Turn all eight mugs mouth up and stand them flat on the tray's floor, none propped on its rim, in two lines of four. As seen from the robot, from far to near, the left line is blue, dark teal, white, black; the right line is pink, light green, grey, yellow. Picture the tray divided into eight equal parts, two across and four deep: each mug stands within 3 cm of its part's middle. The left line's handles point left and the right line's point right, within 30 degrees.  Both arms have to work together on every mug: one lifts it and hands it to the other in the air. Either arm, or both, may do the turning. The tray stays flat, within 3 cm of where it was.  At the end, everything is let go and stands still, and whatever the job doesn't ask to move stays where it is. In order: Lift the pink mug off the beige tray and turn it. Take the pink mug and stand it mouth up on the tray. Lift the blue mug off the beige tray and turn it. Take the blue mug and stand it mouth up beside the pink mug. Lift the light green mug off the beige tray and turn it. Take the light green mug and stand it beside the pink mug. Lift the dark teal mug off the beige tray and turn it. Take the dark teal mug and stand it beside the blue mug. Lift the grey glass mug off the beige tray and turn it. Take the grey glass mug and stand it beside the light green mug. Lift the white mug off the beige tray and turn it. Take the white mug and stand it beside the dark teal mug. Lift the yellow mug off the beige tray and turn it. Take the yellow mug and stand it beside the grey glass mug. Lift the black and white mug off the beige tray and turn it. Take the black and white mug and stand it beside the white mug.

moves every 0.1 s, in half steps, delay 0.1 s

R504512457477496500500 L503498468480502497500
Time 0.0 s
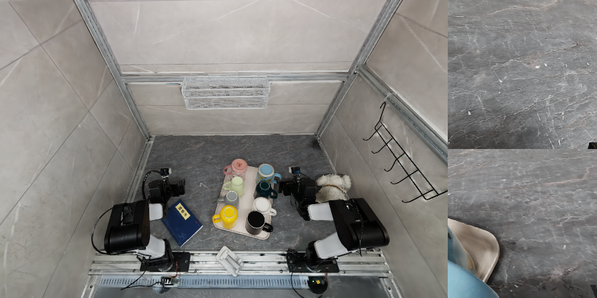C550 R577709373488545588599502513094 L433710373514548587598484493093

R507522417456490500500 L507498436460504493500
R518466403463490502500 L502436435467504493500
R524424404474490503500 L495386447480506495500
R533388428487502498500 L507366450488510503500
R540366451494510493500 L521370444490516509500
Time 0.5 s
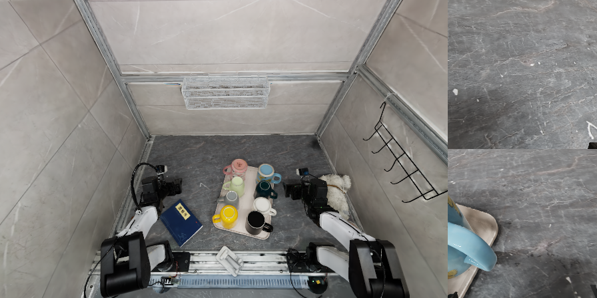C550 R583698361488552585599503512094 L432695366514554583598482495093

R477414477476498488500 L565412421481528514500
R416466497456486484500 L597442404474536518500
R355510510438468480500 L626456393473544520500
R340530515429466477500 L623454392474544524500
R349522512430468472500 L618444397479542527500
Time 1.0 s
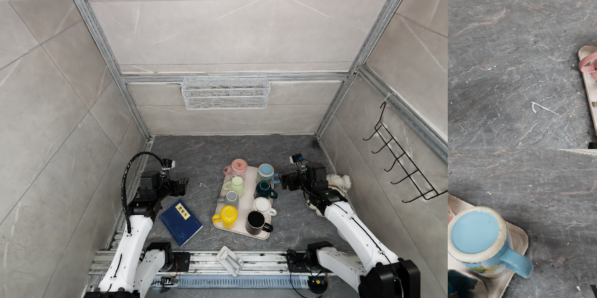C550 R567681363481565574596498527094 L450674353527559576596490473093

R353506511434468471500 L617440400482542526500
R356494518440470471500 L619436401486544523500
R357494522442470473500 L623434407487546520500
R378490531462478482500 L601446432490536515500
R400484537478484490500 L579454450495526510500
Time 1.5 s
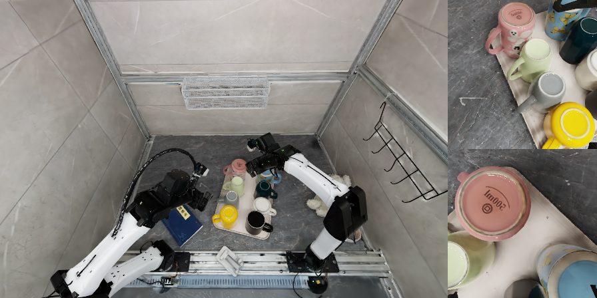C550 R531680374478588541585498552093 L482658332549567555576498435093

R453490511486494494500 L535474476500510506500
R484494496491498496500 L507478490
R505504482490500495500 L493482498
R504504484491500496500 L494482502
R501502489493500498500 L496482501
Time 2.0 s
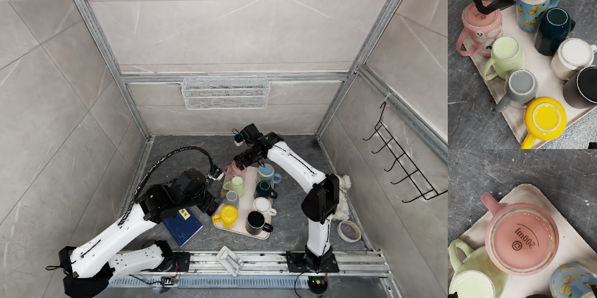C550 R522678378479591535583498556093 L489657328549572549570500429093

R498500492 L498480501
R496500495 L498482501
R497504497 L500488500
R495504497 L499494498
R496502499
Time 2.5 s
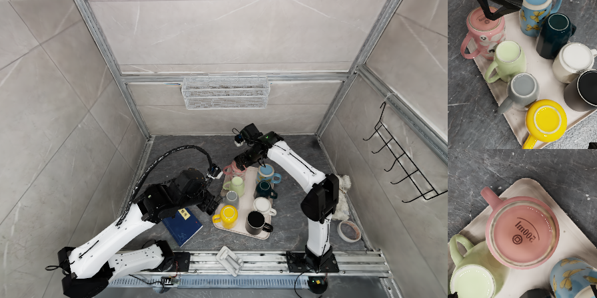C550 R522678377480592533583498556093 L489654328550570551571501430093

hold
hold
hold
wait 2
R487526520
R476552540499500498500
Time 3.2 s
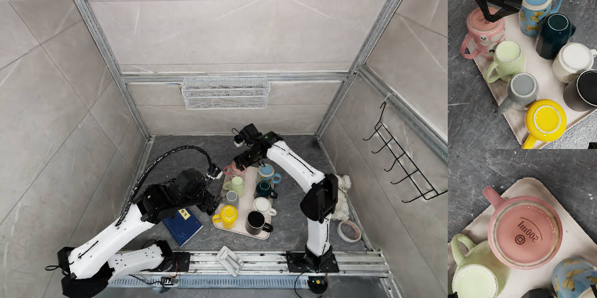C550 R522678377480592532583499556093 L489654328550570551571501430093

R465580558
R459594566
R470580548
R480558533507500504500
R494544514505500503500
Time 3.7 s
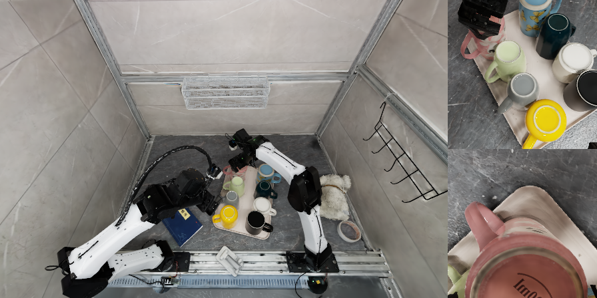C550 R517695385482594528583499556093 L489654328550570551571501430093

R502548499500500500500
R505538496
R505530496
R502514499
R501506502
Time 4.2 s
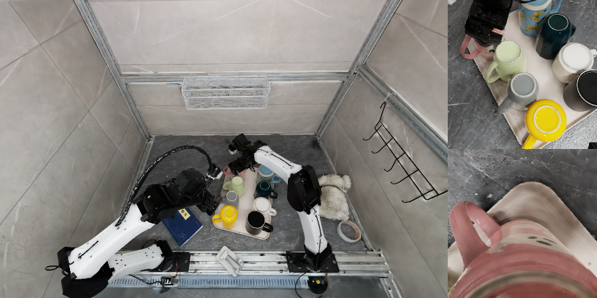C550 R517703385483595528583499556093 L489654328550570551571501430093

hold
hold
hold
hold
hold
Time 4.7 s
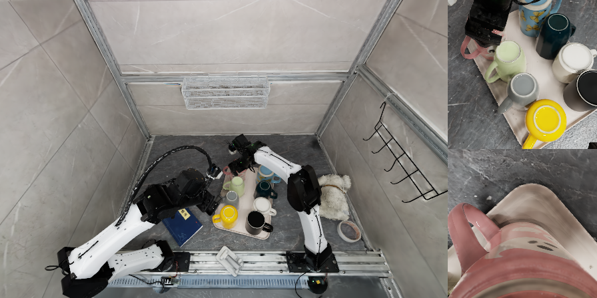C550 R516704385482594528583499556093 L489654328550570551571501430093

R502494501
R501492502
R501490502
R502490501
R502490499
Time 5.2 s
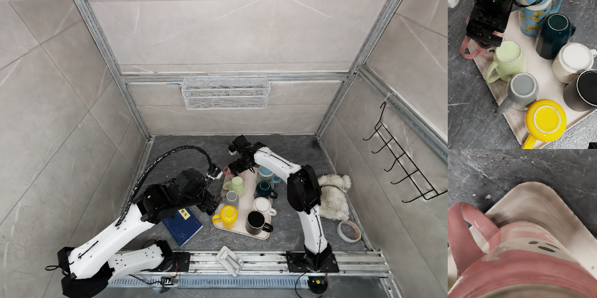C550 R517705385482594528583499556093 L489654328550570551571501430093

R502490499
R502490499
R501492502
hold
hold
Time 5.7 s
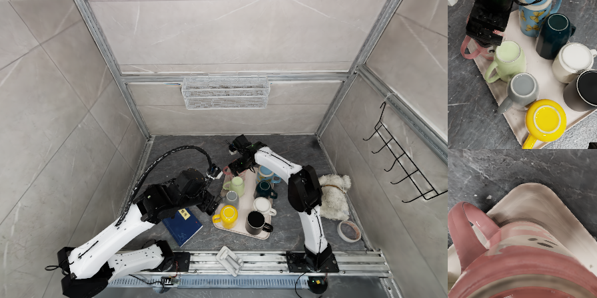C550 R517703385482594529583499556093 L489654328550570551571501430093

hold
R500500500499500498460 L536472523494490464500
R500500500499500498460 L571442544487478431500
R501500502499500498460 L588436575479470404500
R502500501499500498460 L588446597470464394500
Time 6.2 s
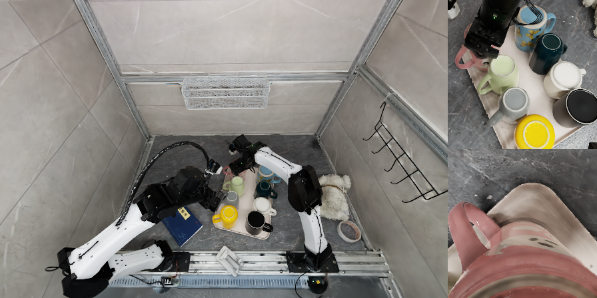C550 R517703385482594529583499556087 L493649331558562553574487435093

R507486494497500497460 L570458607463468394500
R509472487 L561450603465474391500
R496430499502504508490 L542424596472486381500
R477392515508508521490 L529404587478494373500
R449348540518518547490 L504426574481502383500
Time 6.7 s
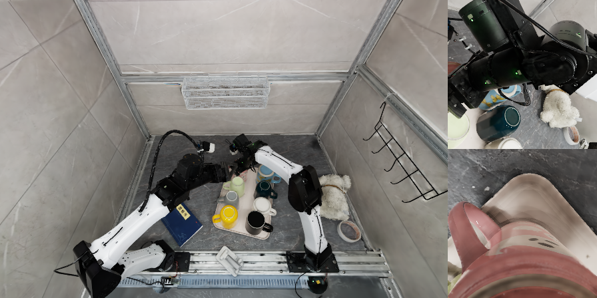C550 R518700384484595527583499555087 L502644352573533560561430463093

R426326563528526569490 L488450560485508396500
R420316571531530593490 L470474534487516412500
R423300578535534609490 L460484513490520422500
R440290565535532623490 L447496488492524429500
R456288548531528630490 L436506473493526433500
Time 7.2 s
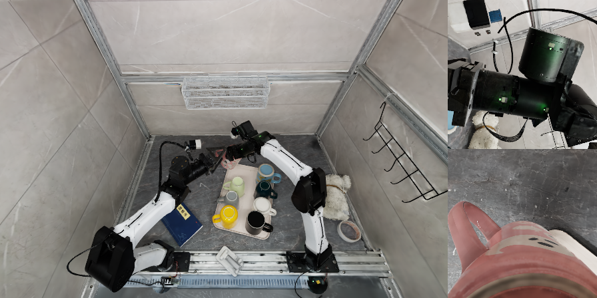C550 R508678392456581540587527541087 L496644365580497561514403478093

R473294514525516632490 L436538473488518451500
R483290492524506635490 L440560480483510470500
R499300461522494629490 L463538481491508484500
R512306434521484623490 L483516484499508490500
R525332412520478605490 L496502487505508495500
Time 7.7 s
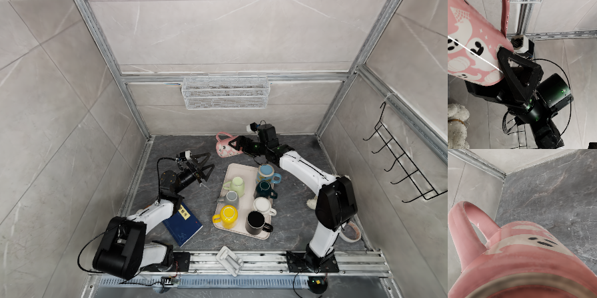C550 R511662390425543550559577523087 L485653364579485559489401490093

R535358396518474591490 L497506488503504497500
R530392410519478565490 L495512491
R525418428520482546490 L496516493
R511422457525488530490 L497514497
R503424474529490523490 L498508499
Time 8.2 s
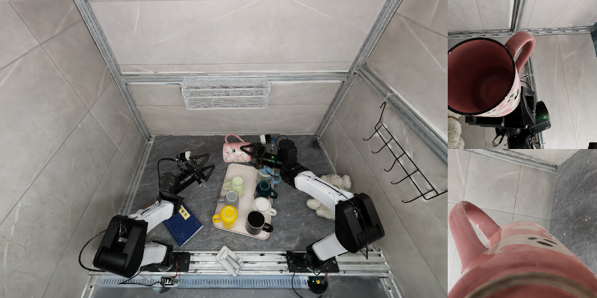C550 R519657375412516545525596515087 L485653362580482557486402488093

R500422485532494518490 L498504501
R499422490532494516490
R502428491531496514490
R502430491530496512490
R502430491530496512490
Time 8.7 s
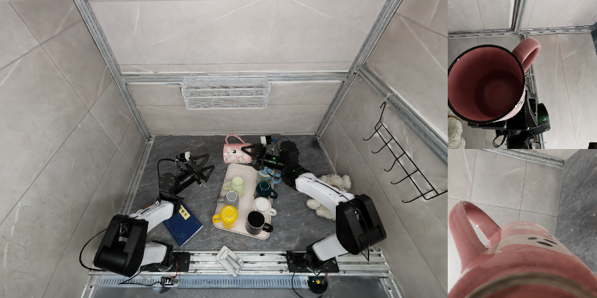C550 R519656374411513543521597515087 L484653362580482557486402488093

R500434492530498512490
R501444496526498511490
R499460498521500509490
R499476502514500504490
R499486502509502504490
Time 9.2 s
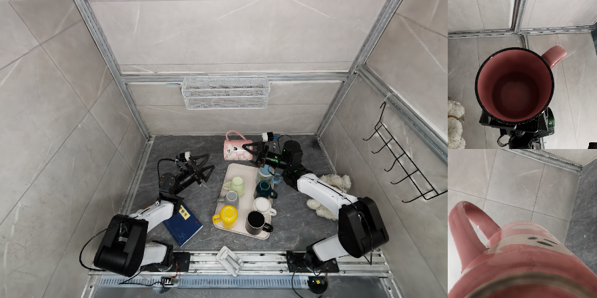C550 R519648373409505542516595525087 L484653362580482557486402488093

R499492502
R501496504
R501502504
R501504504
R501506502
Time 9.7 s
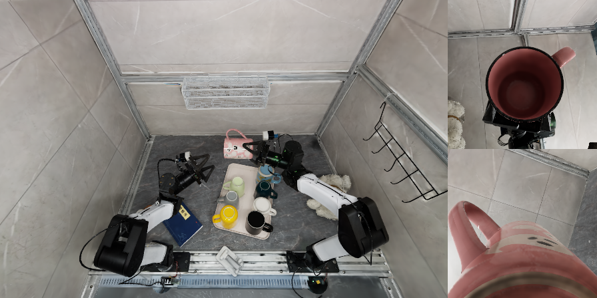C550 R519646373409501542515595529087 L484653362580482557486402488093

R501506502
R501504502
hold
R501502504
hold
L524498518499494502500
L550494536497488503500
L588480546501494502500
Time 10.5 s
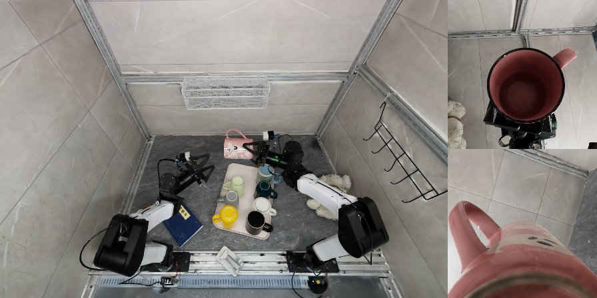C550 R519647373410502543515595529087 L486655363580483558487401490093

L611458547506502500500
L584454555508500500500
L549458557508496498500
R495502495 L523468545506496498500
R488502489499492498490 L515476531506496498500
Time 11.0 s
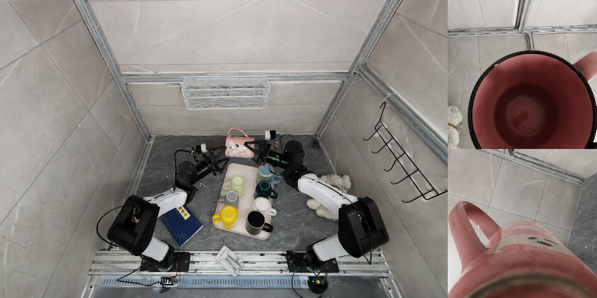C550 R521647375411502546516595527087 L502651372581484556488401490093

R488500489500492500490 L511484518
R491498492502494499490 L508486512
R495494495 L507484509
R497494497 L509486508
R498494499 L508486506
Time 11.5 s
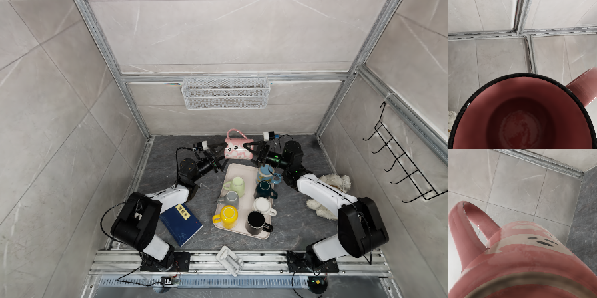C550 R519648373410503544516595526087 L502650374581484557488401489093

R501494502 L508486506
R501494504 L507488504
R504494507 L504490501
R505494509 L502492499
R505494509 L500494500
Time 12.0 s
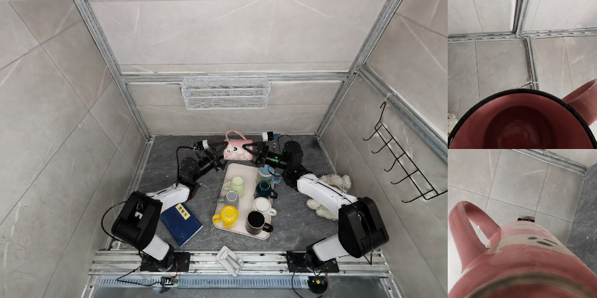C550 R519648372409503541516595527087 L503650375580483557488401488093

R505494509 L500494500
R504498507 L499496498
R504500505
R504500505
R504500505
R503500503
hold
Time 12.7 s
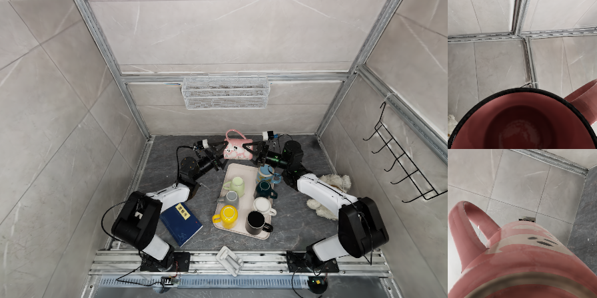C550 R519647373409502542515595528087 L503649376580483557488402488093

hold
hold
hold
L499500498500502500460
L500500500500502500460
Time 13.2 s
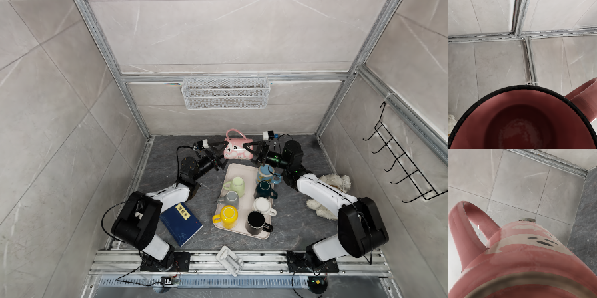C550 R519647373409502542516595528087 L503649376580482557488402487091

L500502500498502501460
L500502500498500501460
R499502496498496501514 L500502500498500501460
R495504491498494501507
R522514490495494495506 L497502497498504501490
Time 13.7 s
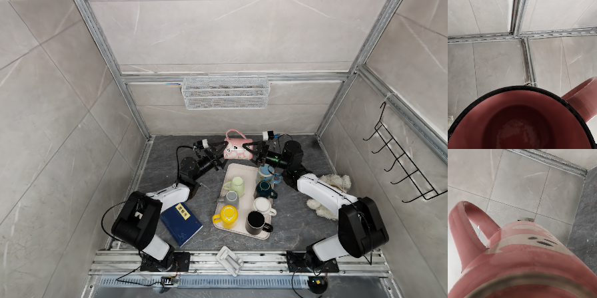C550 R519647373409502542515595528090 L503649376580482558488402487088

R549528490490496488500 L494500493500508500490
R587558519490516463500 L482518495498506509490
R608586544485532442500 L467534501499502517490
R587608542480530416500 L460556507504498543490
R563640532471524398500 L464560504513498561490
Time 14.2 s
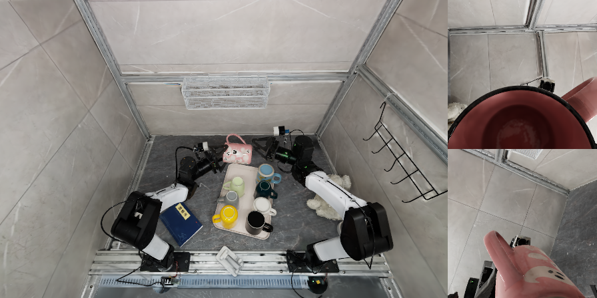C550 R532644379416509553530589533093 L501657376583494555496400495088

R547658505465512385500 L479528491531502580490
R546676485459502379500 L491492484545510593490
R558700450450490375500 L497452488557514598490
R572710423445480372500 L496438495563514603490
R586710394438468370500 L498448494559512606490
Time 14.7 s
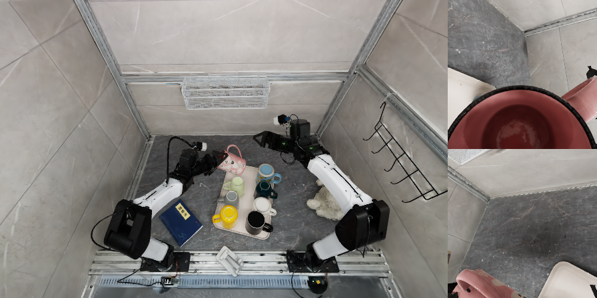C550 R539651388441549564578554530093 L497668376577533555548413486088

R593698374432456372500 L495464495554510609490
R586664373434452386500 L492470500552506610490
R577630376437452402500 L490468509552504610490
R555600395445464431500 L506464515547504593490
R537580412452476456500 L517460516542504575490
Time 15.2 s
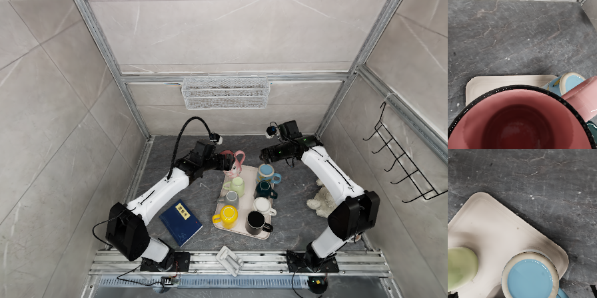C550 R550669380475585547591504541093 L501665373551562560586468460088

R527570421454486471500 L517456516535502548490
R521566429457492481500 L517448516530502525490
R518564432460494484500 L506446519526498509490
R516564433461496486500 L502442522523496500490
R514564434461496486500 L505442524521494494490
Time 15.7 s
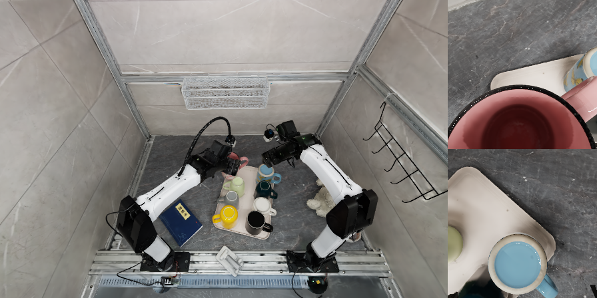C550 R552671378481588543588496547093 L505667371536570562587498452088

R514564434459496487500 L509440523519496493490
R513560436461496488500 L510440522518496491490
R515552442466498489500 L510440520520496490490
R512536449473498491500 L507448519518496491490
R511520459482500495500 L506462513514498492490
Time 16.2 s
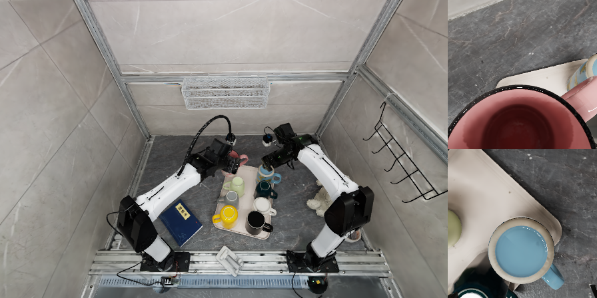C550 R553676374484593534588497548093 L505664373535568565588500453088

R509512473486500496500 L505468509510498493490
R507508481491500498500 L504474505509500493490
R504500491 L503480503505500495490
L500486500
L499490498
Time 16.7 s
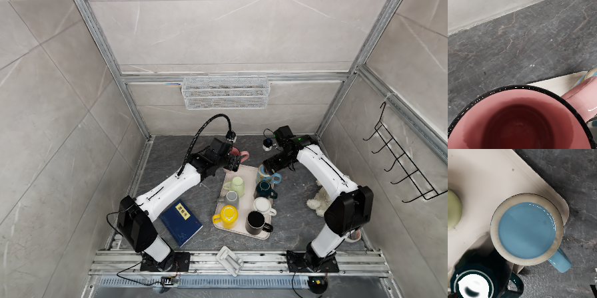C550 R554679369486595526587499549093 L506661375536564568588500453088

R499496502 L499492496
R499496502 L499494496
R499496502 L499496496
R499496502
R499496502
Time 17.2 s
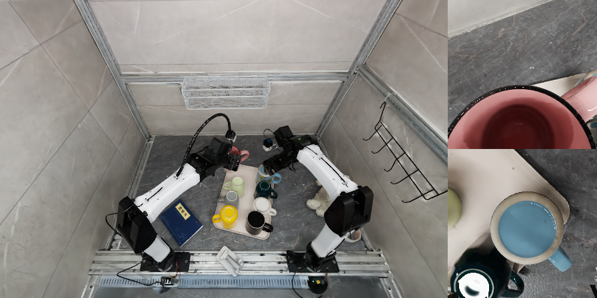C550 R554679369487596526587499549093 L506659374536563569588500453088

R499496502
R499496502 L500504500
R499496502 L500504500
R499496502
R499496502
R499496502
R499496502
R499496502
R501496502
R495526518495502495500
R489556534487502489500
R479588556484502488500
R471610566484500488500
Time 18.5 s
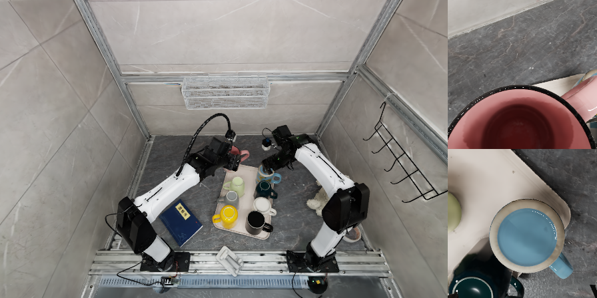C550 R553682372487596524587500549093 L506659374537563569588499453088

R478598546491500492500
R488574530
R498558509501502496500
R506562492494502493500
R507554488492502494500
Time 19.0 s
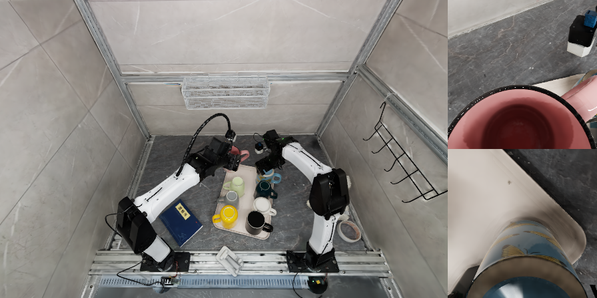C550 R550698378489598518587500550093 L506659374537563569588499453088

R505542490494502493500
R505530495494502493500
R505526495494502493500
R504524493494502493500
R504524493494502493500
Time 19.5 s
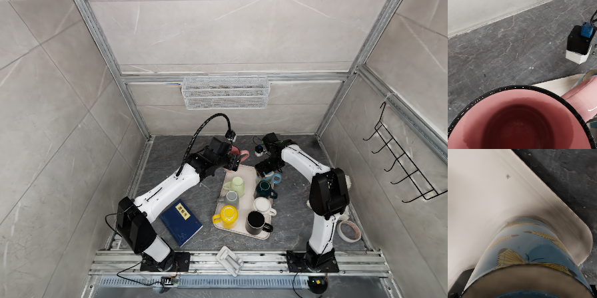C550 R550701378490598518587500550093 L506659374537563569588500453088

R504524493494502493500
R504524493494502493500
R504524491495502495500
R504518493495502495500
R503508495
hold
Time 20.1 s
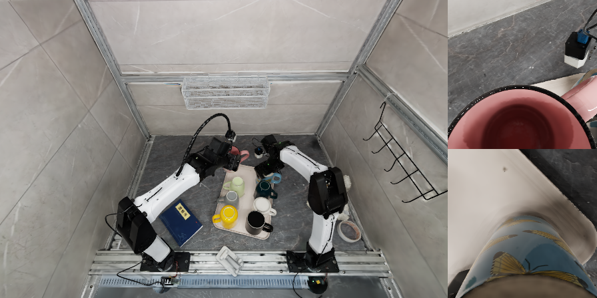C550 R551704377492599515587499549093 L506659374537563569588500453088

hold
R500496500
R500496500
R500496500
R500496500
R498496501
R498496501
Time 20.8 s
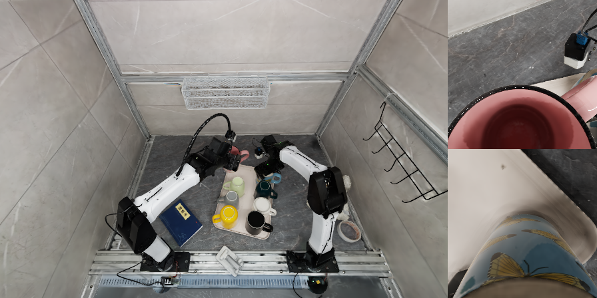C550 R551705377493599515587499548093 L506659374537563569588500453088

R499496502
R499496502
R499496502
hold
hold
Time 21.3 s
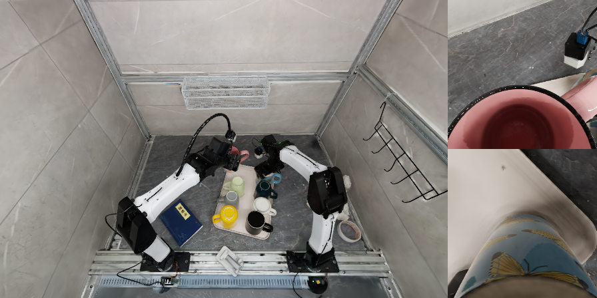C550 R551704377493599515587499548093 L506659374537563569588500453088

hold
hold
R500500500501500502460
R500500500500498500460
R500500500500500500460
R502500499500500500460
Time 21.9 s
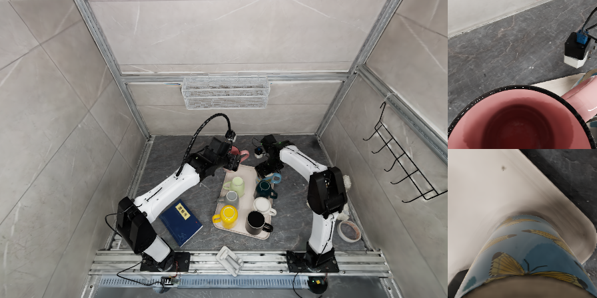C550 R551704377493599515587499548085 L506659374537563569588500453088

R504490491498500499460
R507478481493500498490
R507446481 L502502499
R507416481
R529384479500502500490 L532518501495508505490
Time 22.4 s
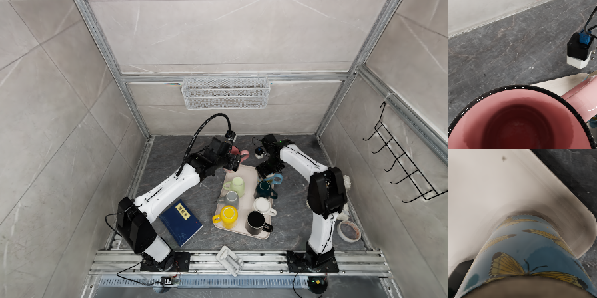C550 R551701375494599512587499548085 L506659374537563569588500453088

R552368471502506501490 L559534504490516509490
R596350466512514505490 L607560509484528515490
R632324468525522507490 L637580507478536519490
R654328462531528508490 L663586516480540518490
R656348457531530508490 L671582522485540513490
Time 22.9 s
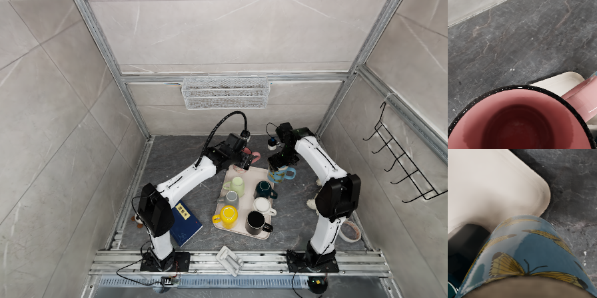C550 R566681373495599515592499539085 L523667379540570560582501443088

R610396464524520505490 L652582531495532504490
R566432477516512504490 L629584536503524497490
R519458493513500502490 L566600514501514502490
R498466501514496504490 L525608501497508505490
R495468504516496504490 L502582491497504505490
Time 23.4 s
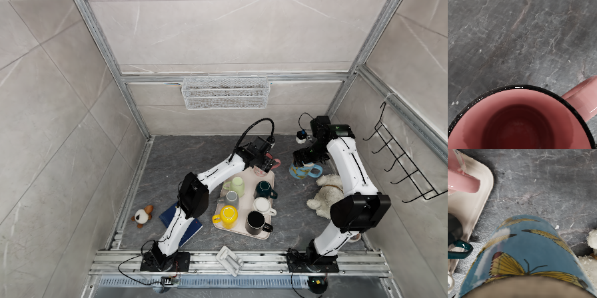C550 R586667367497597523597497524085 L549687386547573549572500431088

R497468505516496504490 L497560490
R497468505515498502490 L502538493500504500490
R497468505515498502490 L503528495
R497468505515498502490 L502524493500504500490
R500470506513498502490 L498526492
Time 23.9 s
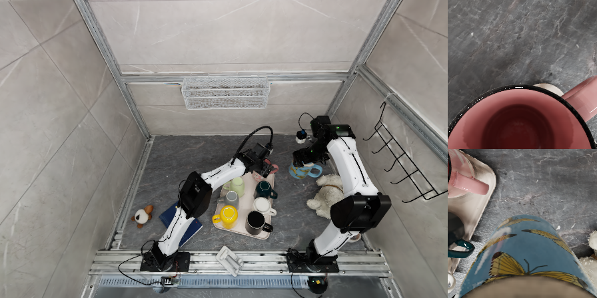C550 R586666367496597524597497526085 L549697385546575548572500431088

R498480509511500501490 L497524490
R498490509506500500490 L497522490
R500500506 L497520490
R501504504 L497520490
R501504504 L497520490497504505490
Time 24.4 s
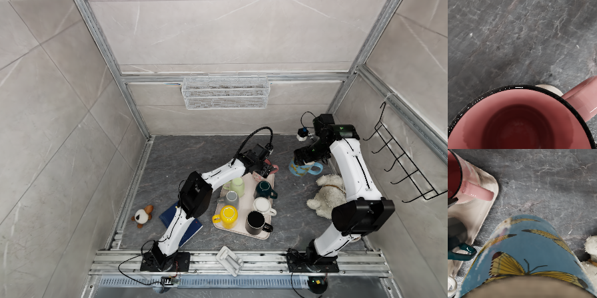C550 R585663368495596529596497526085 L549697385546575548572500431088

R501504502 L495516491
R501504502 L495514491
R502504499 L495514491
R502504499 L493514491
R500504500 L493512491
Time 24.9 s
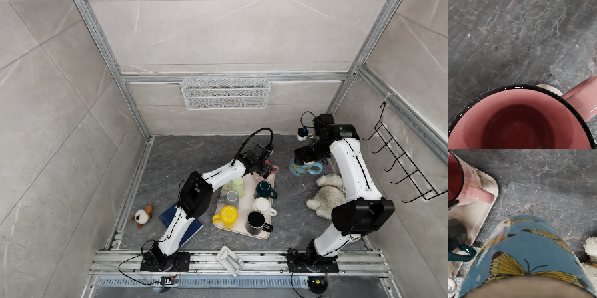C550 R585663368495595530596497526085 L549698385547574548571501430088

R500504500 L493512491
R500504500 L493512491
R502504499 L493512491
L493512491
L493512491
L494512493
L494512493
L494510493
L494510493
L494510493
L494510493
L496510493
L494510493
L496510493
L496510495
L496508495499500502514
L497508497499500502506
L497498497498500501505
L509468508506498492500
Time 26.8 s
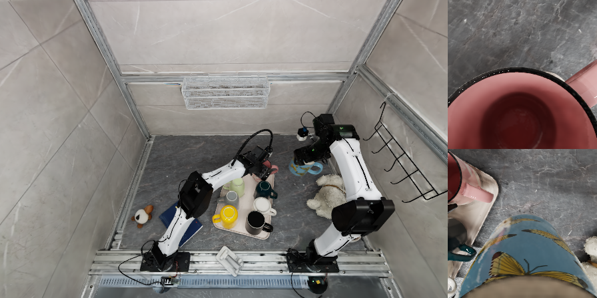C550 R585663368495595529596497526085 L547701383544578545571501429092

R496498509503502503490 L518420513513498480500
R493496519507506509490 L524380510516500470500
R457478562526520532490 L518338497505500446500
R424462605545532556490 L513302488499500423500
R381446623553534583490 L467294478479496404460
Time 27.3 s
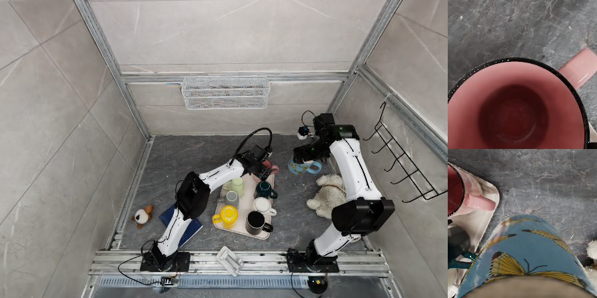C550 R584662371492594534598501520085 L546696379548577541570495428092

R349430626555530599490 L429296479465492391460
R327396608553520614490 L389308484454486388464
R320364591552510623490 L378314487449484388484
R317338557548496630490 L379316478449488388492
R314318526547482634490 L382314471452492389500
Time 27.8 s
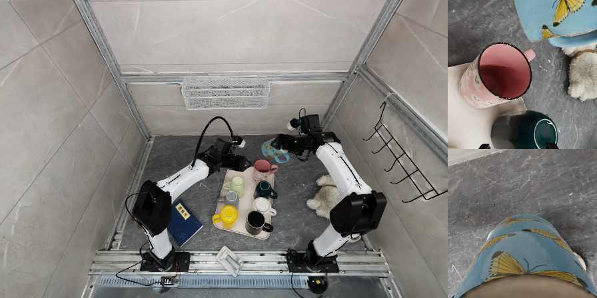C550 R559661390457571555587550504085 L523671370579555528561439449038

R321328472535464629490 L372306468454494390500
R331338434527450623490 L362302462458494391500
R356362389518438607490 L361326465466492404500
R376382359512430594490 L363354464474490418500
R412410367511440568490 L401394474488492443500
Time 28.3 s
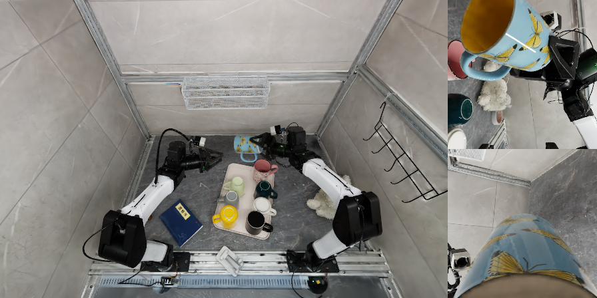C550 R529655384416527547535593508085 L493650365594512532516402490038

R441432388511454547490 L432424482500494465500
R471426427521472529490 L468438488511498480500
R488420458527484521490 L483444492517500487500
R495416474530490516490 L487448498521498492500
R496420478531492514490 L487452499523498493500
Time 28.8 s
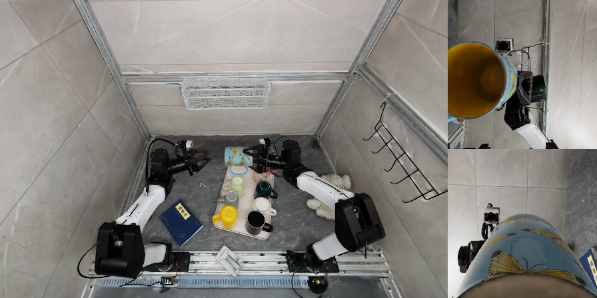C550 R519656370405511529513599503085 L483645363594500534499400503038

R498428478528492511490 L485456500524496495500
R498432478528492511490 L486456502522496496500
R497440482526492509490 L490460501522496496500
R497456488519494507490 L496466499520498496500
R497476497511498503490 L498470499518498497500
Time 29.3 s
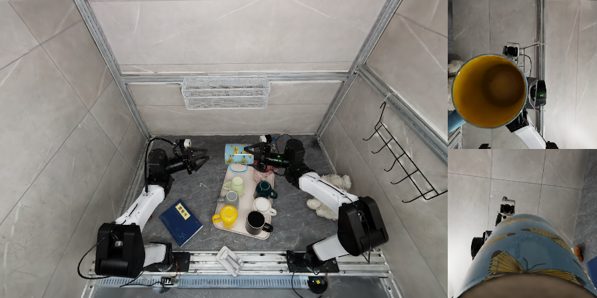C550 R519648367404504526508599513085 L482642363594497535497400500038

R499490502 L498478499512498499500
R500494506 L498486501508498500500
R500494506 L498492501
R500494506 L499496502
R500494506
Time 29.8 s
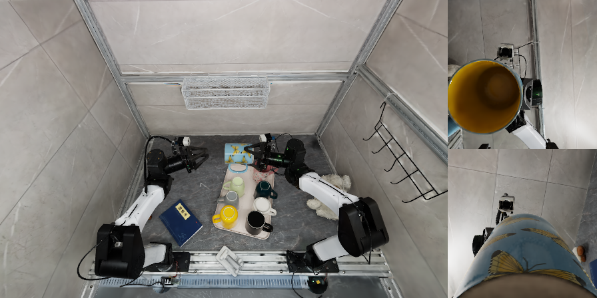C550 R519647366403503525507599515085 L482639362593494535496400494038

R502496506
R501500504
R501504502
R501504502
R501504502
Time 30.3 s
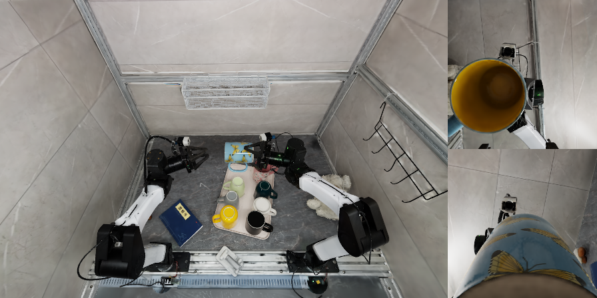C550 R519645367403502525507598517085 L482639362593494535496400493038

R501504502
R501504502
hold
hold
hold
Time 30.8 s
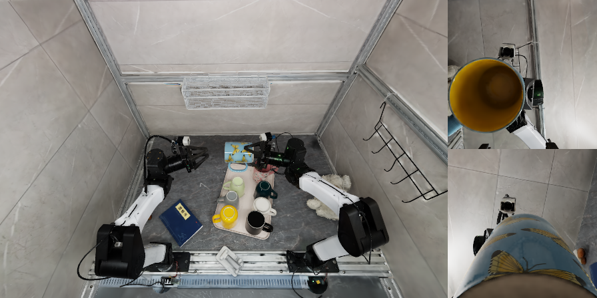C550 R519646367403502525507598517085 L482639363593494535496400493038

hold
hold
hold
hold
L525498528500494500500
L550494558500486500500
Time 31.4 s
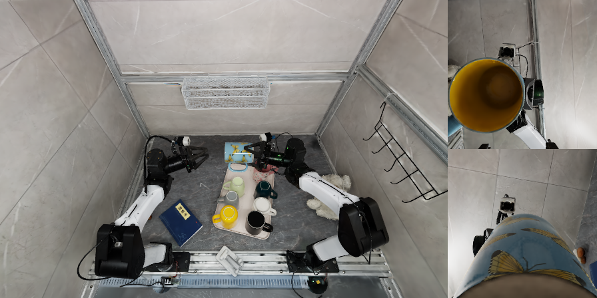C550 R519646367403503525507598516085 L482639363593494536496400493038

L588494566499490498500
L613504561496496499500
L598512537494500500500
L574510518
L542510509498496501500
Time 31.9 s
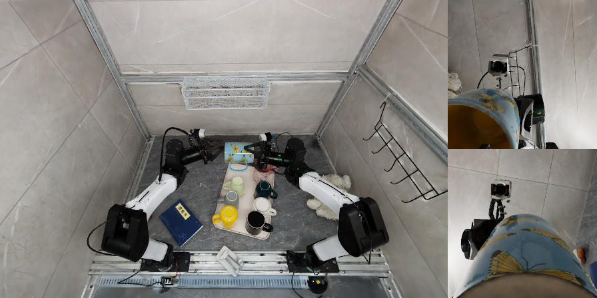C550 R519646367403503525507598516085 L499636370594493534496400492038

L526510509
L515514510
L511516509
L510516507
L512518507
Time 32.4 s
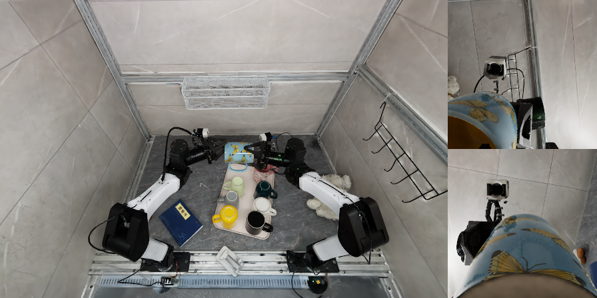C550 R519646367403503525507598516085 L502635370593493536496401491038

L512518507
L512516507
L510514505
L505508503
hold
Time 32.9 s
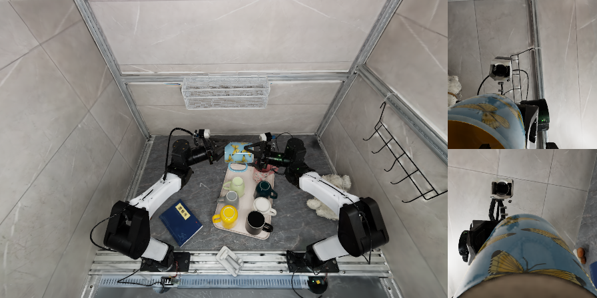C550 R519646367403503525507598516085 L503637371593494536496400492038

hold
hold
L500500500500502500462
L500500500500502500462
L500500500500502500485
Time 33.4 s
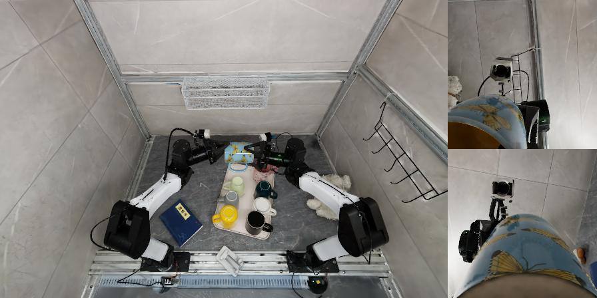C550 R519646367403503526507598517085 L503637371593494536496400493012

L500498500502502501492
R500502500496500501514 L500498500504502501492
R500502500496500501509 L500498500504500501492
R500502500496500501508
R499502496 L496496501
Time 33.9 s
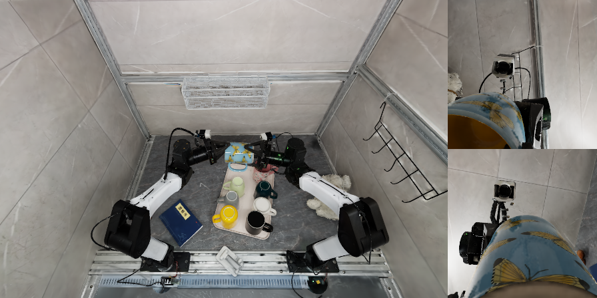C550 R519646368404502527507598516093 L504638371594495535497400493008

R499502496 L497496503
R499502496 L497496503
R497504490502494499500 L498496501
R498504484500490500500
R523504479500488500500 L493498498499502498493
R549504476499486498500 L488498493499504498493
R574516489496500495500 L474512497499504504493
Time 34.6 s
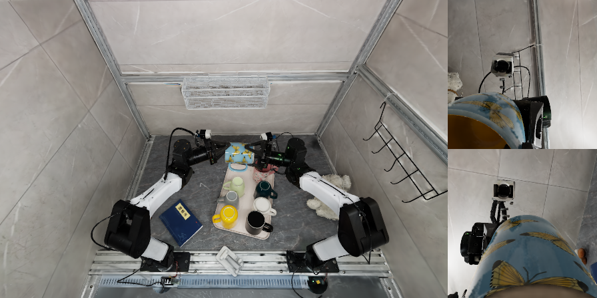C550 R520645367403502525506599516093 L504638370594494534497400492008

R592530509491518490500 L459526501501504512493
R563566526481536470500 L463560502505506532493
R533600536473546449500 L476588503509510547493
R510634520465546423500 L509582493523520564493
R511654501462544403500 L530564489535532573493
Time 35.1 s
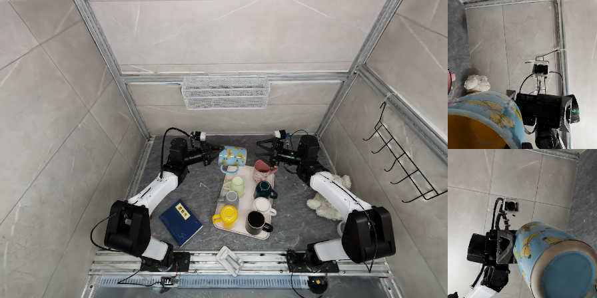C550 R532646372408511539518597515093 L498649374593511536514401493008

R515630479471530404500 L542542494548538580493
R518602462479518412500 L546540493551540583493
R536606452479512419500 L545548498548540586493
R552620448477508421500 L542556501544538589493
R567634437474504418500 L538558504542536590493
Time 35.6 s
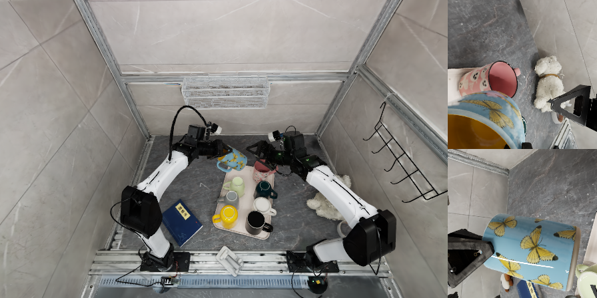C550 R529655372429549550559580506093 L508658379582549528557427462008

R573632427473500414500 L533554505542536590493
R576616418475492413500 L535546507543534585493
R580604410477488411500 L538538510542534582493
R591592405476484409500 L545524510537528562493
R599584401476480407500 L550514508530524548493
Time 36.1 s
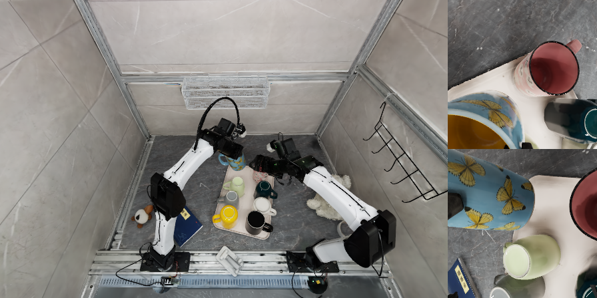C550 R536671363455577545587549503093 L520670383552580530571478433008

R599570403475476412500 L534500503520516527493
R599558403476474415500 L521490502515510515493
R582544416478478431500 L504482499507504504493
R567534429480482445500 L499476498506502500493
R553526445483490461500 L500476500505500496493
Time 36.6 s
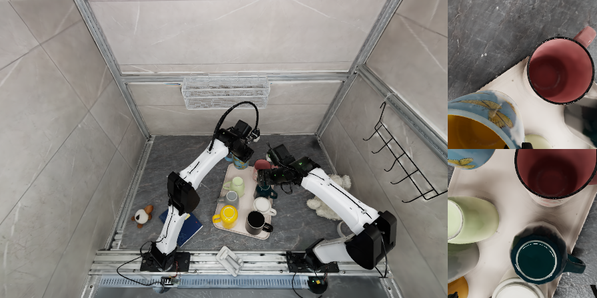C550 R545678353483591537598513514093 L526674383541585533566497425008

R543524454483494470500 L502476499505500495493
R540524457483496476500 L502474501505500495493
R536524459483496478500 L504476501505500495493
R535524461484498480500 L504476499503500495493
R533524462484498480500 L502476499503500495493
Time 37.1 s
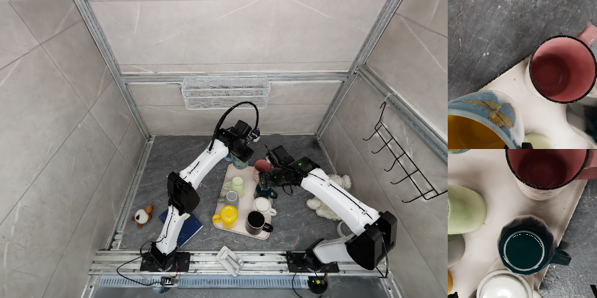C550 R548678351489592537598506517093 L526674383540585533566498425008

R529524465485498484500 L505496503499500498493
R524520468486498487500 L508524506496500501493
R519518474489500491500 L517572516491500507493
R513516482492500494500 L527616528490500507493
R507512488495500495500 L524644524488500510493
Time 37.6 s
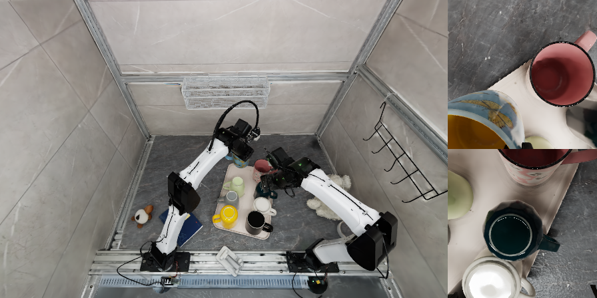C550 R551680347495595532598500518093 L527674384541585534566498425008

R501506496 L517652516486500510493
L507620504490500507493
L504582501493500504493
L505552503
L505540503
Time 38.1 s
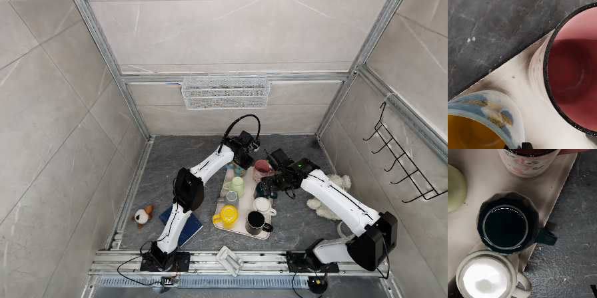C550 R552681346496595530598498518093 L528695386535590527566496425008

L502538499
L496536493495500504493
L496526493
L496524495
L496524495
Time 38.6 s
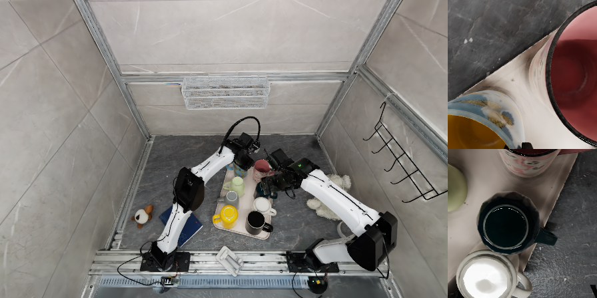C550 R552681346496595530598498518093 L529698386536589527566496425008

L496524495
L496524495
L496524495
L496522495
L497520497
L497520497
L498518499
L498518499
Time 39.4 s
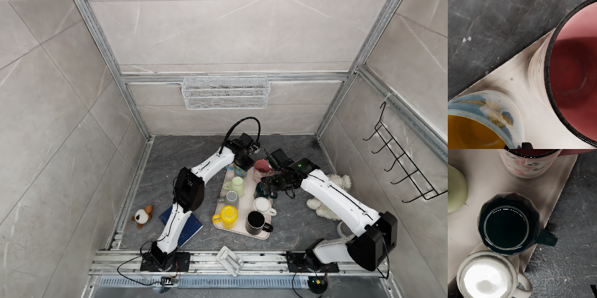C550 R551681346496595531598499518093 L529698385536589527566497425008

L499518496
L499518496
L499518498496500501526
L498518499496500501526
L499506496498500501519
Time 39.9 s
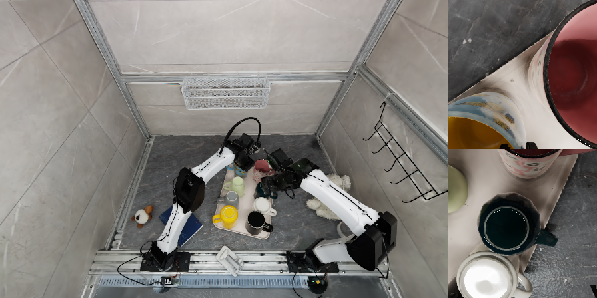C550 R551681346496595530598498518093 L529699386536589528566497425023

L495494489
L497456488500500494500
L501416487506498486500
L501382475498496465500
L502352464491492446500
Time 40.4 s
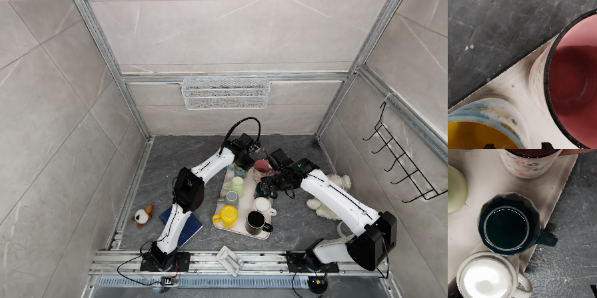C550 R551681346496595530598498518093 L530696386539587530566497425032

R501498502 L478352446469484428505
R499498502501502502500 L453370438452478418505
R452498514501492502500 L426390430436474414500
R407498523500482500500 L419396428430474410500
R354496535498468501500 L420390425429474406500
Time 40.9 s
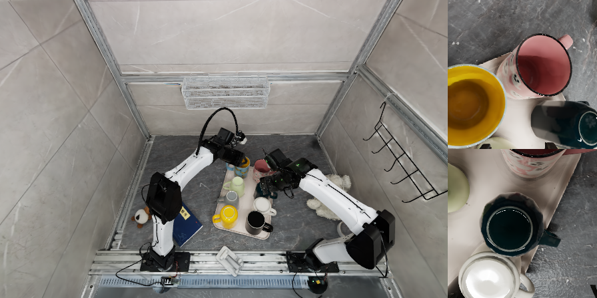C550 R548682346496596529598498520093 L519677378567571523567456440037

R334490543500464500500 L422380423431476403500
R354484544503472503500 L422370424432478401500
R383484535504478505500 L421364427434478400500
R443486518502488501500 L416376424438480406500
R479488506500494500500 L413386421441482411500
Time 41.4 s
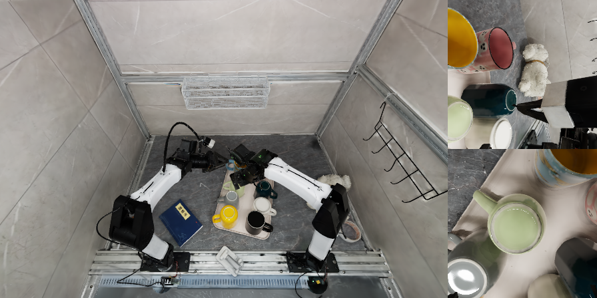C550 R518683355489595529592499539093 L498663366591534523538409485037

R501492498 L426418430453486430500
R503492497 L439446438462490448500
R501492498 L467464457476498467500
R501492498 L482476472484502482500
R501494498 L495478483491506490500
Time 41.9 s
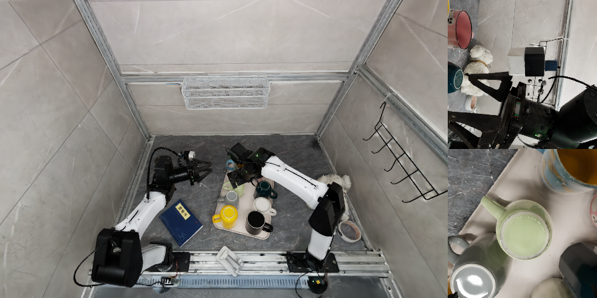C550 R516682355489595529592499540093 L485656356595507532504401512037

L497484488495506495500
L499488488497504497500
L499490488497504497500
L497490490
L497490490
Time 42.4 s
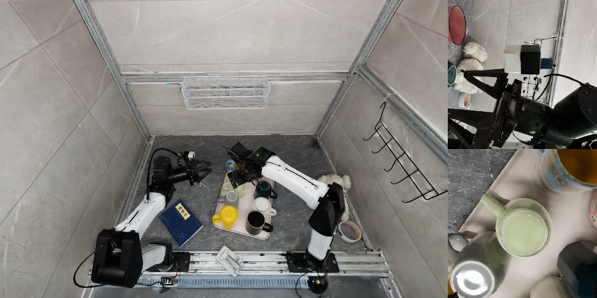C550 R517681355489595528591499541093 L484655356595505531501401514037

L498492492
L500494494
L501498496
hold
hold
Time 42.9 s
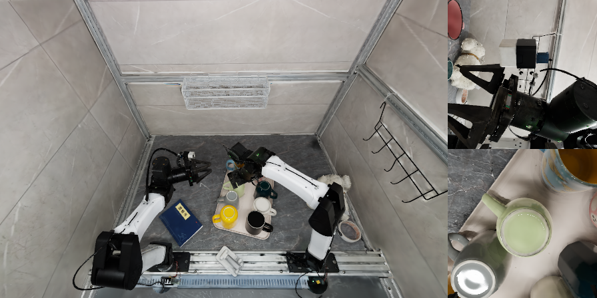C550 R517681355489595528591499541093 L484653354595504529500401514037

hold
hold
R499532504483498492500
R497564505465494485500
R481594535465496485500
R473610560470500490500
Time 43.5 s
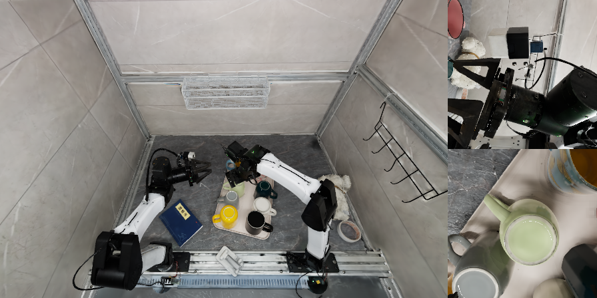C550 R514686357491597521591499542093 L484654354596505529500401515037

R481592543484500494500
R489568520494500500500
R502546493496498499500
R508546485495498497500
R508536485
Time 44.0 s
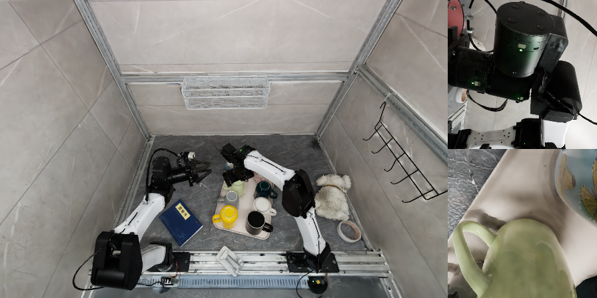C550 R512704364497599510591499541093 L484654354596505529500401515037

R507526488
R502512493
R501504496
R502500493
R504500493
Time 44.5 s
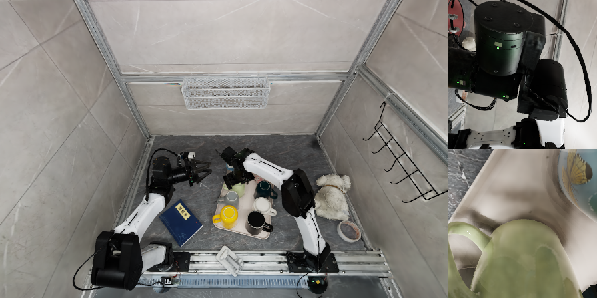C550 R513708364498600509591499541093 L484654354596505529500401515037

R504502491
R504500491
R504498493
R501492496
R499488498
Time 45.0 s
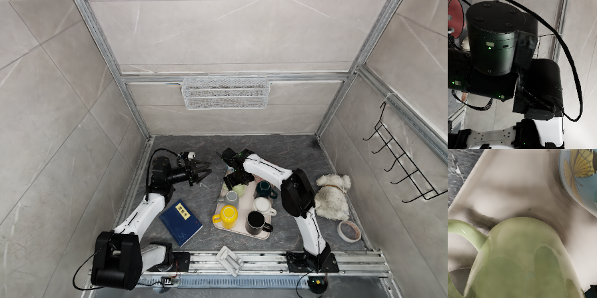C550 R514710363499600508591498541093 L484654354596505529500401515037

R498486499
R498488499
R498492499
hold
hold
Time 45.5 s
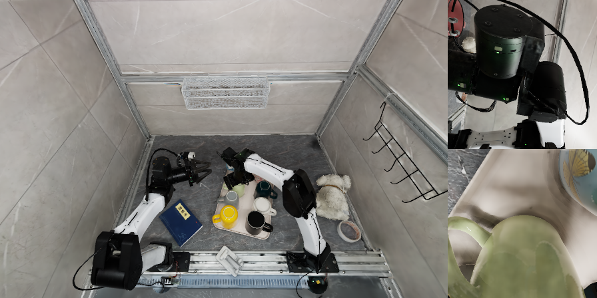C550 R513708363497600509591499541093 L484654354596505529500401515037

hold
hold
R500502500498500499460
R500502500498500499460
R500502500498500499471
R501502502499500498470 L502500499
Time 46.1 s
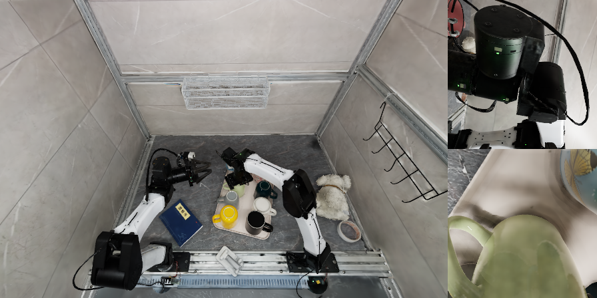C550 R513708362497600509591499541076 L484654354596505529500401515037

R509490493497500497470
R515476485494500493490
R516444483493500496490
R514414484495502497490
R489392497498508513490
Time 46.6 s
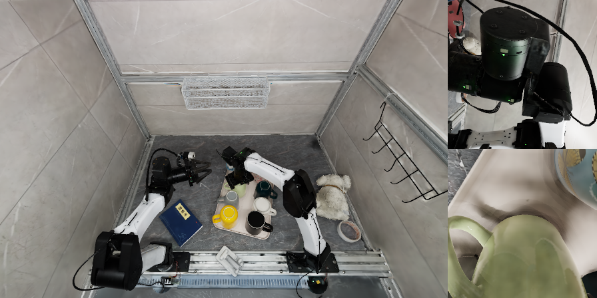C550 R514704362499600507591498541076 L484654354595505529500401515037

R469384507501516527490
R432376540510530555490
R403374567515542581490
R402376580512550599490
R407366591512554613490
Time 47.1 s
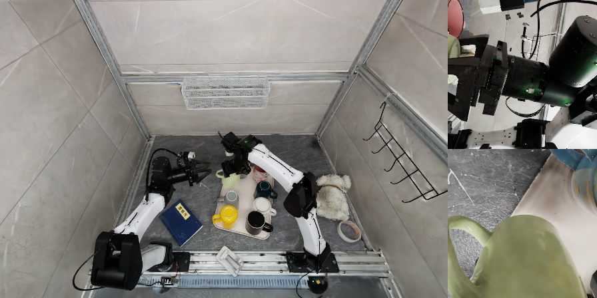C550 R505685366477596512593519530076 L484654354595505529500401515037

R429338581507550625490
R443312570507544633490
R464290548506530638490
R479274529509516639490
R503282495506500631490
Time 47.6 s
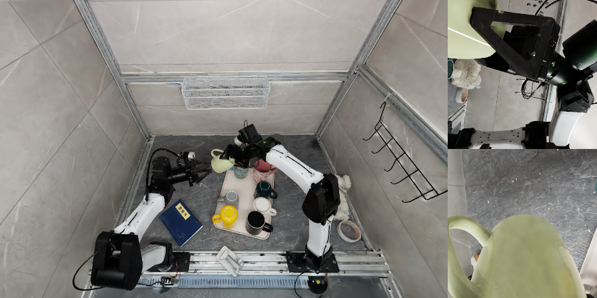C550 R500670376431568524570572496076 L484654354595505529500401515037

R520288469508490623490
R542318436507478606490
R558340413508472593490
R561380408510472570490
R558410413511474553490
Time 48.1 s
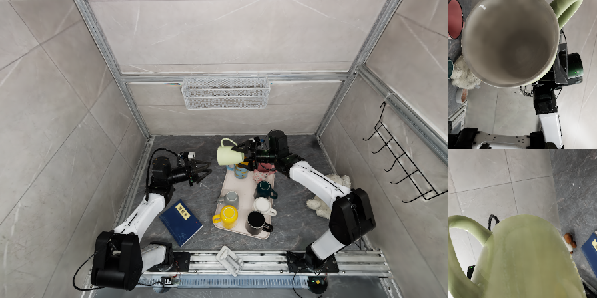C550 R510654369405523523519596480076 L484653354595505529500401515037

R540428435517480537490
R525440455520486526490
R512440476524490518490
R508440485527494513490
R507442490527496513490
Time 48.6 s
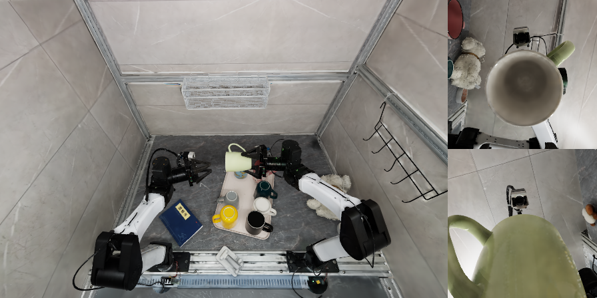C550 R516651360402511515506596474076 L484653354595505529500401515037

R508444491526498511490
R506446492526498511490
R506448492526498511490
R505452495526498509490
R503464497521498509490
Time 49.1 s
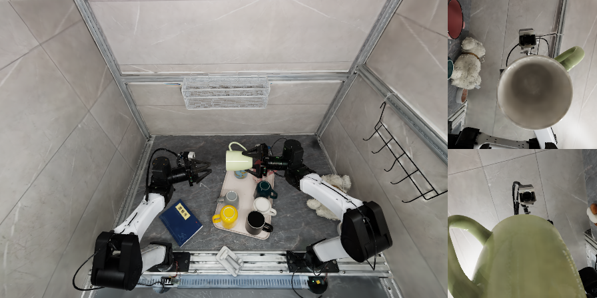C550 R517648359401508514504598478076 L484653354595505529500401515037

R502478499514500504490
R501488504509500504490
R501494504
R499498504
hold
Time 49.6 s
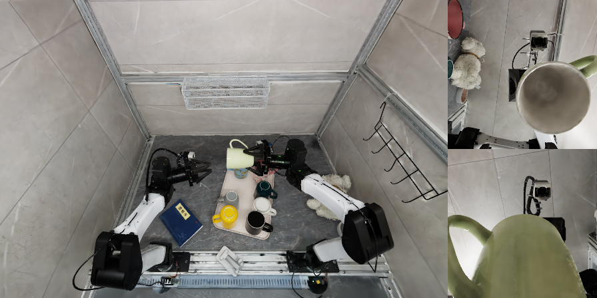C550 R517644359401503514501599487076 L484653354595505529500401515037

R499504502
R499504502
R499506502
R499506502
R499504502
R499504502
R501504504
R501504504
R501504502
R499504502
R499504502
R501504502
R501504502
R498504501
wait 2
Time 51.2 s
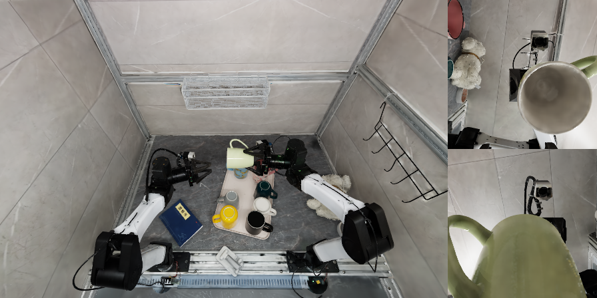C550 R517644359401503514501599487076 L484654354595505529500401515037

hold
L527496528502492499500
L554492557504482499500
L592494559502490499500
L613490553499496498500
L595482533503500497500
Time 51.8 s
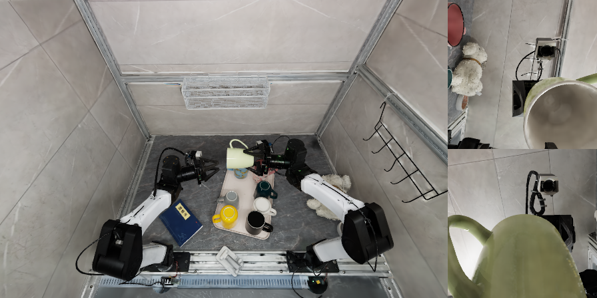C550 R517644359401503514501599486076 L494656358595507531502401516037

L571480517503500497500
L537480512
L520478513
L512482513
L510484512
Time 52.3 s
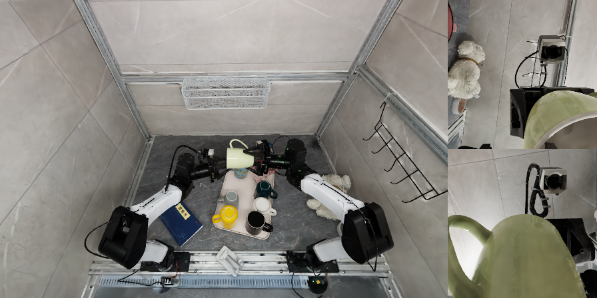C550 R517644359401503514501599486076 L506656359595507529502401515037

L509484510
L509484510
L509484510
L507486509
L504492505
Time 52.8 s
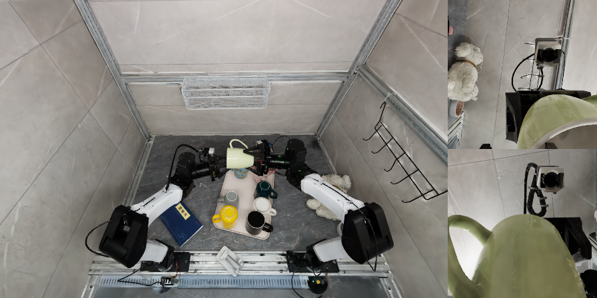C550 R517644359401503514501599486076 L506654361595506530501401514037

hold
hold
hold
L500500500500502500463
L500500500500502500463
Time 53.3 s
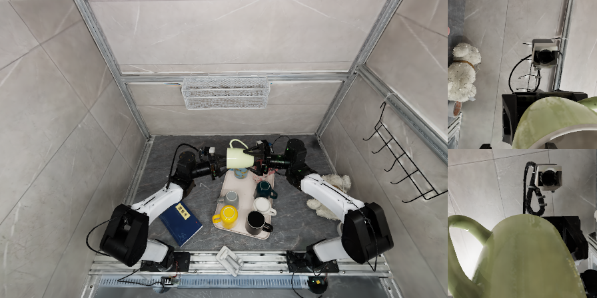C550 R517644359401503514501599486076 L507654361595505530501401515026

L500500500500502500485
L499500498498500499491
L498500499498500499492
L498500501498500499492
R500502494504496499518
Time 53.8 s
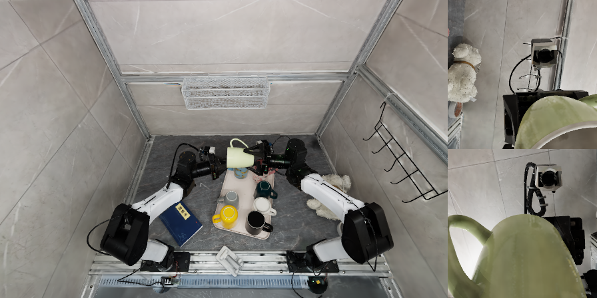C550 R517644359401503514501599484076 L507654361595505530501401513009

R499504488504494499518 L498500499
R525504485503492497516 L495502495498504501492
R550506479496490499500 L490494488504506501492
R576506489491496498500 L471524508507494519492
R588506494489504499500 L449556531509478537492
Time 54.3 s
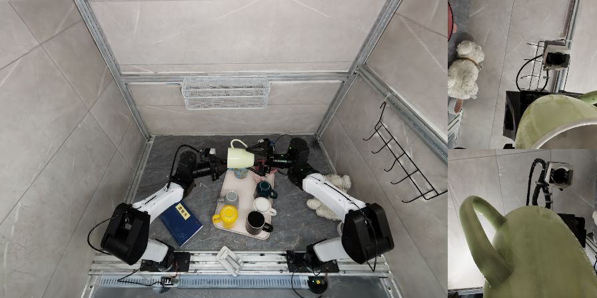C550 R521643359401503513502600490093 L507656361595508529502402519008

R559504489489502499500 L447552546523470566492
R530502483492500500500 L455536552538466589492
R507524488486500496500 L474486532556482601492
R504542499481506493500 L480456512566498606492
R503572524485524471500 L472478483558512608492
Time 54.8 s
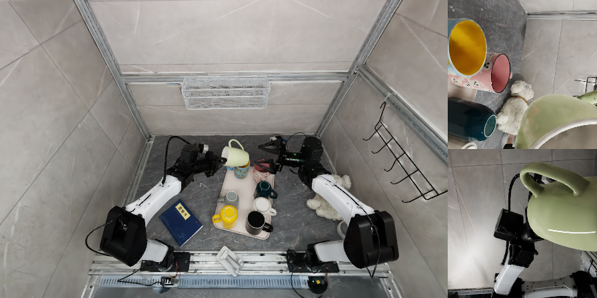C550 R531642360402503517502600495093 L500662370578540547540409512008

R501596548494542450500 L456508471550516610492
R505608540506542419500 L432538459539522616492
R512614526515534398500 L422544452534528619492
R522604504517520391500 L419520448533538615492
R529600485515508394500 L423502449531544610492
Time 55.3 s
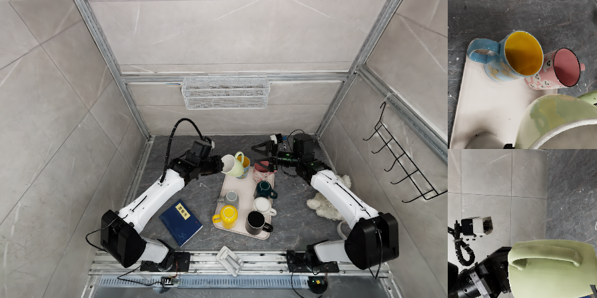C550 R529650367413530538535594506093 L495666364547572551587453486008

R550620465506496390500 L445482462527538580492
R567640450499488388500 L468470474521528552492
R585646432494478383500 L482472487516518529492
R595640417491468380500 L489472497513512515492
R603614408487458383500 L492476500511508509492
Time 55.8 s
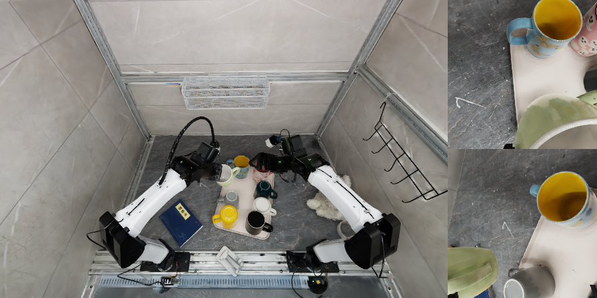C550 R535665363443570542582552523093 L489666357527582551594491466008

R606592405486450385500 L494476502510506505492
R587566419484458409500 L497476503509506504492
R564548432483468432500 L499476502509506502492
R544532450484482457500 L500478500508504500492
R531524464484494473500 L500484500506502500492
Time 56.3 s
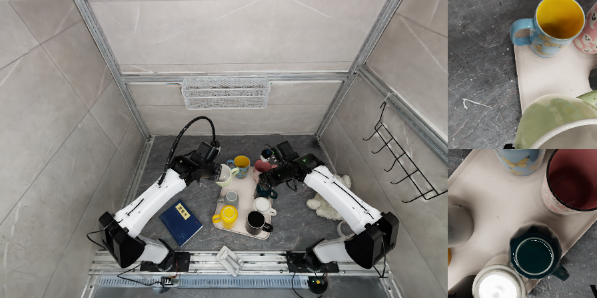C550 R546676351477592533587504548093 L488665358525581552593495464008

R525522472485502484500 L499488498
R519520474484506488500 L499488498
R516520475483506492500 L498490499
R516520475483506492500 L500494500
R512518478486506494500
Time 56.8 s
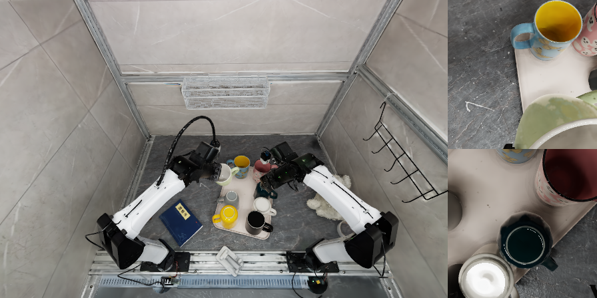C550 R548677350483593531586499552093 L488663357525580554593496463008

R510512483491506496500
R505506488493506498500
R502504493
R501502498
hold
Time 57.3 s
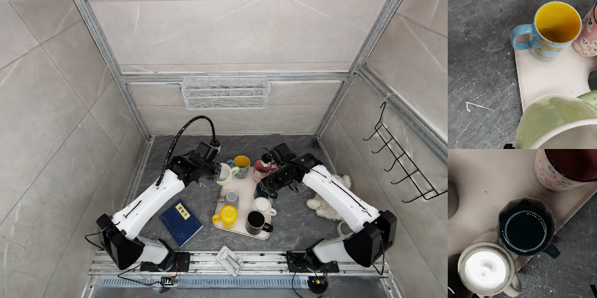C550 R549678347486595526587499549093 L488663357526580554593496463008

hold
hold
R485524527505500503500
R472548554507500504500
R466584564502500501500
R467608559498500499500
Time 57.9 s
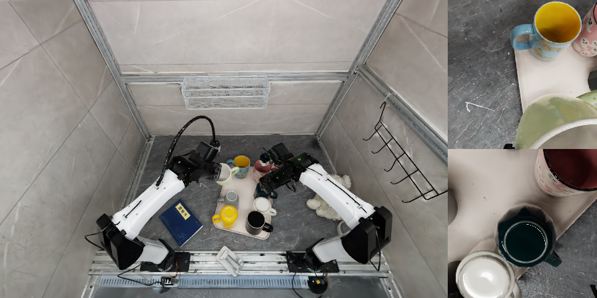C550 R547682351486595526587499549093 L488663357526580554593496463008

R477598542
R483578528
R493562512505498503500
R499560502502498501500
R499550498
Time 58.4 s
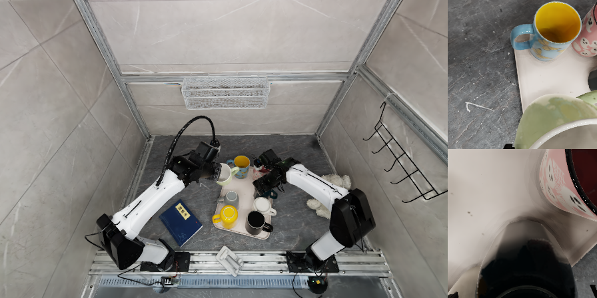C550 R545700355488597523587499549093 L488663357526580554593496463008

R499538498
R499520502
R497514503501498502500
R498512501
R499512498
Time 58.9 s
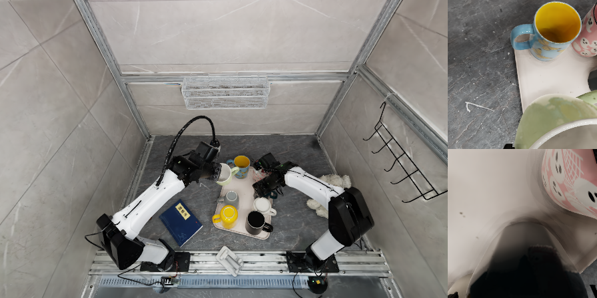C550 R545705355488597523587499549093 L488663357526580554593496463008

R499508498
R499508498
R501508498
R501506498
R502504499
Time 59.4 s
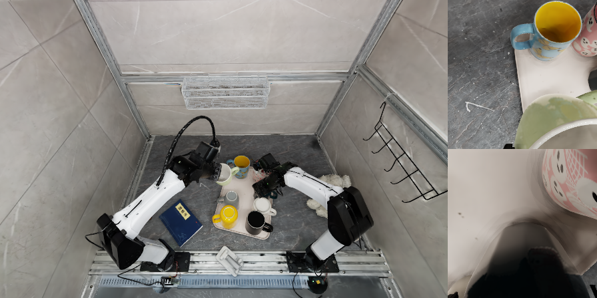C550 R545706355488597522587499549093 L488663357525580554593496463008

hold
hold
hold
hold
R499502498500500500460
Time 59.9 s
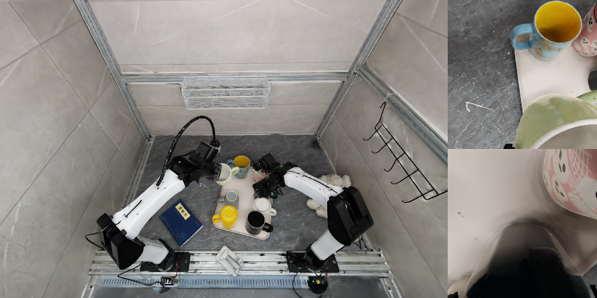C550 R545706355488597523587499549093 L488663357525580554593496463008

R499502498500500500460
R499500498500500500468
R502500499500502500468
R506492492498502499468
R508484485495500495490
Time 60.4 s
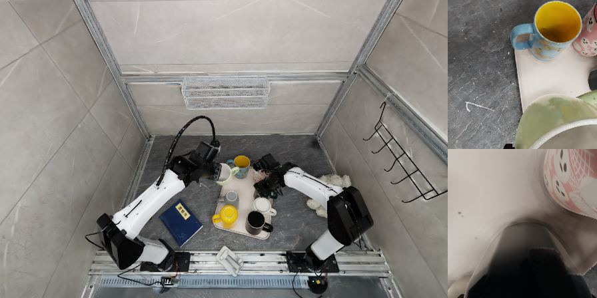C550 R545706355488597522587499549078 L488663357525580554593496463008

R509452481495500495490
R510420478493500496490
R539384462488502495490 L526510503497508503492
R563358443484504494490 L554520505491514507492
R602338435489512499490 L603536510485526513492
R627324436497518503490 L634550511480536516492
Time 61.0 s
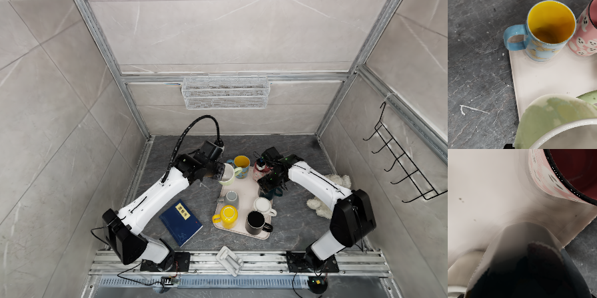C550 R551693353492598518588498547078 L494664359526582552591497459008

R646340444504524505490 L645560506473540522492
R648360451509528504490 L639568500468542526492
R608404463509522502490 L635554507475538522492
R563432474509514502490 L633540514481534514492
R518454484509502502490 L590522510490524507492
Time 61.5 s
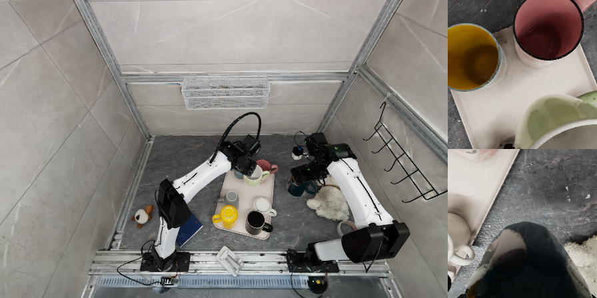C550 R579670347496598521597499526078 L528675366527589537580500441008

R502462491509498504490 L548510501493516504492
R497462497511496503490 L499508484490510507492
R498462499513498502490 L484504482491508507492
R498462501513498502490 L484508482491508507492
R498462501513500502490 L485512484491506507492
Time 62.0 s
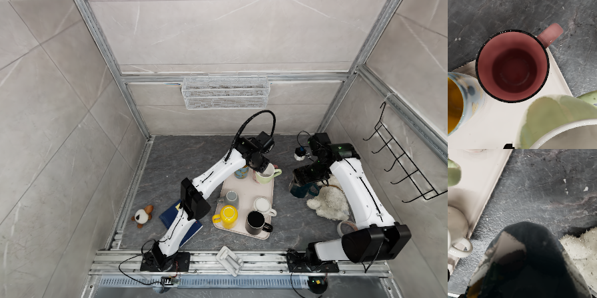C550 R580669346495598519596499527078 L539676370531588535577499436008

R498466499513500502490 L485510484491506507492
R499476496509500502490 L485510484491506507492
R501490496 L488508487493506506492
L493506491495504504492
R501504504 L510528507498502501492
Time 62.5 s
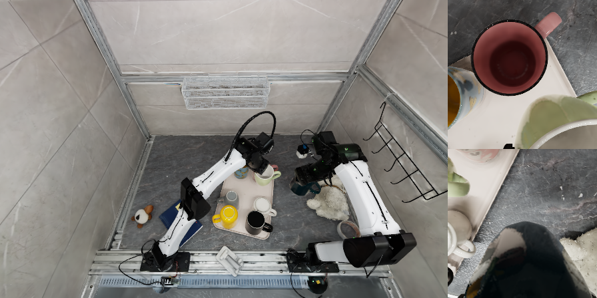C550 R580664345494597525596499527078 L538677368530590532575499434008

R499504504 L527550523501500496492
R499504504 L527592523500500500492
R499504504 L524624520497500503492
R499504504 L511614509495500505492
R499504504 L505584505497500503492
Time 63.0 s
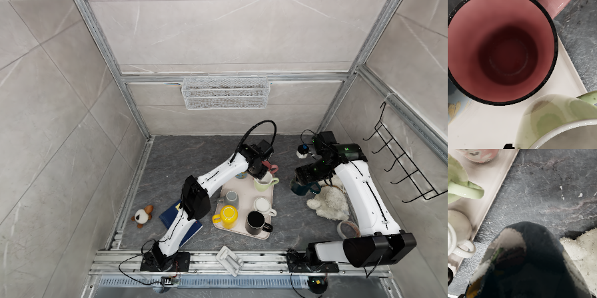C550 R580664345494597525596499527078 L538692368525593527574499433008

R499504504 L511546509
R499504504 L514528513505500495492
R499504504 L511518509505500496492
R501502502 L506516507503498497492
L504510505
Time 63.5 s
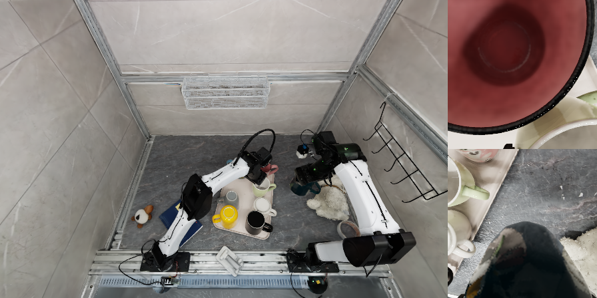C550 R580665346494597524596499527078 L538702367523594525574500433008

L502504508
L502500506
L502500506
L502500506
L502500506
L503500503
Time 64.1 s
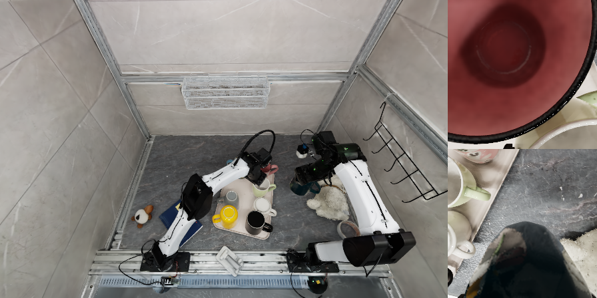C550 R580665346494597524596499527078 L539703367524594525574500433008

hold
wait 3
L499500502
L501502504
L501504502500500500526
L498506501500500500526
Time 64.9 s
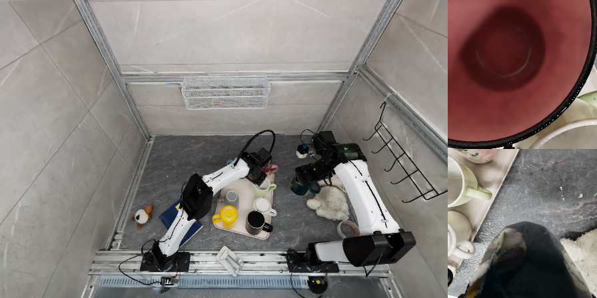C550 R580665346494597524596499527078 L539703368524593526574499433011

L498508501501500502519
L493510496
L490500493497500505500
L490490493499500502500
R496498507503502503490 L491458492503500495500
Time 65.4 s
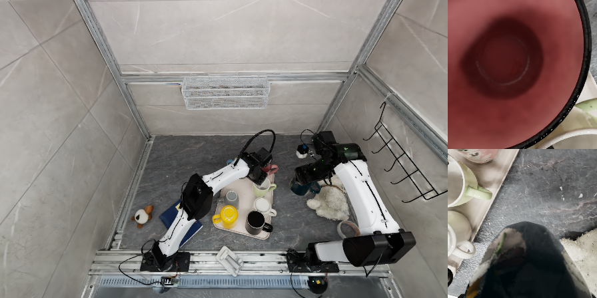C550 R580665346494597524596499527078 L540703369526592528574499433032

R492494517506506507490 L493426491505500490500
R461480561525522530490 L502408487502500472505
R432466603542536552490 L514408484495498460505
R398452629549544577490 L489418468475494443500
R371438637552542595490 L461428459459490431500
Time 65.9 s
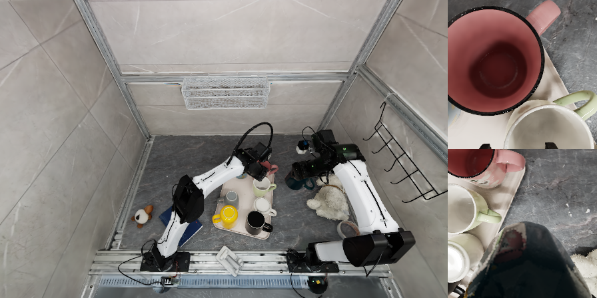C550 R575664353486593534598509517078 L541688367541586531574489434037

R353412625546534610490 L417428451446484422500
R347390612544526618490 L403408451444482412500
R342356587541512630490 L402394447444482406500
R336332566539498637490 L407388445443484402500
R343338520530480633490 L407390443443484402500
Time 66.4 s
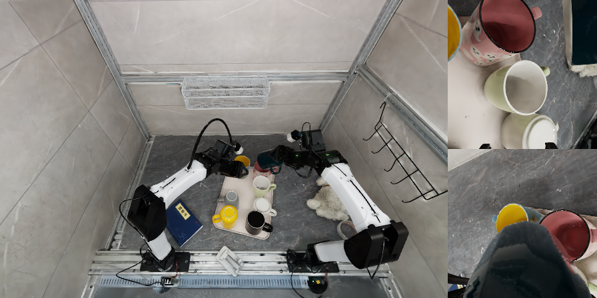C550 R551658372448564556579562502078 L519673360574565519566437459037

R351344480524464628490 L403390445442486400500
R372362431515450616490 L395392445446486405500
R389372396510438607490 L391392446451486408500
R417404384505442584490 L405426452461488428500
R439434382503446562490 L421462456468492447500
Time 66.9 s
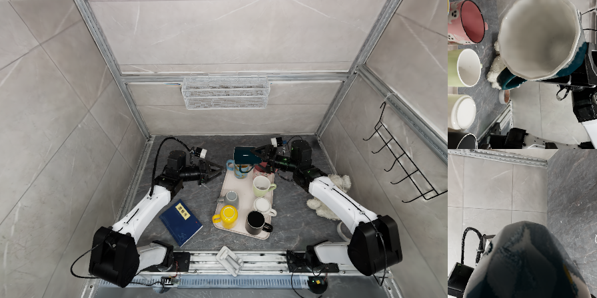C550 R526652366412519543522597502078 L493656352595520526522402495037

R465440412510462541490 L456486471476498467500
R482438445516476527490 L479500483484502482500
R493430475522490519490 L496500493491506492500
R498434486523496516490 L497504497495504497500
R499444488522496512490 L498508499496504499500
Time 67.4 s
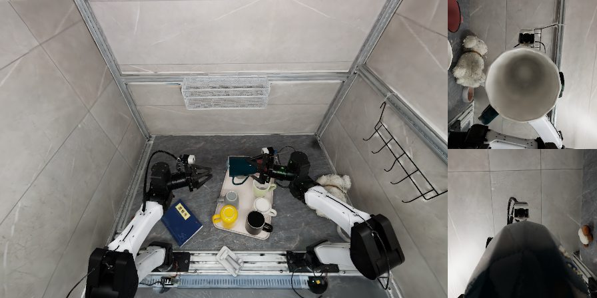C550 R521651355403505526504600498078 L485652347596505529503400506037

R499450488520498511490 L498510501
R499454488519498509490 L498510501
R499456490519498509490 L498512501
R500458492517498508490 L499512502
R500468494514498506490 L501512502
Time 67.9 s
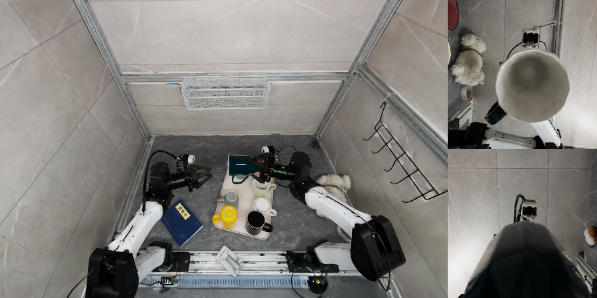C550 R520648354403501525501600502078 L485652347596504528502400506037

R499478496509500504490 L501512502
R500486500505500503490 L501508502
R501494502 L500504500
R501496504
R501500504
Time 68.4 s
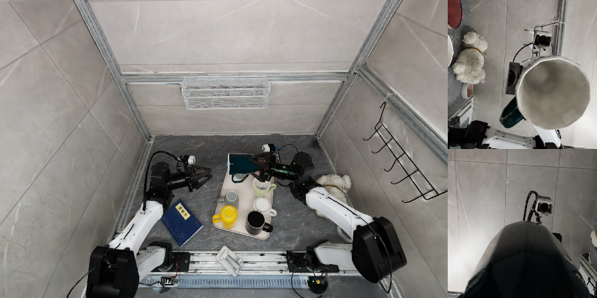C550 R520645352403497524499600507078 L485653347596505527503400508037

R501500504
R501500504
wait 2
L527496530504490499500
L556490559506478498500
L594492558503486497500
L615484546501494498500
L594468531507496496500
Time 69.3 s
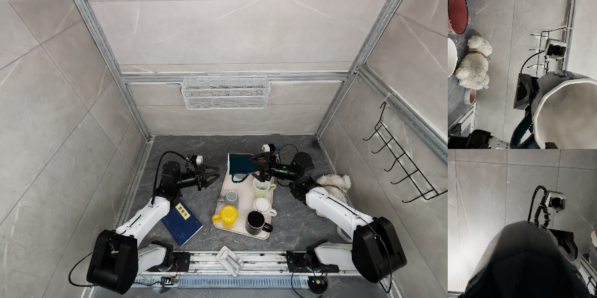C550 R520644352403497524499600507078 L495658351596508528505401511037

L570462519509496493500
L539466514507494494500
L522472512505494495500
L512470513505494495500
L510470512505496495500
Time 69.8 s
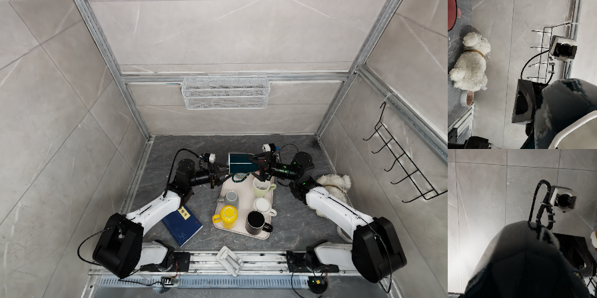C550 R521644353403497524499600507078 L506658352596508526505401510037

L509470510505496495500
L509470510505498495500
L509470508505498495500
L506474507505498495500
L503486503
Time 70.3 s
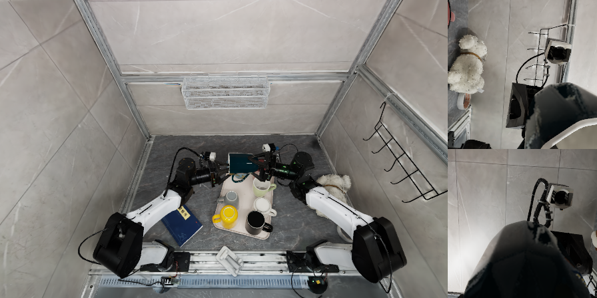C550 R520644353403497524499600507078 L507655353596506527504400509037

L501496504
hold
hold
hold
hold
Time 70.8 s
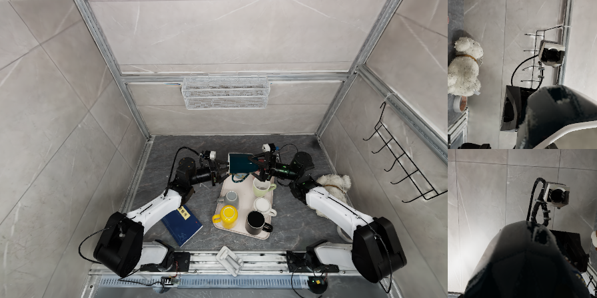C550 R520644353403497524499600507078 L507654354596505528503400508037

hold
L499500498501500502462
L499500498501500502462
L499500498501500502485
L499500498496500501493
R498502501502500499516 L499500498496500501493
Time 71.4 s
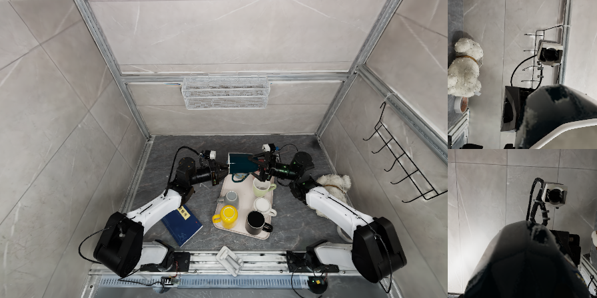C550 R520644353403497524499600506078 L507654354596505528503400507007

R498502501502500499516 L499500498496500501493
R498502501504500499514
R500506500 L499492498
R500506500 L501492498
R500506500 L499492498
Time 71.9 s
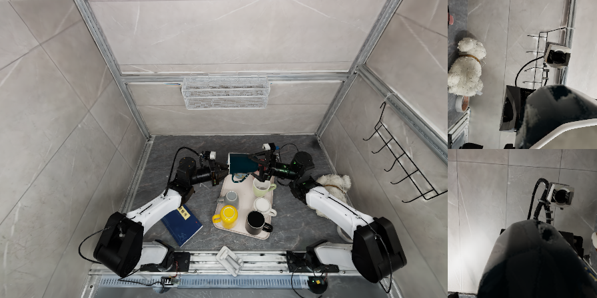C550 R520644353403497524499600508093 L507655354596507529504401510007

R500506492498496499500 L499494498
R498506486498490499500 L501494498
R527506484498488499500 L493496491504504499493
R555506482498488499500 L486496487502508499493
R578510496496498499500 L470510490504508505493
R588516508491508498500 L455520490505508509493
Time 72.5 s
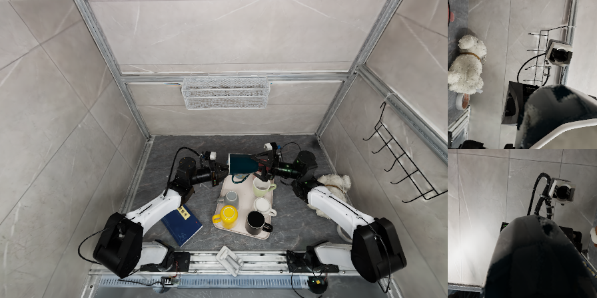C550 R525643352402496521498599510093 L507655353596507527505401511007

R557536504483510492500 L456542492511512524493
R527556501474508489500 L466562491515518537493
R508582491462512477500 L483566490524532554493
R507598490455520467500 L491556498533542563493
R512598484452530456500 L496550516537546571493
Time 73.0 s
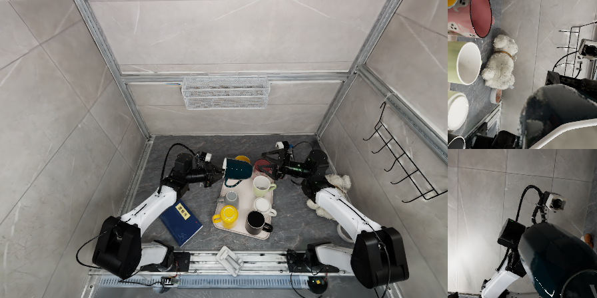C550 R534645355404501528504600509093 L501663354594527523526404505007

R516592483454538447500 L493556521538548576493
R521590477454542440500 L492566523536546581493
R524598474452546435500 L491570521532548584493
R529606471450548433500 L492572517531550585493
R533608470449550431500 L491570519529548585493
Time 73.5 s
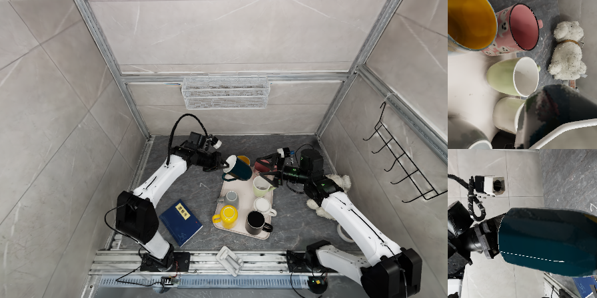C550 R532651352416531544530595491093 L503668365576564514565430471007

R540606466449552431500 L486568523529546585493
R543600463451554431500 L485564527527544586493
R546602464451554431500 L490560530526542582493
R550606465451556429500 L494558531524540578493
R554604462450556427500 L501554525518534563493
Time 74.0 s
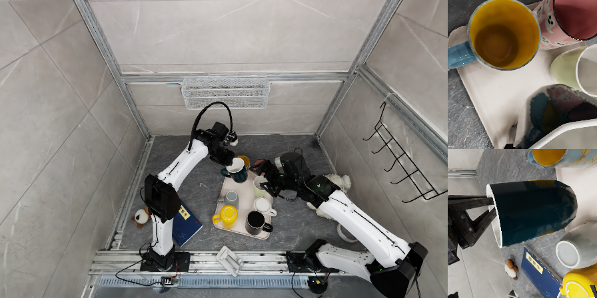C550 R529660346442564550555576466093 L506675374540590517577477440007

R556596457452554428500 L504548520515528552493
R557588452456552427500 L501538510506518536493
R558582448458550427500 L497528505502512522493
R555576451461546428500 L492522500498506513493
R554568455464544431500 L491520496496504509493
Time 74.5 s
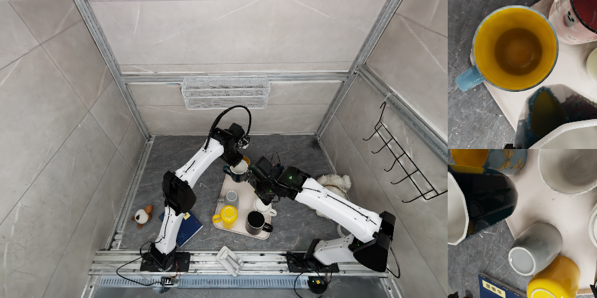C550 R526671341478588542565545439093 L510680378521595523570502429007

R552558464470536438500 L493518496494504508493
R551548469476530445500 L495518495493502506493
R552536473483522455500 L495518495493502506493
R551528475485516463500 L496522495493502506493
R555520476489512468500 L498518499495502504493
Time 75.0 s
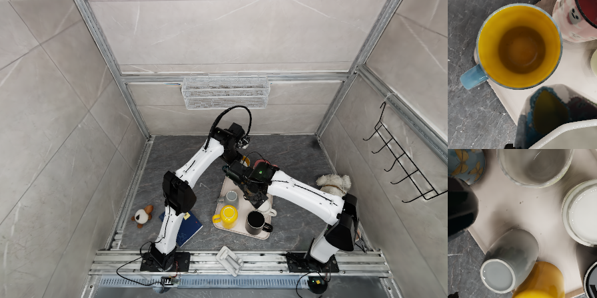C550 R523679339501594533563525426093 L510680378519595523570504428007

R555518480489510470500 L502512501
R555518480490510472500 L513516515505502495493
R553518481490508472500 L520524527514500490493
R551518481490508474500 L513560517509500493493
R551518481490508474500 L503580503503500497493
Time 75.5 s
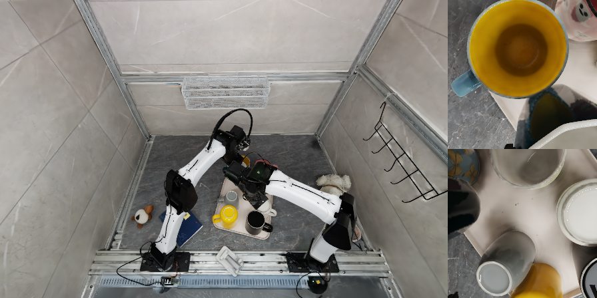C550 R523679339504595532562523425093 L510688379517596521569504427007

R547516482491506476500 L500552500505500495493
R541512482492504479500 L501520502508500491493
R533508484493502483500 L505494505512500490493
R525508487494502487500 L502500501506500492493
R516508489493500491500 L500502500505500495493
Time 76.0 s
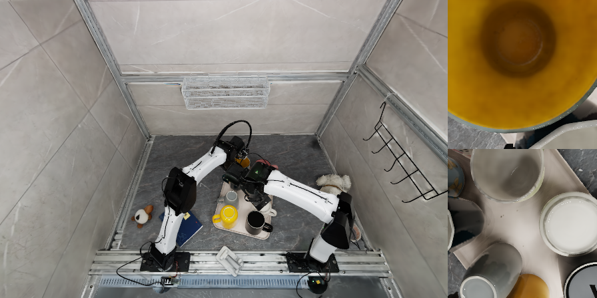C550 R528680338513595530561516422093 L509701377516597520569504427007

R509506493496500495500 L499506498
R503504497 L498506499
L499504498
L499504498
L499504498
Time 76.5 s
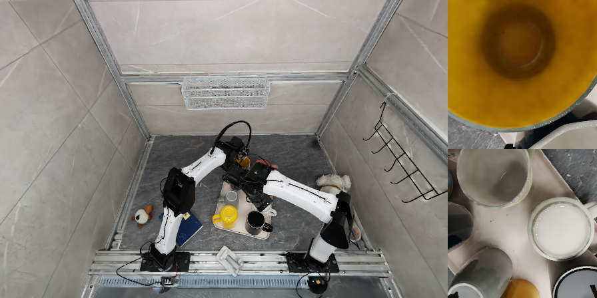C550 R530681336517595528561512422093 L509701378517596521569504427007

L498504499
L498504499
L499504498
L499504498
L499504498
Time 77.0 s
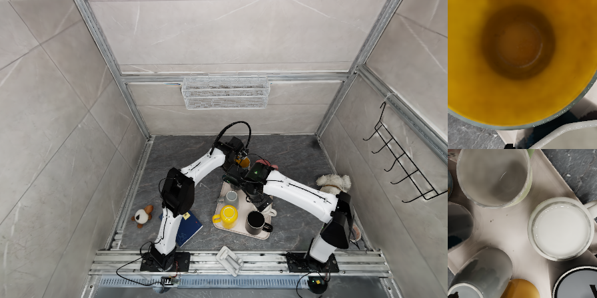C550 R530681336517595528561512422093 L509701377518596522569504427007

L499504498
L500504500
L500504500
L500504500
L499504498
L499504498
L501504498
L501504498
L499504498
hold
L499504498
hold
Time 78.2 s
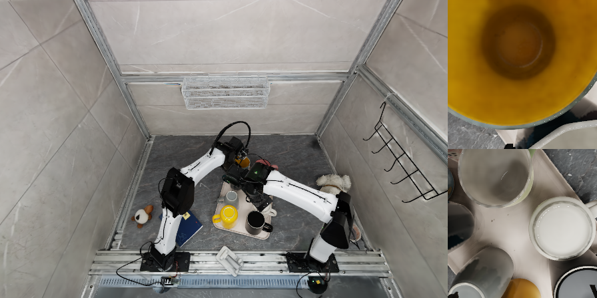C550 R530681337516595528561512422093 L509701377518596522569504428007

hold
L500504500499500502526
L500504500498500501526
L500492500500500500519
L498484499502500499500
L501446502510498493500
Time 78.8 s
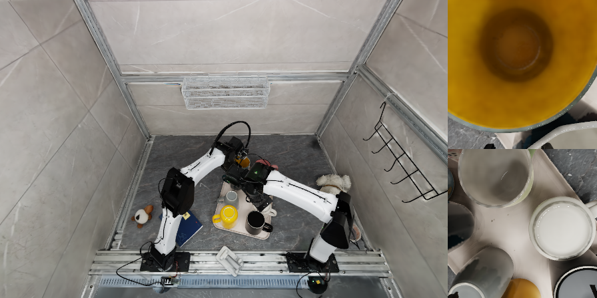C550 R530681337516595528561512422093 L510700378519596522569503427032

L504408505516496485500
R501500498 L511368518525484464500
R503500497498498499500 L521338531530474446500
R463500494497488497500 L518330549527458421506
R423498493495478495500 L510338566521448405506
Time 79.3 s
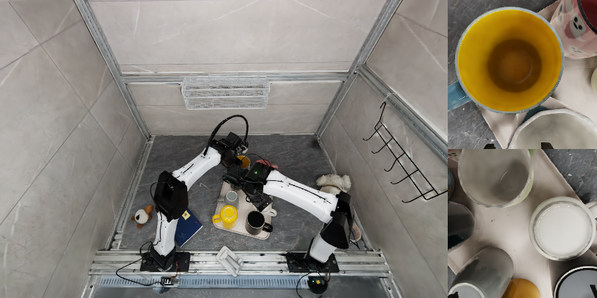C550 R529681337516595528562512422093 L513686379533589532573498431033

R372498495497470497500 L477338567512442390500
R349502497497468497500 L457324562511442380500
R385502498498476499500 L435298535513452371500
R427502500498484501500 L423272514520462365500
R479500498497494497500 L409266472523478369500
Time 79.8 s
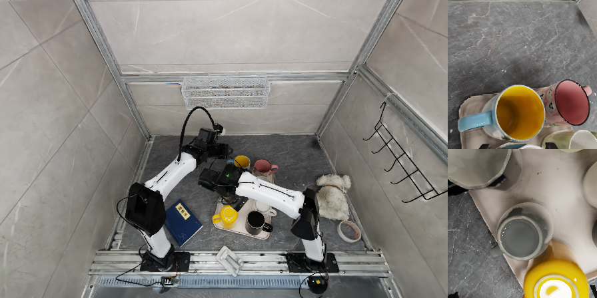C550 R504681337509594531573515433093 L505668388560561552580456459037

R498496499 L401268439526490372500
L401294393528508386500
R504506501496498495500 L404314359530520396500
R502506501 L416354322532532416500
R502506501 L428384298535540432500
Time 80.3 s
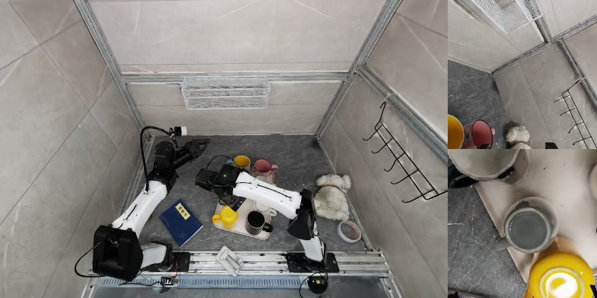C550 R501680336509594532575515435093 L480637374576499565531412463037

R502504501 L447434284530542454500
L460474281527542471500
L477510311521532488500
L489532345516524498500
L497528397510514499500
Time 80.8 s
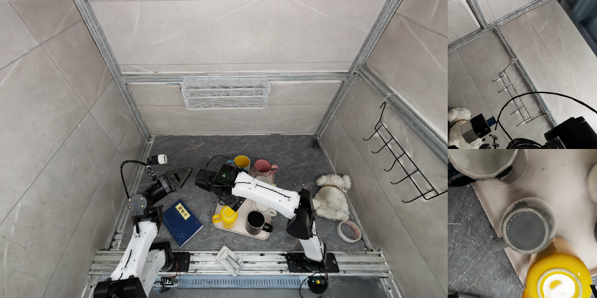C550 R502681336510595531576513436093 L468635337583471548499414449037

L498520434506506500500
L497502468
L496492485
L496488495
L496488499
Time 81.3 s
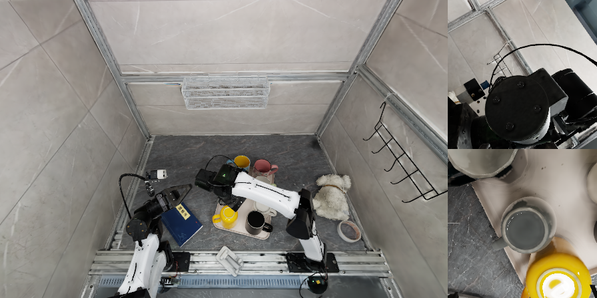C550 R502681336510595531576513436093 L468640325586471542498415447037

L494488502
L495490504
L495490504
L497490503
L497492503
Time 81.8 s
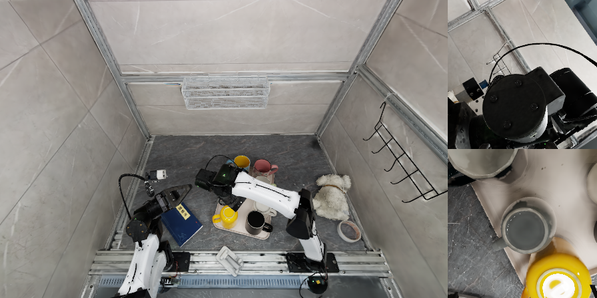C550 R502681336510595531576513436093 L468640325586471542498415447037

L497492503
L497494505
L499496504
L499498504
hold
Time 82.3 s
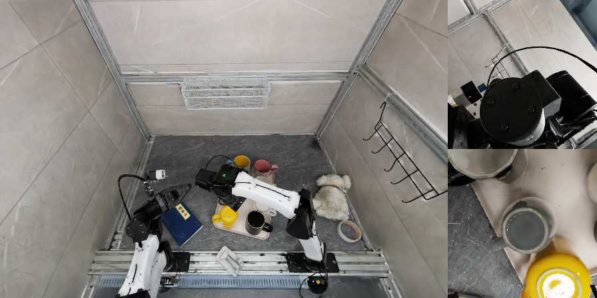C550 R502681336510595531576513436093 L468639325585470543497416446037

hold
hold
R492530509481494507500
R487560518463486515500
R498592544459490516500
R509612562462498511500
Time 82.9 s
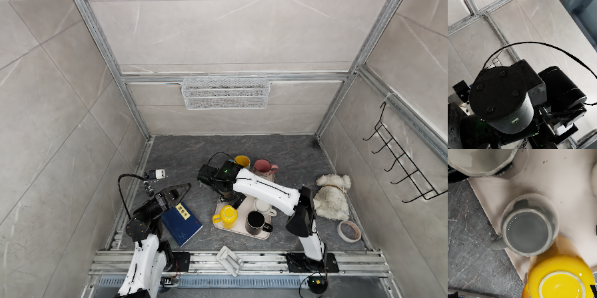C550 R502685339506597522576510436093 L467639326585470544498416446037

R501604541476498509500
R487584520488494508500
R486568494493492506500
R487558485497492503500
R494548485496494501500
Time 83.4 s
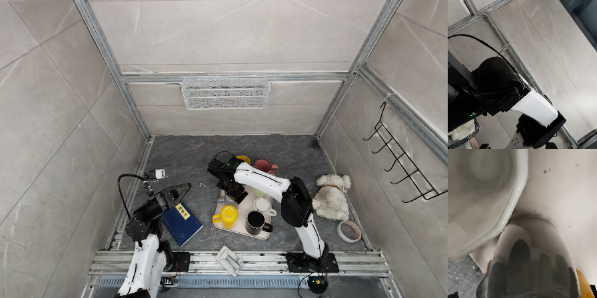C550 R506703346505600507574501433093 L467639326585470544498416446037

R495532489
R491516492
R493512491
R495508491
R495506491
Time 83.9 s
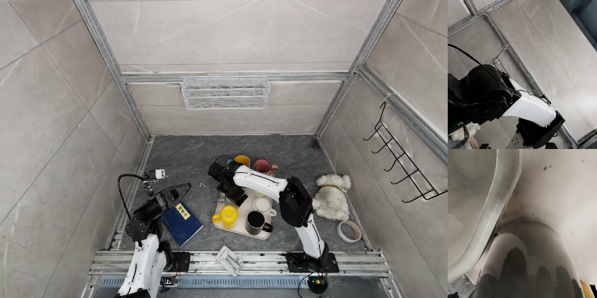C550 R506707346505600506575500434093 L467639326585470544498416446037

R497506490
R497504490
R498502492
R496498495
R498496499
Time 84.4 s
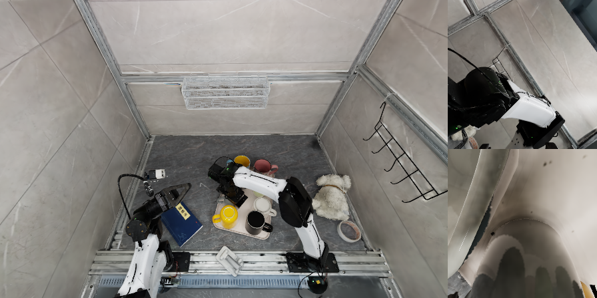C550 R506708345505600506576500435093 L467639326585470544498416446037

R500496500
R500494500
R500494500
R500494500
R500494500
R500494500
R500494500
R500494500
R500496500
R500496500
R500496500
R500496500
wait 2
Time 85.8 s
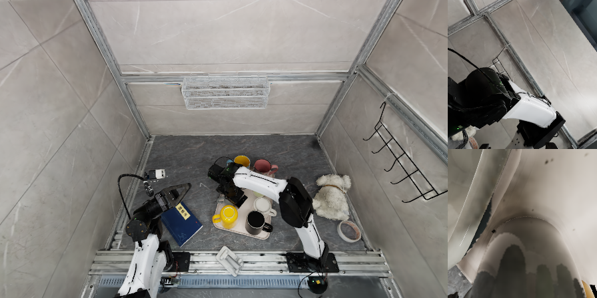C550 R505708345504600506576501435093 L467639326585470544498416446037

hold
hold
R500500500499500498460 L517506516498496501500
R500500500499500498460 L535512534496490499500
R500500500499500498471 L561504516498504499500
R500500500499500498471 L570502503498512499500
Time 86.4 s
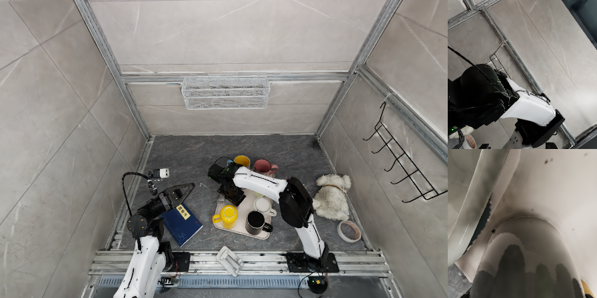C550 R505708345505600506576500435075 L472638325586469540495416445037

R512488492498500494471 L546506508496506501500
R523474485495500489490 L520506513
R527442484495500489490 L499504517498490501500
R524410483493500491490 L497500511500492500500
R513386486498500499490 L497498505
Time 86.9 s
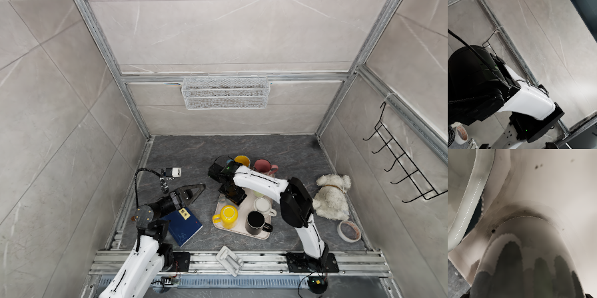C550 R507704344508600506576498435075 L480639325589470535492415448037

R507376490501500504490 L497496503
R480368489502496530490 L496494501
R455360488503492555490 L498494499
R456348477491488586490 L499496496
R460330470479484610490
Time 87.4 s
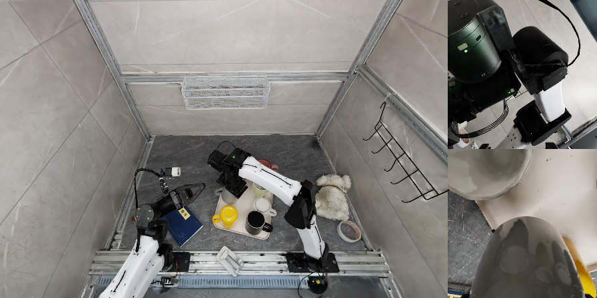C550 R504682343494600508576510436075 L480639325588470536493415447037

R480326474474484620490
R490330486471484625490
R488342493471484625490
R484346494471482625490
R490354501478484619490
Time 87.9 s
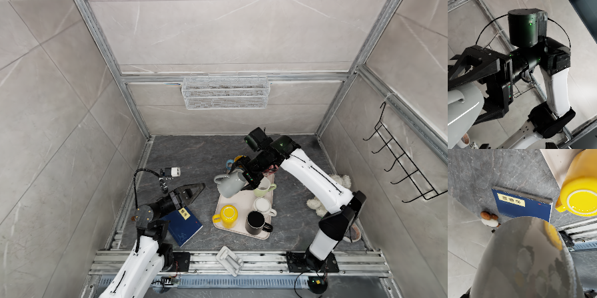C550 R509655340436576492558541430075 L480639325588470536493416447037

R500356508482490611490
R506390500487492587490
R509422493493492562490
R502440491502490543490
R494448493507488533490
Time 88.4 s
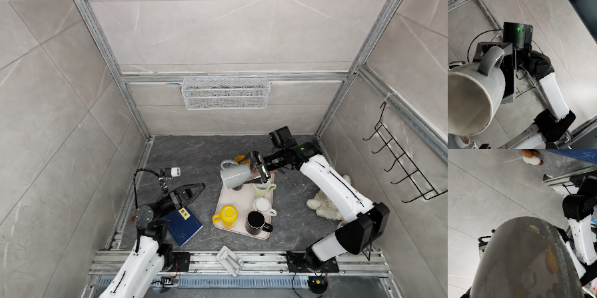C550 R513644341409540487533548419075 L480639325588470536493416447037

R491450498512490528490
R493452498513490525490
R495456495513490523490
R495456495512490521490
R497460497512492520490
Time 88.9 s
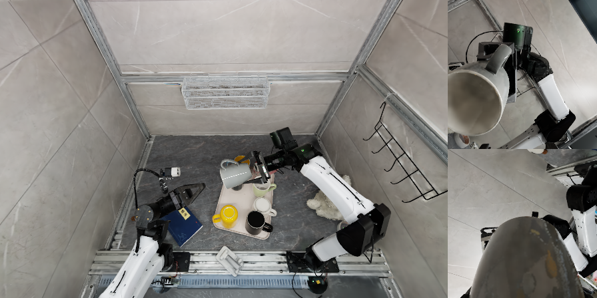C550 R512642341407535485532550419075 L480639325588470536493416447037

R498468499509494516490
R498478501507496510490
R496490501504496505490
hold
hold
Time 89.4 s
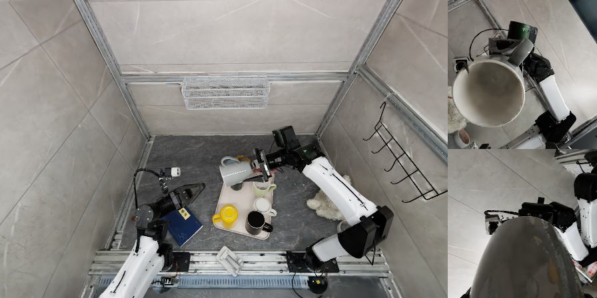C550 R512637340405528483530556423075 L480639325588470536493416447037

R499504504
R499504504
R499504504
R499504504
R499504504
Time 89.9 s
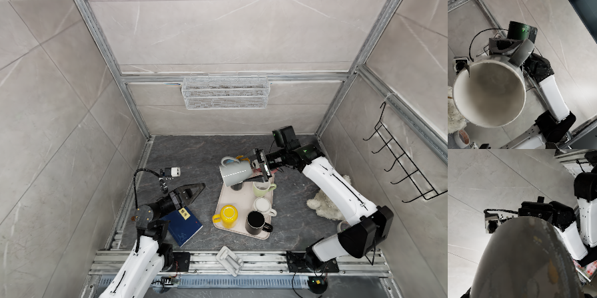C550 R512637340405528483530556423075 L480638325588470536493416446037

R499504502
R499504502
R501504502
hold
hold
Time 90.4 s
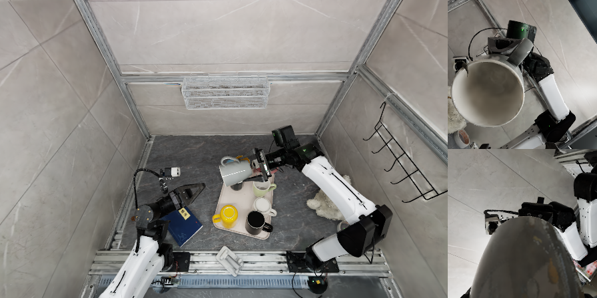C550 R511637340406528483531556423075 L480638325588470536493416446037

hold
hold
L521486531503488497500
L542468561505474496500
L582456562504482499500
L601446556504490499500
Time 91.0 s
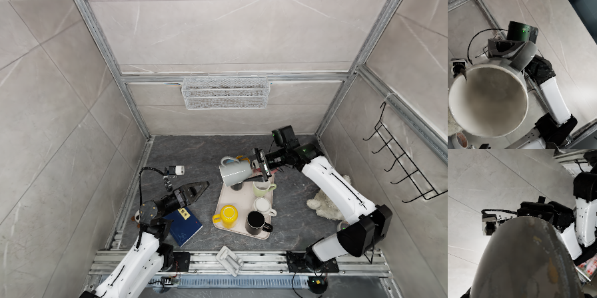C550 R512638340406528483531556423075 L485637328588469536492415447037

L584456540504494501500
L560472529502494501500
L528478517504492501500
L512472507508492498500
L508478506508494498500
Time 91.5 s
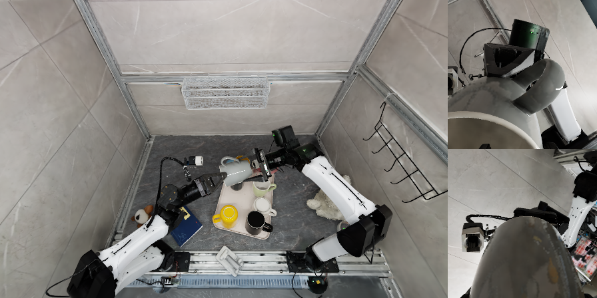C550 R512638340406528483531556423075 L500634333589472536493414449037

L506484507506496500500
L504484505506496500500
L502480501506496498500
L502480501506496498500
L502480501506498498500
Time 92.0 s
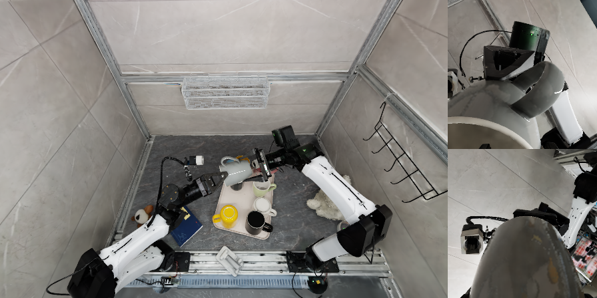C550 R512638340406528483531556423075 L501634334589472537494414449037

L502484501
L501492502
hold
hold
hold
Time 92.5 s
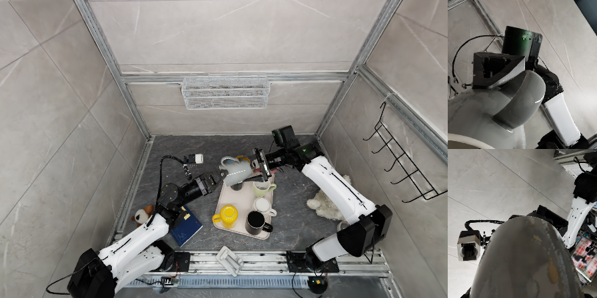C550 R512638340406528483531556423075 L501631334588470537493416447037

L502502501498500501462
L500500500500500500462
L500500500500500500485
R499500496 L501504502501498502493
R499500496 L500504500501498502493
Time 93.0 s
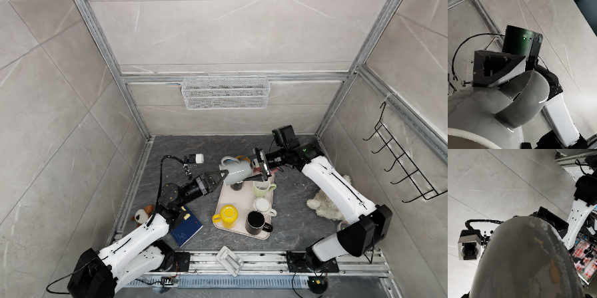C550 R512638341406529484531558424074 L501631334588470537493415447007

R499500496 L501504502501498502493
R502506487493498498520
R508510477491494498520 L500504500
R534506474489492497517 L496506495501502502493
R561506474493492496500 L489492484503508497493
R575496508499500496500 L477514498497498505493
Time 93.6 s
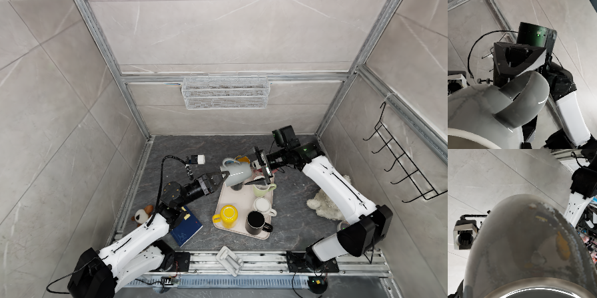C550 R514636339406527481532555423092 L502635335589476538498413451007

R574500533502506493500 L465546514488490518494
R554538530501510475500 L470556542484478538493
R539574514500512456500 L484556561481470556494
R536612496502518427500 L501546556483474571494
R542632494508524404500 L502532545488476580494
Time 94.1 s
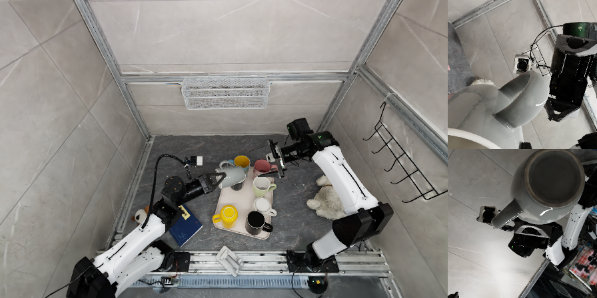C550 R525636345407535489530556423092 L499647342587502549523410463007

R548640484514528388500 L491536519494486589494
R558638477515532379500 L481548499495494597494
R567638473517536377500 L459566481494504604494
R576640474518540374500 L446578465493510606494
R578640476518540374500 L425582449492520609494
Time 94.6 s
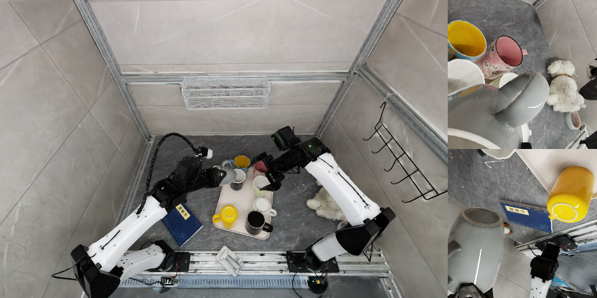C550 R527656340442582504550539422092 L498654345568552552572438469007

R578634476521538376500 L409578437490528611494
R568626476518530382500 L413548442493532598494
R559628475514522388500 L425522449495534583494
R553606481510512410500 L453500468500524552494
R549578484509504429500 L475490484502514529494
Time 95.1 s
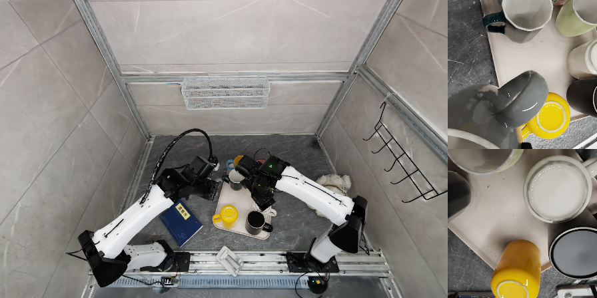C550 R528679332499599513556511418092 L486664334532587537588487454007

R553540495509502452500 L486492496503504512494
R552520500508500462500 L495490504
R552514500503500468500 L500490506
R549514496502498470500 L502488508503494497494
R548514494502496470500 L504488507503494495494
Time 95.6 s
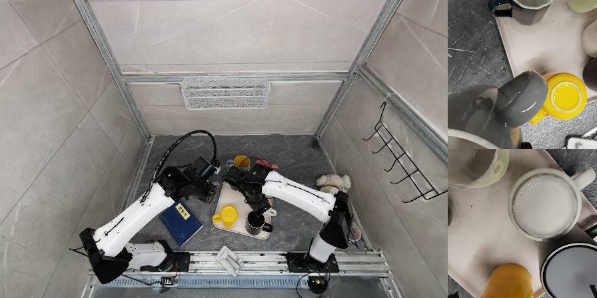C550 R528684331513598516555507417092 L484665332525590535585496448007

R546514495500496471500 L504488507503494495494
R541512497501496475500 L504488507503494495494
R529508500501496481500 L504492505503494495494
R517504501501496489500 L504494505
R508500500500498494500 L503498503
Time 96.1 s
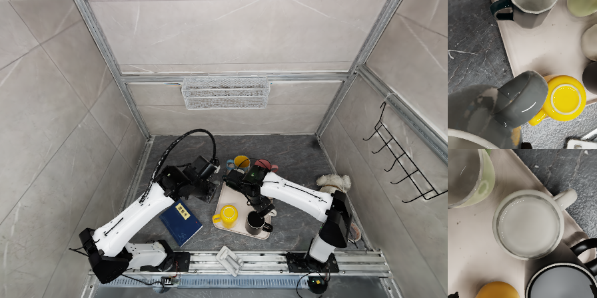C550 R534686330523596516555500417092 L484664333525590536586496449007

L503498503
L503498503
hold
hold
hold
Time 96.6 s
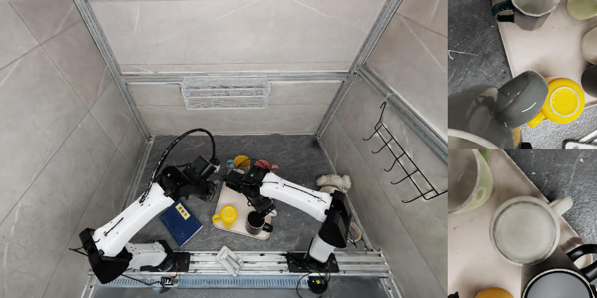C550 R535686330526595516556499417092 L484663333526589537587495450007

hold
hold
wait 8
R485530519493490525500
R473560535485480550500
R508588541484492546500
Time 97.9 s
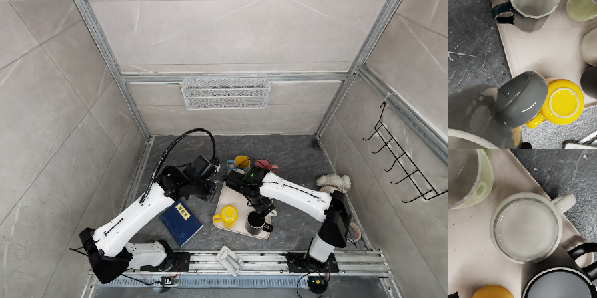C550 R534689331522596514558498418092 L484663333526589537587495450007

R535588544490504538500
R516570533500502529500
R493556525507498523500
R479542512507494517500
R487540504505496511500
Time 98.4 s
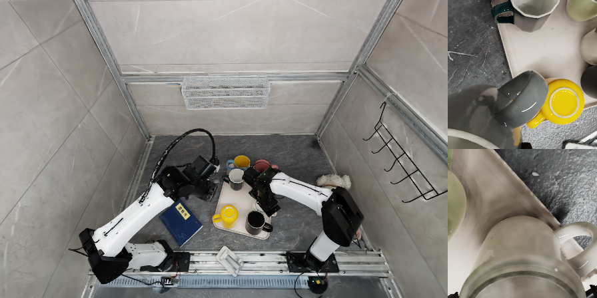C550 R542707335510599503556497417092 L484663333526589537587495450007

R494530500502498506500
R496524499
R495512504
R497510503
R498508501
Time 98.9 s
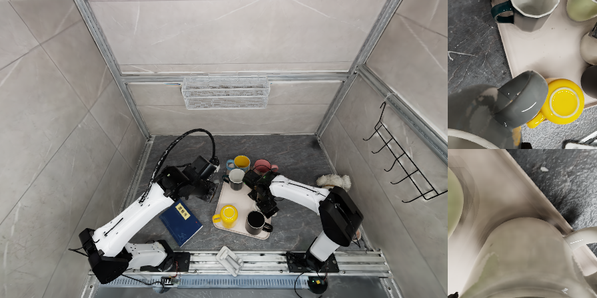C550 R541711335508600504557499418092 L484663333526589537587495450007

R498508501
R498508501
R498506501
hold
hold
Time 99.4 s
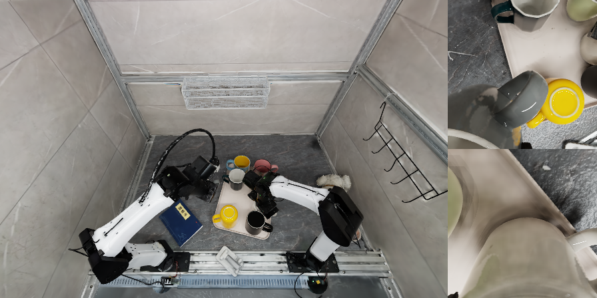C550 R541712335507600504557500418092 L484663333526589537587495450007

hold
hold
hold
R502500499500500500460
R502500499500500500460
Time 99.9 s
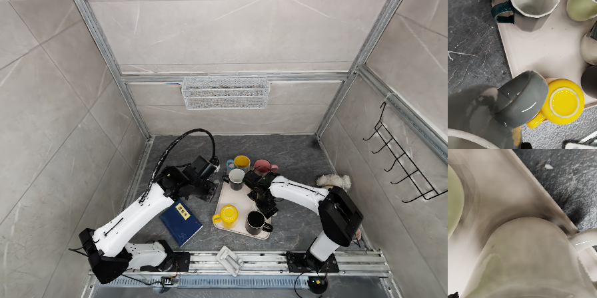C550 R541712335506600504557500418088 L484663333526589537587495450007

R500500500500500500462
R500500500500500500462
R510490491496500495462
R520480482493500491490
R523448479493500491490
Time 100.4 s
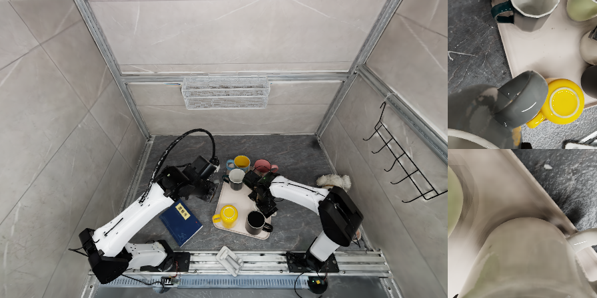C550 R541712335506600504557500418084 L484663333526589537587495450007

R523414479493500490490 L501500502
R549376474491502490490 L527504501499504502494
R569350472494502493490 L552506502499510502494
R610338479503510503490 L609518496492524509494
R642338488510516507490 L652520494491534511494
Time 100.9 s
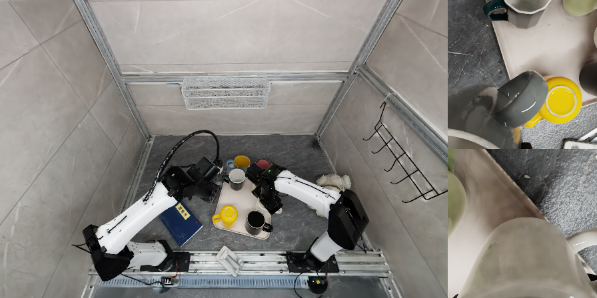C550 R546698334509600502556496417084 L488665332525591534585497447007

R664362491511522509490 L674522490487540514494
R666384486510522507490 L672526484487540518494
R640414487510524505490 L662526483485538519494
R612428493511526503490 L652528477483540521494
R560448498511512503490 L629520484489530512494
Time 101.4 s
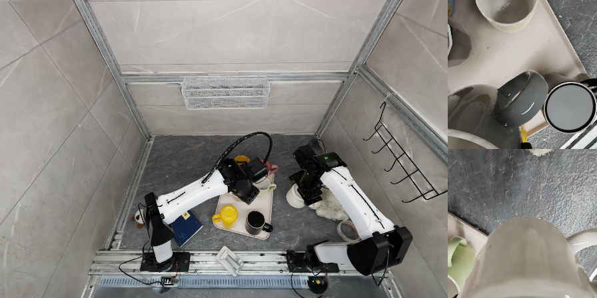C550 R579676335505600507533505406084 L525671332523595522569500427007

R523462500511502503490 L606512493495522504494
R499470498511496501490 L549504490495514504494
R496472499511496501490 L514498490495508504494
R498472501511498501490 L490502486494506508494
R498472501511498501490 L487504485494504508494
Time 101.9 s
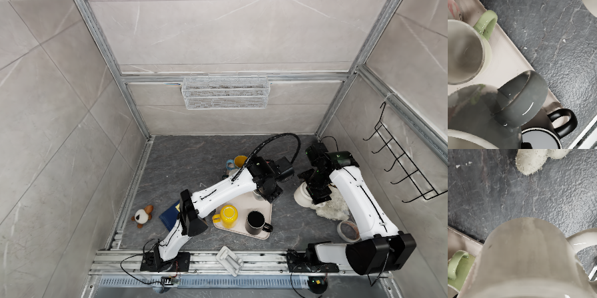C550 R584674335504600507529506405084 L543673332526595519561499421007

R498474501511500501490 L492504488495504505494
R498484501506500500490 L495504489495504504494
R501494502 L497504490495504504494
L500502492
R501502504 L515514502498502501494
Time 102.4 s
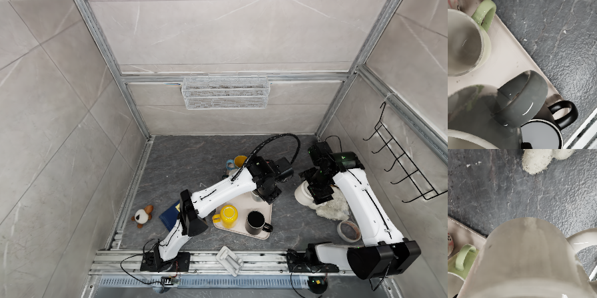C550 R584670334504599512530510405084 L542673331524596517560499420007

R501502504 L527526509499502498494
R501502504 L537576514499500502494
R501502504 L545616518499500502494
R501502504 L526638511496500507494
R501502504 L507644502495500512494
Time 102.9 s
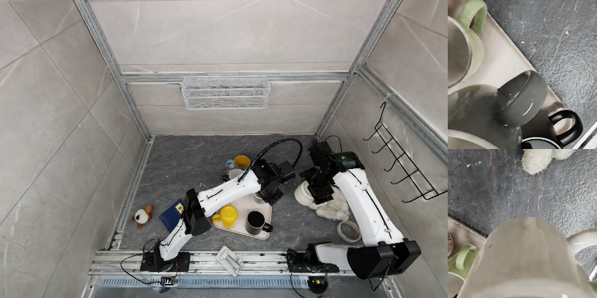C550 R584670334504599512530510405084 L545684332521597515559500419007

L502602501498500507494
L505562503
L510532505503498495494
L505524505
L501514502
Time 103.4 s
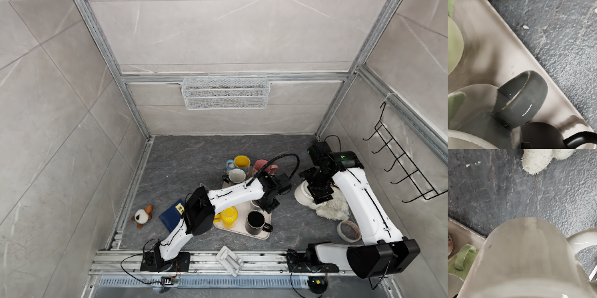C550 R584671335504599511530510405084 L544702332514598511559501419007

L496512501500498500494
L496506499
L496502499
L496502499
L496502499
L496502501
L496502501
L496502499
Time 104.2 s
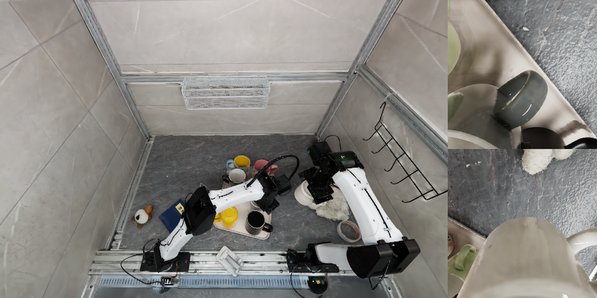C550 R584670335504599511530510405084 L544703332514598512559501419007

L496500499
L496498501
L498496501
L498496501
L498496501
L498496501
L498496501
L498496501
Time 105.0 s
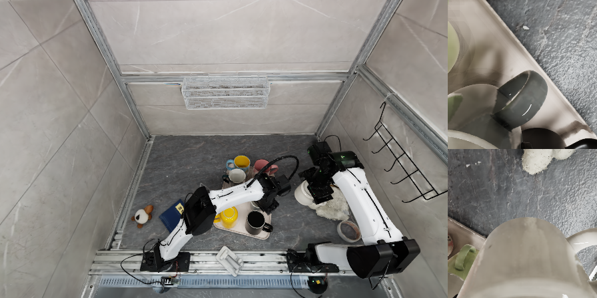C550 R584671335504599511530510405084 L544704332514598512559501419007

L498496501
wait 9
L500500500
L502502501
L501504502
L500506500
L500506500500502500526
L502506501500502500526
L502506501500502500519
L502512501
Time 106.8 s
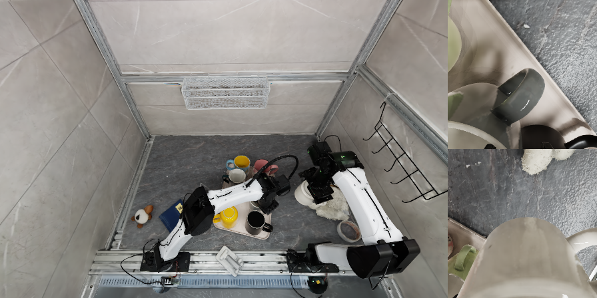C550 R584670335504599511530510405084 L544703331515598512559501420031

L504516501
L504518501
L504506501500500500500
L504496501501500498500
L509458502504500486500
L513422502508500477500
R496500499501498502490 L521386500508500456500
R493502498499498504490 L527370499506502440500
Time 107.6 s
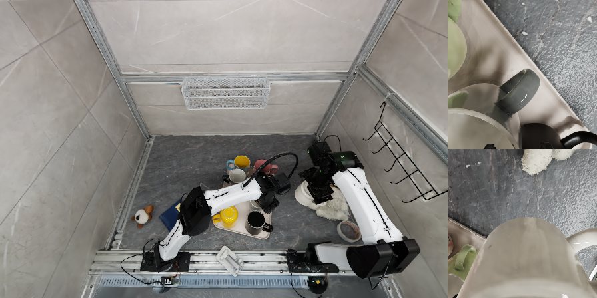C550 R584670335504599511530510405084 L544697332521597515559499420031

R460494497498490523490 L503384489494500429506
R427486494499482542490 L483402484482500424506
R375460498505468569490 L447412482474498418500
R334436502511456590490 L432404482470496411500
R308414505517446603490 L424392476470498402500
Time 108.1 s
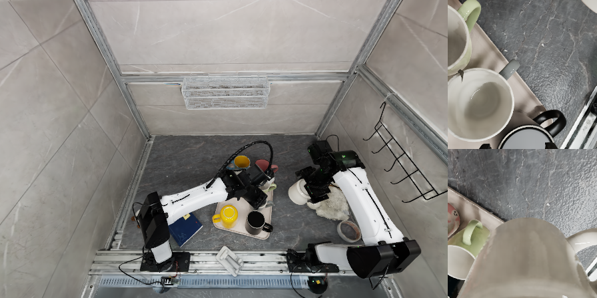C550 R575668335486598512534516407084 L534678329556582512557472423037

R295402511520442613490 L426378473471500398500
R292394514523440616490 L425372471472502396500
R291382518526440619490 L423372470475504397500
R296376515528440619490 L414364468477506396500
R302378507525440618490 L407354466480506395500
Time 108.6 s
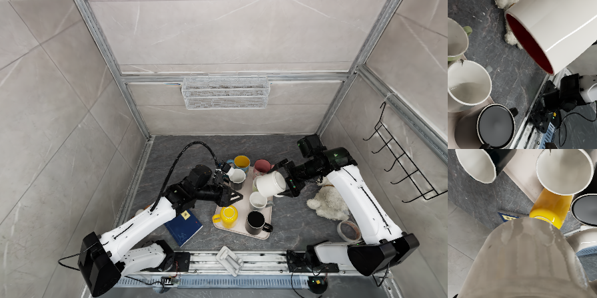C550 R541653337431572508542548423084 L511661326591539512538431438037

R341416489512446594490 L402360462486506400500
R376448475504452572490 L396370455492506407500
R424460476502464549490 L410410463494506427500
R455464480502474537490 L422444474492504444500
R475462484506482529490 L447474482494504464500
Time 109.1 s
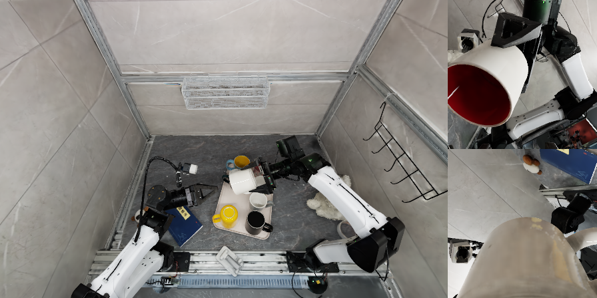C550 R517648336409542492536564432084 L490644325597486522500415448037

R483466484507484525490 L470488484496506480500
R486470481507484523490 L491486482501508489500
R488470480506482521490 L497492488503506495500
R488470479506482521490 L498500494
R488470479506482521490 L499504498
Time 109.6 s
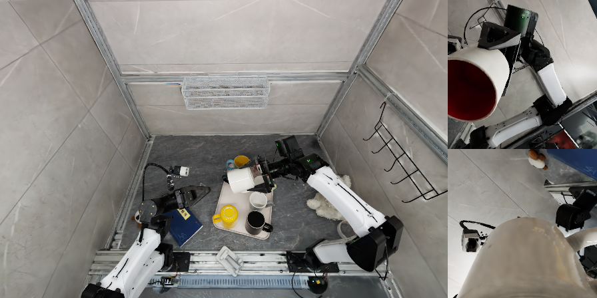C550 R515647337408538491534565432084 L484641323594475522489414451037

R491472482506484519490 L500506500
R493476483506488515490 L501508502
R496480487505490511490 L501508502
R497486490504494507490 L500506500
R500490492502496506490
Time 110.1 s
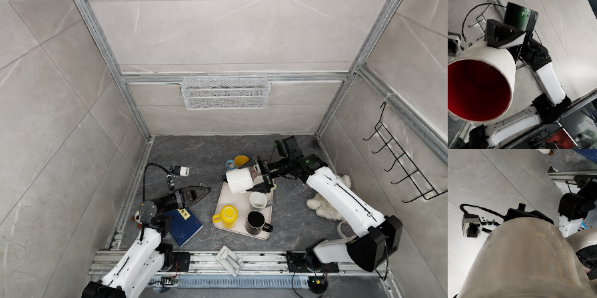C550 R514644335406532486533569436084 L484642323595475521488414451037

R501494496
R501498498
R502496499
hold
hold
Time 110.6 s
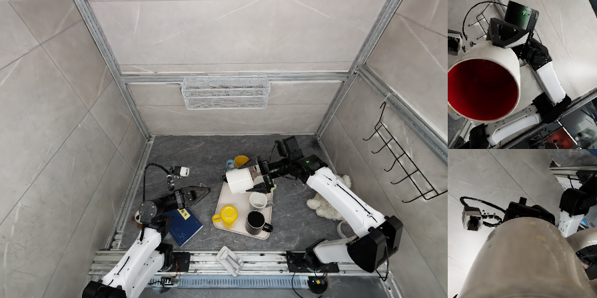C550 R514643334406530485532570437084 L484642323595475520488414451037

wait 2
L527492530500486500500
L554484557502472499500
L593470550502482499500
L612458541502492501500
L592468532502494501500
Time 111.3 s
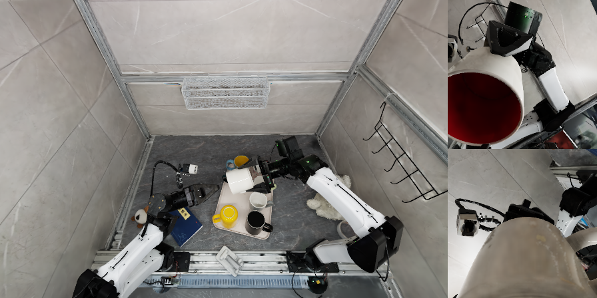C550 R514643334406530485532570437084 L495640325595475521488413451037

L567472523504494501500
L534478515506492498500
L518472512508492498500
L510474507508494498500
L507478504506496498500
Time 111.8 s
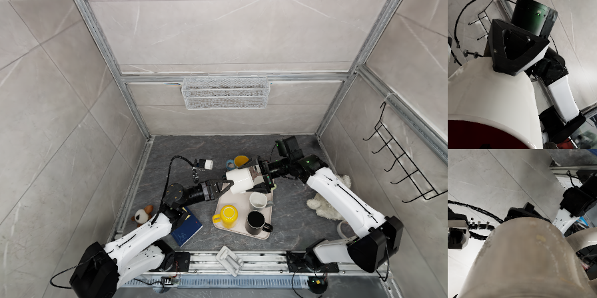C550 R514643334406530485532570436084 L506639328595478521490412454037

L505480505506498498500
L507482502
L506480500
L504484501
L502490501
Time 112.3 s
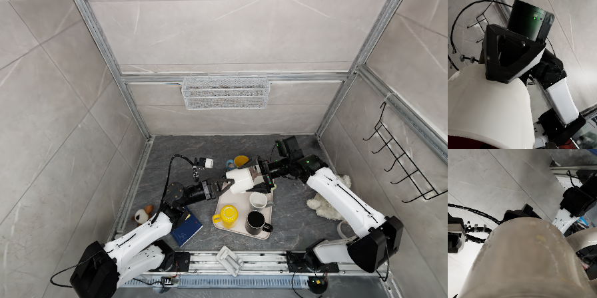C550 R514643334406530485532570436084 L507638328595477521490413452037

hold
hold
hold
hold
hold
L499500498500500500462
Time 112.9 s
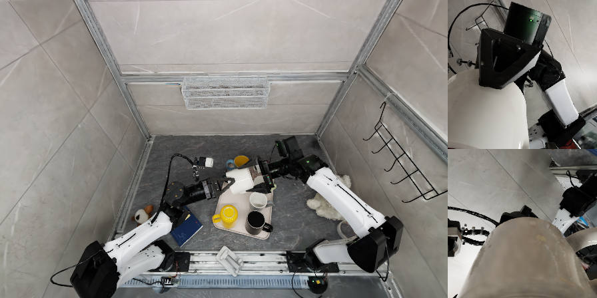C550 R514643334406530485532570436084 L507637329595477522490413451037

L500500500500500500462
L500500500500500500485
L500504500501498502493
R501502498495500497514 L500504500501500502493
R501502498495500497510 L500504500501498502493
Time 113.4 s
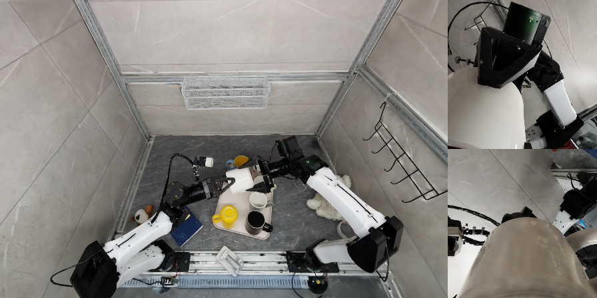C550 R514643335406530486532572438084 L507636329595476522489413452007

R518506482493494496509 L501504496501502502493
R534518467493488496500 L499496490501504498495
R568532485513490480500 L482500482503508497495
R593552507535494461500 L466498474505508496495
R584580497560484439500 L460516478506508507495
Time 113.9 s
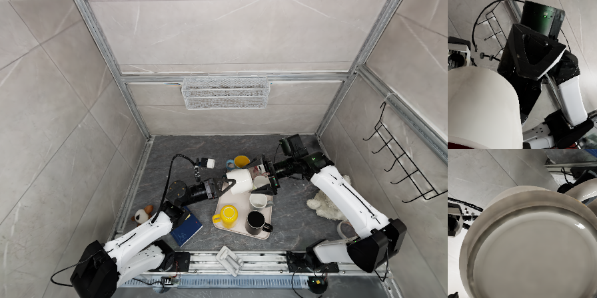C550 R520641333407533485535572440093 L507641329596483522494410456006

R563618474572474419500 L460526484506506515495
R551636446574458410500 L477548486506512536495
R555626437579450411500 L492574486505518555495
R564612455571454421500 L501572489505522569495
R566608475561460429500 L500554494513524575495
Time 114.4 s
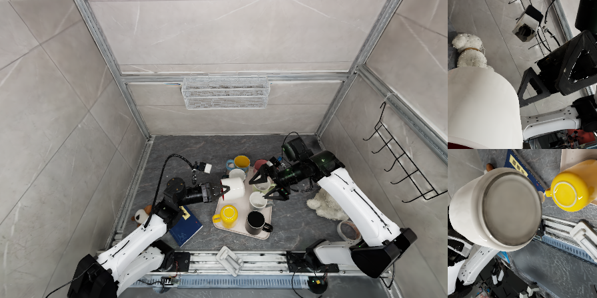C550 R528652325427569495568571483093 L503654329598506519514410459006

R569610493555462430500 L501548502515524581495
R569616495551462431500 L499556502512524586495
R574610498553458431500 L500566506509524591495
R578602503555458432500 L499570502506526592495
R576590512555456432500 L495568505506524592495
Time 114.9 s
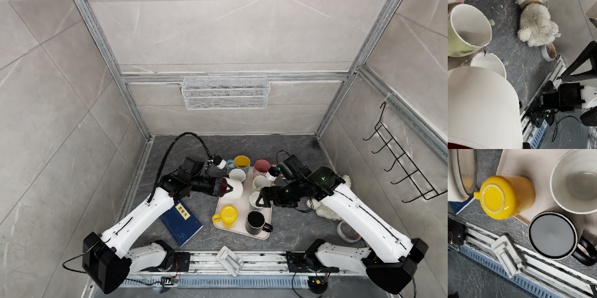C550 R538667319454589508588543522093 L506663333583556508552430450006

R577584513554456433500 L492564509506522592495
R565574510542462442500 L491560511504520593495
R555566505532468451500 L489558513504518593495
R541548507521478463500 L494554514502516587495
R529538508513486471500 L495552512501514583495
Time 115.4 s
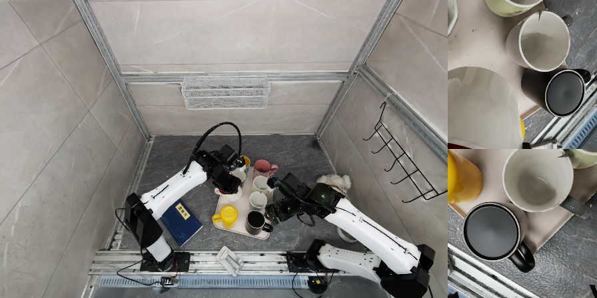C550 R547678317475594523587511549093 L511675337539592499572469437006

R522530510508490477500 L503542512502510566495
R519530507505492480500 L505532511502506551495
R518530505503494482500 L497518505501502533495
R518530503501494483500 L490506503502498522495
R516524504502496485500 L483498499500496515495
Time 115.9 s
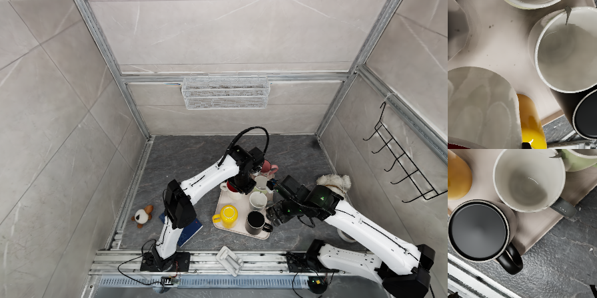C550 R549680317480594526585504552093 L518683340509600499570493429006

R509512504501498489500 L480496495499494511495
R505508503500498494500 L484498494498494509495
R502506501 L486500494498494507495
L486500496498494507495
L486500496498494507495
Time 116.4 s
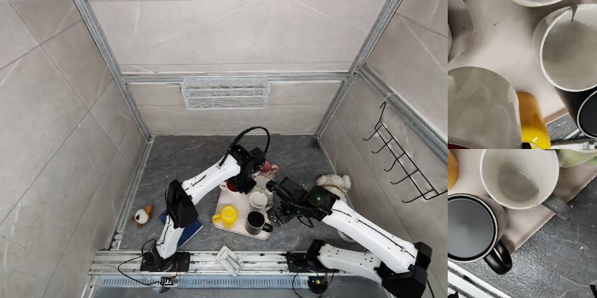C550 R550682318484595526584499554093 L517683341506600500570495429006

L501502504502494501495
L517502516509494493495
L522538519508496491495
L521572517508496491495
L511604509503496495495
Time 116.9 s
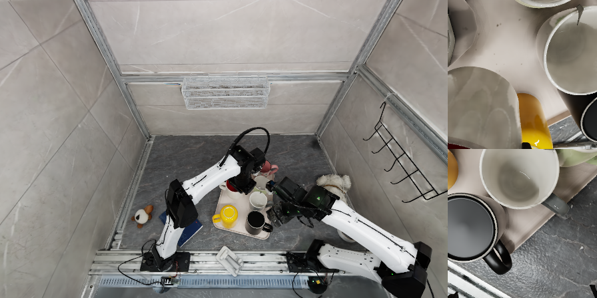C550 R550682318484595526584499554093 L517687341505600500571497429006

L508604506505496495495
L508572506506496492495
L505550505506496492495
L509526508507496490495
L505518505506496492495
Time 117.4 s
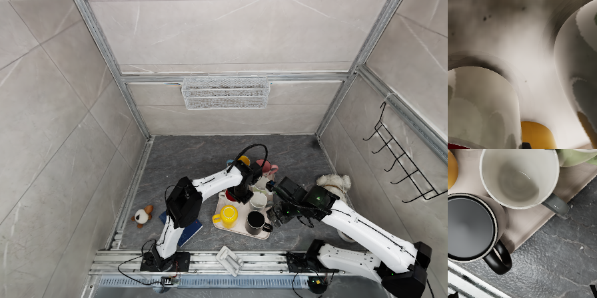C550 R550682318484595526584499554093 L516707340501600497571498430006

L501508504505496495495
L498504501503496495495
L498502499
L498502499
hold
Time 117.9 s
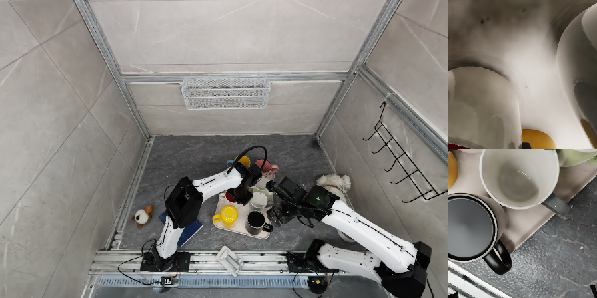C550 R550682318484595526584499554093 L516709340502600498571497430006

hold
hold
hold
hold
hold
hold
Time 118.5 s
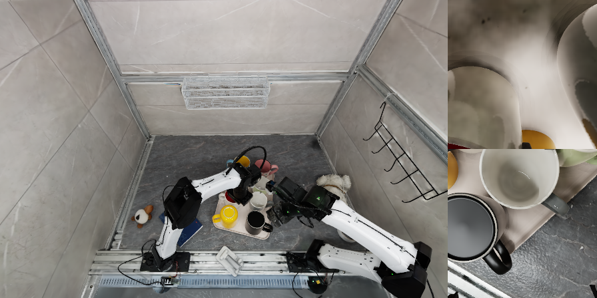C550 R550682318484595526584499554093 L516709340503600499572497430006

hold
hold
L498502501500500500526
L498502501500500500526
L500490500501500498519
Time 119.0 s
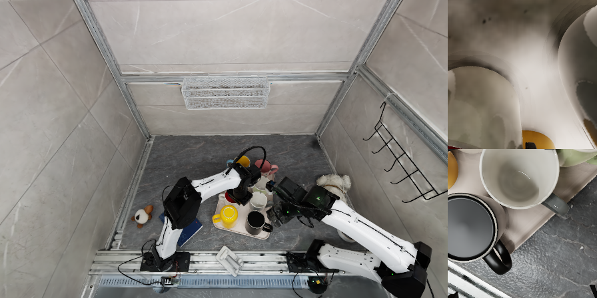C550 R550682318484595526584499554093 L516709340503600499572497431021

L502476499503500495500
L504444499509502487500
L506416498513502480500
L516404498510498462507
L526406497506496448507
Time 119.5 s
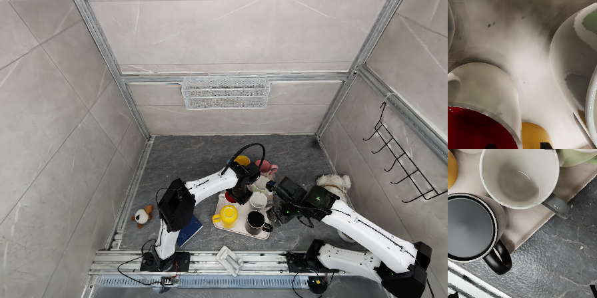C550 R550682318484595526584499554093 L516701340510599504572496431032

R499498502501506502500 L502408487492488429500
R496496507503510503500 L479402483484482415500
R453496509506508507500 L447384482480476400500
R408494512507504509500 L443360481481474389500
R354492506508494506500 L444350481483476384500
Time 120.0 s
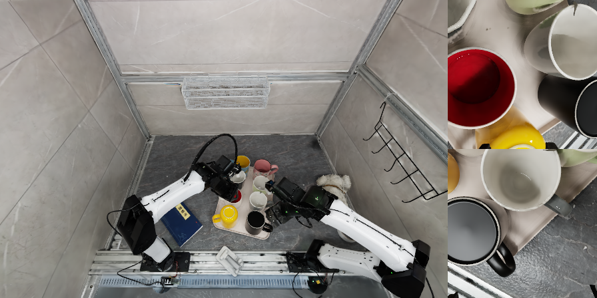C550 R547683317484595526585500553093 L506684337550586507573462443037

R324482509511490509500 L446348480485478382500
R315476507512488511500 L441350484485478384500
R319478506511488509500 L434346486488478385500
R371480508509494508500 L436376487496482405500
R421482508508498506500 L439408484502484427500
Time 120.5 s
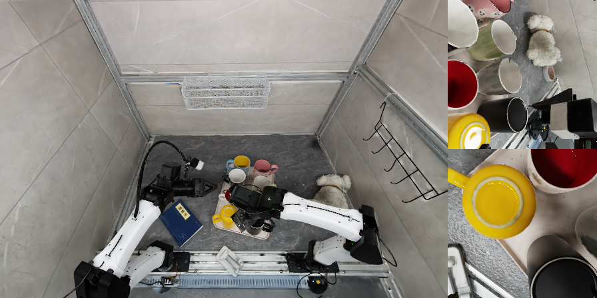C550 R514685315482596523577500564093 L486661336589538527545417468037

R472482510508502506500 L464442483503496453500
R489480512507502504500 L482464488505502474500
R493482510507502502500 L500470492506510486500
R492482509507502502500 L503480497506510492500
R492484509507502502500 L503486497505508495500
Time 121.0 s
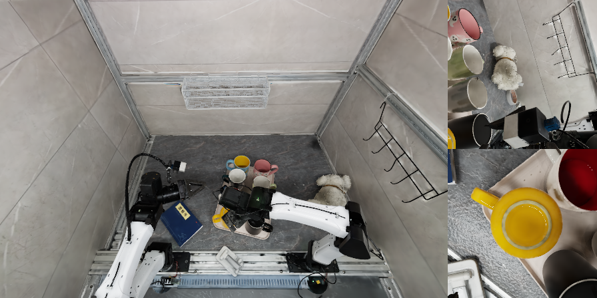C550 R508684316480595524577500564093 L479653334592515535526408471037

R494486508507502502500 L502488499505506496500
R495490505 L502490499505506496500
R497494503 L502490499507506496500
R499496502 L502492501506506498500
L500496500
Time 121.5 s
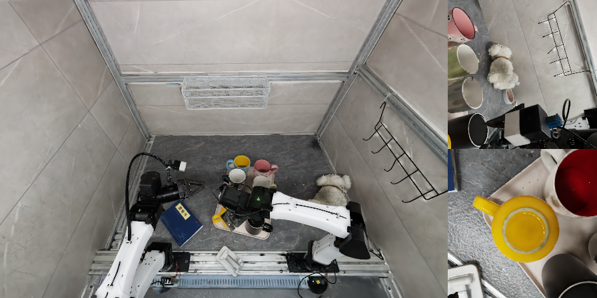C550 R507682317479594527577499564093 L479652334593513534524408470037

hold
L500494500
L500494500
L500494500
L500494500
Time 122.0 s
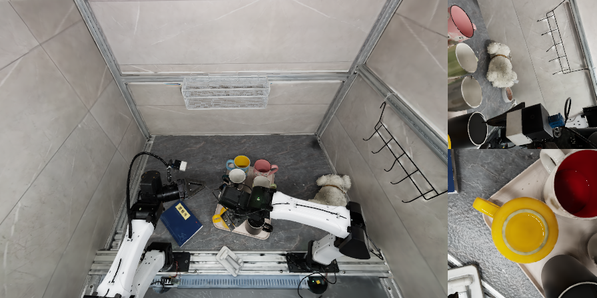C550 R507682317479594527577499563093 L479653334594513532523408470037

L500494500
L500494500
L500496500
hold
hold
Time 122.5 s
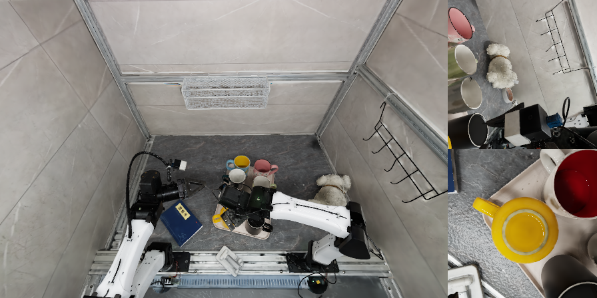C550 R507682317479594527577499563093 L479652334594513532524408468037

hold
R471524521502498508500
R441546542504496513500
R442578550503498510500
R457600548501500504500
R475590528
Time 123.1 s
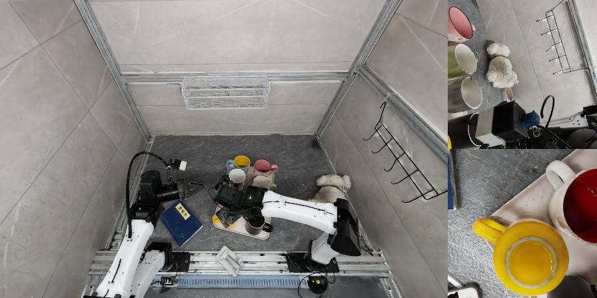C550 R502690322478593528578499563093 L479652334594513532524408468037

R481570514502496506500
R487558506500496508500
R492560502499496504500
R498554501
R499542498498498501500
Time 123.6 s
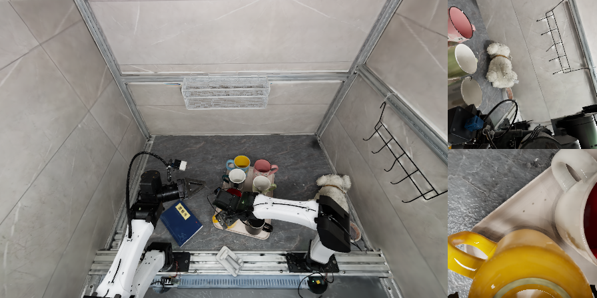C550 R501704324479594528578498563093 L479652334594513532524408469037

R500524500
R498516501
R499514498
R501514498
R501512498
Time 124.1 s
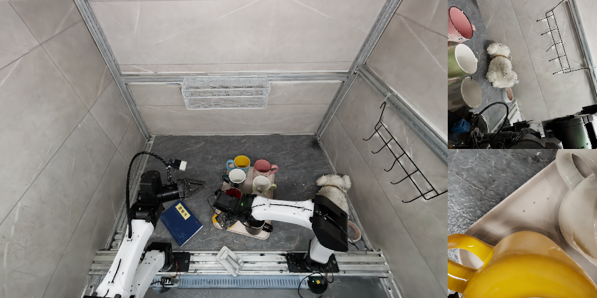C550 R501708324479594528578499563093 L479652334594513532524408469037

R503512497
R504512499
R503510497
R500504500
hold
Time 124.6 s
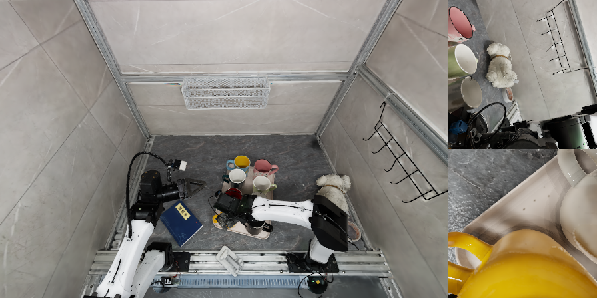C550 R501709324479594527577499563093 L479652334594513532524408469037

hold
hold
hold
hold
R502502499499500498460
R502500499499500498460
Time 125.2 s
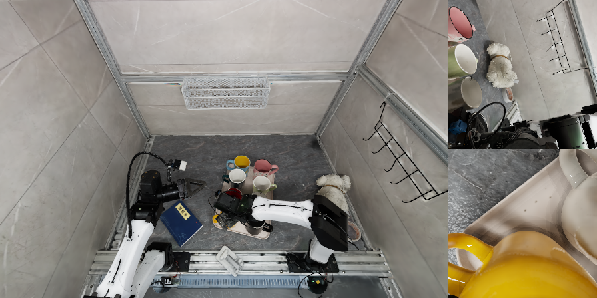C550 R501709324479594527577499563088 L479652334594513532524408469037

R501500498499500498463
R501500498498498499463
R509490495497500497463
R517478493498500492490
R510442493497500497490
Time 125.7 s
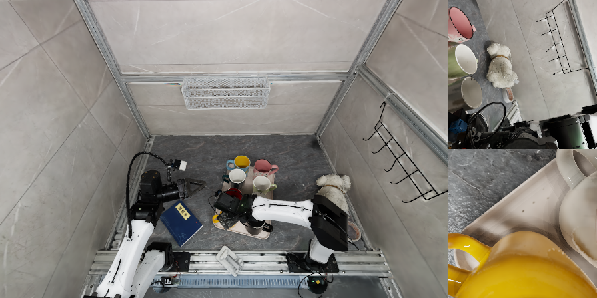C550 R501709324479594527577499563083 L479652334594513532524408469037

R500404494497498503490
R473360499496498530490 L516500485500508500500
R447324505498496557490 L531498470500516500500
R452312507494498581490 L544500456500524500500
R464310504488498597490 L546500451500528500500
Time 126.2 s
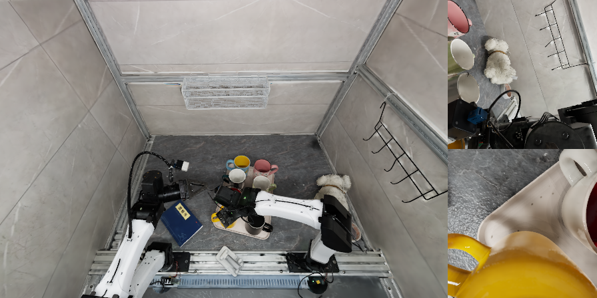C550 R500697322473594520577508564083 L482652332595513528522408468037

R484322502485498606490 L532500466500520500500
R498336501483498609490 L516500483500510500500
R506340498481498609490 L505500495
R503330497485496615490 L503498497
R506314498488496618490
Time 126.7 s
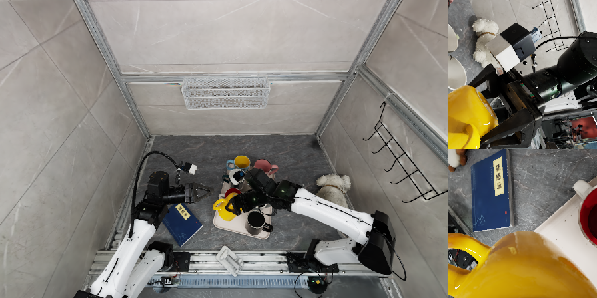C550 R506677325432572512566554552083 L487652327597513518519408466037

R512304497493494621490
R522298496499496621490
R531294493503496620490
R540310488503498613490
R548322484504500607490
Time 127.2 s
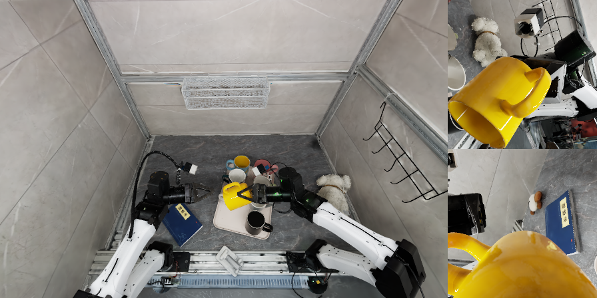C550 R514661328405526515530590532083 L487652326598513517519408466037

R544360481501500591490
R543392482497502578490
R532412480502500560490
R520422482510498543490
R515418485520498532490
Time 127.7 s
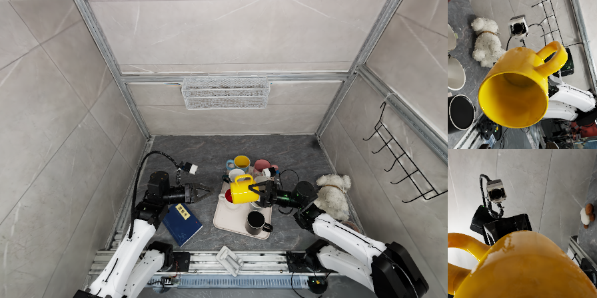C550 R520657330402496520498599513083 L487652326598513517519408466037

R513422486524500526490
R511424487527502521490
R509430487526502519490
R509434489526502518490
R510434491526502518490
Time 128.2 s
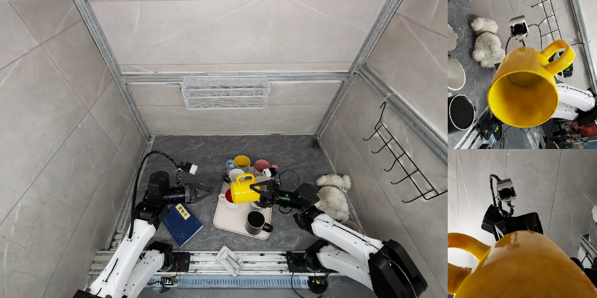C550 R520655329402491519493599511083 L487652326598513517519408466037

R509438489526502518490
R507444490523502516490
R506454492518502513490
R506468498513502509490
R503482503507502504490
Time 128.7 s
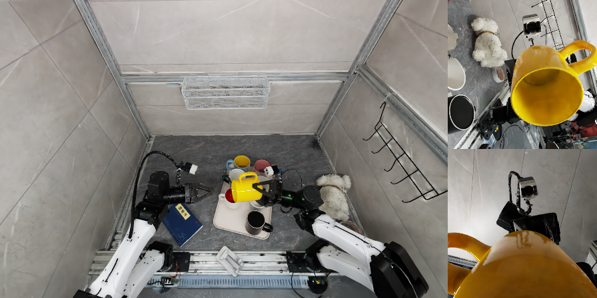C550 R521649327403483518486597520083 L487652326598513517519408466037

R501492504
R499496504
R499498504
R499498504
R499498504
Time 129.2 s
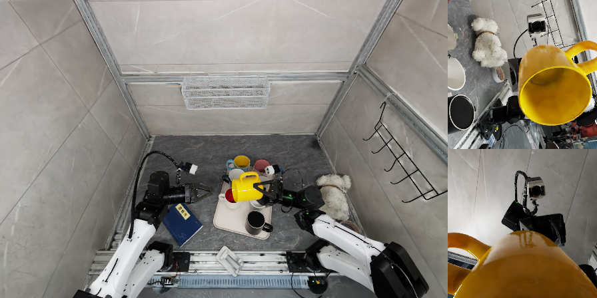C550 R521647327403481517485596522083 L487652326598513517519408466037

hold
R499504502
R499506502
R499506502
R499506502
R499506502
R499506502
R501506502
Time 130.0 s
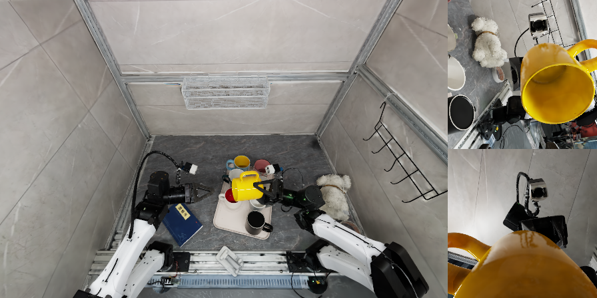C550 R521647327403481517485596523083 L487652326598513517519408465037

R500504500
hold
hold
hold
hold
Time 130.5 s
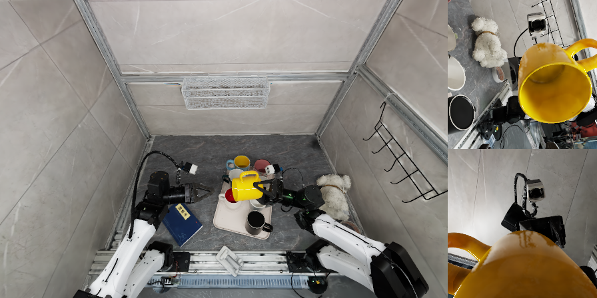C550 R521647328403481518486596522083 L487652326598513517519408465037

hold
L531488527507486494500
L562476555516474489500
L598494543510484493500
L613524530497494497500
L591536520490498501500
L562528513492496502500
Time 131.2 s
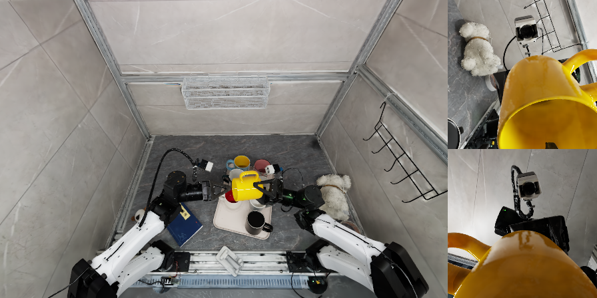C550 R521647328403481518486596522083 L505652328598512515517409463037

L529508513499494498500
L512496511503494497500
L507496509
L502498506
L502500506
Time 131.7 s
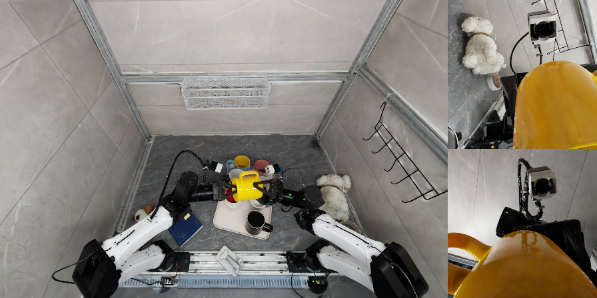C550 R521647328403481518486596522083 L511655329598513516518408465037

L501500504
hold
hold
hold
hold
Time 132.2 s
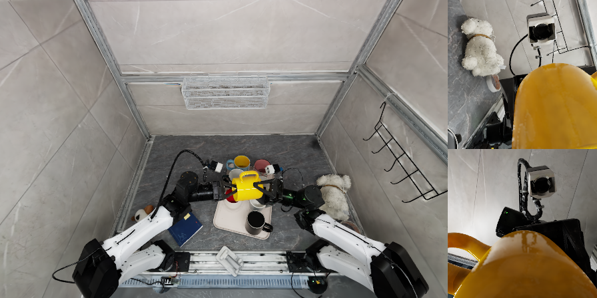C550 R521647328403481518486596522083 L511655330598513517518408465037

hold
L500502500498500501462
L500502500498500501462
L500502500498500501485
R501496496 L499496498498500499492
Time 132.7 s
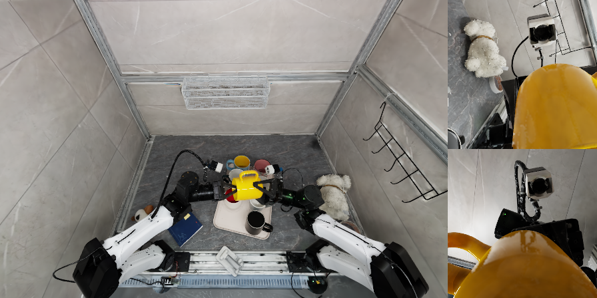C550 R522648328403482519486597520083 L511656330597514518519409464009

R501494496 L499496496498500499492
R501494496 L499496496498500499492
R500492485505494503514 L499496496
R498490478505488503511 L499496496
R523488473509484502510 L493500491496504499492
R547500476504482499500 L487504485501508502494
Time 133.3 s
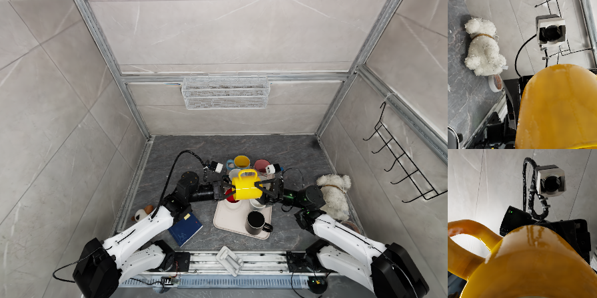C550 R522646327403480516484596524093 L511656330598514517519407467007

R570518505495496497500 L465542500496496522494
R580536531486508496500 L439580513489484543494
R547550547474514495500 L423582535492470567494
R515560554462516492500 L421560545500466581494
R471592566445518482500 L415520531514478594494
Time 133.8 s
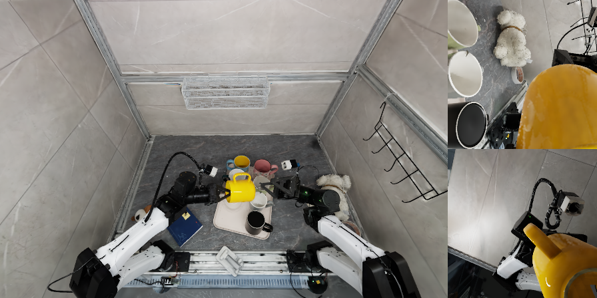C550 R535643330405477520485593535093 L503664331591534522539410479007

R455612590434528473500 L406508514521490602494
R435632587435534454500 L387526489519504611494
R426654577436536435500 L370548468513512617494
R434682540443532410500 L349558443504526624494
R448708509450528390500 L335552431498534625494
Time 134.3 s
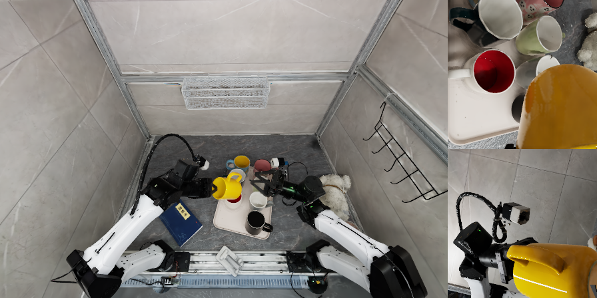C550 R523649339406493533500598521093 L487663333556576534583449477007

R483722470463516369500 L356526441497538607494
R512728438471506356500 L384502452499536584494
R556716413481492347500 L427492471499530554494
R590698393490480341500 L456492484501522533494
R626666389499468342500 L474498489500516521494
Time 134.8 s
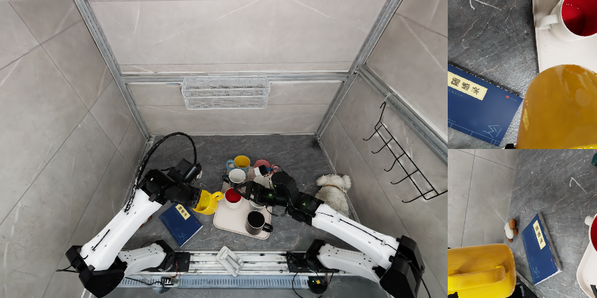C550 R513667334417543536551584517093 L469666325518594528593493465006

R649638387505460343500 L486500494498512513494
R653600396509454356500 L490498495499510511494
R648568406511450370500 L491498496498510509494
R623546429506462398500 L493498496500510508494
R600536449503472422500 L493498498500508506494
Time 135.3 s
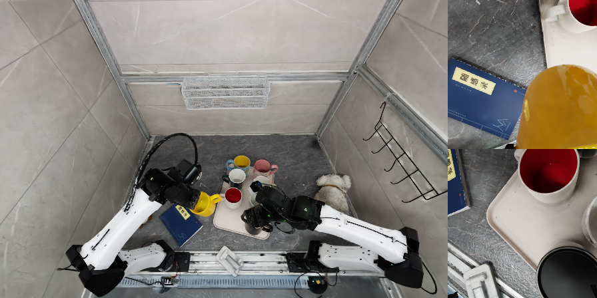C550 R524678314457585531584525549093 L466665324513595527592498461006

R582540466498486440500 L495500497499506504494
R570542476493494452500
R561542480490500459500
R555540482490502463500
R551538483490504465500
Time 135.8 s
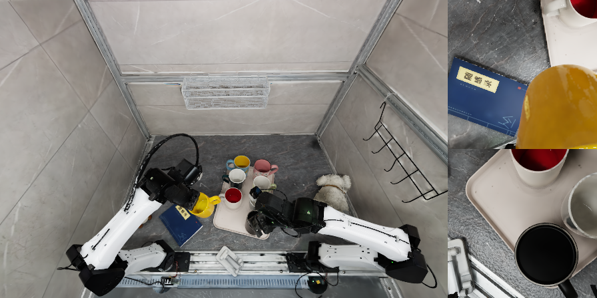C550 R529678311467589532581509558093 L466665324512596526591501458006

R549538484488504466500
R547534482489504470500
R542524486491504476500
R535514486493504483500
R528512490494502487500
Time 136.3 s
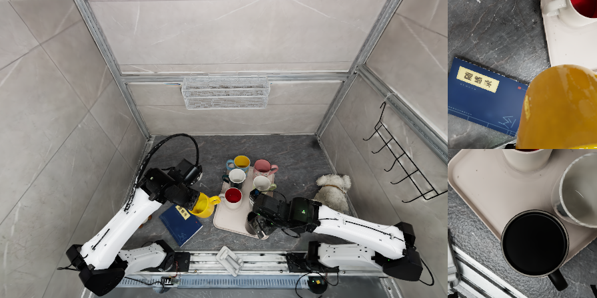C550 R533682310477593530582502557093 L466665324512596526591501458006

R519508493495502491500
R511504495
R505502496
hold
hold
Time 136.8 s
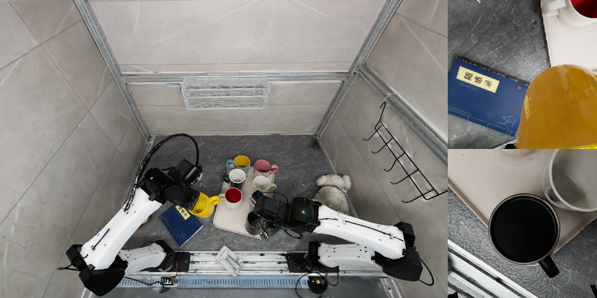C550 R536683309482594528583499556093 L466665324512596526591501458006

R496500501
R496500501
R496500501
R496498501
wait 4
R465520524505496511500
R435540548510492520500
R443580556506496513500
R464608550501500502500
R477596529
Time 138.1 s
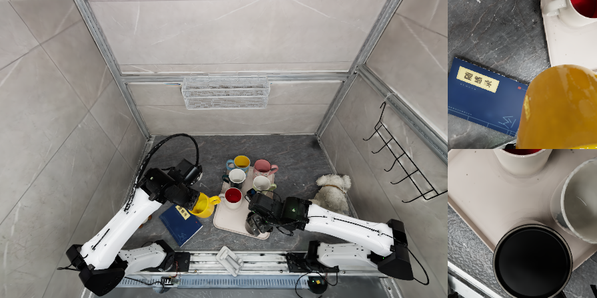C550 R530690315479593531583500556093 L466665324512596526591501458006

R480576516
R491560505499496504500
R503562497498498501500
R510552493
R510540493495498497500
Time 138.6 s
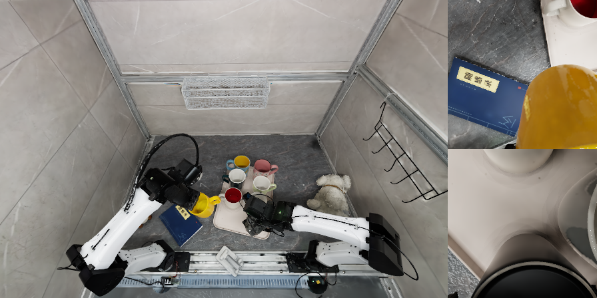C550 R529705317481593530583499556093 L466665324512596526591501458006

R505522496
R503516497
R507516494
R509516493
R509514493
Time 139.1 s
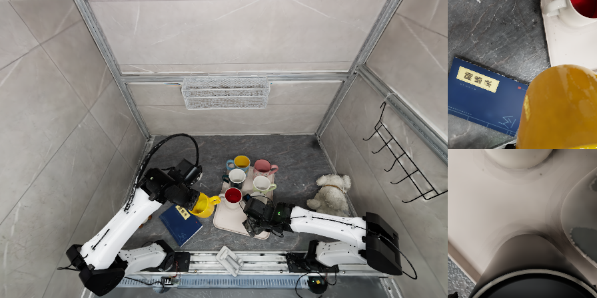C550 R529707317480593530583499556093 L466665324512596526591501458006

R507510496
R503504497
hold
hold
hold
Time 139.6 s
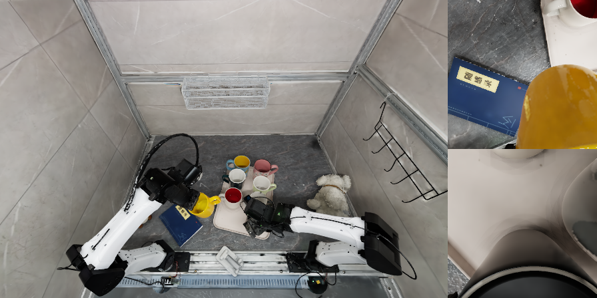C550 R530708316481594528582500557093 L466665324512596526591501458006

R500500500500500500460
R500500500500500500460
R500500500500500500465
R499500498500500500465
R503494497499500498465
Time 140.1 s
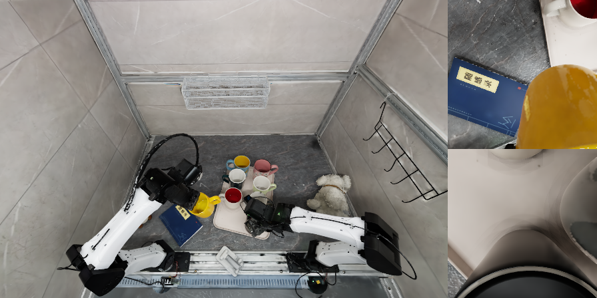C550 R530708316481594529582499557081 L466665324512596526591501458006

R508488498499500496490
R513460496
R515434496498502494490
R511402495 L501500502500498500494
R502378501 L501500504
R499366504506502507490 L525506507
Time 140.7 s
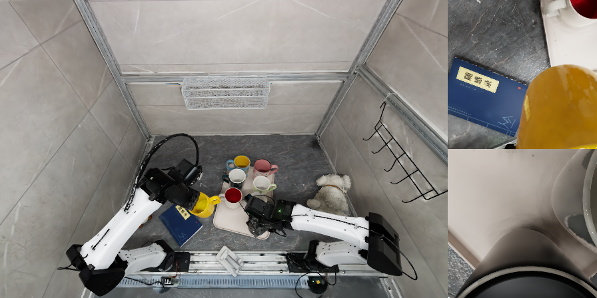C550 R532702315486596526582497557081 L466665324512596526591500458006

R503368503506502507490 L549512511
R522384498 L601532504496514507494
R540396495502504499490 L641548497489528513494
R596414487499510496490 L664558491485536519494
R644426486498514494490 L664562491483536521494
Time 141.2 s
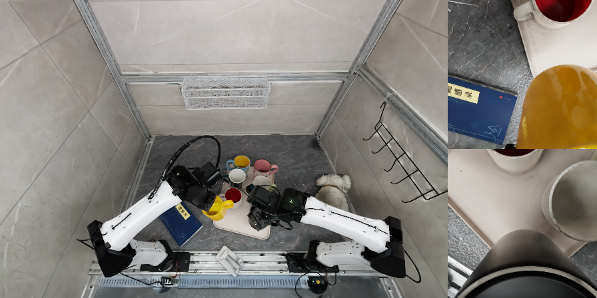C550 R533683315484595526583498556081 L483671324508598520585504447006

R676432481499514496490 L654560487484534523494
R680436475499508496490 L647556483482536526494
R661446487502522499490 L635550486485530521494
R638450502507536502490 L620544491488526518494
R578458505509524504490 L563528488489518513494
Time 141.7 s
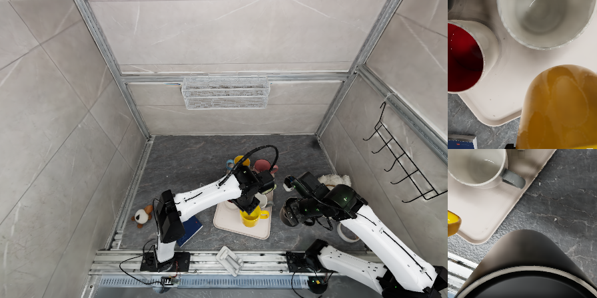C550 R566672316490595528593499536081 L520684325501599512570508429006

R530466502509506504490 L516512485491512513494
R496474499507490504490 L478502481492508515494
R494476502507492504490 L470496484493506512494
R495476505509496504490 L473502485493506512494
R495476505509498504490 L475504484493506512494
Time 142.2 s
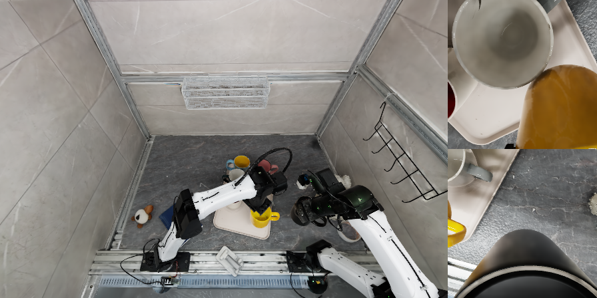C550 R573670315492595529596499529081 L529686325501599511567508426006

R497480505509500504490 L475504484493506512494
R499488504507500502490 L475504484493506512494
R501494502 L494506493497504503494
R501496502 L515508502500504494494
R499496502 L520540505502502491494
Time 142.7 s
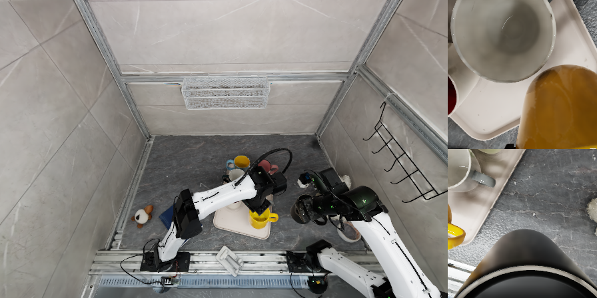C550 R573668316491594532595499530081 L527686324499599510566508425006

L518572503502502493494
L497590497499500502494
L488580493497500503494
L495548495
L504528499503500495494
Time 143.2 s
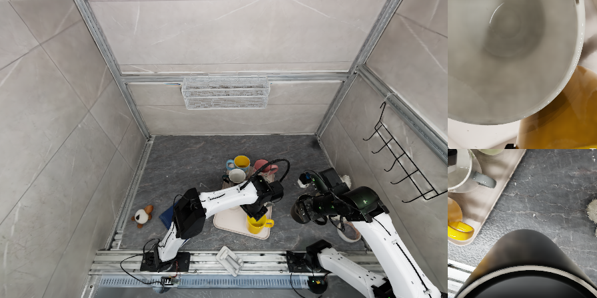C550 R573667316491594532595499530081 L525702323493600507565510425006

L506512500502500493494
L502510499
L497508497
L493502496
L493502496
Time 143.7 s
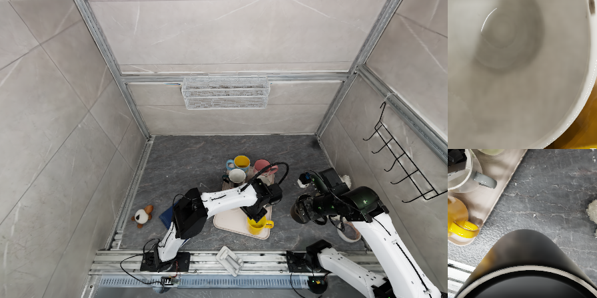C550 R573667316491594532595499530081 L526705324496600508565509425006

L491502496
L491502496
L493502496
L493502496
L495502497
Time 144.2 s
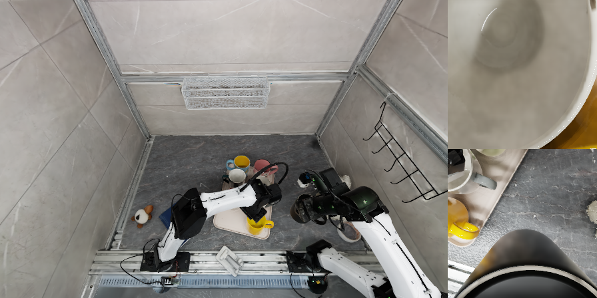C550 R573667316491594533595499530081 L526705323497600509565509425006

L495502497
L497502497
L497502497
L498502499
L497502497
L498502499
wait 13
L498502499499500502526
L498500499499500502526
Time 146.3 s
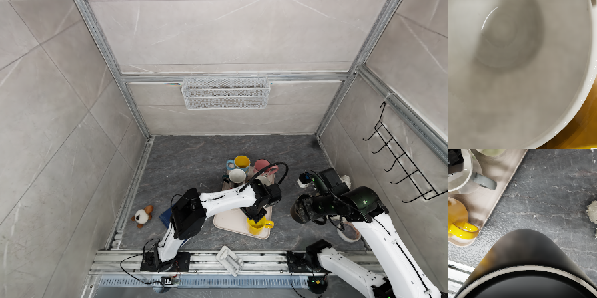C550 R573667316491594533595499530081 L526705323497600509565508425009

L498490501502500499519
L504480507505500495500
L509448508510500485500
L513418509513500473500
R492496509504502505490 L524400505511500457500
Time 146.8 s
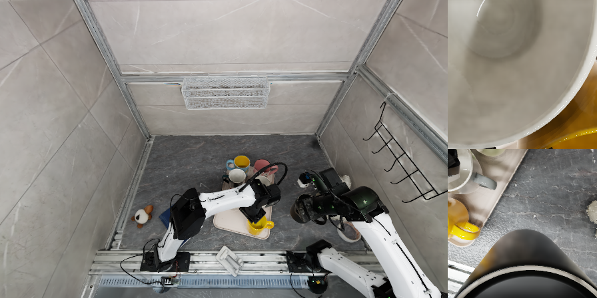C550 R573667316491594533595499530081 L525704322497600507565507424031

R483492520507502510490 L536400502506500448500
R435470562524506541490 L526408495495496433506
R390450602539510570490 L516414491485494419506
R354432621543506594490 L483398492477488405500
R333422623543500608490 L472370496474486389500
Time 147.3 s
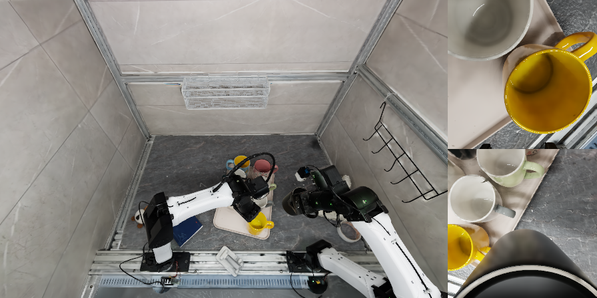C550 R565664324476587543595513527081 L522688318527596501566482427037

R329396601541488615490 L467352493472484381500
R328370582543478621490 L466344491471486377500
R343364547542466617490 L464340491471486377500
R359368517543456613490 L456336492473488377500
R388386474540446603490 L444322493479488377500
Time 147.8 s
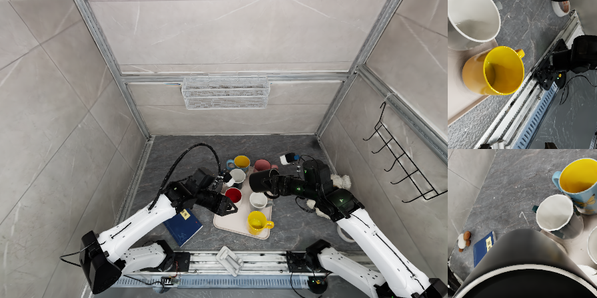C550 R537653339430548552570561537081 L505668316581558496549429449037

R411392442540440597490 L433308492486488377500
R439410409539438585490 L432342488493488394500
R458428389537436573490 L430380482497490411500
R479456404529450552490 L442426485498490436500
R492476429522466533490 L451458489498490455500
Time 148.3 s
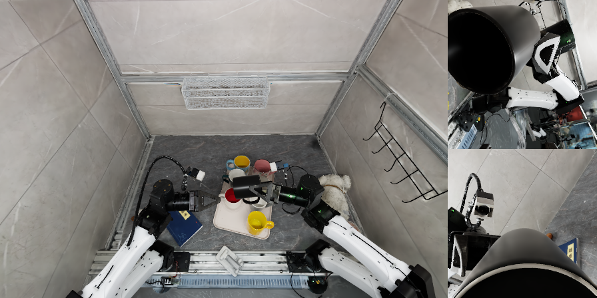C550 R522652329404506528521581555081 L493649317600504509506406466037

R501470458519482522490 L469460486506496469500
R504466476519492515490 L488450487513502482500
R504464484518496513490 L495454491517500487500
R505470490516498512490 L496464495516498489500
R504476491515498510490 L496470499514498492500
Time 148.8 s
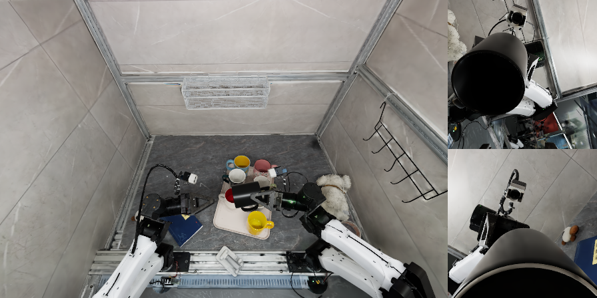C550 R521651323402497519509581559081 L488648315599491511495404471037

R504480493513498509490 L496472499514498492500
R505484495512500507490 L496478501513498494500
R503486497507500504490 L498484501511496495500
R504492499505502503490 L498490501508498498500
L498494501
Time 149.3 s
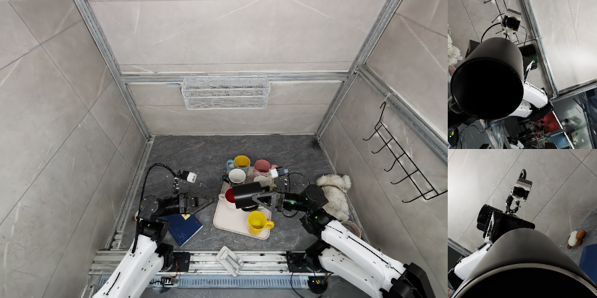C550 R522648321402492516504577563081 L488645315599488510492406466037

hold
R499504504
R499504504
R499504504
R499504504
R499504504
R499504504
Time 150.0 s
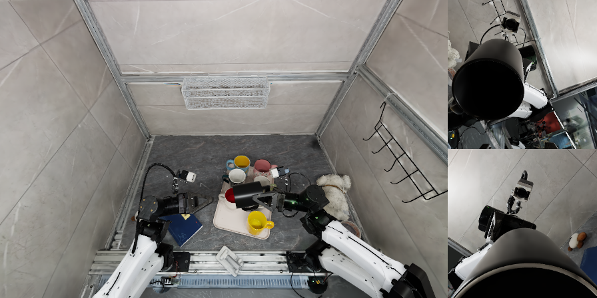C550 R522648321402491516504577564081 L488644315599487511491407465037

R499504502
R499504502
R500504500
R500504500
hold
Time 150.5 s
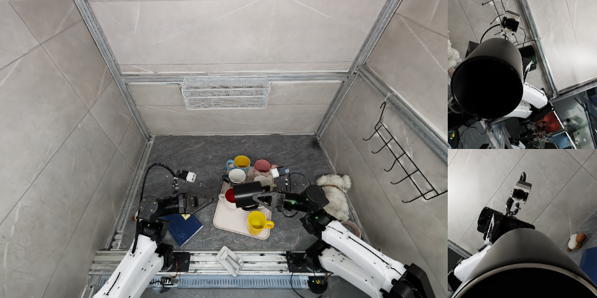C550 R522648322402491517504577564081 L488644315599487511491407465037

hold
hold
hold
hold
L530484525505486496500
L560472549510472491500
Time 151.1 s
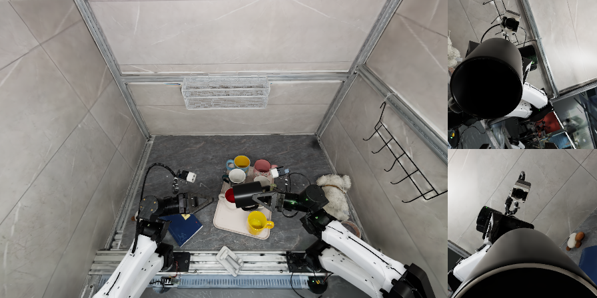C550 R522648322402492517505577563081 L488644315599487511492407465037

L598470538505482495500
L615478525499492498500
L594484517500496500500
L566486512501494498500
L530484512505492495500
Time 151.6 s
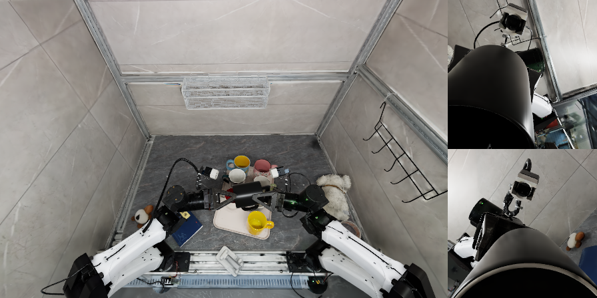C550 R522648322402492517505577563081 L508645317599491508493405469037

L512470505508492491500
L505470503508494491500
L502474499508496491500
L501478498507498494500
L501478498507498494500
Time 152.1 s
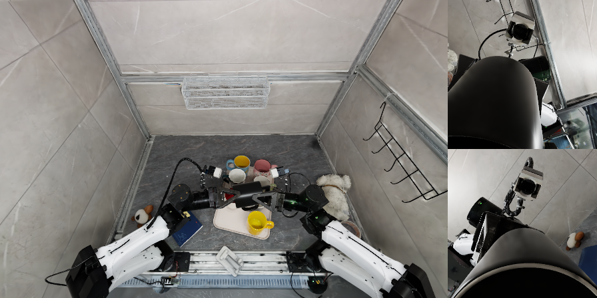C550 R522648322402492518505577563081 L511644319599491511495405469037

L501478498507500494500
L501482498505500495500
L499488498503500495500
L499492498
hold
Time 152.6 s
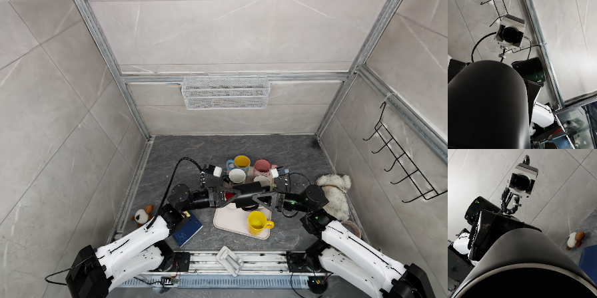C550 R522648322402492517505577563081 L511642319599488511493406466037

hold
hold
hold
L500502500500500500463
L500502500500500500463
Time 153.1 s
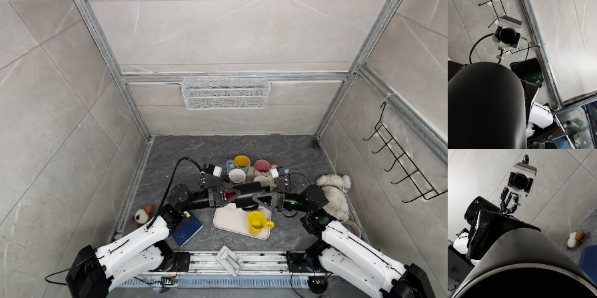C550 R522648322402492517505577563081 L511642319599488511492406466026

L500502500498500501485
L501506502501498502492
R499502502496500499514 L501508502501498504493
R499502502496500499513 L501508502501498504493
R499504502496500499512 L501508502
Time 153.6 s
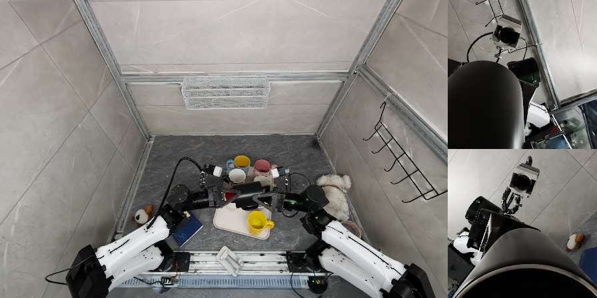C550 R522648322402491517505576565087 L511641318599487510491406467007

R498504501 L497498505502498499495
R498504501 L497496505501498498495
R498504501 L497496505499498498495
R500508485497488497500 L497498503
R502510472495480495500 L499498502
R532504474495480495500 L489502497498502501495
R563496480495482497500 L479506493498504501495
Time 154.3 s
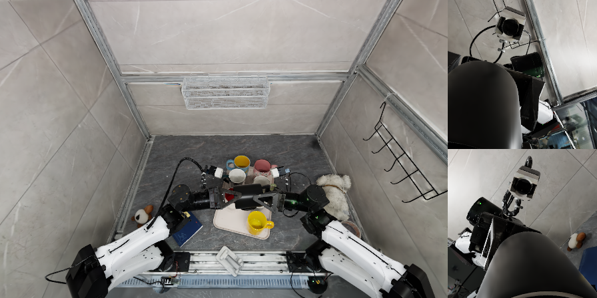C550 R523648321402492516504577564093 L512642317599489508492406467006

R606494530499518498500 L467520495498504507495
R631500571502548499500 L462534492497504511494
R642514603498572499500 L469556486499508525495
R642528619492582500500 L478564473504516536495
R646536627488588503500 L482570466511524553495
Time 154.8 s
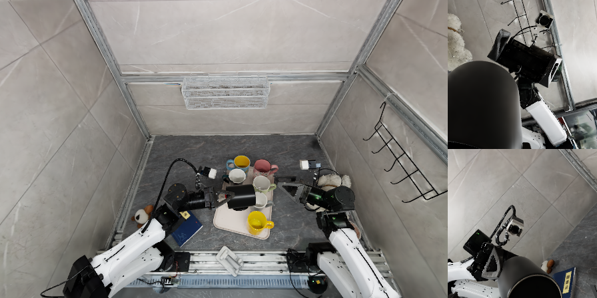C550 R547642333411488543522572566093 L506650320599499514503404471006

R655538635489596505500 L486570465515528566495
R623540610487574504500 L489548468521532573495
R588538581487552504500 L490544474523536579495
R548528544490528501500 L491552477520534584495
R526516524496516499500 L491560476517534589495
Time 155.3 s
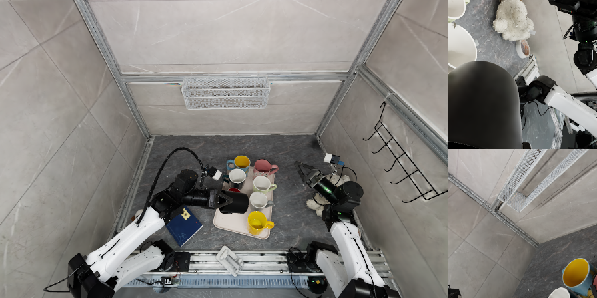C550 R570646354439490579546576545093 L504661321590543506542417463006

R514510513498510499500 L488566474513534590495
R512512511496508499500 L486564479511532590495
R509514510496506499500 L483560484511528590495
R509514510496506499500 L483556484511526590495
R507514509496504499500 L487552485510526587495
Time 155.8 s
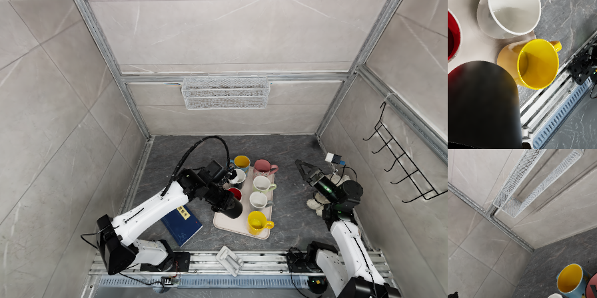C550 R572646355442490581548576544093 L506673320551586498571456445006

R506512507496504501500 L492550486509524583495
R503510503 L498544486505520567495
R502510501 L502536485503516553495
R500508500 L495520483500510535495
R500510500 L491508482498504523495
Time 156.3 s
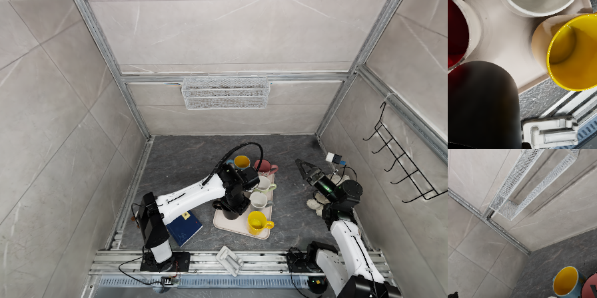C550 R572647356444490582549576543093 L512683320512599499573491432006

R500510500 L484498482496502516495
R498508501 L482496482495500512495
R498508499 L484498482495500510495
R498508499 L484500480495500510495
R499506498 L484500480495500510495
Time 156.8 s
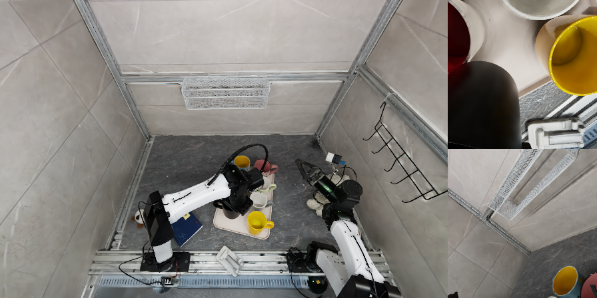C550 R573647356444491582549576542093 L512683321509600501572495431006

R500504500 L484500480495500510495
L496500487497500505495
L510498497499498498495
L519528507502498493495
L524556512504496491495
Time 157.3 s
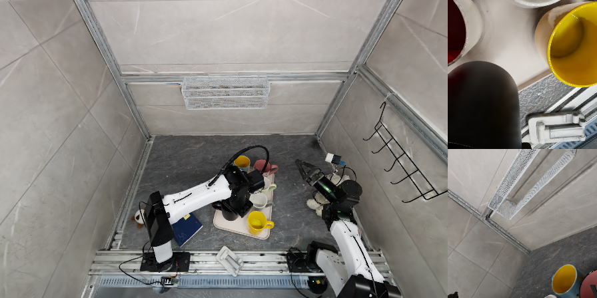C550 R573648356444491582549577542093 L512683319506600500571496430006

L512592505501496496495
L502610499499496498495
L498590499498496501495
L498566499499496498495
L505542503
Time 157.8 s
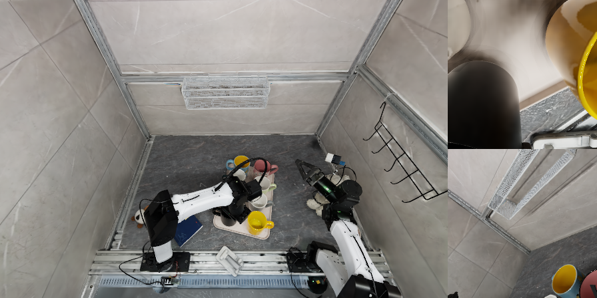C550 R573648356444491582549577542093 L510700318503600498571497430006

L502536501499496498495
L500526500
L495524497
L493522496
L491518496
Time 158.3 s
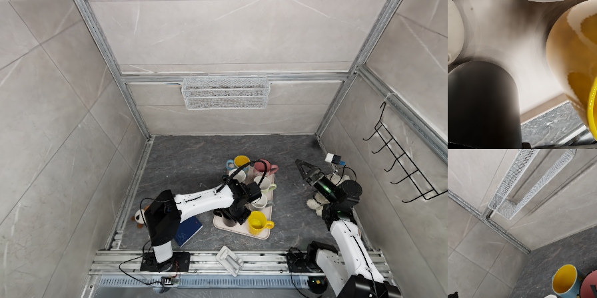C550 R573648356444491582549577541093 L511704318505600499571496430006

L493514496
L493514498
L493512496
L491514496
L493510496
L495506497
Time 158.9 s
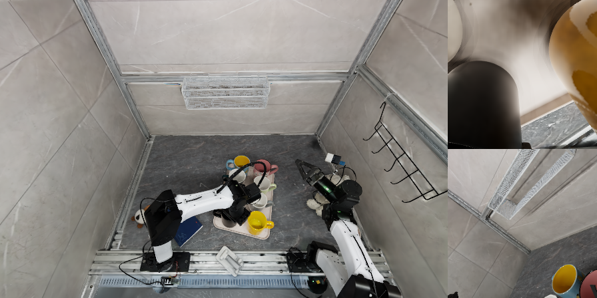C550 R573648356444491582549577541093 L511705318505600499571496430006

L497506497
L497506497
L497506497
L497506497
L497506497
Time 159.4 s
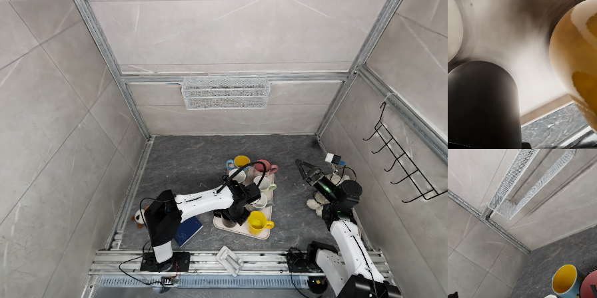C550 R573648356444491582549577541093 L511705318505600499572496431006

L497506497
L497506497
L497504497497502503526
L497506497497502503526
L499494496500502500519
L501482498503502495500
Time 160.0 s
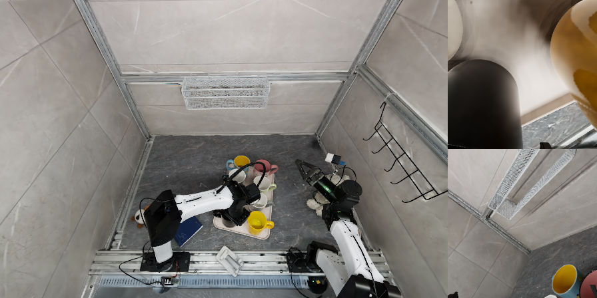C550 R573648356444491582549577542093 L511705318505600499572496431030

L499450498506500486500
L498418501512500476500
L476398511512492476500
L452398522508486483500
L417410557503468495500
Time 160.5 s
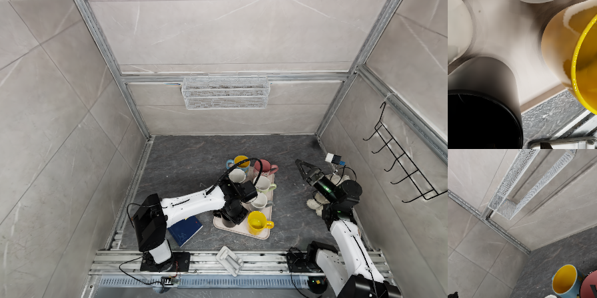C550 R573648356444491582549577542093 L509696318514599504572493431031

L395414590500454500500
L386404610499444498500
L387392613501442496500
L395390611505446495500
L403396613507450494500
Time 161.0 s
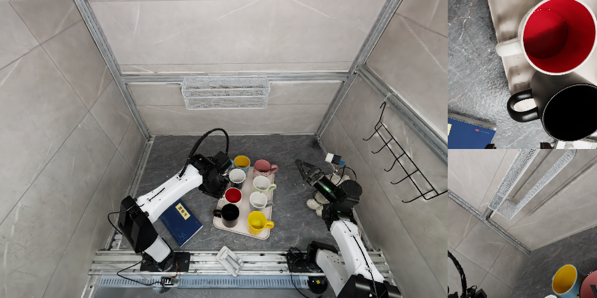C550 R573648356444491582549577542093 L488680340512599510592492462031

L436432581505466496500
L462464550501480498500
L485484515500494500500
L497486503
L501482504
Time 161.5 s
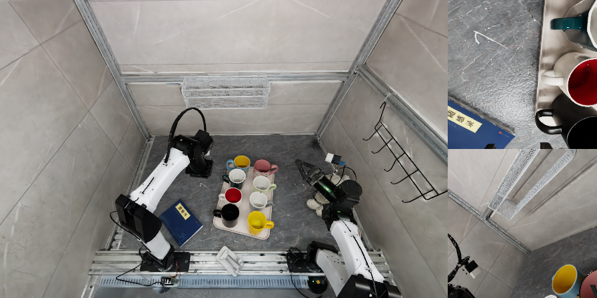C550 R573648356444491582549577542093 L477670354512598515598491481031

L502482506
L504482505
L504482505
L504486505
L501494502
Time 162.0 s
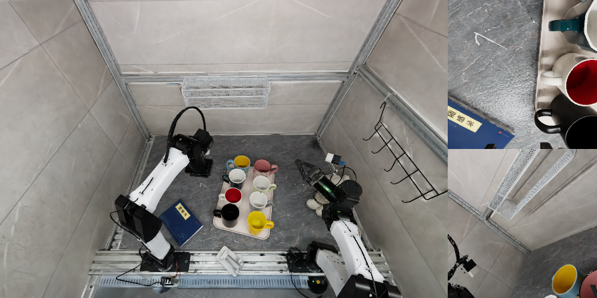C550 R573648356444491582549577542093 L477668354512598517598491481031

hold
hold
hold
hold
hold
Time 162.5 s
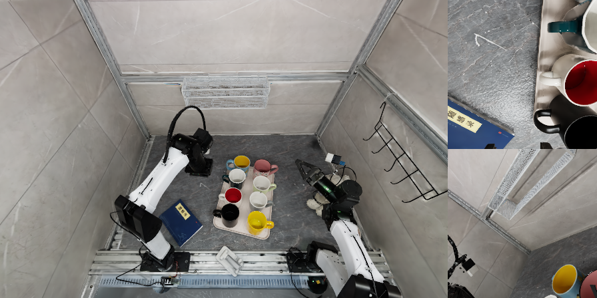C550 R573648356444491582549577542093 L477668354513598517598491481031

hold
hold
hold
hold
hold
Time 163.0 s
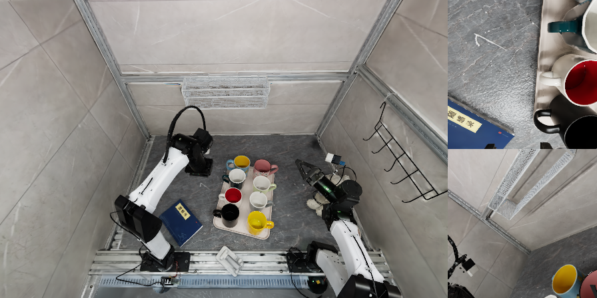C550 R573648356444491582549577542093 L477668354513598517598491481031

hold
hold
hold
hold
hold
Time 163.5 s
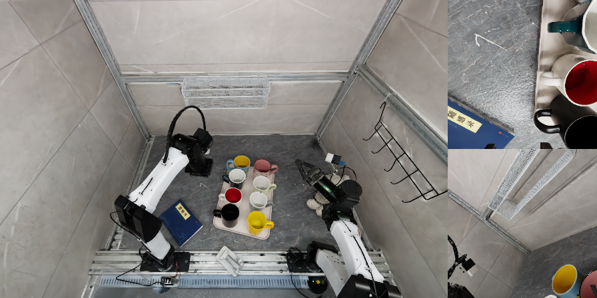C550 R573648356444491582549577542093 L477668354513598517598491481031

done
